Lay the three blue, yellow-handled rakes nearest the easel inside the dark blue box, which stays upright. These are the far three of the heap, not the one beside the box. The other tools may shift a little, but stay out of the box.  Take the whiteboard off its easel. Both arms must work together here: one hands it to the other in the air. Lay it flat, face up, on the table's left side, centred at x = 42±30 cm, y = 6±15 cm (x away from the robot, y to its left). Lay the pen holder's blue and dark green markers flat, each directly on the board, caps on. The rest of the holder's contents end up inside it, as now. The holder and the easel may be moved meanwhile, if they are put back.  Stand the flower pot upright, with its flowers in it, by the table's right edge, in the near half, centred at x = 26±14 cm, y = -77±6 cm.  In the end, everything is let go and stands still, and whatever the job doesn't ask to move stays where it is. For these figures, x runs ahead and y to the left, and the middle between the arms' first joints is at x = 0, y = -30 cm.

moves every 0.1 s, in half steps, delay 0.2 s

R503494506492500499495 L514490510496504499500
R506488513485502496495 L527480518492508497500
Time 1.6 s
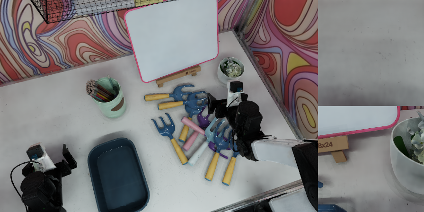C567 R556675338481535592598505519092 L407675284463542583592506539093

R510474525477502495487 L545464534486514498487
R515458534475502496489 L553446545483516496487
R516464528471502494494 L550454539479514497493
R517480518463502493489 L551468529473514496491
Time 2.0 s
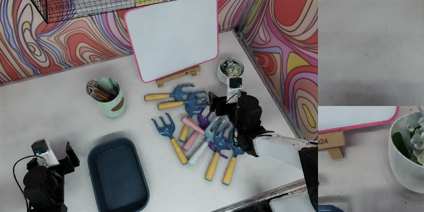C567 R558672342483543589599504517077 L414670290470545584595506531081

R514492512456500492489 L552478523469514494491
R516490510456500492494 L554476524469514494495
R518486512458500492489 L557468528469516494490
R517492508454502493489 L559470528469516494490
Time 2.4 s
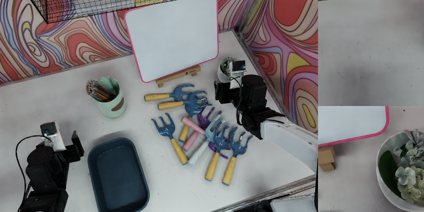C567 R560666348486556582599504514067 L423662297478553582598508521072

R517502506452502491494 L558482526467516495495
R517506504450502491489 L560488523465516495491
R519504503450500491489 L560486523463518493491
R518500501452500493494 L558482524465518493494
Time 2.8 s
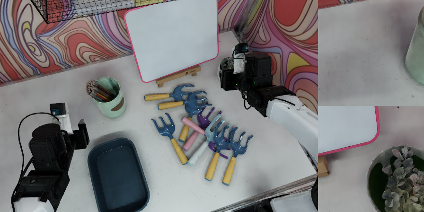C567 R562660353490569571599502512051 L433654304487562578599508511059

R520498501454500493489 L560478523465518493490
R518498497452502493489 L561480519465518495491
R518498495452502493494 L561484517465518495495
R514504488459502494495 L557488514465518495491
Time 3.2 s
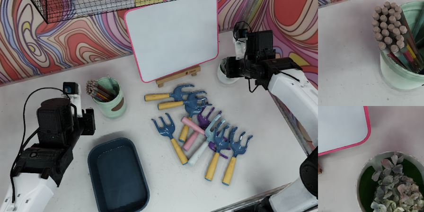C567 R564657357493580560599501511038 L441647311495569572600506501047

R515510478465500495495 L548492509467516497491
R512514474469500496500 L541496502471514496495
R512508482475500498500 L534500497473512498500
R508504489482500499500 L527502494476510500500
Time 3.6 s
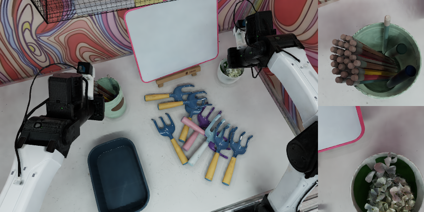C567 R566655359496589546600500510030 L452641318504577563600503491036

R506506487486500498500 L517508493482508501500
R504506487490500499500 L515510492484508500495
R505506491492500499500 L513508492484506500495
R503504495 L514502500488506500500
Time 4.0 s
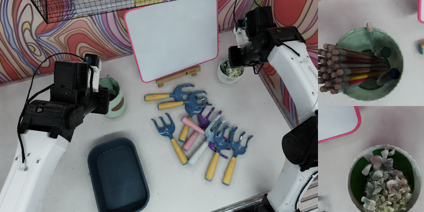C567 R566655358497591541600499509030 L455639319506581558599501487035

R504504497 L514500502488506500500
R504504497 L514502500488508500500
R502502498 L514502500488508502500
L510508497490506501500
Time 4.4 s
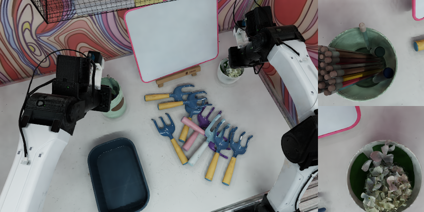C567 R567655357497592539600499509030 L457638320508583556599500485032

L507512493490504501500
L505512491492504501500
L501510496494504501500
L502508498494502501500
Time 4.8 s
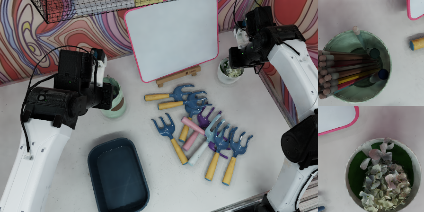C567 R567655357497592538600499509030 L458638320509584553599500484032

L502508498
L502508498
L501506496
hold
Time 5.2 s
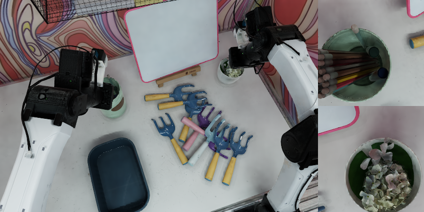C567 R567655357497592538600499509030 L458638320509585552599500483032

hold
hold
hold
hold
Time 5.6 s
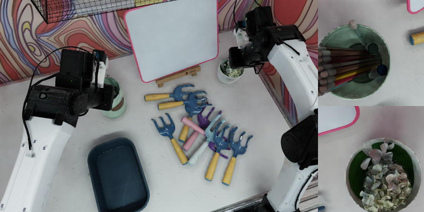C567 R567655357497592538600499509030 L458639319509586551598500483032

hold
L511510517500498500488
L521520531498496500488
L535536547496492501493
L538552553492488501500
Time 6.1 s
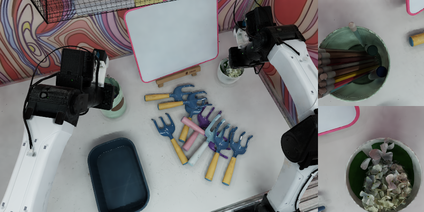C567 R567655357497592538600499509030 L460639322510585551598500482020

L530550542492486501500
R485516510501504496489 L510552525492486503500
R471530521501508494489 L495550507494486503500
R460550532502512490495 L486538502498488502500
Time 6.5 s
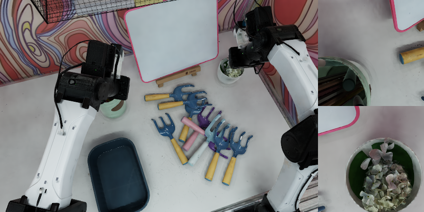C567 R567656357497592538600499509028 L468646330510586549598499482020

R453558537502514488500 L484532504500490502500
R461552536504516487500 L487502510508490501500
R500500500500500500500 L500500500500500500500
R500500500500500500500 L500500500
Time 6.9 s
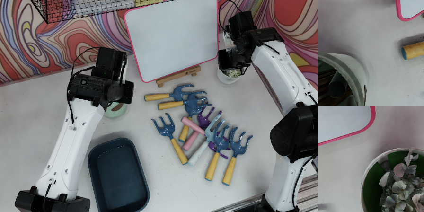C567 R559666361502593536600495507020 L469655330509589545599499483020

R504490497 L498484502
R501488496 L496494501
R501488496 L495508497
R501488496 L495512495
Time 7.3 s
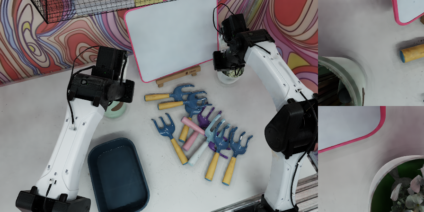C567 R559667362502594535600495507020 L469653330509588546599499483020

R501488496 L495510497
R501488496 L495508497
R501488496 L496506499
R500494500504504497500 L492506499500496502500
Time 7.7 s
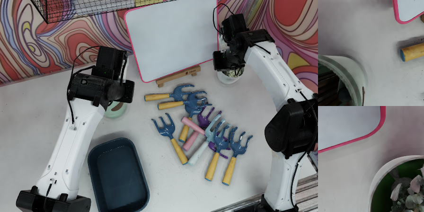C567 R559667362502594535600495507020 L469654330509589545599499483020

R501498506505506495500 L490504499502494502500
R499500508505506495500 L488500500502492502500
R498504512507508495500 L487482506508492501500
R498508514507510493500 L483466511514490502500
R498512516507510493500 L481466511514488502500
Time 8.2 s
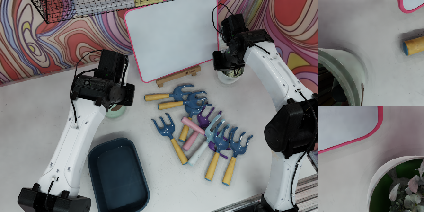C567 R559667362504593536600493506020 L469658328508591542599499483020

R500514512505508495500 L481462509514488502500
R500514512504506497500 L483452509514490500500
R501516508502506498500 L483450509514490500500
R501518506 L483448509514492500500
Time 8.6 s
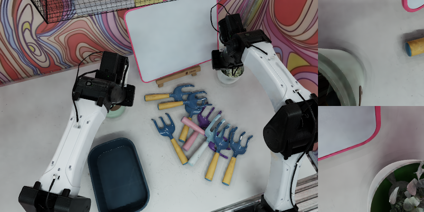C567 R558666364507592539600491503020 L469660329507591541599499484020

R501518506 L485448508514492500500
R499518506 L485452506514492500500
R499518504 L487462506512494500500
R498518502 L491480505506496501500
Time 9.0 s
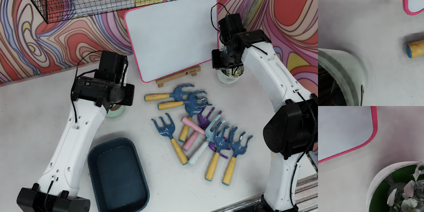C567 R559666364508591540600491501020 L468656329507589545599500486020

R500512500 L498502502
R500506498 L506516499
R502504498 L510516499
R502504498 L508516499
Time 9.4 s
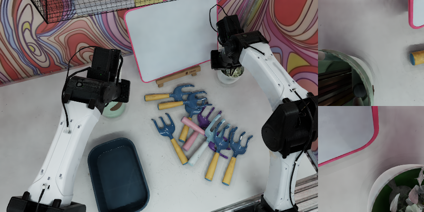C567 R558668365508591540600490501020 L466652330505587549599501489020

L508516499
L508516499
L508516499
L508514499
L506512499
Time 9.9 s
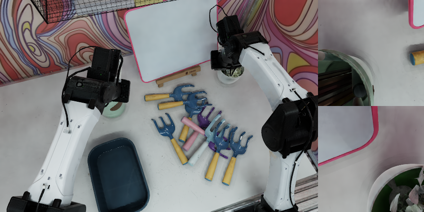C567 R558669365509591539600490501020 L466652330505587549599501489020

L504506499
hold
hold
hold
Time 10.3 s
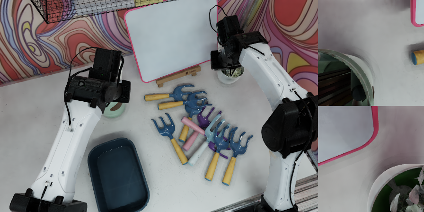C567 R558669365509592539600490501020 L466654330504588548599501489020

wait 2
R500508500 L498506502
R502518500 L497512505502502498500
R502522502 L497516505
R501520504 L499520504
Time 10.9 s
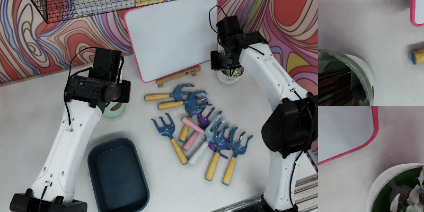C567 R559669364509592539600490501020 L466654330505588548599501489020

R499512508 L499510504
R499508508
R499506508 L500496502
R501510508 L500492500
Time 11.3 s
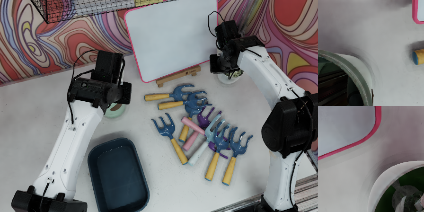C567 R559674364509592538599490501020 L466658331505588547599501488020

R501514506 L498492498
R501510506 L500490498
R501502506 L498490498504502497494
R501500506 L497490496502502498494
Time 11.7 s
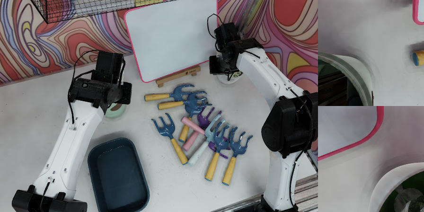C567 R559676364509592538599490501020 L466658331505588547599501488020

R501500504 L499490496
R501498504 L499490496
R501498504 L501490496
L501488496
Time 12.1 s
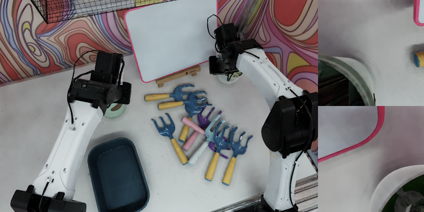C567 R559676364509592539600490501020 L466658331506588548599500488014

L501490496502500500495
L499490496502498500495
L500492498
L501494504
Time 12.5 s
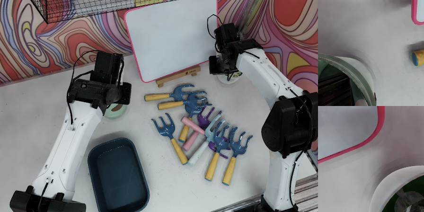C567 R559676364509592539600490501020 L466658330506588547599500487008

L499498504
L499500504
R498498502500498502480 L499500504500498502493
R498498502500498502480 L499500504500500502493
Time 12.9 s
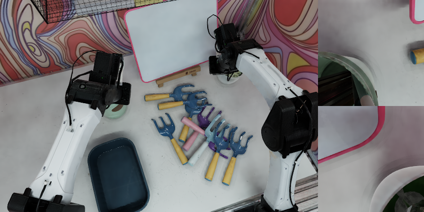C567 R559676364509592539600490501020 L466657330507588548599499487008

R498498502500500502494
hold
L501500504
L501500506
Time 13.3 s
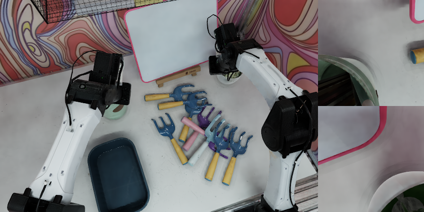C567 R558676365508592539600490501004 L466657330507588547599499487004

L501500508
L499500510
L499500510
L499502508
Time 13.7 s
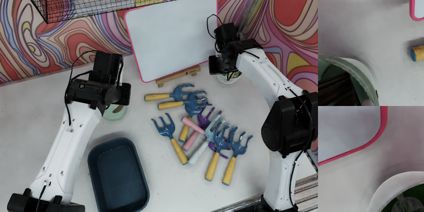C567 R558676365508592539600491501004 L466657329507588547599499487004

L501502506
L501500506
L499500506
L499500506
L499500504
hold
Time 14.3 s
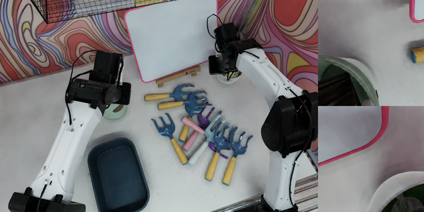C567 R558676365508592539600491502004 L466657330507588547599499487004

hold
hold
hold
R502498498 L500498500
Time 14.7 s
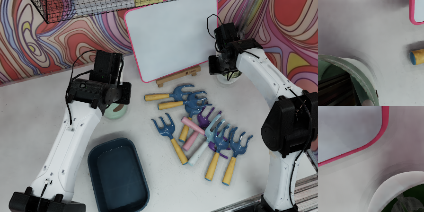C567 R558676365508592539600491502003 L466657330507588548599499487004

R502496498 L500496500
R503484495 L498484498
R505472493 L496472499
R515460482 L491462493500494500498
R526450470 L486460488498492500498
R543452449 L475476479494486501498
R553448434506498499497 L466490473492482501498
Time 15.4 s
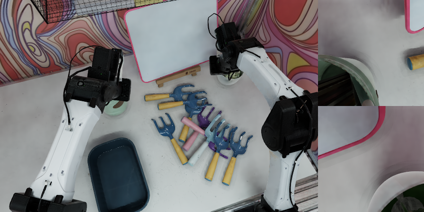C567 R560676363508593536600491501003 L466651332507586551599499488004

R547446447512496500497 L464502473492480501498
R542450455516496502497 L451500467492476501498
R542462455516494502497 L442484466498470500498
R540470454512494500497 L443464468504470499498
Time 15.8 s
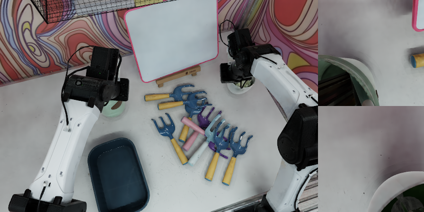C567 R568672351509594533600491500003 L464655330503589546600500494004

R544468453514494500497 L435450467508464501498
R544466453516494500497 L430452466510460501498
R542468453514494500497 L434456465508462501498
R543468451514494500497 L432458462508458501498
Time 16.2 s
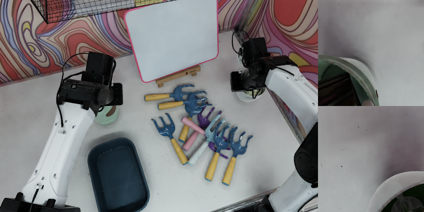C567 R576672340508594533600491500003 L457656326496589545600500508004

R545472451514494500497 L431460460508456501498
R538476454512494500497 L438462461508460501498
R533480461512494498497 L430464454506456501498
R528484468514492498497 L426464448508450503498
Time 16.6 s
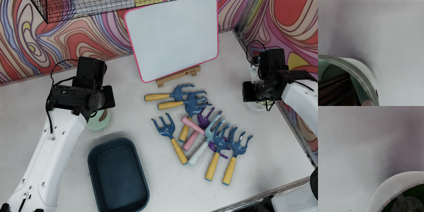C567 R583671332508594534600492499003 L450655322489589544597500523004

R519502475512492498497 L420466437507446503498
R512512488512494498497 L415466430507442503498
R503510504512494498497 L417466427507440503498
R498502510512494498497 L418470423505440503498
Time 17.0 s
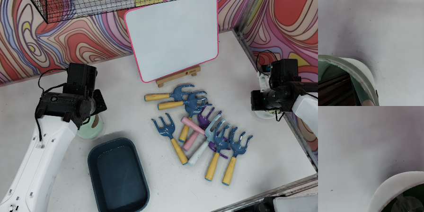C567 R588672325508594534600491499003 L441654316481589542591500542004

R498496512512496498497 L423474416503440504498
R499500510512496498497 L426478410499440504498
R499504506510496499497 L429480399497440505498
R499504504508496499497 L430482395497440507498
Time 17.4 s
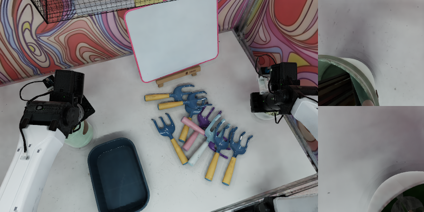C567 R589674325508593536600491500003 L430653308470588537574498567004

R499498506508496499497 L433484389495440507498
R499496506508496499497 L436484384495440507498
R499496504506496499497 L440484381493440507498
R500498502506496499497 L443486375493440507498
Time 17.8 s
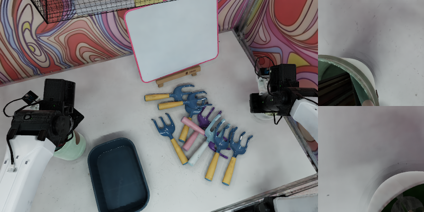C567 R589675326508593537600491500003 L423652298462588529555496584004

R500498502506496499497 L447486370491440507498
R500496502506498499497 L450490364489440506498
R500494502 L453488361489440506498
R500494502 L459492357487440506498
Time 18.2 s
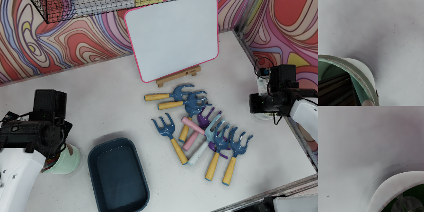C567 R589676326508592538600491501003 L417651286456588519531494595004

R500494502 L465492358485444506498
R500494500 L469492361485448506498
R500494500 L477492388485462508498
R500496500 L481492396483468509498
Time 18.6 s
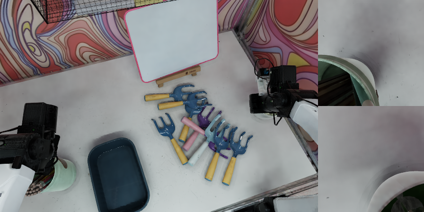C567 R589676326508592539600491501003 L413651274454588510508493599004

L483492401483470507498
L485494409481476507498
L485498413481480507498
L488500417481484505498
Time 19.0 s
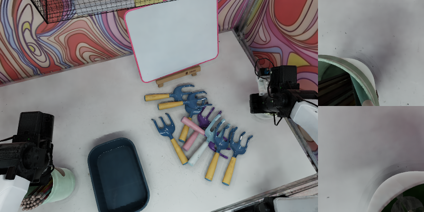C567 R589675326508592539600491501003 L411651266453588504493492599004

L487510423479486505498
L488514431481490505498
L489518437481492505498
L490514443483494507498
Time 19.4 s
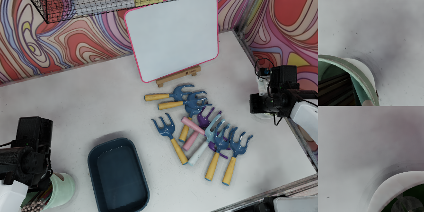C567 R589675326508592539600491501003 L411652263453588501488493599004

L490506449485494506498
L489502451485494506498
L490502449485494506498
L490506449485494506498
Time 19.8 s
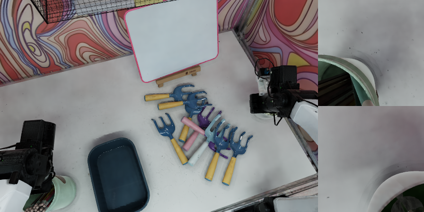C567 R589675326508592539600491501003 L411656262453589499487494599004

L490510449485494506498
L489514451483496507498
L489514451482496505498
L491514451481496505498
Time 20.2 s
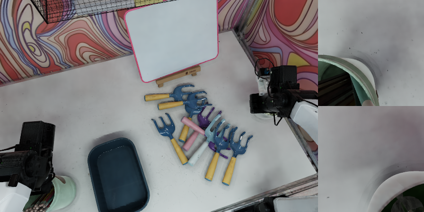C567 R589675326508592539600491501003 L411655262453588501487493599004

L490512449481494505498
L492512449481494505498
L492512449479496505498
L492512449479496505498
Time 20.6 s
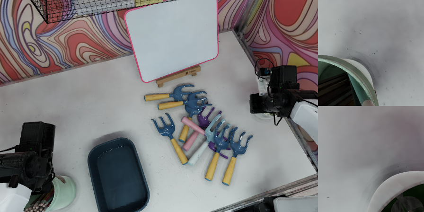C567 R589675326508592539600491501003 L411656262453588501487492599004

L495510452480496503498
L500506460484496498498
L501500467487496496498
L502500471487498496498
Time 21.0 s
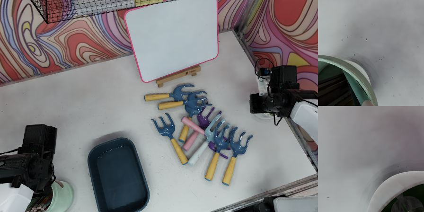C567 R589675326508592539600491501003 L409657259450586498486494599004

L505500477489500496498
L506500485492502497498
L505500493495502497498
L504500499
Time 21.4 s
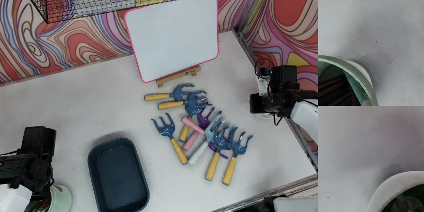C567 R589675326508592539600491501003 L409657256450586493484499599004

L505500503
L503500504
L503500504
L503500504
L503500504
L503500504
L503500504
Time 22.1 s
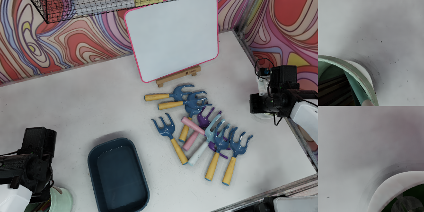C567 R589675326508592539600491501003 L409657255450586492484500599004

L503500504
L503500504
R500500500500500500521 L503500504502500500519
R500500500500500500521 L503500504502500500519
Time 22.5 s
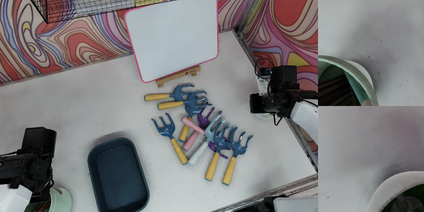C567 R589675326508592539600491501003 L409657255451587492485501599004

R500500500500500500515 L501500508504500499514
L498498510
L496498511505500503500
L496498511505500503500
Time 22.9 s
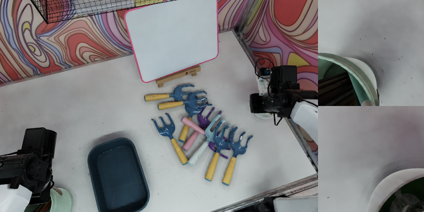C567 R589675326508592539600491501023 L410657254452587490485503599021

R500482500 L496480511505500503500
R500464500 L495462509505500503500
R491434495501500508500 L500442514515504506500
R482416487500502514500 L506434511521508507500
R465430469498504531506 L518456524525520504500
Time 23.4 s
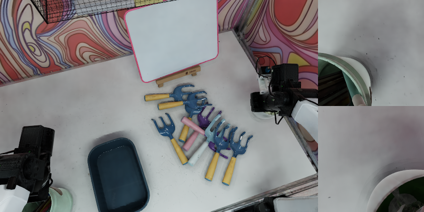C567 R589672327508591540600491501023 L410654257452588494485499599021

R451452457496506543506 L526476541527530504500
R440476448494506553507 L531502560527538502500
R434484449494506557500 L535520570524542500500
R430488450495506559505 L538524579526546500500
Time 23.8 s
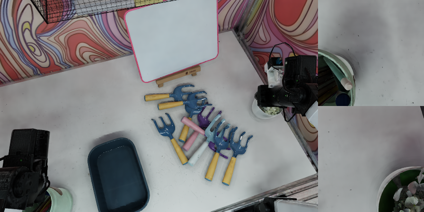C567 R584658325495589546600506500030 L414647261451586514497483599021

R428488450495506561500 L541520585532548497500
R428486452495506561505 L543516589534548497506
R429482454497506563500 L546512592536548497505
R429478458497506563506 L548510594538550496500
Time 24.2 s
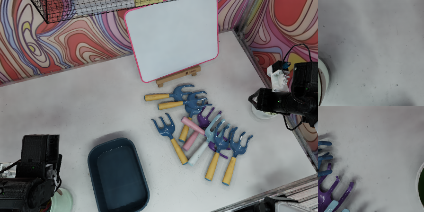C567 R575653318473583549595532497036 L419651269457584532519473595024

R428474464499506563500 L551508596538550496500
R429472468501506563506 L551504596540550496500
R431470470503506562500 L553498597542552496500
R431468470503504562505 L555498597542552496500
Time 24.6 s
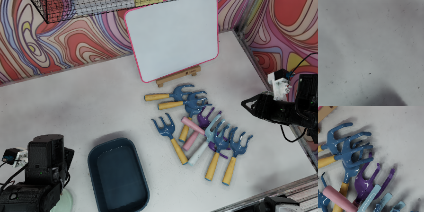C567 R567649313456574551584554495043 L425655278467581549536463586026

R431464472503504562500 L554498595542552494500
R427462474503502562506 L557498597542554496505
R427460474505502562500 L555504597540554496505
R431458474505502562506 L552504593540552496505
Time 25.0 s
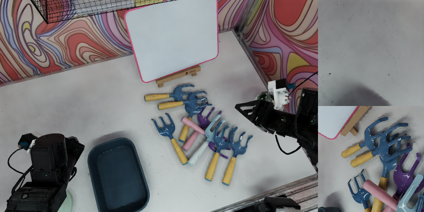C567 R557644307438555556563577493050 L433657290486571569555448565028

R434456475505504562500 L552500593542552496500
R436452477505504562505 L554496591544552496500
R438450479507506562500 L554494589544552496500
R443448482507506560505 L553494585544552496500
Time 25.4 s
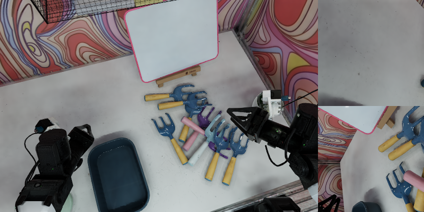C567 R547639301427534559539592495057 L440661302505562578567440544033

R447446486509510559500 L553492583544554496500
R461448494508512551500 L555486583546554495500
R473454498506512544500 L555476585550554495500
R491462507506512529500 L555466585552554494505
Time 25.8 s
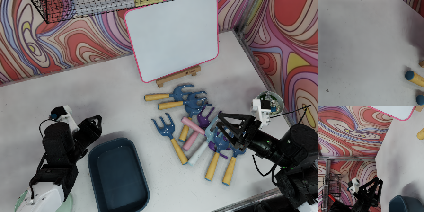C567 R538635296421515559516599497061 L446666310522554581572434524033

R499476510505510518500 L555466583552554494505
R501488510501506510500 L552472577552554494500
R501498506501504506500 L553478573550554495500
L552482567548554495500
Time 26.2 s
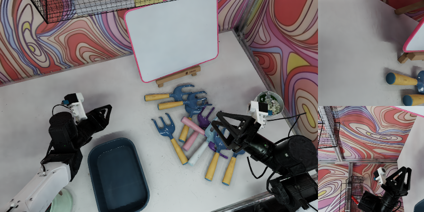C567 R536630296422502563502600499061 L455668324546538580571430493037

R498504502 L552484563548554497500
R496506503 L551486559548554497500
R498504500 L551492555546554497500
L548498550544554496506
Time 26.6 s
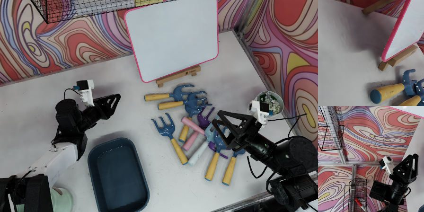C567 R536629296423500564500600499061 L462668335565523573564431465037

L547502542540552496506
L536504523532542497500
L532506513526536498500
L530506510524532498500
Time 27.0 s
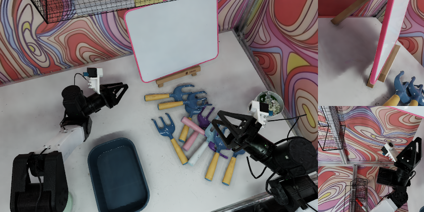C567 R536629296423500564500600500061 L468669345580510560552437442043

L528510514522530499500
L526516510520526499500
L523522505516524500500
L520522501512520500500
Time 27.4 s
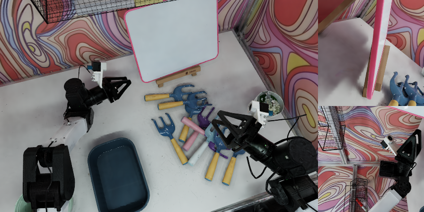C567 R536629296423500564500600500061 L470667349585505552545442432043

L520522501512520500500
L520524501510518499500
L520526501508518499500
L516530496504514499500
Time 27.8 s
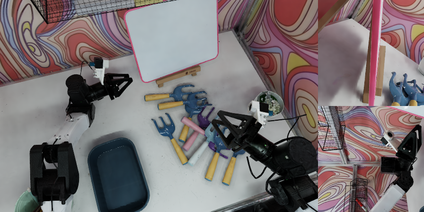C567 R536629296423500564500600500061 L472667351589502546539446425043

L511528492502510500500
L507526491500508500500
L507524493500508500500
L507524493500506500500
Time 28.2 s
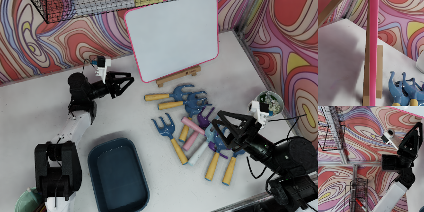C567 R536629296423500564500600500061 L473668352591501542536448422043

L507524493502506500500
L505524493
L503518495
L502502498
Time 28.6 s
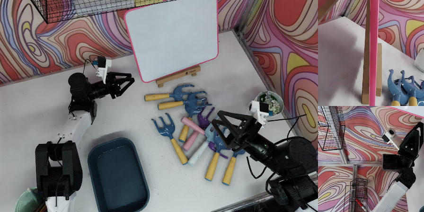C567 R536629296423500564500600500061 L473669352591501540535448422043

L500488500
L500484502
L500488502
L500492500
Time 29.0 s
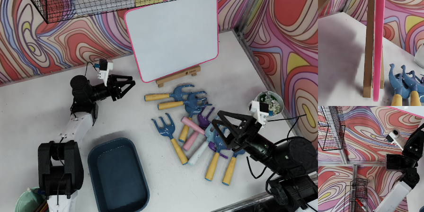C567 R536629296423500564500600500061 L474672351592501539534448422043

L500496500
hold
hold
hold
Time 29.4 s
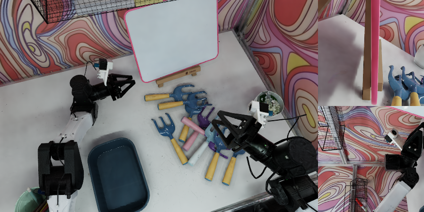C567 R536629296423500564500600500061 L474671351592500539534449421043

L520498509
L539496518
L559496530498500500490
L570512534494498499490
L557534532488496500488
L543546530484492500493
L521544521484492500470
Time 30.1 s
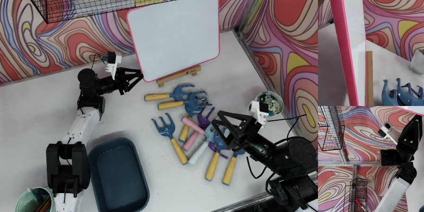C567 R536629296423500564500600500061 L484665354593498536531454417032

L507538517486492500473
L498534510488494500491
L496530511490494499500
L495530509490494499500
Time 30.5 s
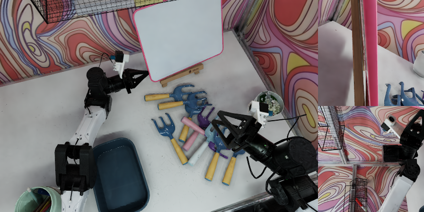C567 R536629296423500564500600500061 L488667356593499536531452418000

L495530509492494501500
L498518502492496501500
L501500496
L506472485
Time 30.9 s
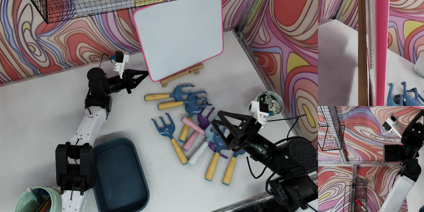C567 R536629296423500564500600500061 L488669357592500538533449421000

L511444476
L514402472510500501500
L514360474520500499500
L510366484524500498500
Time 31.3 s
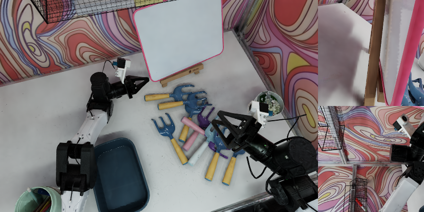C567 R536629296423500564500600500061 L489676354592505539534440427000

L503394492522500499500
L499434494516500500500
L499456494510500501500
L499458494510500501500
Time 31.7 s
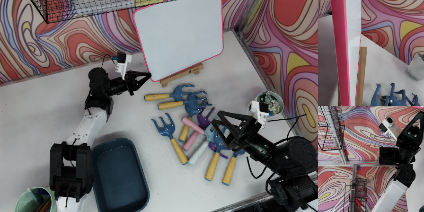C567 R536629296423500564500600500061 L491664352592502538533445424000

L499456494512500500500
L499454496512500500500
L500454498512500500500
L500464498512500500500
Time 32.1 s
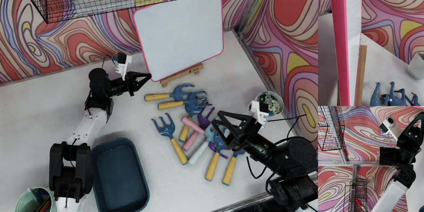C567 R536629296423500564500600500061 L491664352592503538533444424000

L500484498506502499500
L500504500
L498516500
L498516500
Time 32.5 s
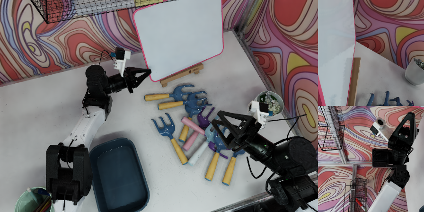C567 R536629296423500564500600500061 L491657352592500539533449420000

L500516500
L500516500
L498516502
L498516502
L498516502
L498518500
L498520500
L498516500
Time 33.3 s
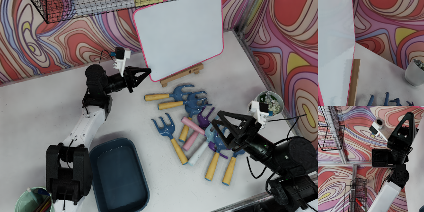C567 R536629296423500564500600500061 L491657352592500539533450420000

L498508500
hold
hold
hold
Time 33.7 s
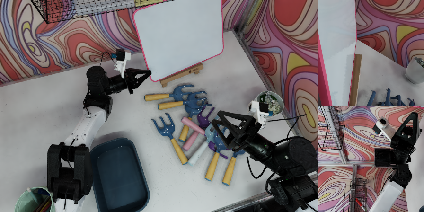C567 R536629296423500564500600500061 L491659352592500538533448421000

L485496492500498502514
L469496482500498502509
L459508482502496502530
L453496485508494501522
L474474500518492501536
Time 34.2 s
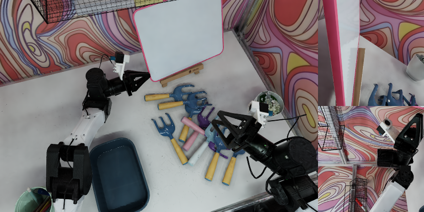C567 R536629296423500564500600500061 L489665351592503539534444425016

L495468507520494501524
L512470510520494501513
L516480512516494502500
L514486512514494502500
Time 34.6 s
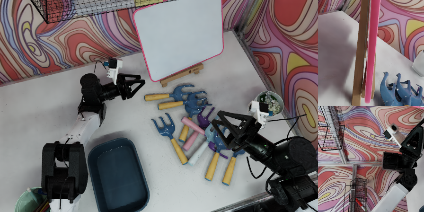C567 R536629296423500564500600500061 L483669350591503542536443426056

L512498510510494501500
L513510508508496501500
L515520506506496501500
L515520506506496501500
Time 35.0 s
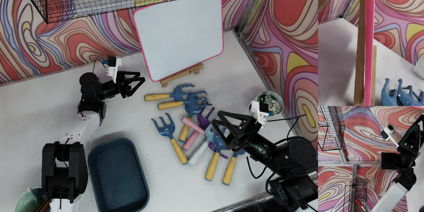C567 R536629296423500564500600500061 L483667352590501543537446425056

L515514504506496501500
L513506504508496501500
L513498504508496501500
L511496504508496501500
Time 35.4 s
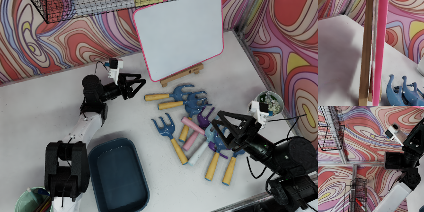C567 R536629296423500564500600500061 L483671352590502544538445425056

L510496502508498501500
L510496502508498501500
L510496502506498501500
L510498502506498501500
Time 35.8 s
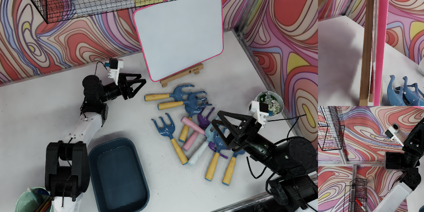C567 R536629296423500564500600500061 L483670352590501544538446425056

L508498501
hold
hold
hold
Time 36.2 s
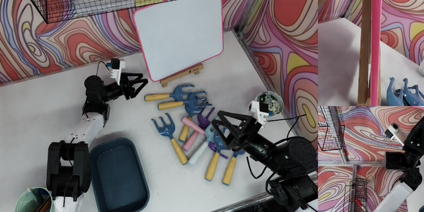C567 R536629296423500564500600500061 L485670352589501545538448424056

hold
hold
hold
hold
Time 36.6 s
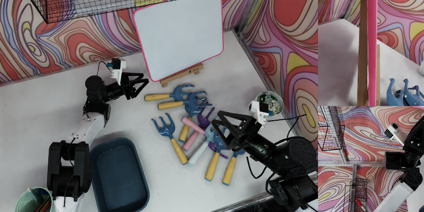C567 R536629296423500564500600500061 L486670352589500545539449423056

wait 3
L511504506
L522504515
L536502523
L544502526
L548502523
L543504520494500501500
L531508520492498501494
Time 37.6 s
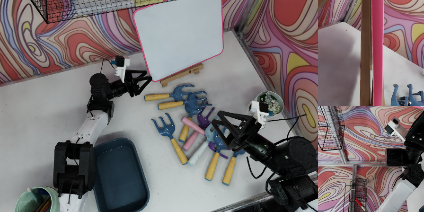C567 R536629296423500564500600500061 L490670356589499545539451422056

L527508518492498501494
L512508514492496501500
L503508510492496499500
L501508506494498501460
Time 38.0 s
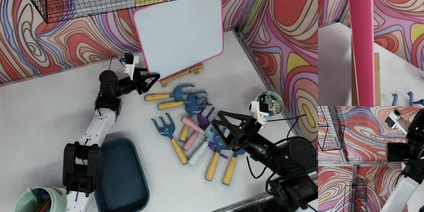C567 R536629296423500564500600500061 L497670358590500544538450422051

L501504504496498501460
L501504504496500501469
L500502502496500501489
L502500500498500500495
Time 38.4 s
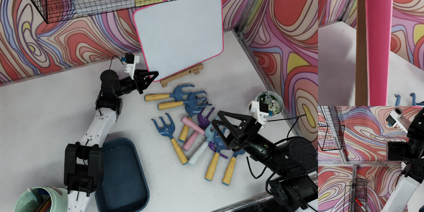C567 R536629296423500564500600500061 L497670359589501545539449423007

L502500500500500500495
L502500500500500500495
L491500495
L484500490
L476502485
L469500484
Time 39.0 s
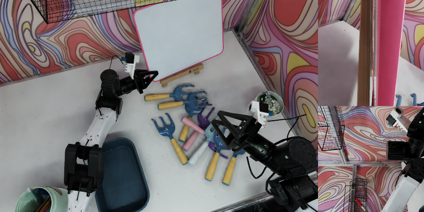C567 R536629296423500564500600500061 L497671359589500545539449423007

L471492484
L475484481
L483470478
L489456477
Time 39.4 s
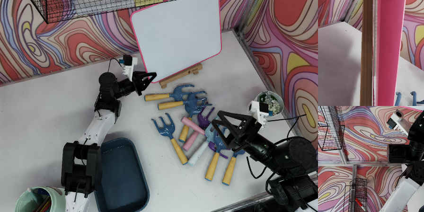C567 R536629296423500564500600500061 L495671357588500547540449424007

L496440472
L502424469
L506420471
L509416476504506497495
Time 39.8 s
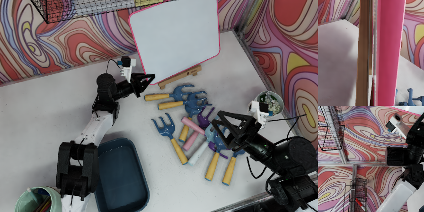C567 R536629296423500564500600500061 L494670355588502547541448426007

L508420483508506497495
L504424487510504497495
L504424487510504497495
L504426489512504496495
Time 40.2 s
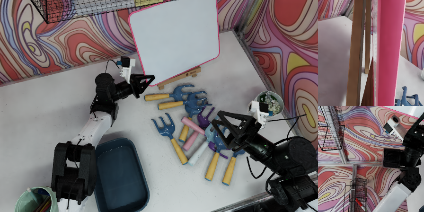C567 R536629296423500564500600500061 L494669353588504547542445428007

L504426489512504496495
L502426490512504496495
L503428492512504496495
L503430495514504498495
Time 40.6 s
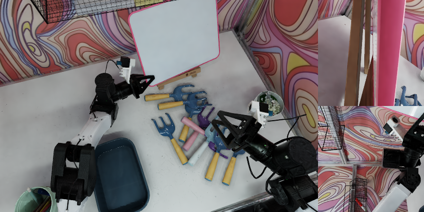C567 R536629296423500564500600500061 L494668352588505547542444428007

L504436497518504497495
L502444500520502499495
L502454500518502499495
L502466502516500500495
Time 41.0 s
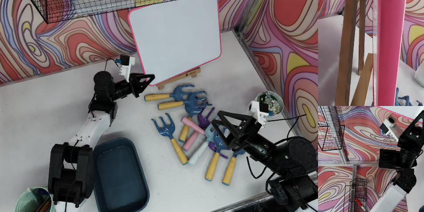C567 R536629296423500564500600500061 L494664351589505546540443428007

L500478502512500500495
L501488504510500501495
L501494504506500501495
L499496504
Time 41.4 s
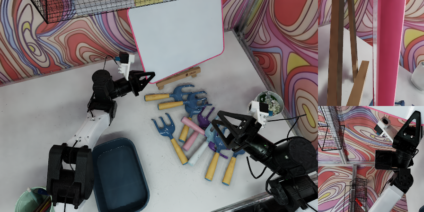C567 R536629296423500564500600500061 L494660351589502545539446425007

hold
L498504502
L498508502
L500508502
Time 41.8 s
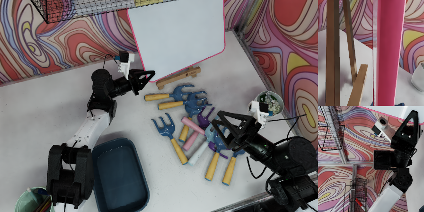C567 R536629296423500564500600500061 L494659351589501545539449424007

L500508502
L500510500
L498512500
L500512500
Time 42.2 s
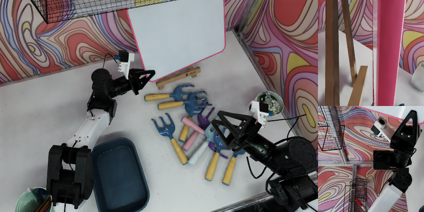C567 R536629296423500564500600500061 L494658352589500545539449423007

L511510480491496495495
L523508462484494490495
L529502435475490483495
L533478424474488477495
L526454427482484476495
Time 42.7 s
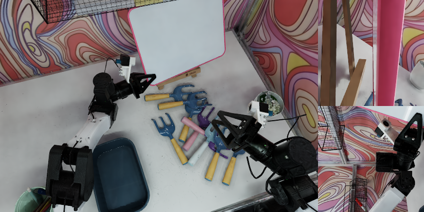C567 R536629296423500564500600500061 L497664346589503546539441429007

L506430430488482473495
L488422431488480473495
L474428433486480474495
L458432437486478474495
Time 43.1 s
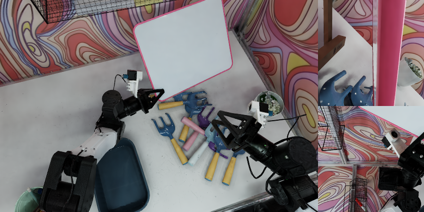C567 R536629296423500564500600500061 L502661331587503549536428440007

L452438438484480474495
L448444435482480474495
L455454454487484480495
L449454455489484479495
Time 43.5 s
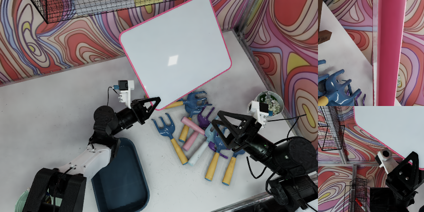C567 R536629296423500564500600500061 L498653320583500555532418452007

L445456454487484480495
L436458439483482478495
L449462453487484482495
R486500502 L451460453487484482495
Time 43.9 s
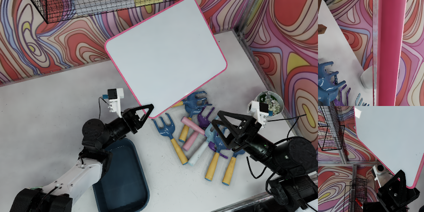C567 R536629296423500564500600500061 L492649313580499559528413460007

R472500504 L448462449485484480495
R463498508 L442466436481484479495
R473490510 L448474451483486482495
R462480518507506503500 L449476455481486483495
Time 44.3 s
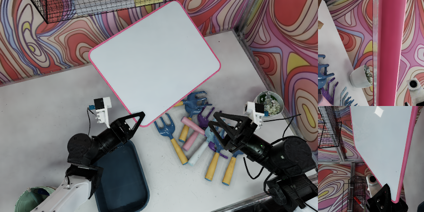C567 R531632295421503561501600497061 L485641302576497564522407470007

R444472520509508505500 L445484454475486481495
R425466523511506506500 L439492442467484479495
R449464524511510506500 L451500459471486482495
R455462527511512508500 L454504474471488482495
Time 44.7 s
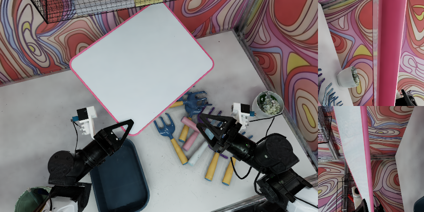C567 R523634296420506560504600495061 L478634295573494568516405475007

R457452525514512510500 L456512486469488484495
R447456524511508508500 L452518489467488485495
R453464521509508509500 L458518488470490486495
R464466519507508509500 L468518489474494488495
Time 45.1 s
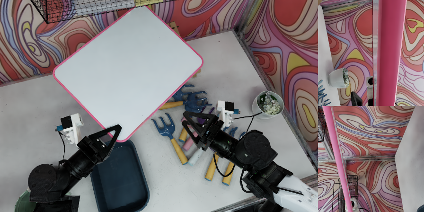C567 R512635298421507561505600495061 L471628290568495573509401486007

R472466516507508509500 L475522494476494489495
R476468516507506507500 L479522497480496489495
R480470513507506507500 L482520499482496490495
R479474511505504507500 L482516501487496492495
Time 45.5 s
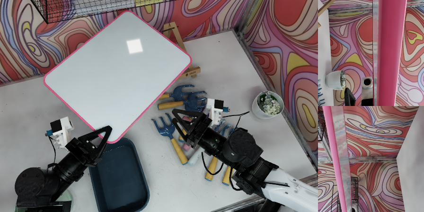C567 R507634299422506562504600496061 L467627289565498576505400493007

R481476511505504507500 L482512501489496494495
R481476511505504507500 L482506501491498495495
R481476511505504505500 L484502502493498495495
R487474508505502505500 L488500502495498497495
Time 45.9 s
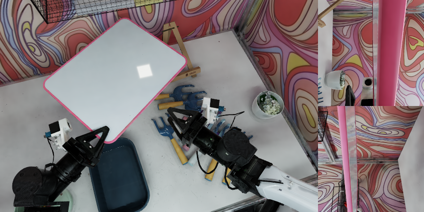C567 R504634300422505563504600497061 L464629289564501577501400500007

R493474507505502505500 L492498501
R497478507503502506500 L494496501
R497480505503502506500 L494494503
R497480505503502506500 L494494503
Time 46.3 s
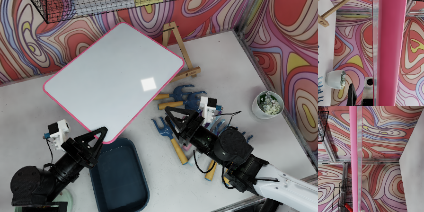C567 R502633301422504563504600498061 L463630289563502577500400503007

R497480505503502506500 L494494503
R497482505503502506500 L494496503
R496488503 L496496503
R498496500 L498496502
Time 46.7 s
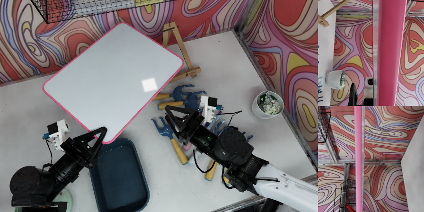C567 R502631301423503564503600499061 L463630289563502577500400503007

L500496502
hold
hold
hold
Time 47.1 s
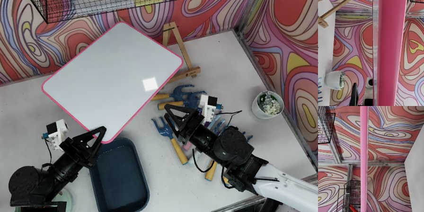C567 R502630301423501564501600499061 L463629289563502577500400503007

hold
R484498513
R468496527
R453492539498498500500
R453490539
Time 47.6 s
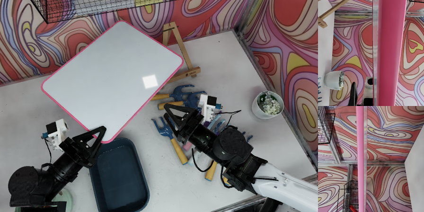C567 R501630302423502564501600499062 L463629289563501577500400502007

R458488532 L500504500
R468494527498500502496 L500504500
R473498522 L500504500
R478502517 L500504500
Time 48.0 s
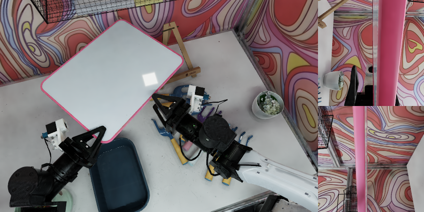C567 R493629309423502564501600498061 L463628289563501577500400501007

R484500513 L500504500
R485500510500500500494 L500504500
R485498510500500500494 L500504500
R486500512 L500504500
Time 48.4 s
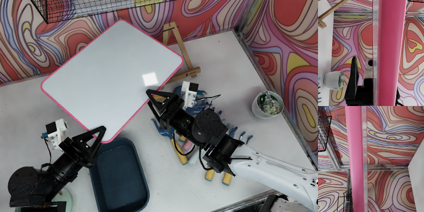C567 R489629312423502564500600497055 L463628289563501577500400501007

R486502512 L500504500
R487504510 L500504500
R493504507
R496504503
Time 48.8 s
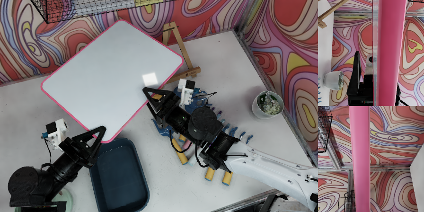C567 R487628314423501564500600498053 L463628289563501577500400501007

R500504502500500500460
R500502502500500500460
R500502502500500500466
R500504502500500498487
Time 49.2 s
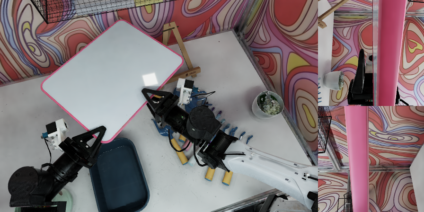C567 R487628314423501564500600498013 L463628289563501577500400501007

R500506502500500498495
R500506500500500498494
R500506500500500498494
R500506502
R500506500
R500506500
R500504500
R500504500
R500504500
R500504500
R500504500
R500504500
R500504500
R500504500
hold
R500504500
R500504500 L500502500500500500535
L500502500500500500535
L500504500496502499524
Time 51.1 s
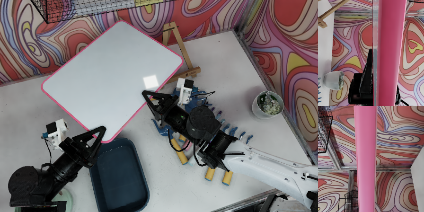C567 R486629314423502564500600498006 L463628289563500578500400500016

R502482500505500503494 L500512500491502495500
R502480500507500503494 L500512500491502495500
R502480500507500503494 L500512500491502495500
R502480500507500503494 L485508482491502495500
R502480500507500503494 L472504464491500495500
R502482500507500503494 L455502444490500501500
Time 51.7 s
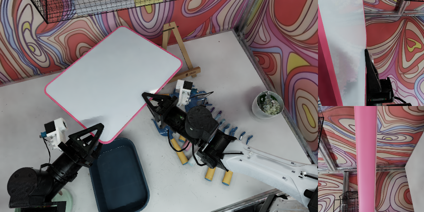C567 R486631314423505563502600495006 L463627289564499577501400499041

R504482499505500505494 L445500429489500508500
R507484505505504503494 L447502431488500514500
R509490509 L454516436484502527500
R509494509 L465534440473504536500
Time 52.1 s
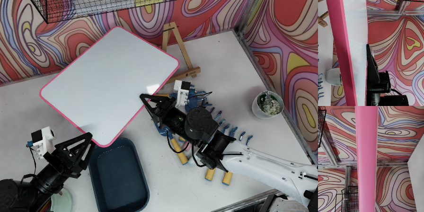C567 R485630313421502561501600498006 L453624281562501579503400499041

R486488500499494508494 L470558446459508540500
R460486490499484510494 L471576442452506542500
R431496486499472508494 L477588439449506536500
R407502483499464506494 L484588436450506532500
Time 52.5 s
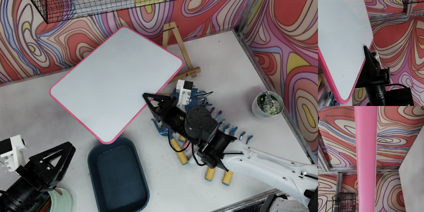C567 R487633315424508564507600497006 L446620275558513580523403499041

R400500480499462504494 L487582437453506527500
R397498471499458504494 L483576442453504527500
R394498465499456504494 L481570442455502527500
R394502465498456502494 L483566442457502527500
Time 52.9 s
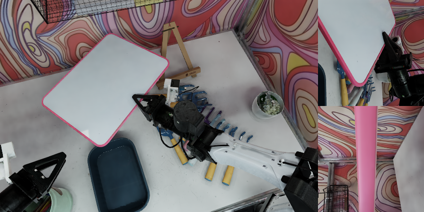C567 R475639315417512554511599495006 L441625269553536577544411511041

R394510465498456500494 L481562440460502528500
R394516465498456498494 L481560440460500528500
R396518465496456499494 L479556438460500528500
R398522465496458499494 L479554438459500526500
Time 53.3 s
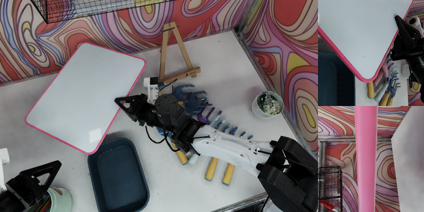C567 R461642314409515539514599496006 L436628265545551573559421519041

R401526462496458499494 L478552436459500526500
R401532460496458499494 L478552436459500526500
R430520462494468501494 L490550445464500517500
R434526461494470501494 L490546445464500517500
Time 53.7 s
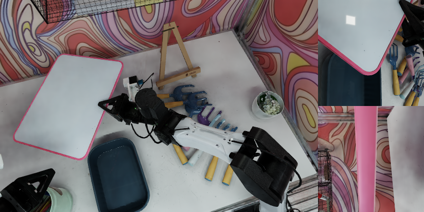C567 R449647313405518526518598498006 L432630261536562570570432525041

R430530464494470501494 L485544442462500520500
R414534468496470503494 L481540438463500524500
R435526467496474503494 L488538445468500515500
R440536460494474499494 L490540443466498515500
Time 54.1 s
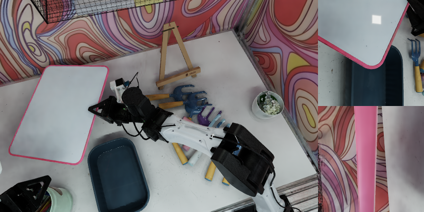C567 R438654312403520515520598499006 L428632256525572564579446530041

R436542461494474499494 L487540439464498519500
R422544465494474503494 L484536436463498524500
R440534464494478503494 L492532443468500517500
R450538461494478501494 L486534435467500523500
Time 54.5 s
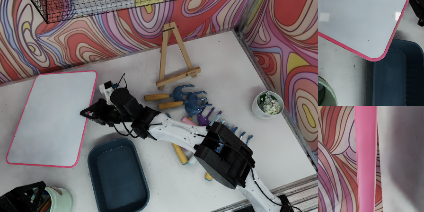C567 R431660311403522508523597500006 L424634253516578560583456534041

R454536462494478499494 L479536426462500530500
R451528469494480503494 L474538419459500538500
R455530468494480503494 L469540414455500541500
R467534466494482503494 L474540421457500535500
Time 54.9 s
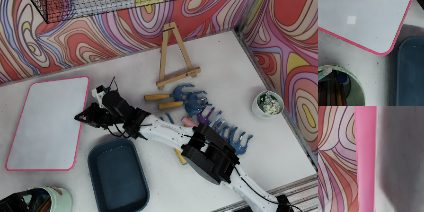C567 R424669310403524502524597501006 L419635248500584554589475538041

R475538465494484503494 L477542427458498528500
R483532466494486503494 L491544437464498515500
R483524468495488505494 L500542445469498507500
R485524468494488503494 L507540452471500498500
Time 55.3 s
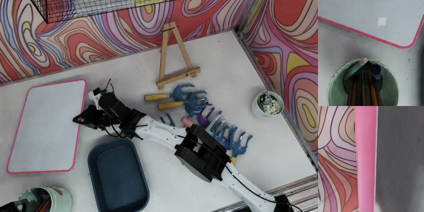C567 R422674309403525500525597501006 L414636244486586548592493539041

R485528468494488503494 L510538458473500496500
R487532470493488497514 L512538460473500494500
R489536469495488491510 L514538459475500494500
R491544469495490481511 L513534464477500493500
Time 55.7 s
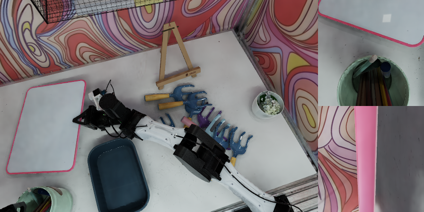C567 R421674309403523500523597502008 L413636242482587546592498540041

R497556468491490469500 L512526470481500493500
R501568467490492459506 L509516480487500494500
R505576467489494451505 L506508487493500497500
R507582467488494447507 L505504495
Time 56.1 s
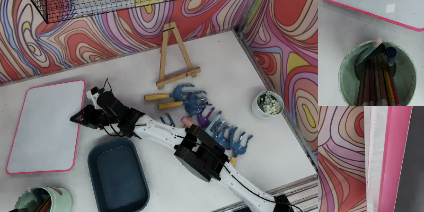C567 R420673310404527499527596505020 L414640238483591539592500540041

R513592466486496443500 L502502500
R521606467483496442500
R529618463481498440500
R545614463481498442500
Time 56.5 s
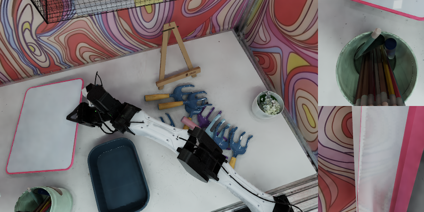C567 R419672310408540500540591509027 L415641237484592536592500540041

R559604463480498446500
R565590464481498450500
R562568467484498458500
R556546469485498464500
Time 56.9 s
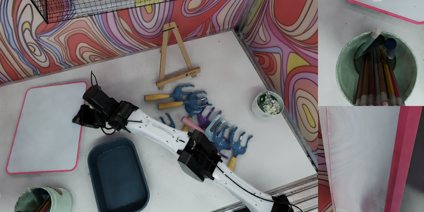C567 R424681309419559500559581508027 L415641237484592536592500540041

R548524471485498470500
R537504474487498478500
R535496477489498479500
R537500478487500480500
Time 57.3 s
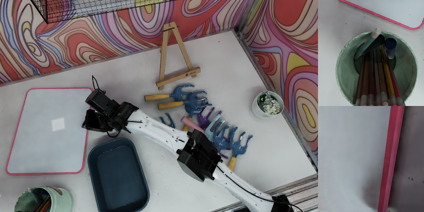C567 R429687308426567499567574507027 L415641237484592536592500540041

R543508477487500478500
R545512477484502476500
R539516478485502478500
R535522475483502478500
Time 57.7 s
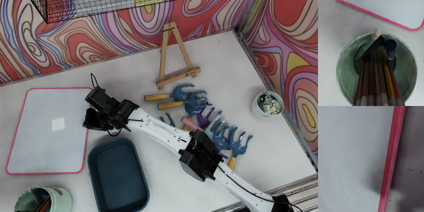C567 R431684308428570500569571509027 L415641237484592537592500540041

R530522473483502482500
R524520474484500484500
R524526474484500484500
R524524474484502484500
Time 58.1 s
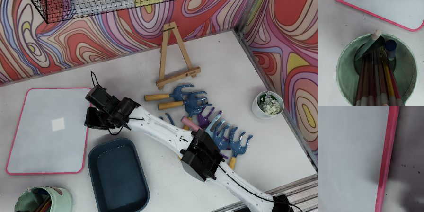C567 R432684308430571500571570509027 L415641237484592537592500540041

R523526474484502486500
R519524477486502488500
R515518480488500490500
R510508486491500493500
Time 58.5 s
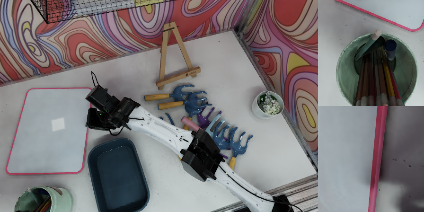C567 R434686307433574498574567506027 L415641237484592537592500540041

R505502491
R498496498
R496494501
R494494503
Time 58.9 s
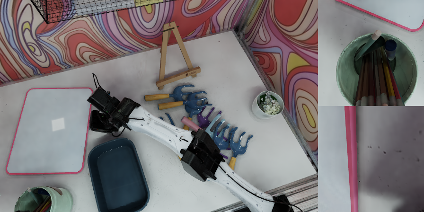C567 R436687305436577495576564503027 L415641237484592537592500540041

R496500503
hold
R498506502
R500508500
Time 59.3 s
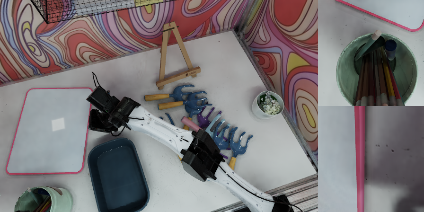C567 R435685306435576495576565503027 L415641237484592537592500540041

R500508500
R502512500
R502512500
R516500502 L499500504496506499500
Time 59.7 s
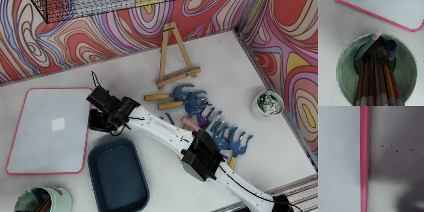C567 R435685306434575495575566504027 L415641237484592537592500540041

R531486502 L497502508494514499500
R538450500502498500500 L494504515490524499500
R535408507507496503500 L492500517490530501500
R526394510509494505500 L492494517492532501500
R547410515514480502500 L495494519492538501500
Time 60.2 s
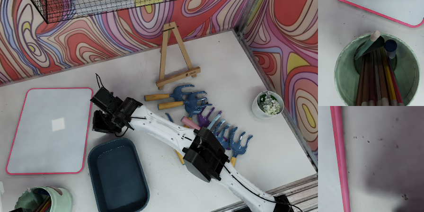C567 R440684305436577494577564503027 L414643239488594532594501533041

R567432518520466499500 L495492523490544501500
R586456520524456496506 L494496525488548500494
R592474521525452494506 L494498525486550498494
R589484517527448494505 L495500521484552498495
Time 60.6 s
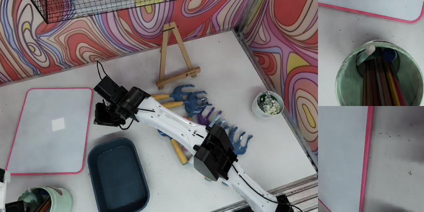C567 R445675308436576494575564513029 L412644243492596528598503519040

R584488510527444494500 L495498521484552498500
R586488506528442496500 L497498519484552498500
R586484506528442496500 L497500519484554498500
R588480507530442496500 L499500518484552498500
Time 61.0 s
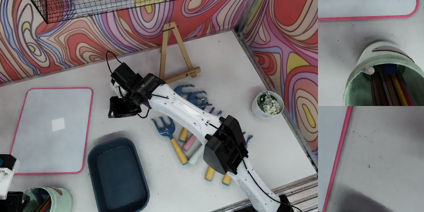C567 R460674314441580489571558540034 L410646248498598520600503493034

R586478508530442498500 L500502516483552496500
R588478505528442496505 L500510514486544498500
R587480503528442496505 L499518510488534498500
R588482505525442494505 L501520504492522499500
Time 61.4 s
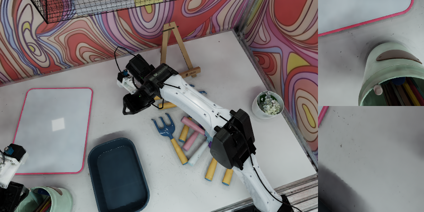C567 R473674319446583486559549564037 L408647253502599513596502471034

R588482505525442494500 L498520502494514499500
R590480507527442494500 L500520500496510501500
R588478509530442496500 L501526496496508499500
R589474511530442496500 L501520496496506499500
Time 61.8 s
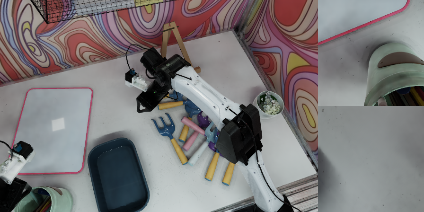C567 R486675322452586483541539582041 L408650254503599511593501464034

R590476509529442494500 L501510496
R592482507527444492505
R592486507527444492505 L501502496
R592486505525444490500 L503502493
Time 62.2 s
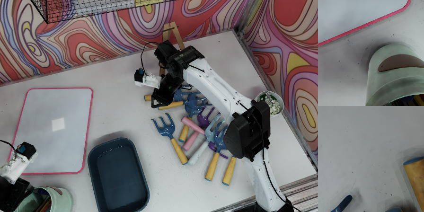C567 R496674327456588485521526594042 L408652254503599510593500463034

R587486503523446491500 L503504493496504499500
R568486498517458491500 L503504493
R560488493513464492500 L503502493
R551488488511468492500 L503502493
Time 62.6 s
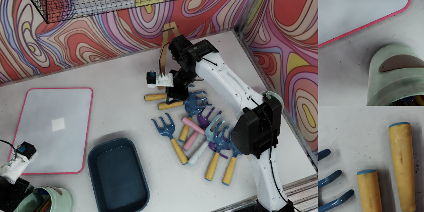C567 R510674332462592488496511599046 L408652254503599510593501462034

R547488489509470495500 L503502493
R545486489507476495500 L501500496
R539486490505480495500
R535486489503482495500
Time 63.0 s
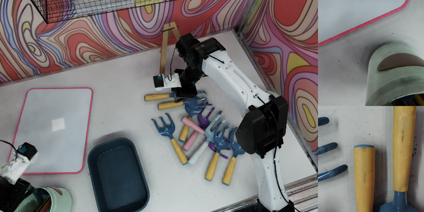C567 R515674333465593490484505599046 L408653253504600509592500462034

R532486487503484495500
R532486485501486496500
R532486485501486496500
R527484488501490496500
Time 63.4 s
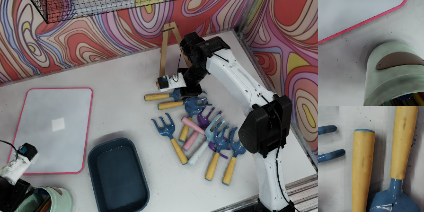C567 R519674335466594491476501597046 L408653253504600508592499462034

R522486485497494496500
R515488482497496496500
R513486480495498497500
R513486480495498497500
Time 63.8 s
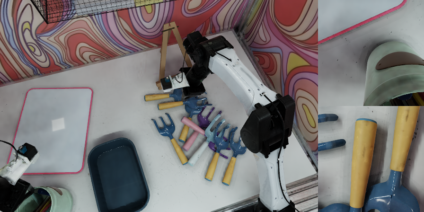C567 R520674335467594492472499596046 L408653253504600508592499462034

R513486482
R512488484
R510494486
R507500491
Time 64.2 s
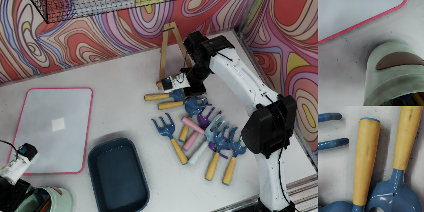C567 R521672334468594491471499596046 L408653253504600508592499462034

R503504495
hold
hold
hold
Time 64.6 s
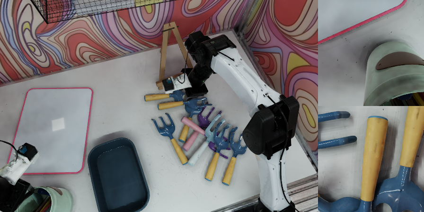C567 R522672333468594490471501596046 L408653253504600508592499462034

hold
R486520498500508500500
R473540496500516500500
R461556496500520500500
R450556501506522501500
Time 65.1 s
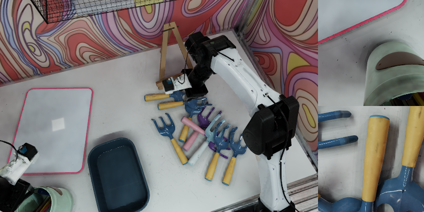C567 R522674332469594489473502596046 L408653253504600508592499462034

R447544508509518505500
R455538513511514504500
R464526519511510506500 L500504502
R472524518509508505500 L500506502
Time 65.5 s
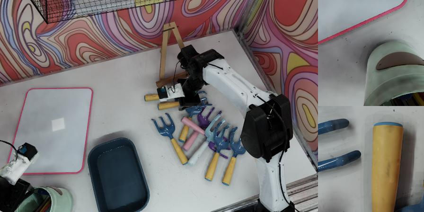C567 R518684329470595489480506598046 L408653253504600508592499462034

R476522514507504505500 L500510502
R479526509505502503500 L498512502
R482532505 L498512502
R484534502 L500512500
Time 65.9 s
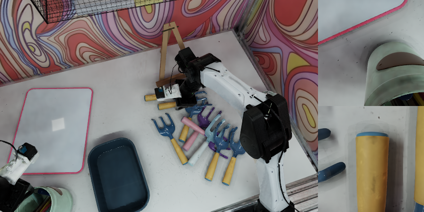C567 R516686331468595493483502599046 L408653253504600509592500462034

R484532500 L502512498500500500495
R486526500 L502512498498500500495
R488524500 L502510498498500500492
R488524500 L500504500500500500492
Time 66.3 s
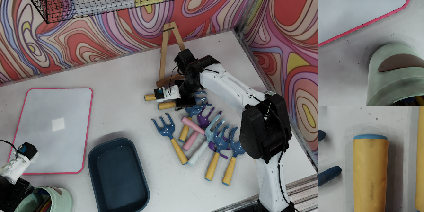C567 R515688331468594494483501599046 L408654253504600509592500462030

R490524499 L500502500500500500492
R490524498 L500502498500500500494
R492522497
R493522497
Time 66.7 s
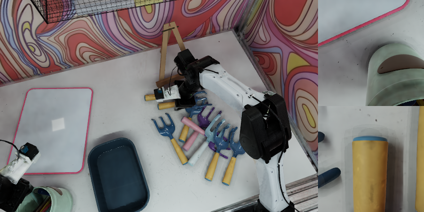C567 R515688331467594494484500599046 L408654254504600509592500461020

R498516498
R500510500
R502504502
R502502502500502500495 L500498500500500500495
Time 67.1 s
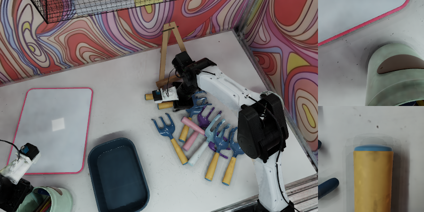C567 R514691331468594493484501599046 L408655254504600508592500461018

R502500502500502500495 L500498500500500500495
R502500502500500500492 L500498500500500500494
R504500499500500500492 L500498500500500500495
R502500498500500498492 L500498502502500500495
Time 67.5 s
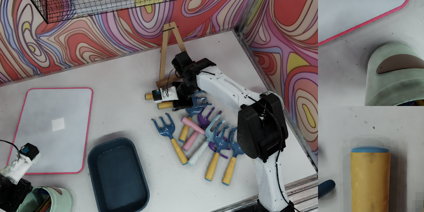C567 R513691331467594494484500599040 L408655253504600508592499461012

R501500496500500498492 L500498502502500500495
R502500498500500498492 L500498502502500500495
R504500497500500498492 L500498502502500500495
R504500497500500498492
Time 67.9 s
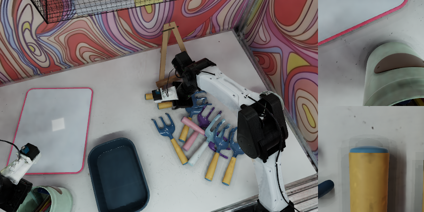C567 R513691332467594494484500599028 L408655253504600508592499461006

R504500497500500500492 L500498502502500500506
R504500497500500500492
R502500498500500500495
R502500498500500500495
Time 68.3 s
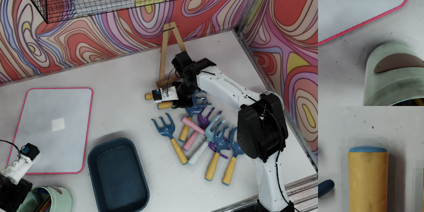C567 R513691332467594494484500599022 L408655253504600508592499461006

R502500498500500500506
hold
hold
hold
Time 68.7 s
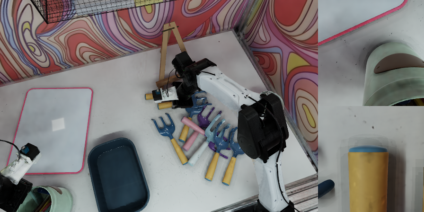C567 R513691332467594495484500599022 L408655253504600508592499461006

R502482498
R502466498
R502440498 L499496496502494502500
R500416498 L497496494507486503500
R494390503 L497496490509480505500
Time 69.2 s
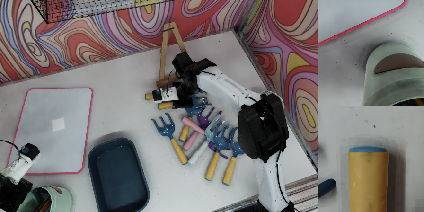C567 R515690330469595493484502599022 L408654253504600509592499461006

R492376501507500505500 L496496488511474504500
R494384499507500505500 L494498489508476503500
R497386494507500507500 L494500489508472503500
R495386495507500507500 L492500489508470503500
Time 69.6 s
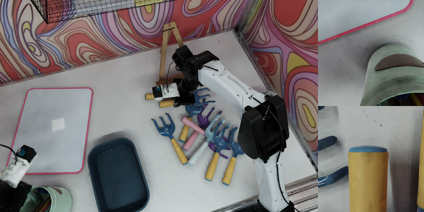C567 R515681330471595491485505599022 L409653252501599515595504469006

R493406497507500509500 L494500487511466504500
R492422501509500509500 L490498487511464506500
R492442501509500509500 L490498485513462506500
R490448503509500509500 L486498486511462506500
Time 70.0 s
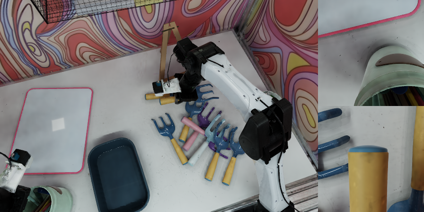C567 R516673328471595490485505599022 L409652250497598521598507482006

R489448508512500510500 L484500484513462506500
R489448508512500510500 L482500485513464504500
R489450508509500509500 L481500483513464504500
R489464506507500507500 L483498482513464504500
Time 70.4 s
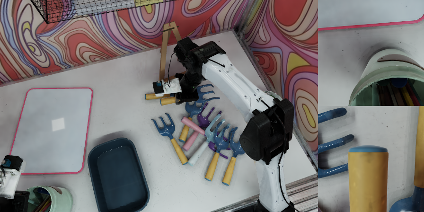C567 R516671328471595491485505599022 L409651248492596528600509498006

R490482503503500506500 L483500482515466504500
R494500499 L483500482515466504500
R496506499 L483500480516472502500
R496506499 L483500478518478499500
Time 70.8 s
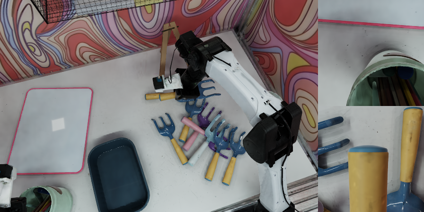C567 R515666329468595495485500599022 L408650244486593534599509514006

R498506498 L482502476520488499500
R498506500 L489502477524498496500
R498506500 L496504484522510499500
R498506500 L499504490516518502500
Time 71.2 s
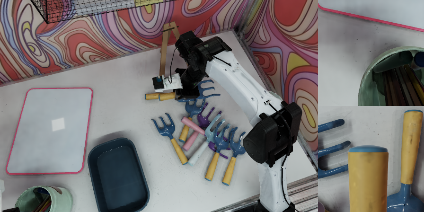C567 R515666329467594495485500599022 L406650239482590541596508525006

R500506500 L501506496512524502500
R500506500 L500506498510526502500
R500506500 L500508498510524502500
R500506500 L501506496510524502500
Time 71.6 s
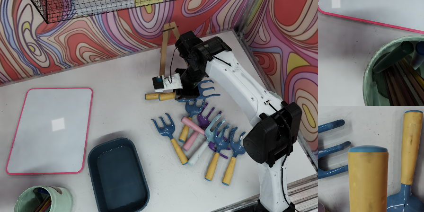C567 R515666329467594494485500599022 L405650236485586549597505522006

R500506500 L502504498507520503500
R500506500 L502504502505514503500
R500506500 L503504504500510502500
R500506500 L503504504500506500500
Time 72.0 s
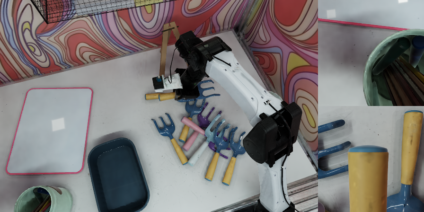C567 R515666329467594494485500599022 L405650235488583555599505513006

R500506500 L501504504500504500514
R500506500 L501504504500504500510
R500506500 L500504502500502498506
R500506500 L500504502
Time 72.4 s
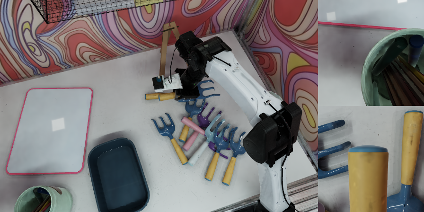C567 R514666329467594494485500599022 L405650235489583555599506512017

R500504500
R502506500
R502504500 L498490502
R500504500 L498478502
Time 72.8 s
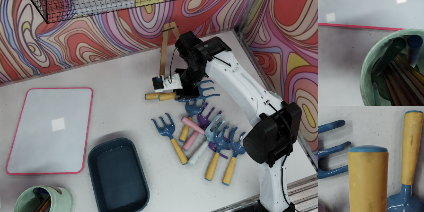C567 R514666329467594494485501599022 L406650235489583555599506511017

L499460504498496500500
L503444504496492499500
L516446502489480494507
L527460494482468488507
L524480486480466489500
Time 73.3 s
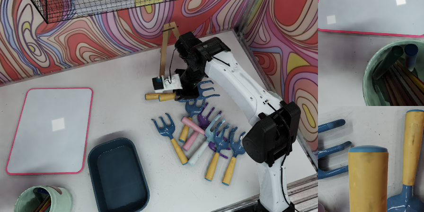C567 R514667329468594494485501599022 L406645237489582556599506510018

L517492481480462489511
L511498478480460491511
L512496482483462494506
L510494484485466496500
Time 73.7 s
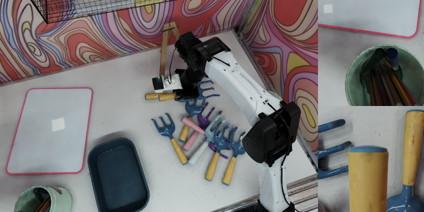C567 R514667329468594494485501599022 L412642238489587549598501520033

L502492484488468498500
L500490484488470500505
L500490486488470500505
L502492488488472500500
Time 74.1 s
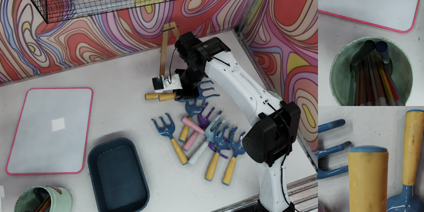C567 R514667329468594494485501599022 L415642238489589544596498527034

L498492488490476501500
L490492487492480503500
L488490488495484505500
L486490488497488505500
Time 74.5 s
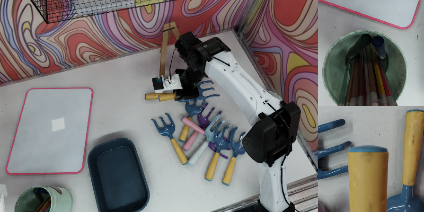C567 R514667329468594494485501599022 L418642238488591539594497535038

L488490490497490507500
L489488492497492507500
L489490494499494504500
L493494495
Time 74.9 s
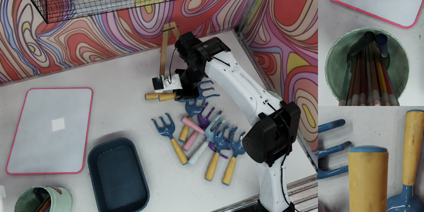C567 R514667329468594494485501599022 L417641237486591538592498538038

L497500496
hold
hold
hold
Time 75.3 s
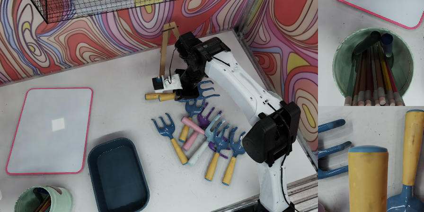C567 R514667329468594494485501599022 L416641236485591537592499539038

hold
hold
hold
R490498489500506500500 L499504510498508498495
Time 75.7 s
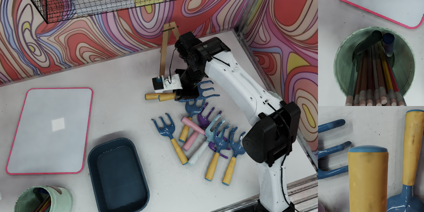C567 R514667329468594494485501599022 L416641236484592537592499540038

R479498479500514500500 L497508521497516496495
R459498457498528500500 L495514537495528493494
R447486445500540502500 L495516549495538491494
R458468464507536503500 L500508544499534492494
R455460470509542507500 L501506548503536492494
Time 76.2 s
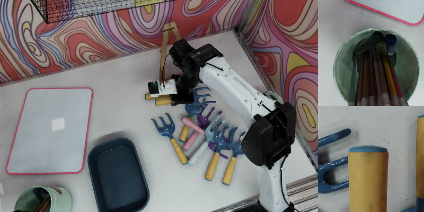C567 R510671324469595492491506599022 L415643238489594533594499535031

R452466473509548507500 L503504548503540492494
R468478476505542503500 L502500544505534493494
R457478468505544503500 L502508544503536492494
R450476465505548505500 L504510544502538490494
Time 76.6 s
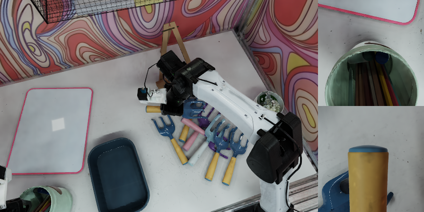C567 R501669314468595497510506599022 L413646245499596529598495519021

R464476473507542503500 L504506538503532492494
R457472470507544505500 L505514532503524492494
R455472468507550505500 L507518521505518495495
R469474478507544505500 L507516517505514495495
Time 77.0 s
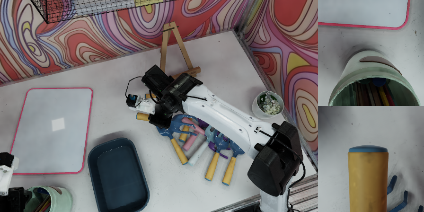C567 R493669306469595502527507596022 L412649250506596526599492506012

R459474468507546505500 L508520513505510495495
R457474468507550507500 L509528509503508493495
R467474479507544507500 L511526504501506494500
R459474470505546507500 L511518504501506494500
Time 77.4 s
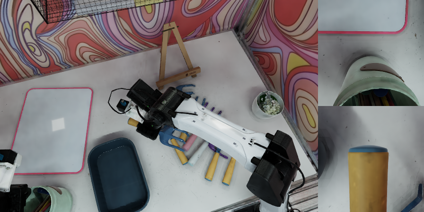C567 R486669300470595507543507590022 L412650252507596527600492502001

R457474468505552507500 L509510505503506495500
R463472481507546507500 L511510504503506493500
R452474475507546507500 L510510502501504494500
R450482473505550505500 L512510502501504494500
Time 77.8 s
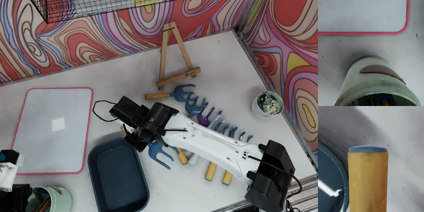C567 R479669291472595512559507580022 L412651252507596528600492502000

R463492483504544501500 L510510501501504496500
R463502471502546498500 L508506503
R465504471502550498500 L505502503
R471500480504544497500
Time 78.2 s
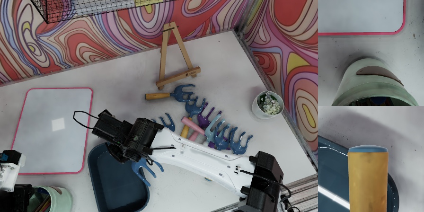C567 R469666283471594518574509567022 L413653252510596528599490500000

R474500477504542497500
R482500485504538497500
R484498490504536497500
R489502492504532497500
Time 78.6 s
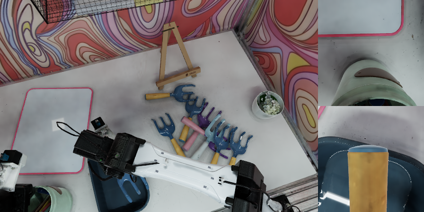C567 R462666277474594522583510555022 L413653252510595528599490500000

R493502495503526495500
R496502499505522495500
R498502500505520495500
R500502502507518495500
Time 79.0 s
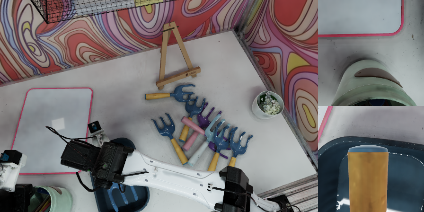C567 R458665273477594523590512543022 L413653252510595528599490500000

R498502500507516495500
R498502500508516497500
R501502504508512497500
R505504509507508495500
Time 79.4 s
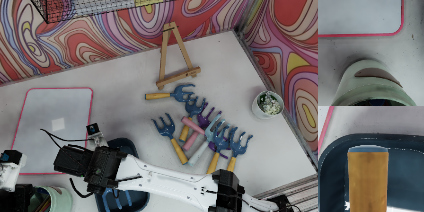C567 R456665272478594525592512537022 L413653252510595528599490500000

R506500515508506497500
R505500518508506497500
R506502515508504497500
R506502515508504497500
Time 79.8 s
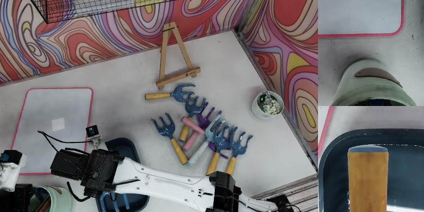C567 R456665270479595525593511535022 L413653252510595528599490500000

R504502516508504497500
R504502512
R503502508
R501502504
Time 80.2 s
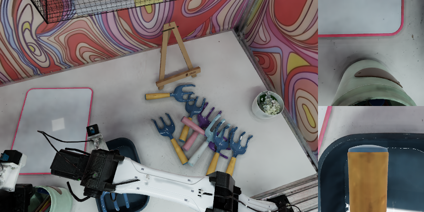C567 R456665272481594528594509534022 L413653252510595528599490500000

hold
hold
hold
R498516498500500498500 L500508498
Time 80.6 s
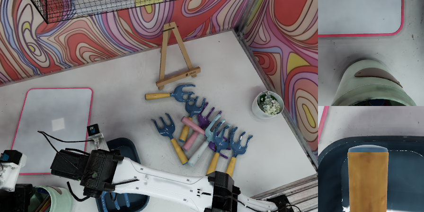C567 R457666272482594529594508533022 L413653252510595528599490500000

R495532497501500494500 L500516498
R493558493504500487500 L500522498
R493576491506498483500 L500526498
R494574489506498485500 L500522500
R498564488502498490500 L500520502
R497546492 L500518500
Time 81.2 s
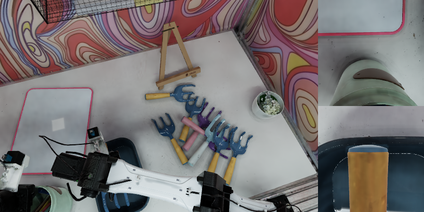C567 R456675272488595530594501533022 L413656252511596528599489500000

R497544496 L499518496
R495538497 L499514496
R493528497 L501512496
R490512498503498506500 L507510491
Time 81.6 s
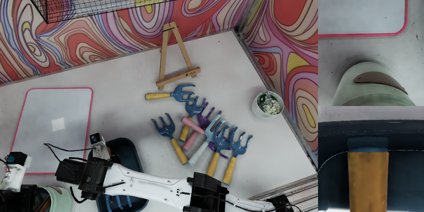C567 R457684272493595531594497533022 L413658252510595529599490500000

R493504497 L510510484
R495498497503498504519 L513508480
R495494495501498504519 L517508475
R497470494499498506512 L518508473493500497500
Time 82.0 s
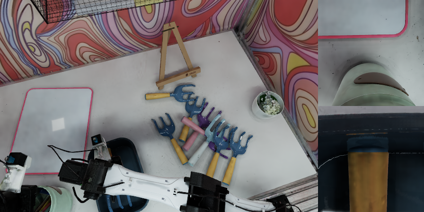C567 R456688272492595531594497533025 L413657252509595530600491500000

R499448494499498508500 L518508471493500497500
R499418494496498513500 L515508476493498497500
R499390494494498517500 L511508480493498497500
R497382494495498519500 L510510484493498497500
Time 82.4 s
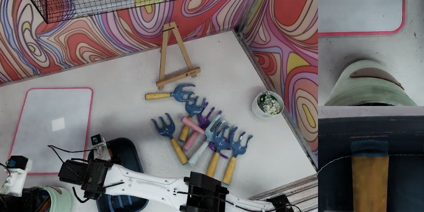C567 R456687272491594531594498533040 L415657250508595531600491499000

R516392516496484517500 L506498489493498497500
R536414537498470510500 L505488491493498497500
R540442541499470506500 L505484491
R534460554503464508500 L501464494
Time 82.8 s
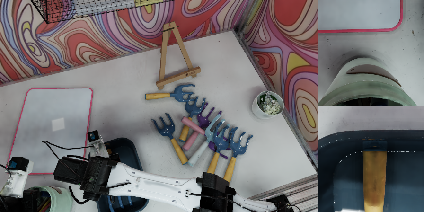C567 R458674273485594530593503537040 L416657249509595530600491499000

R532476554505456505500 L501448494
R524482537503458506500 L501452496
R520474541505454507500 L503464479498486500500
R524470553505452509500 L505476463498472502500
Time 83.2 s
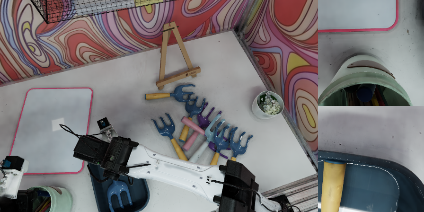C567 R467673282484595528587500550040 L415649250508595532600492499000

R521470543505458509500 L503482463499472504500
R525470549507454509500 L502482459501466506500
R528470551507450509500 L500492458501462506500
R522474537505454507500 L498500462499466504500
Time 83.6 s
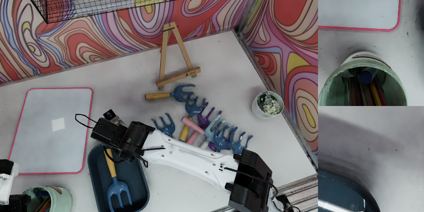C567 R474673291480594526577499564040 L416644246502594535599494509000

R525472545507452509505 L496498462501464506538
R530472550507450507505 L494494462501460506538
R524474537505456507500 L495498466501466506524
R527472547507454509500 L494500471501470504500
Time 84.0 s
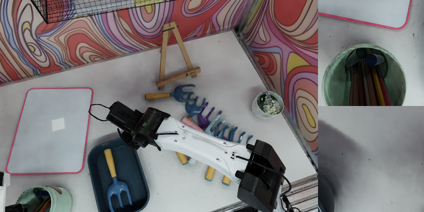C567 R481674299477594523563496577044 L416642241493592538597497525038

R531474546507448507500 L494504475499472504500
R523474535507454507500 L495506481496478503500
R528474542507452507500 L496506486496484503500
R533474546507448507500 L492508489496488501500
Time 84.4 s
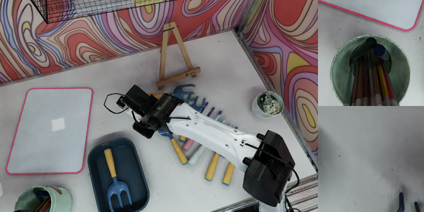C567 R488674309475594521549493587044 L416640238487591539594499535038

R523474535507454509500 L493508491496492501500
R530476540507452507500 L495510493496494501500
R531478544507448507500 L495510493496494501500
R521478533505454507500 L495508493496494501500
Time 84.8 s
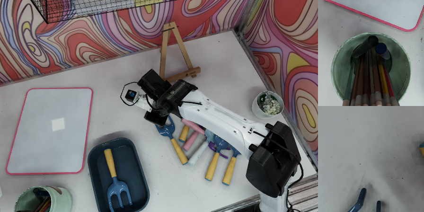C567 R495674317473594519535491593044 L416640238486591538593499537038

R526482541505452505500 L497502496
R530494540503450504500 L498500498
R525504531500452502500
R526508526498456500505
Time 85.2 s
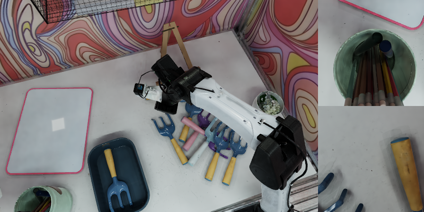C567 R501670325469593519517486598044 L416641237484592536592500540038

R521506517498460500505
R514502516498462502500
R512502510497466505500
R511504508495472505500
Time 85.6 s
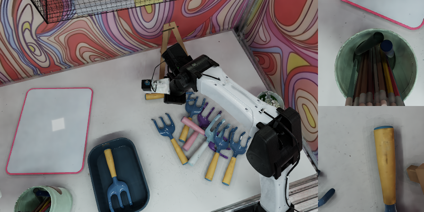C567 R507671333469594516498483599049 L415641237484592536592500540038

R506504499493480505500
R501504494493482505500
R499502494495482505500
R500502500495482507500
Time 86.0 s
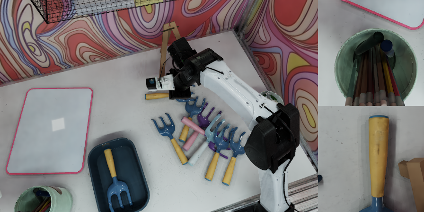C567 R510671336468594513489483598049 L415641237484592536592500540038

R503502504495484507500
R505504503493484507500
R502504498493486507500
R497502492493490507500
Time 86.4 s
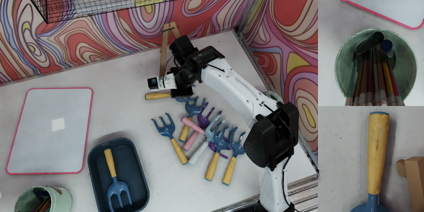C567 R511671338468594513484481597049 L415641237484592536592500540038

R494502489493492507500
R490502489493492507500
R490502489493494507500
R490502489493494507500
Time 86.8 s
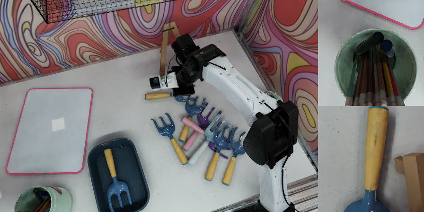C567 R512671339468594512482481597049 L415641237484592536592500540038

R493502491493496505500
R495502493495498505500
R497500496
hold
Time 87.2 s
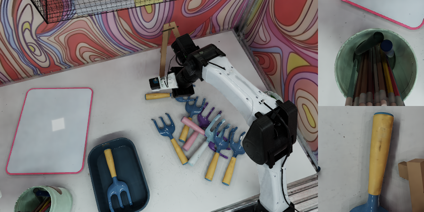C567 R511672338465593509480484597049 L415641237484592536592500540038

hold
hold
hold
R501512504502506500495 L501504508497500494495
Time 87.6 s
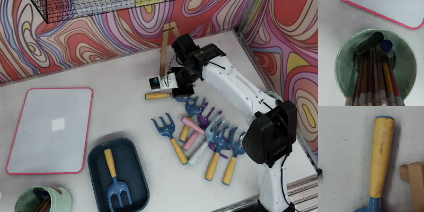C567 R511671337464593508480484597049 L415641237484592536592500540038

R499522510504512499495 L500510516494498489495
R498536514506518499494 L502518530491494479494
R493536523510522501494 L502526542485492470494
R492520525512518500494 L505518534490492475494
R490510526512514502500 L509514531493492477500
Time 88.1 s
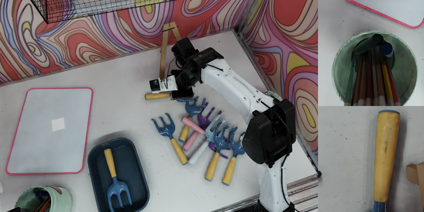C567 R511678337466594508485486598040 L415644240490595530591496542030

R487506524510510502500 L510508527495492479500
R488512516508508501500 L508506529495492479500
R490514512506506499500 L509516523495494481500
R493520507504504497500 L510518515498494484500
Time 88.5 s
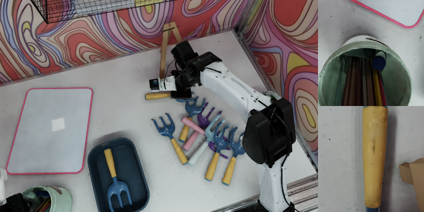C567 R510679340464593513490482598038 L414647245499597524589490545027

R493522505 L509514509498496488500
R492522503 L507516509499496490500
R492518501 L505520509499498492500
R494514501 L505522507501498494500
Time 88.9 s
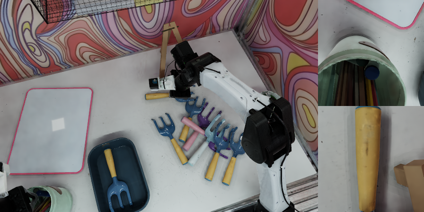C567 R510680341464592514491482598038 L415648247503597522587487547027

R494512501 L505522505501498494500
R496512501 L507518503499498494500
R496512501 L505512503
R496510499 L504510501
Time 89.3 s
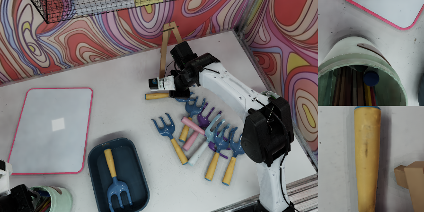C567 R510681341464592514491481598038 L415651248504598522587486547027

R496506501 L504510501
L506510501
L506510501
L504510501
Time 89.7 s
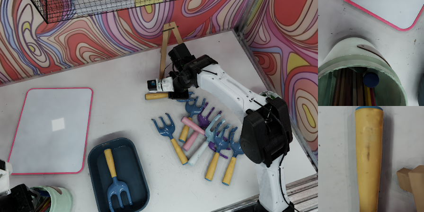C567 R509682341466593515491481598038 L415651248504597522587485547027

L504508499
hold
hold
hold
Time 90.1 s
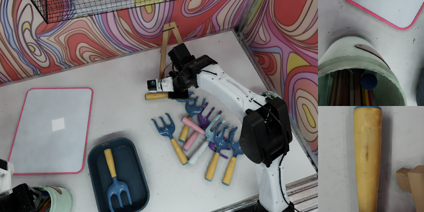C567 R509682341466593515492481598038 L416652248506597521586484548027

hold
L498506500
L496514501
L496516501
L496516503
L495518505
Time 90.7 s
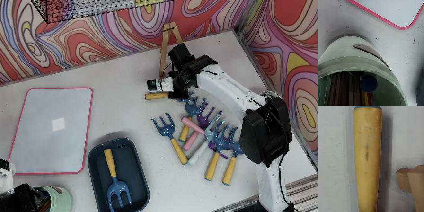C567 R509682341466593515492481598038 L416653248507598521586484548027

L495522505
L495522505
L495522505
L493520507
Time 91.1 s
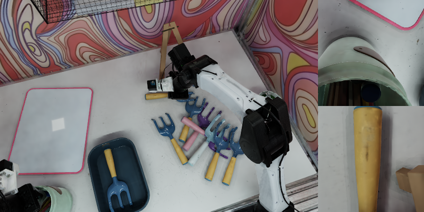C567 R509682341466593515492481598038 L416657248507598521586484548027

L493520507
R500508502 L493512507
R501518504 L495506505
R501528506 L495502505
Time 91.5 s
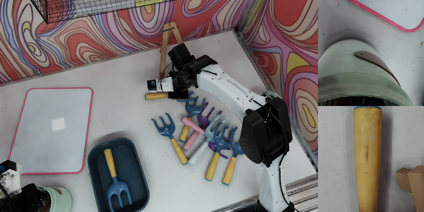C567 R509682341466593515492481598038 L416661248507598521586484548027

R499536506 L495500505
R499538504 L493502505502500500495
R501536504 L491500507502500500495
R501532504 L489500508502500502494
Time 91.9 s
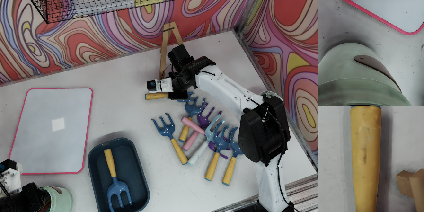C567 R509686342466593515492481598038 L415661249507597522586484548025

R501530504 L487500510
R500522502 L489498508
R502516500 L491496505
R502512500500500500495 L493494505502502502495
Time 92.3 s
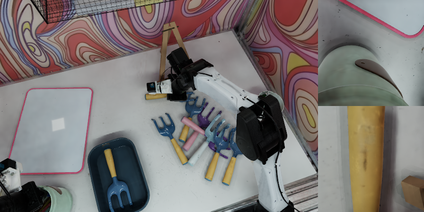C567 R508689343466593515491481598038 L415662250507597522586483548019

R504510499500500500495 L493494505502502502495
R504510497500500500492 L493494505502502502493
R504510497500500500492 L493494505502502502493
R504506497500500500492 L493492505502502502495
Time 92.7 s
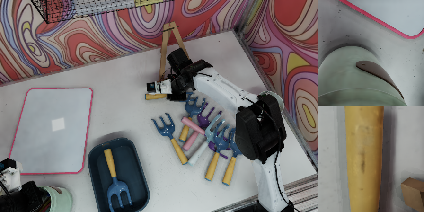C567 R508690343466593516492480598030 L414662250507597522586483548016

R502502500500500500492 L493494505500502502495
R502502500500500500492 L494494503501502504506
R504502499500500498492 L496494503
R504502499500500498492 L498496500
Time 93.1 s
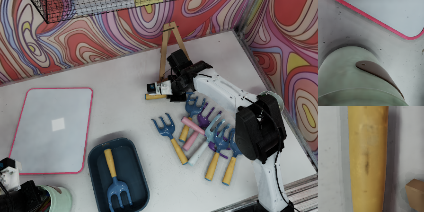C567 R508690342465593515491481598019 L414661250507597522586483548016

R504500499500500498495 L498496500
R504500499500500498495
R504502499500500498506
hold
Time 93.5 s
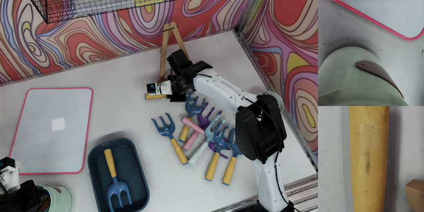C567 R508690343465592515491480598018 L414661251507597522586483548016

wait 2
R504484499 L498488498
R504466499 L497480496
R502442500 L495454493
R500418502 L494438489500500500500
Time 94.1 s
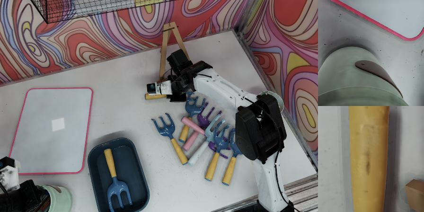C567 R508690342465593515491481598018 L413660251506597523587483547016

R498388500 L502416475507500509500
R497368494505498505500 L511406464514502516500
R498370488505498505500 L522398454522504523500
R498372486507498507500 L524394454524506527500
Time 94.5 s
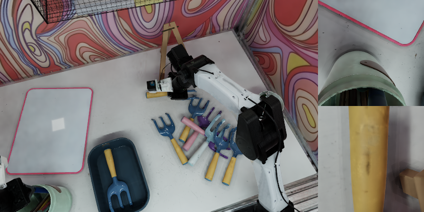C567 R510684342469594513491484598018 L411649252501596528587486546016

R497396490507500507500 L521416463520504525500
R495420493507500507500 L514444470513504518500
R493440497507500507500 L509466478506502513500
R492446499507498507500 L504476483503500510500
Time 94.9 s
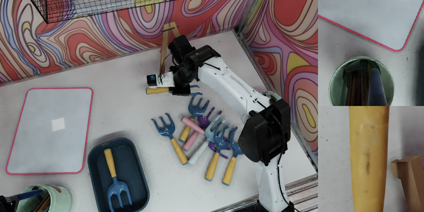C567 R510674340469594512491484598018 L415630246487589544591492542016

R488444502509498509500 L504478487505500509500
R488444504509498509500 L503488492503500506500
R489448506509498509500 L503490493503500504500
R488458504507500507500 L501490496503500504500
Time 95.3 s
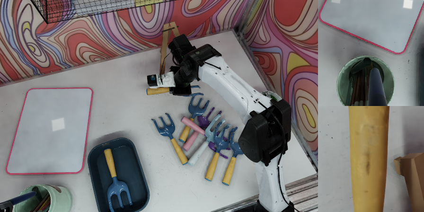C567 R511673340470595512491485598018 L415625244482586548591496541016

R492478499505500505500 L503488495503500504500
R495498497 L503486495505500505500
R498510498 L503486493505500505500
R498514498 L501488496
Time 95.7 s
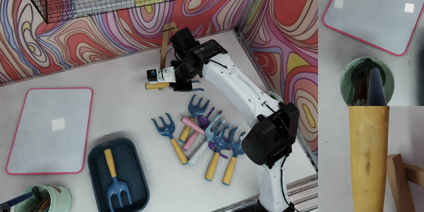C567 R510665341466593517492479597018 L416622243479584551592499540016

R498514498 L500494498
R498512500
R498510500 L500506500
R498506502 L500506502
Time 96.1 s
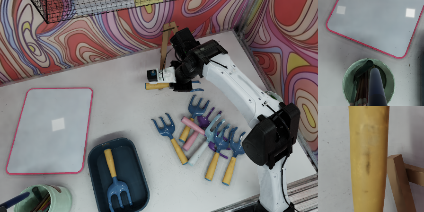C567 R510666340466593516491480598018 L416620242478582552592500540016

R498506500 L500506502
R500506500 L500506502
R500504500 L500504500
L500504500
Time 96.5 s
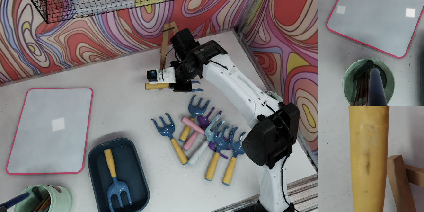C567 R510666341466593516492480598018 L416620242478582552592500540016

L500504500
L502504500
L502504500
L500504500
L500504500
L500504500
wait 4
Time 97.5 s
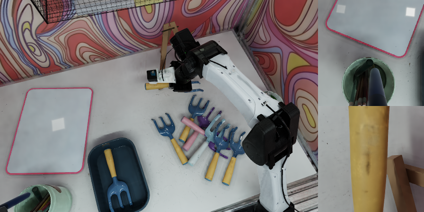C567 R510666341466593516492480598018 L416620242478583552592500540016

R492502485498506500500 L502498524
R486502472496512501500 L500496544
R475502455496522501500 L498490571
R470490446500528502500 L491482590505496503500
R468468448507534505500 L489472601509496505500
R478452475513528506500 L488472570511494506500
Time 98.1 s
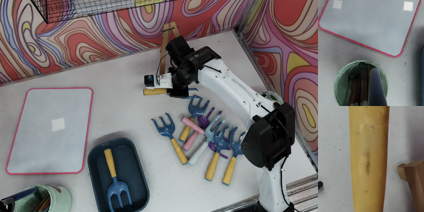C567 R507672335469594512497487599018 L418622248481585549593499537016

R479452479513532508500 L487486565505500505500
R478464473511536506500 L489504564496506503500
R480474460507538503500 L491516576490510501500
R468472446507540505500 L493538574484518498500
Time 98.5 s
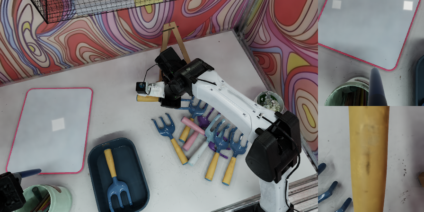C567 R502670327469594516509487599018 L417622259481586548593500537016

R463468443507546507500 L497546565479524497500
R473466457509542507500 L501534550486524498500
R474464459509544507500 L503538550483526496500
R473468457509548507500 L505544550479530495500
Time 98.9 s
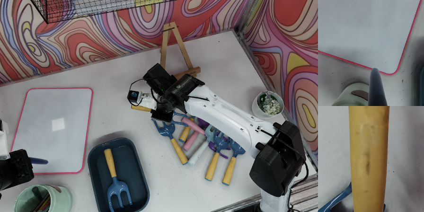C567 R495670314474595519527489596018 L416632271486592536595503530016

R480472462507544507500 L505536546481526495500
R475472453507544507500 L508544539479526493500
R474470449507548507500 L509542533477526493500
R482470460509544507500 L508530527483524492500
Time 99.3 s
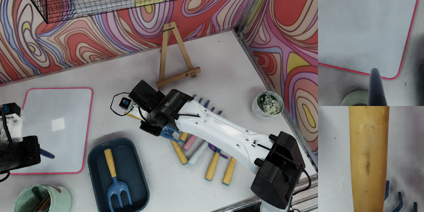C567 R490670306476595522541489591018 L416639277491596527598504521016

R481470452507544505500 L508538527481524493500
R481470450505548505500 L510544525479524493500
R486468462507544505500 L509536521481520493500
R477470455507546505500 L509540519483518492500
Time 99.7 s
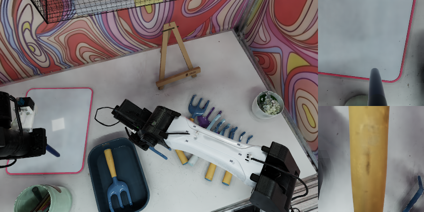C567 R484670296480595525557490582018 L415646282495598518599503512016

R477478451505548503500 L510538511485516494500
R482486462504544501500 L509528507489514496500
R481498454504544499500 L509526505493510495500
R483502452504548497500 L507526503495508497500
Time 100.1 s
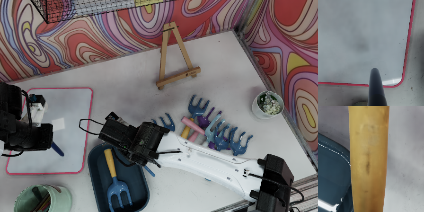C567 R478666286481594528571493570018 L416653286498599511600502505016

R486498462506542497500 L505524503497506496500
R483496454504544497500 L505526505495506497500
R484494450504548497500 L506524511497506496500
R491496465506542497500 L506522511497504496500
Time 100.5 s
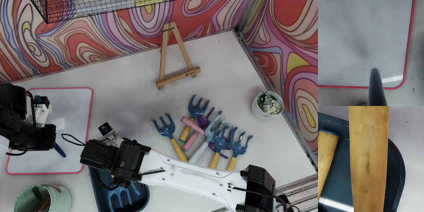C567 R472666276486595529582495557018 L416656286498600509600502504016

R497500468505536495500 L506524513497504496500
R507500477507532493500 L506526513495504497500
R507496495507526495500 L506534529495504495500
R511496504509516495500 L504538544495504495500
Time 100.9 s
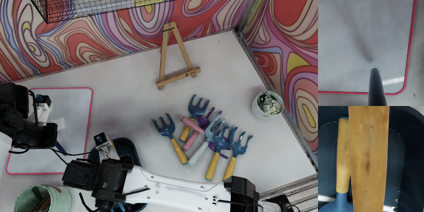C567 R467666267489595529591497542018 L416658288498600510600502503016

R516496512509510495500 L504540556
R514496514511506494500 L505538558
R510496515512504496500 L506550556
R508496515512502496500 L505562558
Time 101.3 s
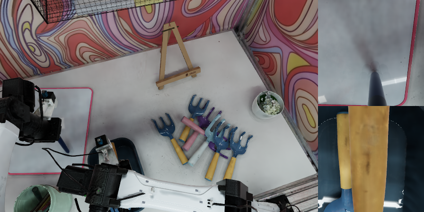C567 R467666265492595529594497535018 L416662294498600508600502502016

R508496513510502497500 L504572554
R507498507506500497500 L503580548
R505498503 L506586538493500495500
L506590529491500495500
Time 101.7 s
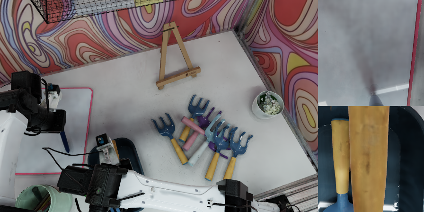C567 R468666267493594533594495534018 L416667304498599512600502500017

L505572509489500494500
L506566501489498494500
L506560499489498496500
L506552497491498495500
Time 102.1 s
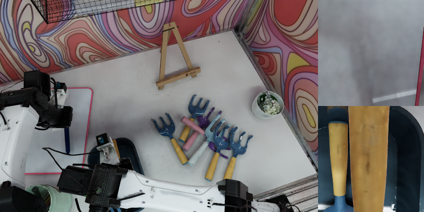C567 R468666267494594534594494533018 L416675308498599512600502500016

L506558497489500496500
L505558495489500496500
L507558493489500496500
L507554491489500496500
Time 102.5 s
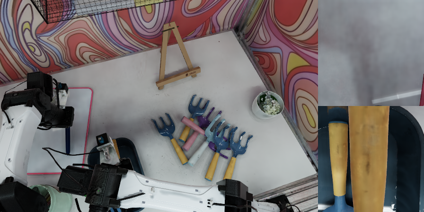C567 R468666267494594534594494533018 L416678310498599512600502501016

L506552489489500496500
L507550491489500496500
L507552491489500496500
L506552489489500496500
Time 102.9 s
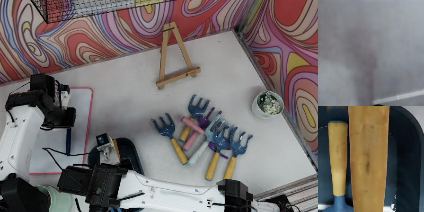C567 R468666267494594534594494533018 L416681310498599512600502501016

L504548487489500496500
L506542487489500496500
L506538487489500496500
L506534487489500496500
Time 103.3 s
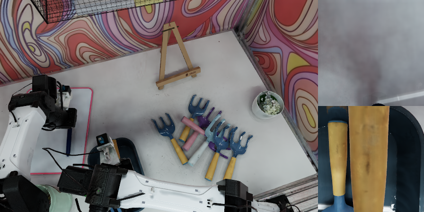C567 R468666267494594534594494534018 L416684310498599512600502501016

L506534487489500496500
L506534487489500496500
L506530487491500495500
L507520491493500495500
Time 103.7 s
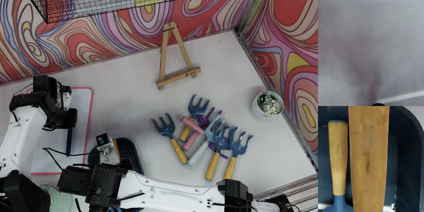C567 R468666267494594533594494534018 L416685310498599511600502501016

L505508495
hold
L502494500
L502492502
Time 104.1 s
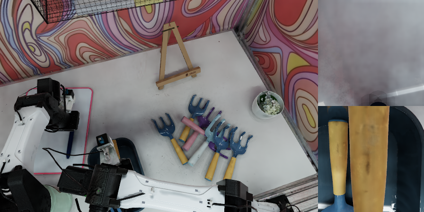C567 R468666267494594533594494534018 L417689309500600507600500500016

L502492502
L500492502
L498492502
L498492502
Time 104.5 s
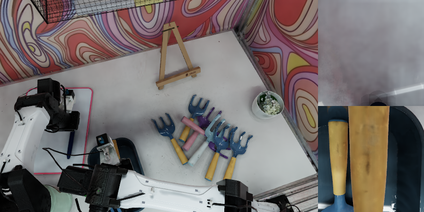C567 R468666267494594533594494534018 L417689309501600507600499500016

L498492502
L498492502
R502520502503500493500 L496492503502500502514
R504540501506500487500 L496492503502500502513
R507562503507500481500 L496474503502500502509
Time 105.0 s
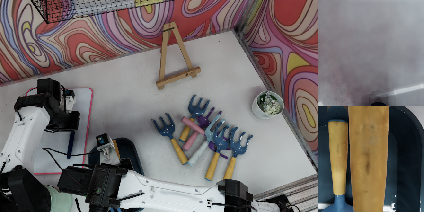C567 R468666267494594533594494534018 L417689309501600507600499500018

R509584505510502474500 L498456502
R509590507510502472500 L497430496
R509580509509502476500 L498410486504498501500
R505556509508504485500 L499410480
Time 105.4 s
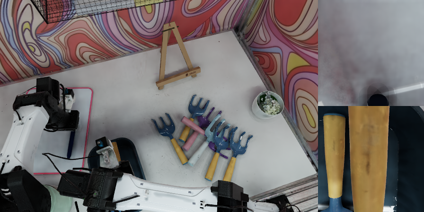C567 R468672266499594535593488535018 L417687309501600507600499500028

R501536510509504493500 L497398466507496503500
R501534510507504495500 L496394460508494503500
R501540510507504495500 L494394448508492503500
R501540510507504495500 L493422454505492503500
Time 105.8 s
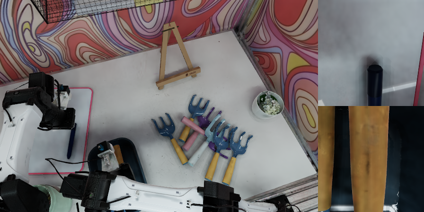C567 R469678266505593536592482535018 L418676307501600508600499501028

R499534510505504495500 L490434449505492503500
R499528510506504497500 L490440443503490504500
R499528510506504497500 L488432433505490503500
R499528510506504497500 L487436451507492503500
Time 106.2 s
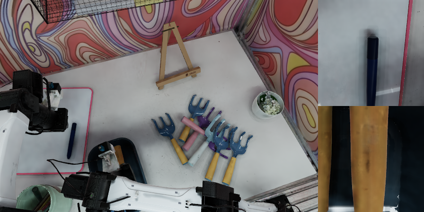C567 R469680266506593536592481535018 L419663300500599511600499504028

R498524510506504497522 L488434447508490503507
R499522508506504497522 L489440441508490503507
R501518506503502495514 L489438427508488503500
R500508502 L490446443509490505500
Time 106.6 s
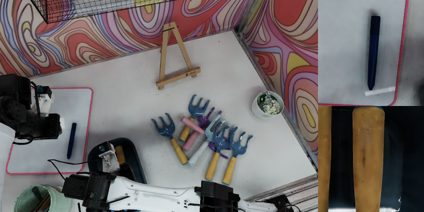C567 R469682267507592538592479534039 L418654292499599515600500507035

R500486500500500502500 L489446441511490504500
R500468500499500506500 L490454435511490504500
R498456500497500508500 L488454421511488504500
R498456498497500508500 L487458441511490504500
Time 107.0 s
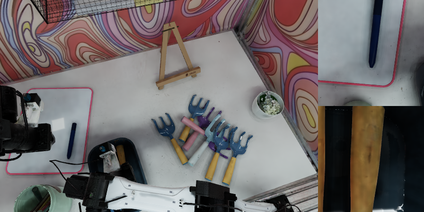C567 R469684267508592539592478533040 L418646282498598519599500511035

R502434502496502513500 L489460439513490506500
R507412503492502517500 L490470433513488506500
R509392505491504522500 L490472417513486506500
R508402503493504519500 L487470441515488506500
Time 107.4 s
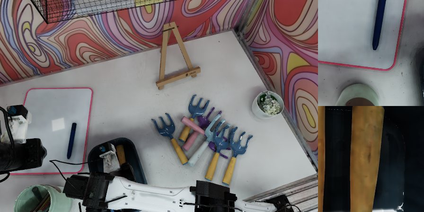C567 R469682267507592539592479533040 L418640271496597523599500516035

R530426514492512515500 L487476441515486506500
R550452521490520512500 L488492433511484504500
R565464529487526510500 L488500417511482504500
R546464526490522514500 L489494439513486506500
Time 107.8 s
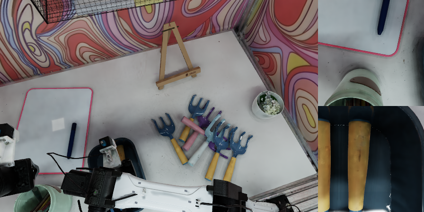C567 R471673269503593538594485530040 L417636262494595529598500521035

R540464524492524517500 L489500441513486506500
R544468524492524517500 L489514439511484504500
R557472528492528515500 L487526425510480502500
R537470521492522515500 L491514451511484504500
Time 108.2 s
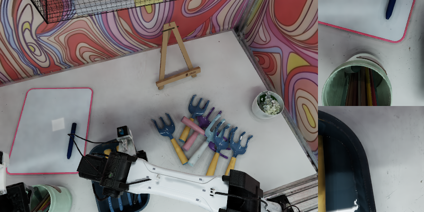C567 R481672274507594535597486518040 L417636250490594533596500528035

R543470528494526517505 L491510465511488506500
R549472531492528517505 L492516475509490505500
R557474528492528515500 L490522473507490503500
R560470536492532517500 L490510485508492503500
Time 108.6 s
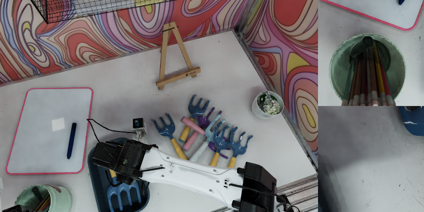C567 R489672279509594532599488505043 L416639239487593534593500536035

R564472537492534517500 L492502499508498503500
R559476530492530515500 L493502507507500503500
R561476531492532515500 L493502509
R562478533492532517500 L493500509505500503500
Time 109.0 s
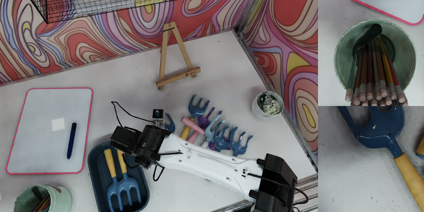C567 R502671287512595527599491486044 L416641236485593534592499540035

R559478530494530517500 L491500509505500503500
R555478528494528515505 L493500507
R544478522494524515505 L495500505
R537480517494520515500 L496500503
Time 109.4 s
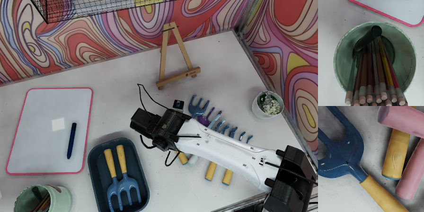C567 R511671293514596524596493471045 L416641236485592535591500540035

R534480511496516513500
R525478508496514513500
R514478502498508512500
R512480500498506512500
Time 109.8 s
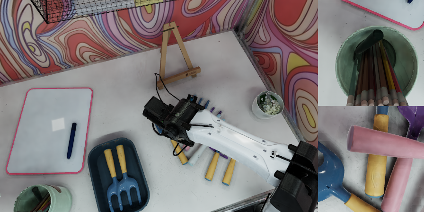C567 R518671297514597521592495461049 L415641237484592536591500541035

R512480500498506510500
R512480502498508510500
R515480504498508510500
R515478504498508510500
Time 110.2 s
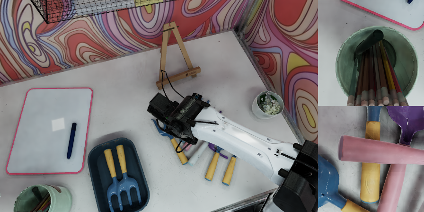C567 R520671298514597519590495457049 L415641237484592536592500540035

R514478502498506510500
R510478497498504510500
R505480493499502510500
R501480492499500510500
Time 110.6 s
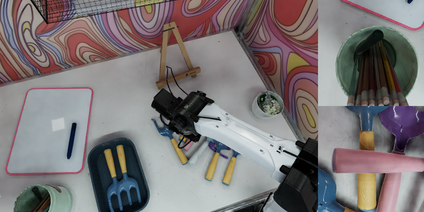C567 R522671300514597518589496454049 L415641237484592536592500540035

R501480492499500508500
R499478494499500510500
R499478494499500510500
R499482494499500508500
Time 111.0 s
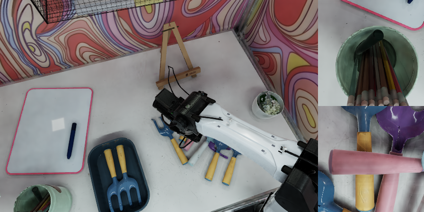C567 R523671300514597518588496453049 L415641237484592536592500540035

R499490496
hold
R502504498
R504504497
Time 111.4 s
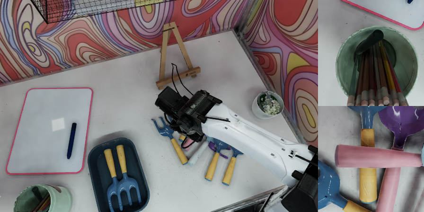C567 R522668299509598519588501453049 L415641237484592536592500540035

R504504499
hold
hold
hold
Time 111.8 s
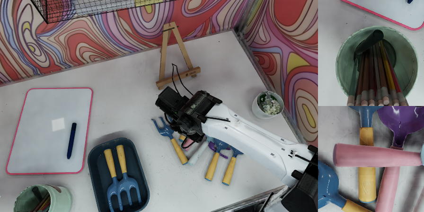C567 R522668299509598518588500453049 L415641237484592536592500540035

hold
R500520502502500498495 L496506511496504503495
R499538506503498495495 L491510522491506507495
R498556510507498495494 L483520539484512513494
R493564519512496496494 L473524552480514517500
R491552522512496496494 L470516545487508518500
R489544522510498499494 L468506543491508522500
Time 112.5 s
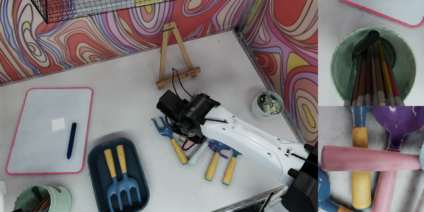C567 R524673298511598518588498453042 L415644239485594532593502536029

R487534522510498501494 L470496541493508523500
R490532518508498499500 L470498543491508522500
R494528515506498497500 L473496538494506517500
R496526513 L476496528498504516500
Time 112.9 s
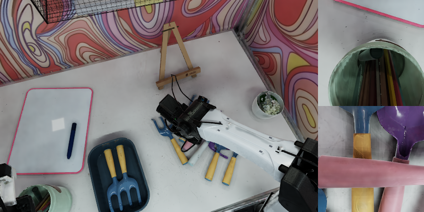C567 R523679300511597521589500454033 L413649245482596522595511530028

R496524511 L479496523502504514500
R498524510 L481500523502504512500
R498524510 L483506521499502510500
R497520508 L487512518499502510500
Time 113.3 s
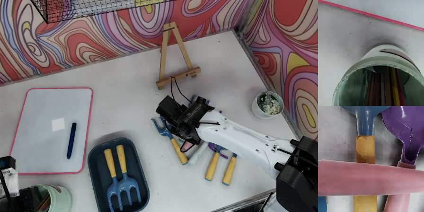C567 R523681301511597521589500454033 L411649247479595521595514528028

R497518508 L488514514499502508500
R497514507 L490514512499502508500
R499514506 L491506509499502508500
R499514506 L491504509499502506500
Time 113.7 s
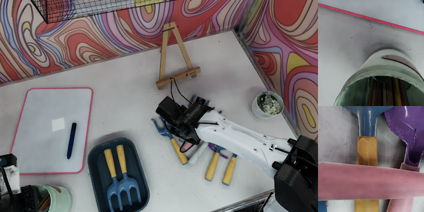C567 R523682301511597521589500455033 L410651248478595522595516528028

R499514506 L491500509499502506500
R501512504 L493500507499500506500
R501506504 L493502509499502506500
L493500507499500506500
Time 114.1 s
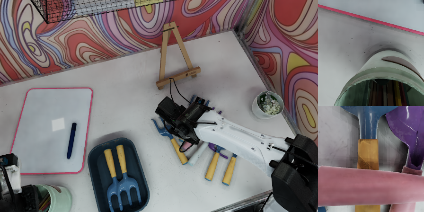C567 R523683301512597522589499455033 L410652249478595522595516527028

L493500507
L495500505
L496498503
hold
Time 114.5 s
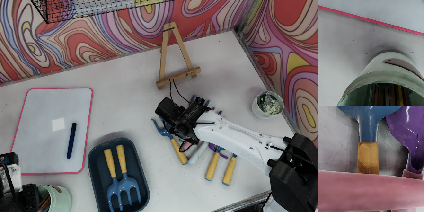C567 R523684302512597523589499455033 L409652249476595521595518527028

hold
hold
hold
L500506502
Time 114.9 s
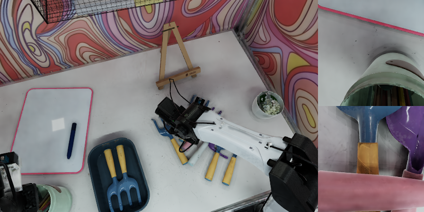C567 R523684302512597523589499455033 L409652250475594521594519527028

L501514504
L501522504
L502528500
L500530500
L500530502
L499528504
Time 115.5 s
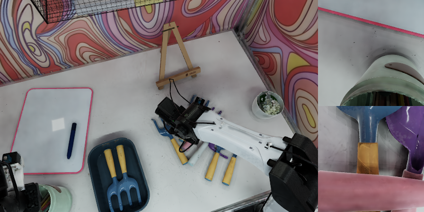C567 R523684302512597523589499455033 L409655250475594521594519527028

L499528504
L499526504
L499526504
L498518502
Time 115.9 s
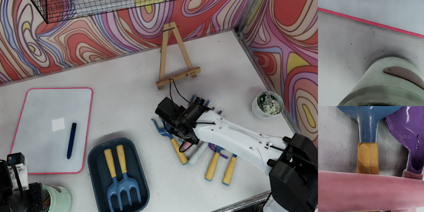C567 R523684302512597523589499455033 L409659250475594521594519527028

L500512502
L500508502
L500508502
L498508502498500498495
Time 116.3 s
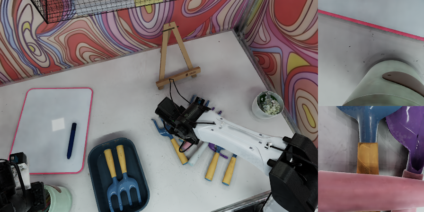C567 R523684302512597523589499455033 L409660251475594522594519527028

L498508502498500498495
L498506500500494498494
L498502500502488500500
L496502499502480500500
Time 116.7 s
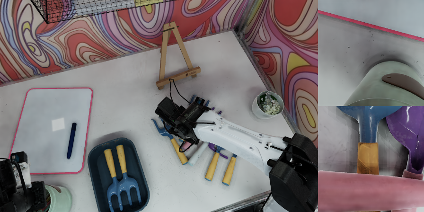C567 R523684302512597523589499455033 L409661252475595521594519527022

L493502495502474498500
L491502493502470498500
L491502493502468498500
L491500493502464498500
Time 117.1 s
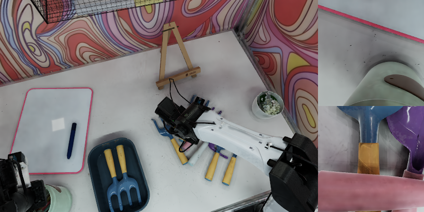C567 R523684302512597523589499455033 L408662251474594520592519534020

L489500494502462500500
L489498494504464499500
L489496496504468499500
L492494497502478500500
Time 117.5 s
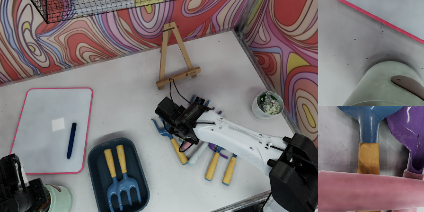C567 R523684302512597523589499455033 L407663250472595516586518548020

L494494499502486500500
L496494501502492502495
L498494500500494502495
L498494500500496502492
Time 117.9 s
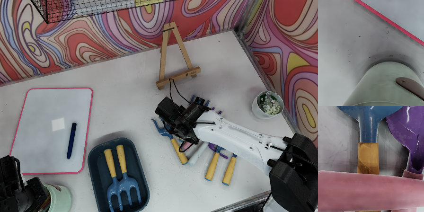C567 R523684302512597523589499455033 L406663250471595514582517555019

L496494499500496502493
L496494499500498500493
L498496500500500500495
L500498500500500500506
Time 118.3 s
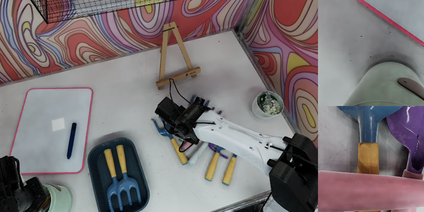C567 R523684302512597523589499455033 L406662250470595513580517557016

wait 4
L502492500
L504484499
L508464499
L512450498
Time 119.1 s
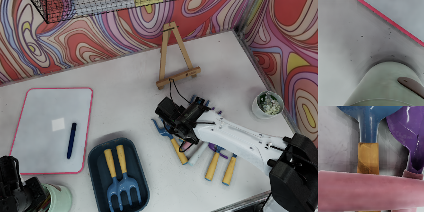C567 R523684302512597523589499455033 L406661250470595513580517558016

L516424496504504499500
L519410491508506499500
L522394483512510498500
L527382476516516498500
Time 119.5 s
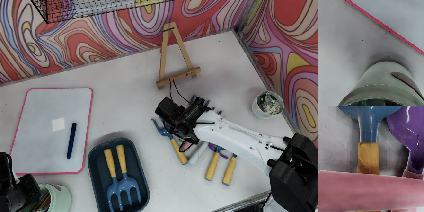C567 R523684302512597523589499455033 L407650252469593518580516557016

L531378475519520495500
L533384475519522493500
L531412479513522492500
L527438480507520493500
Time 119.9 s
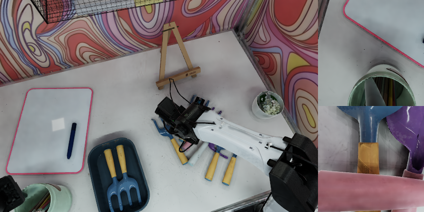C567 R523684302512597523589499455033 L409628252468589532583510555016

L522472483501514492500
L518494487497512492500
L515504490497508492500
L511506494497508494500
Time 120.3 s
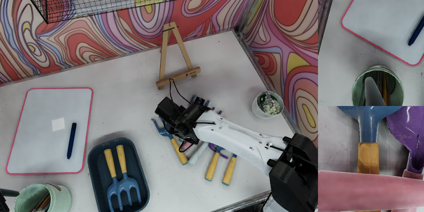C567 R523684302512597523589499455033 L410620250470588538586508551016

L510504497499506494500
L508502499501506496500
L508502499
L506502499
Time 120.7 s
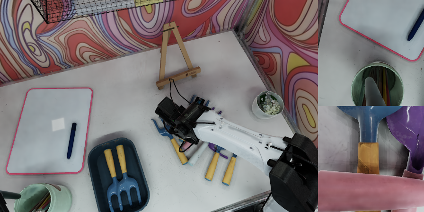C567 R523684302512597523589499455033 L411620249472589537587507549016

hold
hold
hold
hold
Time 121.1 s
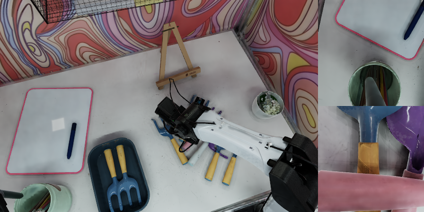C567 R523684302512597523589499455033 L412620249474589538588506547016

hold
hold
hold
L498498502
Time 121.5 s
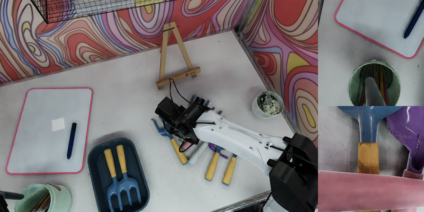C567 R523684302512597523589499455033 L412620249474589538588506547016

L498498502
L493496523
L488494544
L483490573
L481486592
L480484596
L488486567
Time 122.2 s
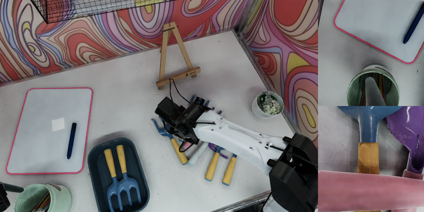C567 R523684302512597523589499455033 L410620255474590537588506547016

L488506558496504499500
L488526558490512498500
L488538569485518494500
L494558566480526491500
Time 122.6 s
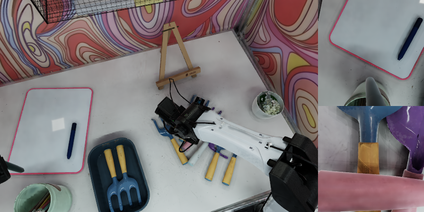C567 R523684302512597523589499455033 L407620268475590536589506546016

L494564557480530491500
L496554543485528492500
L499556545484532490500
L497562549482534490500
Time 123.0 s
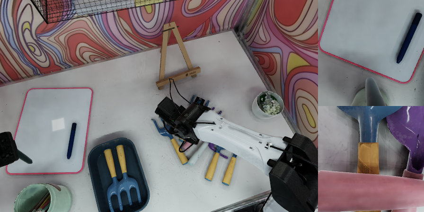C567 R523684302512597523589499455033 L406630276482594528593507536016

L497556545482530490500
L498562543480530489500
L498560541480532489500
L499566536480532489500
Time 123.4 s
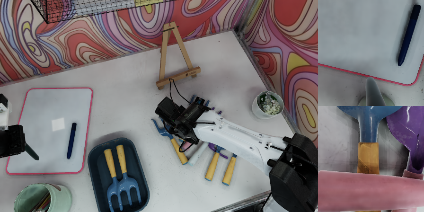C567 R523684302512597523589499455033 L404641283490597520598506520016

L503576532478530487500
L505574519480524489500
L504566516484520490500
L505552509491512493500
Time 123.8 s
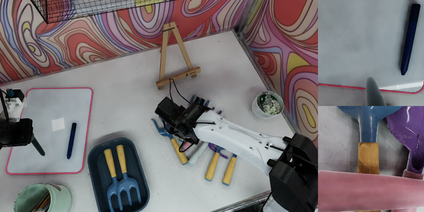C567 R523684302512597523589499455033 L403652289497599512600503507016

L507546507493508495500
L507544509493504495500
L506538513493504495500
L509536519493502495500
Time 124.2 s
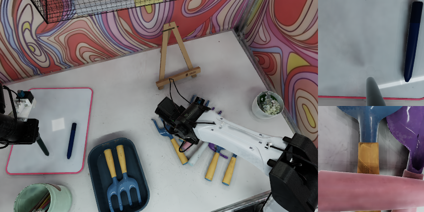C567 R523684302512597523589499455033 L403657291498599510600502502016

L509534521493502495500
L511536533495502495500
L511538545
L512546551
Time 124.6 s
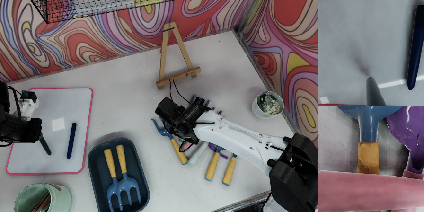C567 R523684302512597523589499455033 L402661293498600509600502502016

L516554550497502494500
L517566546495500495500
L519576544493500493500
L518584538491498493500
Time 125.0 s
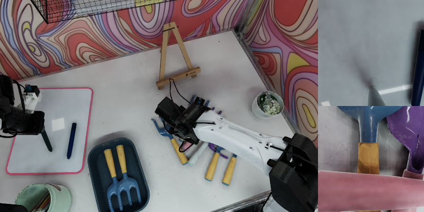C567 R523684302512597523589499455033 L401665302497599512600503501016

L519590530489498492500
L520574513487498492500
L519572505487498492500
L519566505489498494500
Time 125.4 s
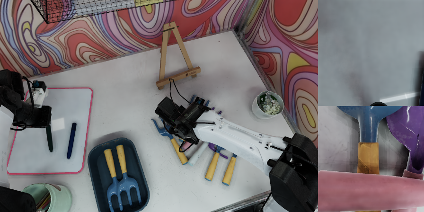C567 R523684302512597523589499455033 L401672308497599513600503500016

L517554504491498493500
L516558502491498493500
L516560500491498493500
L516562500491498493500
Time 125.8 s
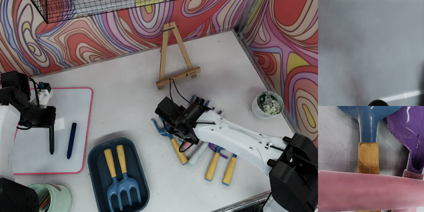C567 R523684302512597523589499455033 L402677309497599512600503500016

L518558497489498494500
L518558495489498494500
L519558493489498494500
L519558493489498494500
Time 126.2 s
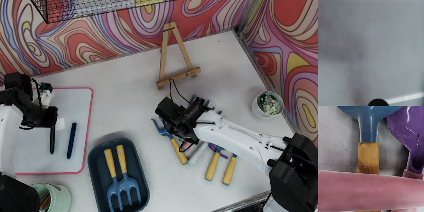C567 R523684302512597523589499455033 L401680311497599513600503500016

L519560491487498492500
L519554491487498492500
L519550489487498492500
L519542489487498494500
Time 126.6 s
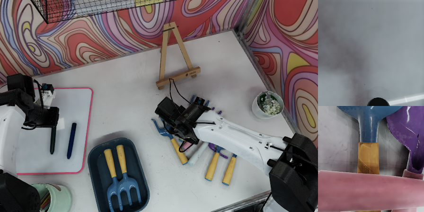C567 R523684302512597523589499455033 L401683311497599513600503500016

L519538489489498494500
L519536489489498494500
L518536487489498494500
L516532487489498494500
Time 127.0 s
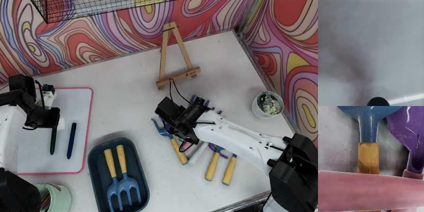C567 R523684302512597523589499455033 L401684311497599512600503500016

L513524490491500495500
L509514493495500495500
L507502495
L504494497
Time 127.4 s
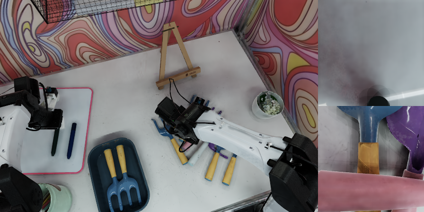C567 R523684302512597523589499455033 L403689310499600508600501501016

L504494497
L504494497
L504494497
L504494497
L504496497
L502496498
L502496498
L502496498
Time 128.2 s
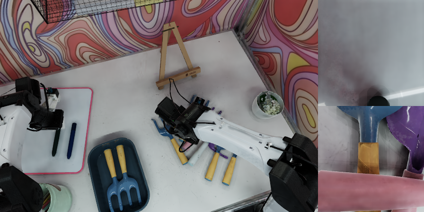C567 R523684302512597523589499455033 L403689310500600508600500501016

L502494498
L502496498
L500496500
L500496500
L498496500
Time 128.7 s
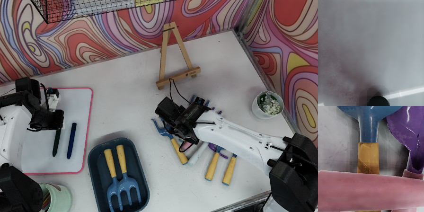C567 R523684302512597523589499455033 L404689310501600508600499501016

L496496501
R500512500 L496496501501500504514
R500524498 L496496501501500504513
R500536498 L494478503501500504509
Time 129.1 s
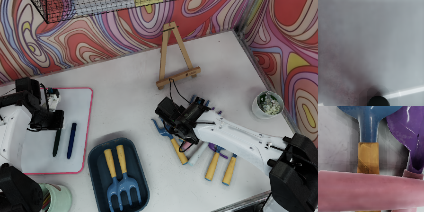C567 R523684302512597523589499455033 L404689310501600508600498501018

R502544498 L491458507
R502542498 L493430505507498505500
R500536498 L496410501509494507500
R500526498 L497416496509494507500
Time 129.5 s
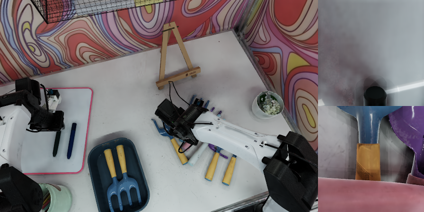C567 R523688302513597522589499455033 L404687308502600506600498501028

R502520498 L502408484516486510500
R501514496 L506408469520480511500
R503512495 L508412456520474513500
R503512495498500500467 L507416463525470517500
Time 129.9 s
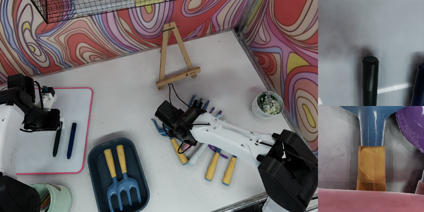C567 R523690302512597523589500455033 L406678304502600506600497505028

R503512493498500500467 L503424467527468518500
R503510495498500500478 L501432464525468517500
R505510493498500498478 L498434462525468517500
R507510493498500498478 L498434462527468518500
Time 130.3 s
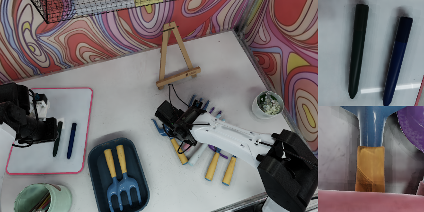C567 R523690302512597523589500455023 L411666293499599512599499517028

R507510493 L500434460525468519500
R503508493498496498490 L500436456525466519500
R499504496498492498490 L501438455525466519500
R496502499498488498490 L501444451523466517500
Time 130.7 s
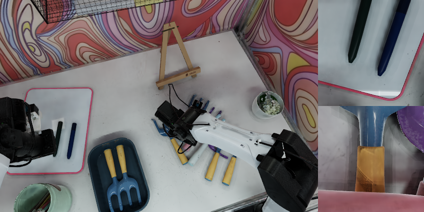C567 R523690302512597523589500455023 L415657281492598520595502532028

R490496499498480498490 L501444449523466517500
R484490504498472498490 L502448445523464517500
R479486507498468500490 L503452439519464517500
R475482510498466502490 L503456435519462517500
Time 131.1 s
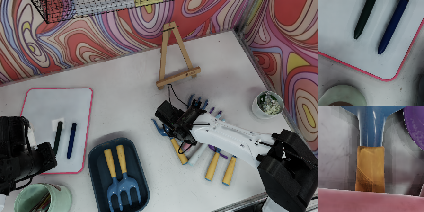C567 R522690303511597524592499460023 L419649271485595527590502544028

R471476512500464502490 L502458433518462515500
R470472513501462504490 L500462431518460515500
R470470515503460504490 L501464427518458515500
R470466517503460504490 L501468427519458517500
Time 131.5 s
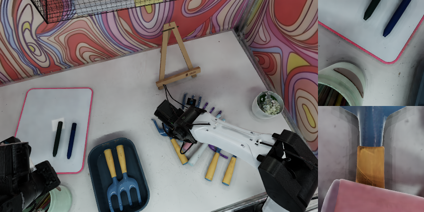C567 R520689303508597523597497476023 L424643259478592532583501556028

R472464518505462505490 L496474434517460518500
R468460519505458505490 L492478443514462516500
R469456521505454505490 L487482451514462516500
R463450524505450507490 L483486470510470515500
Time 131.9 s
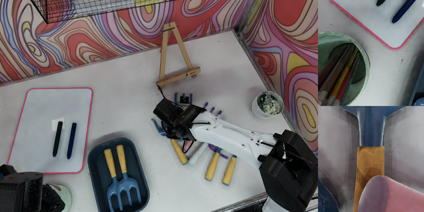C567 R519689303505597522600496492023 L428640248471589534576499565028

R461448524505448507490 L478488487510476513500
R463446524505446507490 L476488502508482513500
R465446523505446505490 L477490507508488511500
R471432521505452505490 L479490509508492511500
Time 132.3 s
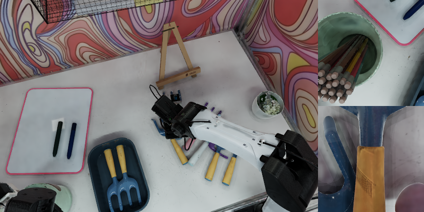C567 R514685304499598522598497519023 L429639242466588533568499573028

R476424518505460505490 L481490509506494511500
R482424513503468506490 L485490510507494509500
R489428510503474506490 L489490510507496507500
R493436507503480506490 L493494509505498503500
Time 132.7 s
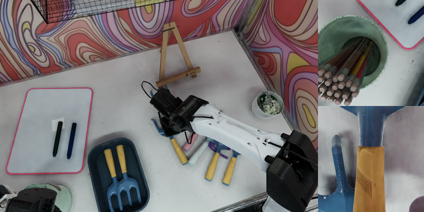C567 R511679306494598521592498538023 L427638242462587533566500575028

R493440507503484506490 L497496507
R491440507505488507490 L501498504
R489440510505490509490
R491442509505490509490
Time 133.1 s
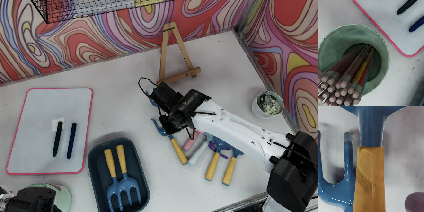C567 R511675306493598519589497546023 L426638243460585534565500576028

R491442509505490509490
R492440511507492509490
R491444509508494511490
R491450509508496511490
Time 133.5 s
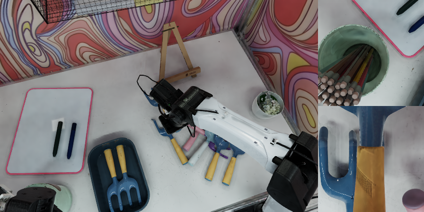C567 R511672306493598518586497550023 L426638243460585534565500576028

R491454509508498511490
R492454511508498511490
R492454511508500511490
R490454512508500511490
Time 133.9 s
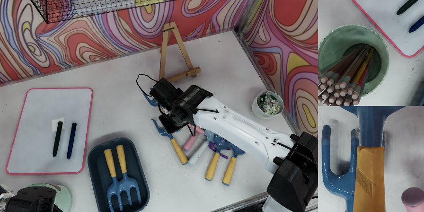C567 R511672306493598517586497551023 L426638243460585534565500576028

R492458511508500511490
R493470507507500507490
R496486503
hold
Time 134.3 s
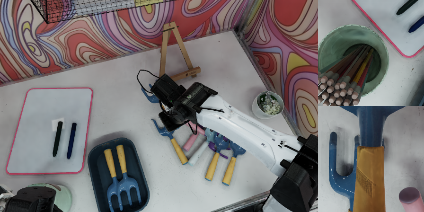C567 R510666307488597521586500551023 L426638243460585534565500576028

R498506500
R500506500
R500506500
R500506500
R500506500
R500506502
R500504502
R500506502
R500506502
R490506485 L490510512500492500491
R479504469500502500490 L479520525498486498491
R466504444498506500490 L471526537500480498495
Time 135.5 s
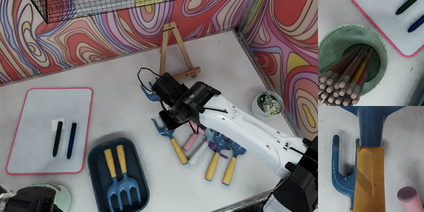C567 R510665307488597521586499551023 L426638243460585534565500576025

R457506426498508500490 L470532545500478498500
R460506423498510500490 L476530544502482498500
R464504422498512500490 L476528540504482497500
R467498426500516500490 L473528538504480497500
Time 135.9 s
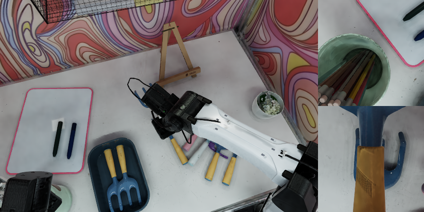C567 R504666300488597521585499552023 L422641248458586528558502582020

R469498426500516500490 L473530538503478495500
R468498422500516498490 L478534531504482497500
R469498424500516498490 L483530525506486497500
R467496426500518498490 L486530516506488499500
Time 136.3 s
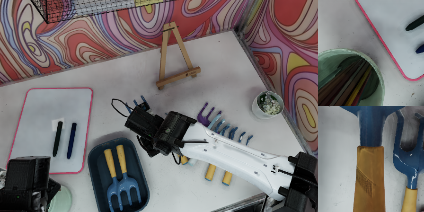C567 R495666286488597522587500549023 L418646254456587523550503587020

R463498429500518498490 L489532508502490498500
R463506429499518496490 L490532503500492498500
R467510428499518494490 L492530501500494500500
R469510428499516492490 L494522501
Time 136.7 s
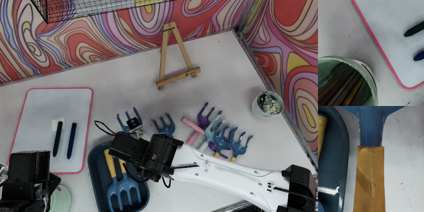C567 R487664273487597522589502546023 L417649256456587523548501588020

R469508428501516494490 L494518499
R469508430501516494490 L494512499
R474508433501516492490 L495512497
R480508444501516492490 L495514497
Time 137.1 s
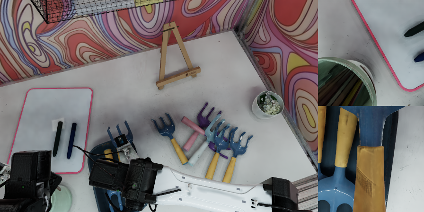C567 R480665262487597522590502543023 L417650257456587523547500588020

R487510455501516492490 L495514495
R495510464503514492490 L495510497
R498510472503512492490 L496504499
R504510483503508492490 L496502501
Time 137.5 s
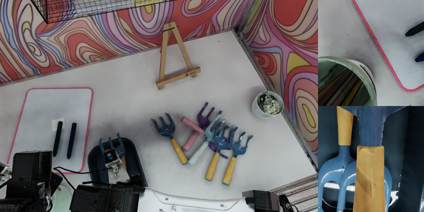C567 R473664252487597522592503538023 L417651256456587522547501589020

R506510487503506492490 L496502499
R506510487503506492490
R504510485503506492490
R501510482503504492490
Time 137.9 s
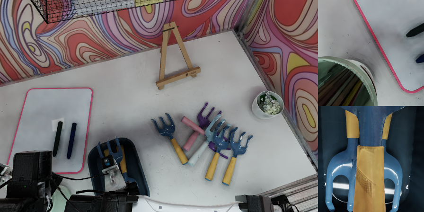C567 R471664249488597522593503536023 L417652256456587522545500589020

R504510483503504492490
R504510485505504491490
R507510491505504491490
R509512495505504491490
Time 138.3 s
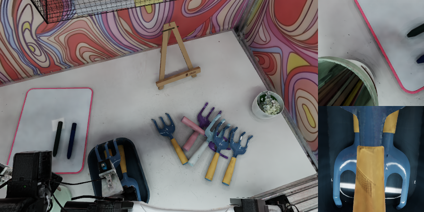C567 R469664246488597522594504535023 L416652256456587522545500589020

R512512498503502492490
R512512500503502492490
R512510500503502492490
R512512500503502492490
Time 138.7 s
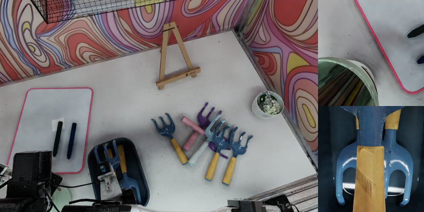C567 R469664245488597522594503534023 L416652256456587522545500589020

R510510501503502493490
R506506499
R504502499
hold
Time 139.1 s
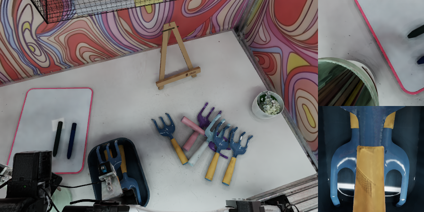C567 R470665245491597524594500533023 L416652256456587522545500589020

hold
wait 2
R500518502 L500508500
R498536502 L500516500
R500554502 L500522502
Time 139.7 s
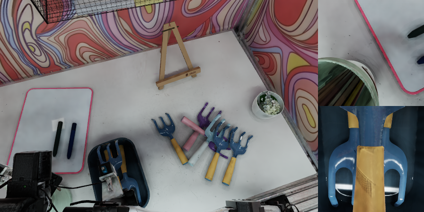C567 R471665245492597524594500533023 L416652256456587522545501589020

R496558503 L501522504
R490552503 L501520506
R486544502501500506490 L501518506
R486534502501500506490 L499510508
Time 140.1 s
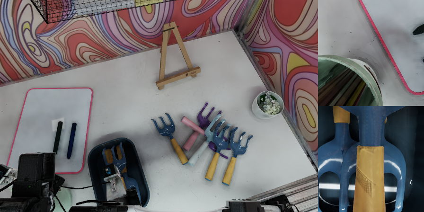C567 R473674245496597524594496533023 L416656255456587520545502589020

R488532502 L499500508
R494524501 L499496508506500499494
R496516501 L501496506504500499494
R496510501 L501496504
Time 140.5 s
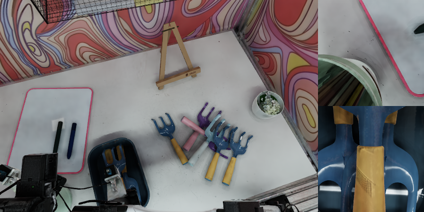C567 R471679245494597524594497533023 L416658256456587521545501589018

R496508503 L500496502
R500508500 L500496502
R500506502 L502498502
R502504502498500500518 L502498502502500500495
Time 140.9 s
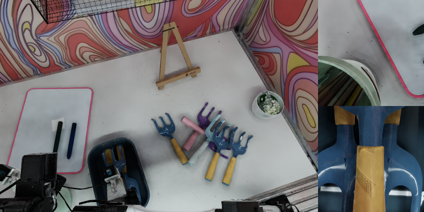C567 R471680245493597524594498533023 L416658256456587521545501589015

R500500500498500502518 L502498502502500500495
R500500500500500500516
hold
R500494500
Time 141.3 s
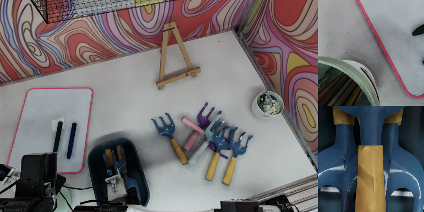C567 R471681245493597525594498533040 L416658256456587522545501589009

R498494500
R498472500 L502500500500500500492
R498448500 L502500500500500500492
R516430510
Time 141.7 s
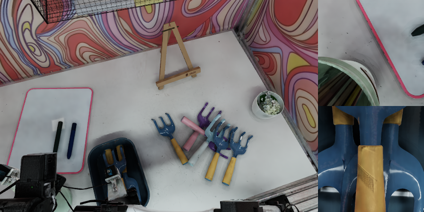C567 R471681246493597525594498533040 L416658256456587522545500589007

R541424520
R558430524
R572434534
R581448541
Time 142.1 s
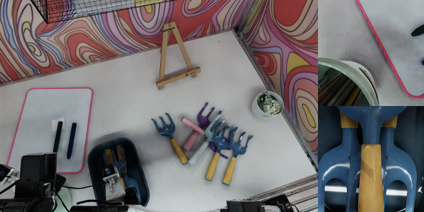C567 R473672247493597525594499533040 L416658256456587522545500589005

R589464543
R564472533
R555472530499494506505
R557472532499494506505
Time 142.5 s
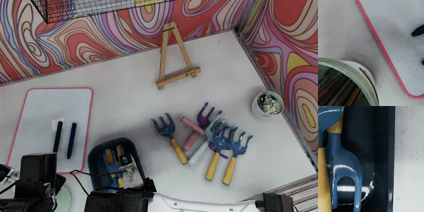C567 R487667253496597525595496531040 L416658256456587522545500589005

R570470536499494506500
R555470532499496506500
R555470528497496507500
R557476528497494507500
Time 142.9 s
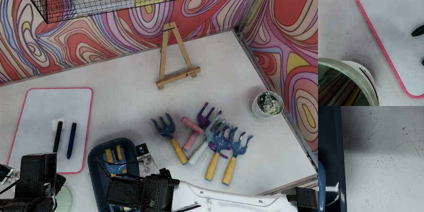C567 R496665258496597525595496532044 L416658256455587522545500589005

R571478532497494505500
R557478528497494505500
R552476525497494507505
R552480521497492505505
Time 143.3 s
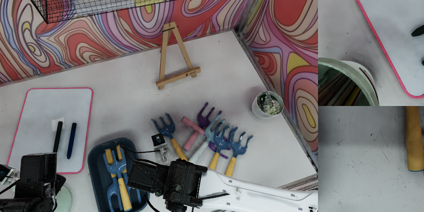C567 R507661265495597525595497531044 L416658256455587522545500589005

R556484520496492503500
R549482519497494505500
R540484512496494503500
R533490505496492503500
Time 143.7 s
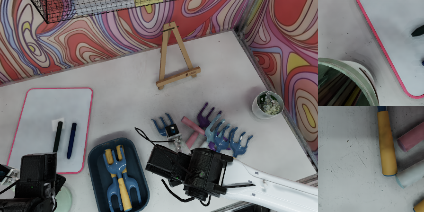C567 R515659270494596526595498531049 L416658256455587522545500589005

R529492502496494503500
R526494500496494503500
R522492501496494503500
R520492499496496503500
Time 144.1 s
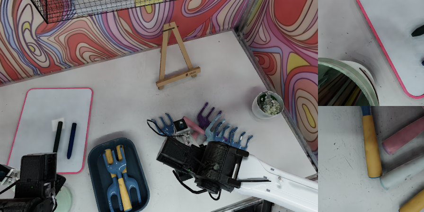C567 R519658272494596526595498532049 L416658256455587522545500589005

R520492499496496503500
R522494499496496503500
R518494495494496503500
R511494494494496503500
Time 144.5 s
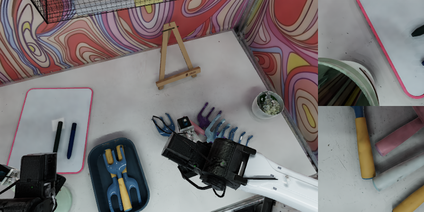C567 R522657274494596526595497532049 L416658256455587522545500589005

R507496491494496503500
R505496491
R505496491
R503496492
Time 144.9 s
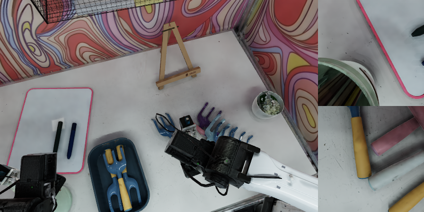C567 R523657274494597525594498533049 L416658256455587522545500589005

R503496493
R503498495
R503500495
hold
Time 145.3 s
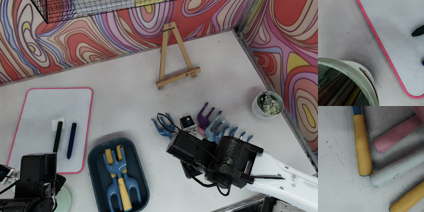C567 R523657273492597524594499534049 L416658256455587522545500590005

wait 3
L500498500
L500494500
L500480500
L498464502
L499448504
L499434508502504500497
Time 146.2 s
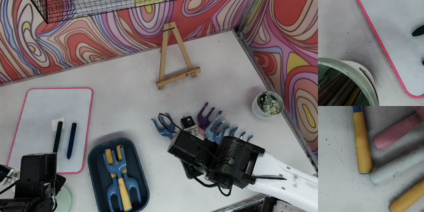C567 R524657273492597523594500534049 L416657256456587522544500590005

L501432518502508500497
L501436522500514500497
L504442538496524503497
L505446550496534503497
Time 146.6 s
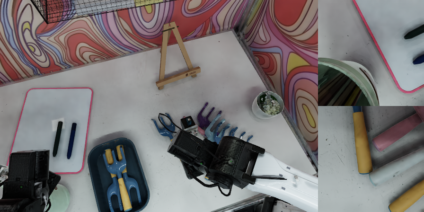C567 R524657273492597523594500534049 L417649257457587524545498589005

L508458568496544503497
L511470577498550502497
L515480585498556502497
L516482593503558504497
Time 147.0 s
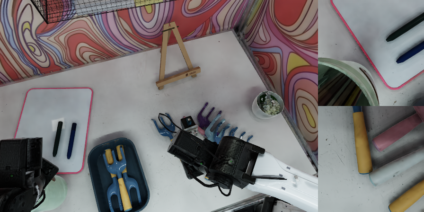C567 R524657273492597523594500534049 L418642264461588528557500582005

L519478598508560503497
L521476602510562502497
L523472602512562502497
L525472601512562502497
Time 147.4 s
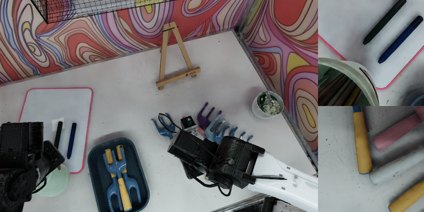C567 R524657273492597523594500534049 L421643274469589533576502565005

L529472599514562502497
L532470596514562502497
L534470596514562502497
L538468595516562500497
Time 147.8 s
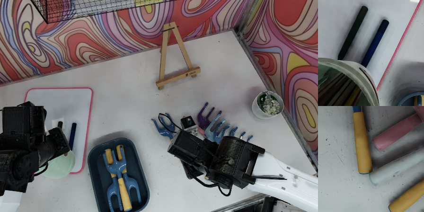C567 R524657273492597523594500534049 L427643286482590539592501539005

L542468591516564500497
L545468588518564499497
L551474585518564499497
L555478583516566500497
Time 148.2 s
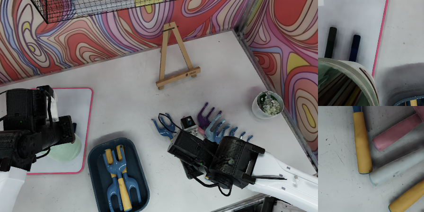C567 R524657273492597523594500534049 L431643295493591542599500517005

L558486580516566500497
L562490578516566500497
L565494571516566498497
L567492571516566498497
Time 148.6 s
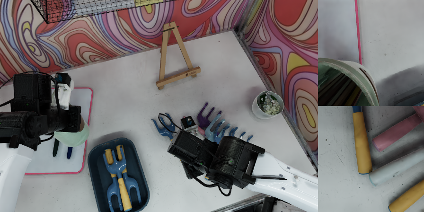C567 R524657273492597523594499534049 L437644304505590543600499490005

L569492569516566496497
L570492566516566496497
L574494562516566496497
L575496558513564494497
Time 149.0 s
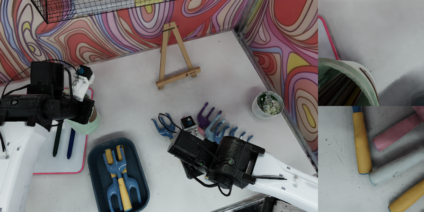C567 R524657273492597523594499534049 L447648314519590539592498460005

L572494550513560494497
L569494542513554494497
L555490530511546492497
L546488522511538492497
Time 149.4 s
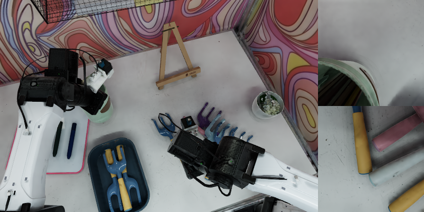C567 R524657273492597523594499534049 L456651321528590534579498438005

L535484515511528492497
L526484510509520493497
L518490512511514492497
L516500516513512492497
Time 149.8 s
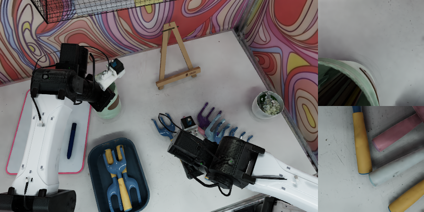C567 R524657273492597523594499534049 L460652322532590529571498429005

L516500516513512492497
L517480520519510491497
L500500500500500500496
L500500500500500500496
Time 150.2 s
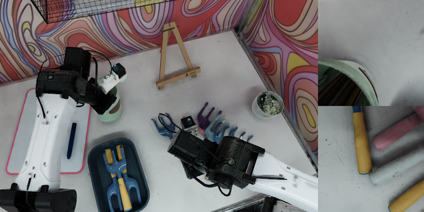C567 R524657273492597523594499534049 L461656321532591526570495429005

hold
L502498502
L502498502
L502498502
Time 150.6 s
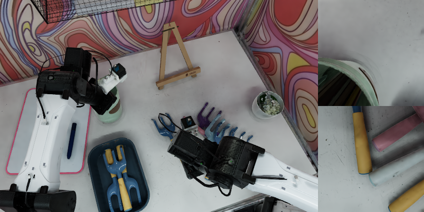C567 R524657273492597523594499534049 L461657321532591526570496429005

L502490502
L502484502
L505482509506504497497
L509482521511506494497
L514484526517508491497
L517484532521510491497
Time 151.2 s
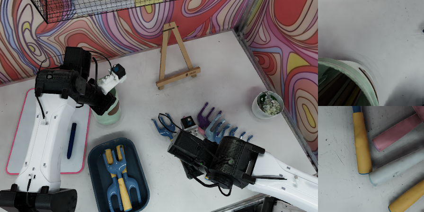C567 R524657273492597523594499534049 L460656320531592524571494429005

L519482534523512489497
L519478536525512488497
L519478530523512489497
L516476524521510491497
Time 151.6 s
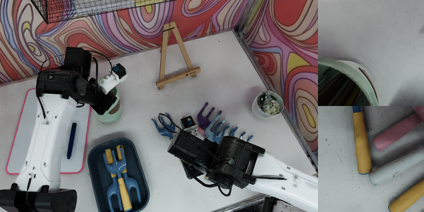C567 R524657273492597523594499534049 L461657321532591526570495428005

L513474520517510491496
L513474518517508491497
L513474518515508492497
L513474518515508492496
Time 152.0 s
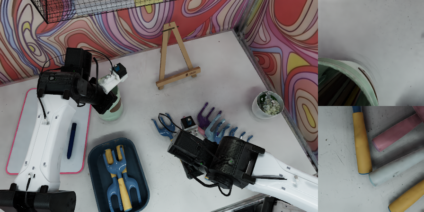C567 R524657273492597523594499534049 L461657322533590527569496428005

L510474515513508494497
L508476515513506494497
L504478512512504496497
L501482508508502499497
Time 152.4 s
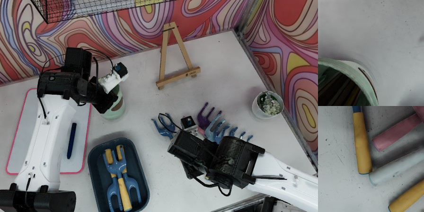C567 R524657273492597523594499534049 L463656323536589529567497426005

L498484502
L496486499
L498488498
L496488499
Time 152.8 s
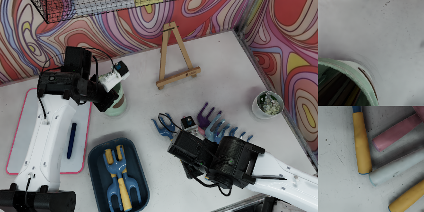C567 R524657273492597523594499534049 L463655325538587531566498425005

L498488498
L498488498
L498492498
L498496498
hold
L498504498
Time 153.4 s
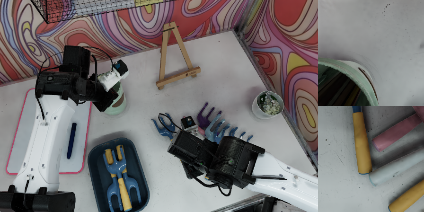C567 R524657273492597523594499534049 L463654325538587532566499425005

L498504500
hold
hold
L498504502
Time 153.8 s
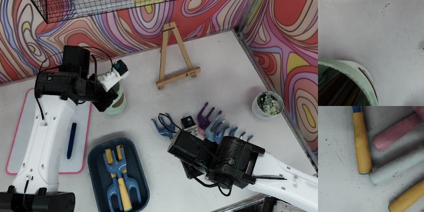C567 R524657273492597523594499534049 L463653324538587532566499425005

L498506500
L498506500
L498508500
L498508500
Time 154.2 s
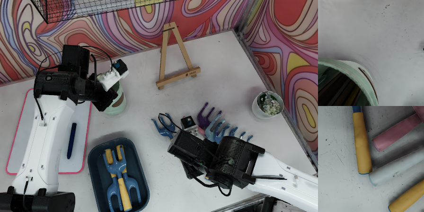C567 R524657273492597523594499534049 L463653324538587532566499425005

L498512500
L498514500
L498516500
L500518500
L500516502
L501512504
L501506504
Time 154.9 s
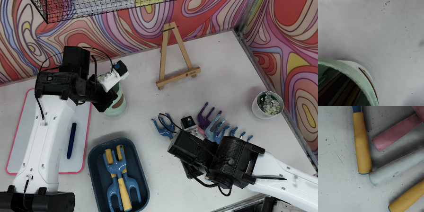C567 R524657273492597523594499534049 L463655324537588531566498425005

L501504504
L500502502
L500500502
hold
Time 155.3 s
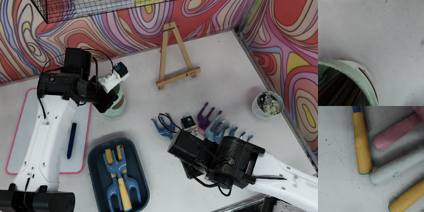C567 R524657273492597523594499534049 L463657324537588530566498425005

L498494502
L500492502
L500492502
L500492500
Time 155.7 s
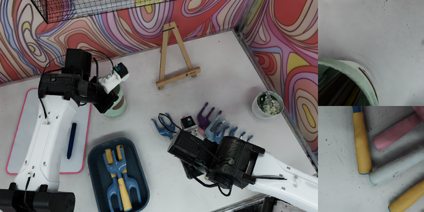C567 R524657273492597523594499534049 L463657324537588530566498425005

L500494500
hold
hold
L500504500
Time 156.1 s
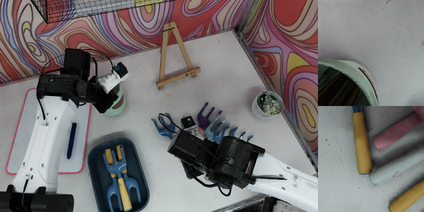C567 R524657273492597523594499534049 L463656324537587532566499425005

L500504500
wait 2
L500506498
L501508496
L501510494
L501504492
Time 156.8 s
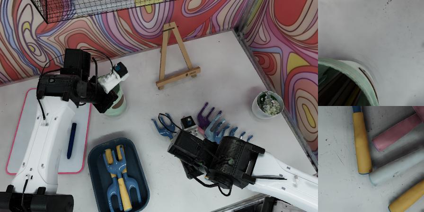C567 R524657273492597523594499534049 L463657324537587531566499425005

L501500496
hold
L502500500500500500523
L502500500500500500523
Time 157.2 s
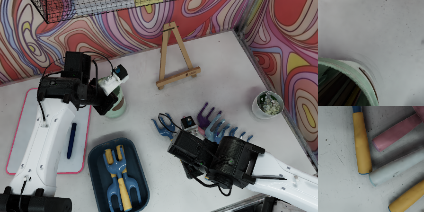C567 R524657273492597523594499534049 L463658323537587532566499425005

L504502497500500498516
L503512492
L502522490490500499500
L502524490490500499500
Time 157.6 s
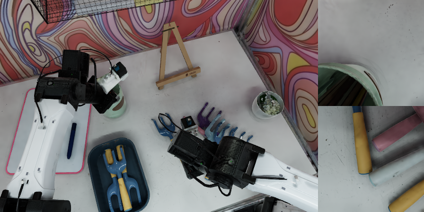C567 R524657273492597523594499534049 L463655324538586536566502425026

L501514492490500499500
L501504494492500499500
L501494496494500499500
L502494498494500499500
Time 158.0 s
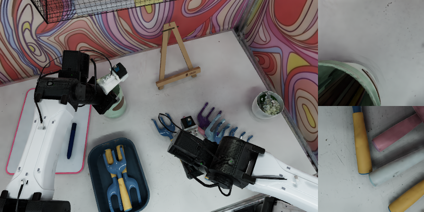C567 R524657273492597523594499534049 L463654323537586534566501425026

L501488492492500499500
L500482488490500499500
L487474470488490500500
L474470449488480500500
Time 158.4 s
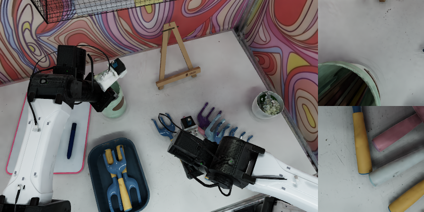C567 R524657273492597523594499534049 L463647323538585537566503425026

L458474431486468498500
L445452427494458499500
L450442449504460501500
L451446459506458501500
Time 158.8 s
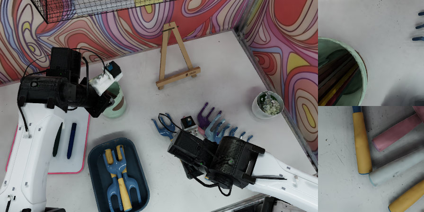C567 R524657273492597523594499534049 L460645315535588533572497430026

L450458461504458501500
L452476465500460500500
L446476460500458502500
L445472454502456502500
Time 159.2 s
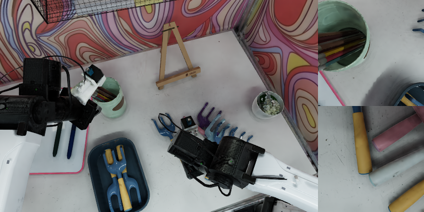C567 R524657273492597523594499534049 L452636305527587541585498447026

L451476459502460502500
L449476455502458502500
L444482452502456502500
L449492457500460502500
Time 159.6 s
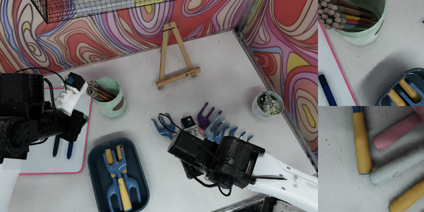C567 R524657273492597523594499534049 L445631296520587545593499463026

L446492451500458502500
L444494450502456502500
L451498453500460502500
L446496449502458502500
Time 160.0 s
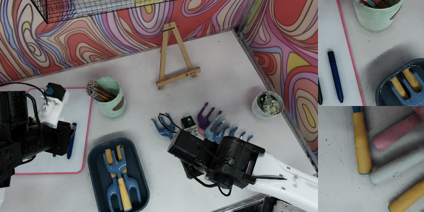C567 R524657273492597523594499534049 L438630287512587547598498481026

L446496449502458502500
L448502451500460502500
L451498457501462504500
L458502462498466502500
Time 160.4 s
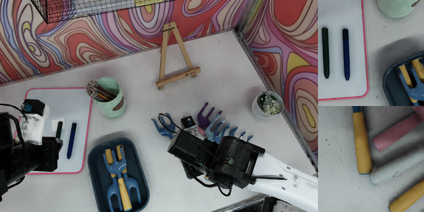C567 R524657273492597523594499534049 L431629278502587550600498499026

L458506464496470503500
L463508467496474503500
L469508470496478503500
L479508479496484503500
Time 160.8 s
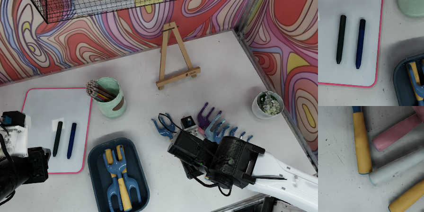C567 R524657273492597523594499534049 L426628272496586551599498512026

L481506483496484503500
L481506483496486503500
L479508481494484503500
L479508479496484503500
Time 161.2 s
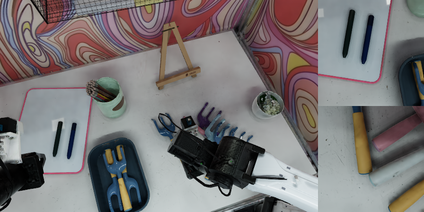C567 R524657273492597523594499534049 L424628270493586550598498518026

L479506479496484503500
L481508483496486503500
L484506488496490503500
L487508494494492503500
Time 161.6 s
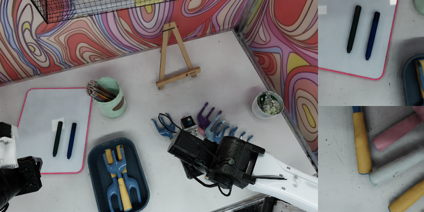C567 R524657273492597523594499534049 L423628267490586550597498523026

L487508496494492503500
L489508496494494503500
L490508498496494503500
L492506497496494501500
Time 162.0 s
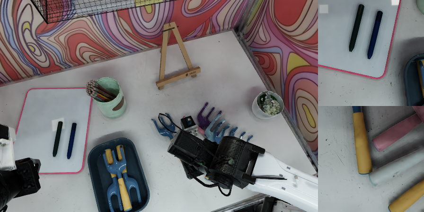C567 R524657273492597523594499534049 L422628267490586550597498524026

L494506499
L496506501
L498504502
L498504502
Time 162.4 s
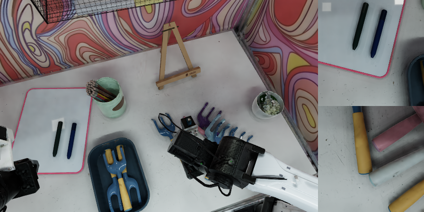C567 R524657273492597523594499534049 L421629266488587548596499526026

hold
hold
hold
hold
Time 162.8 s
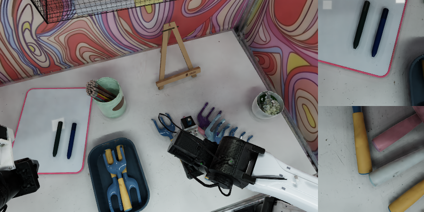C567 R524657273492597523594499534049 L421629266488587547596499527026

hold
hold
hold
hold
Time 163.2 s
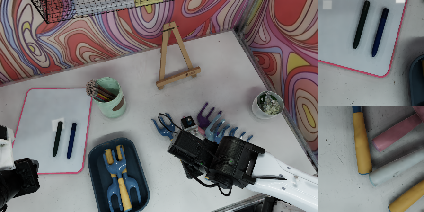C567 R524657273492597523594499534049 L421629266488587547596499527026

hold
hold
hold
hold
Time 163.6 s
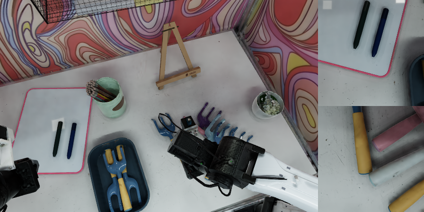C567 R524657273492597523594499534049 L421629266488587547596499527026

hold
hold
hold
hold
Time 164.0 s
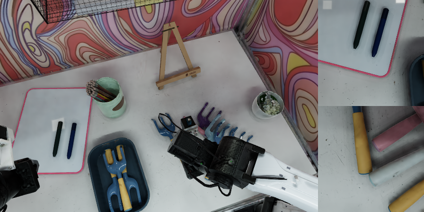C567 R524657273492597523594499534049 L421629266488587547596499527026

done
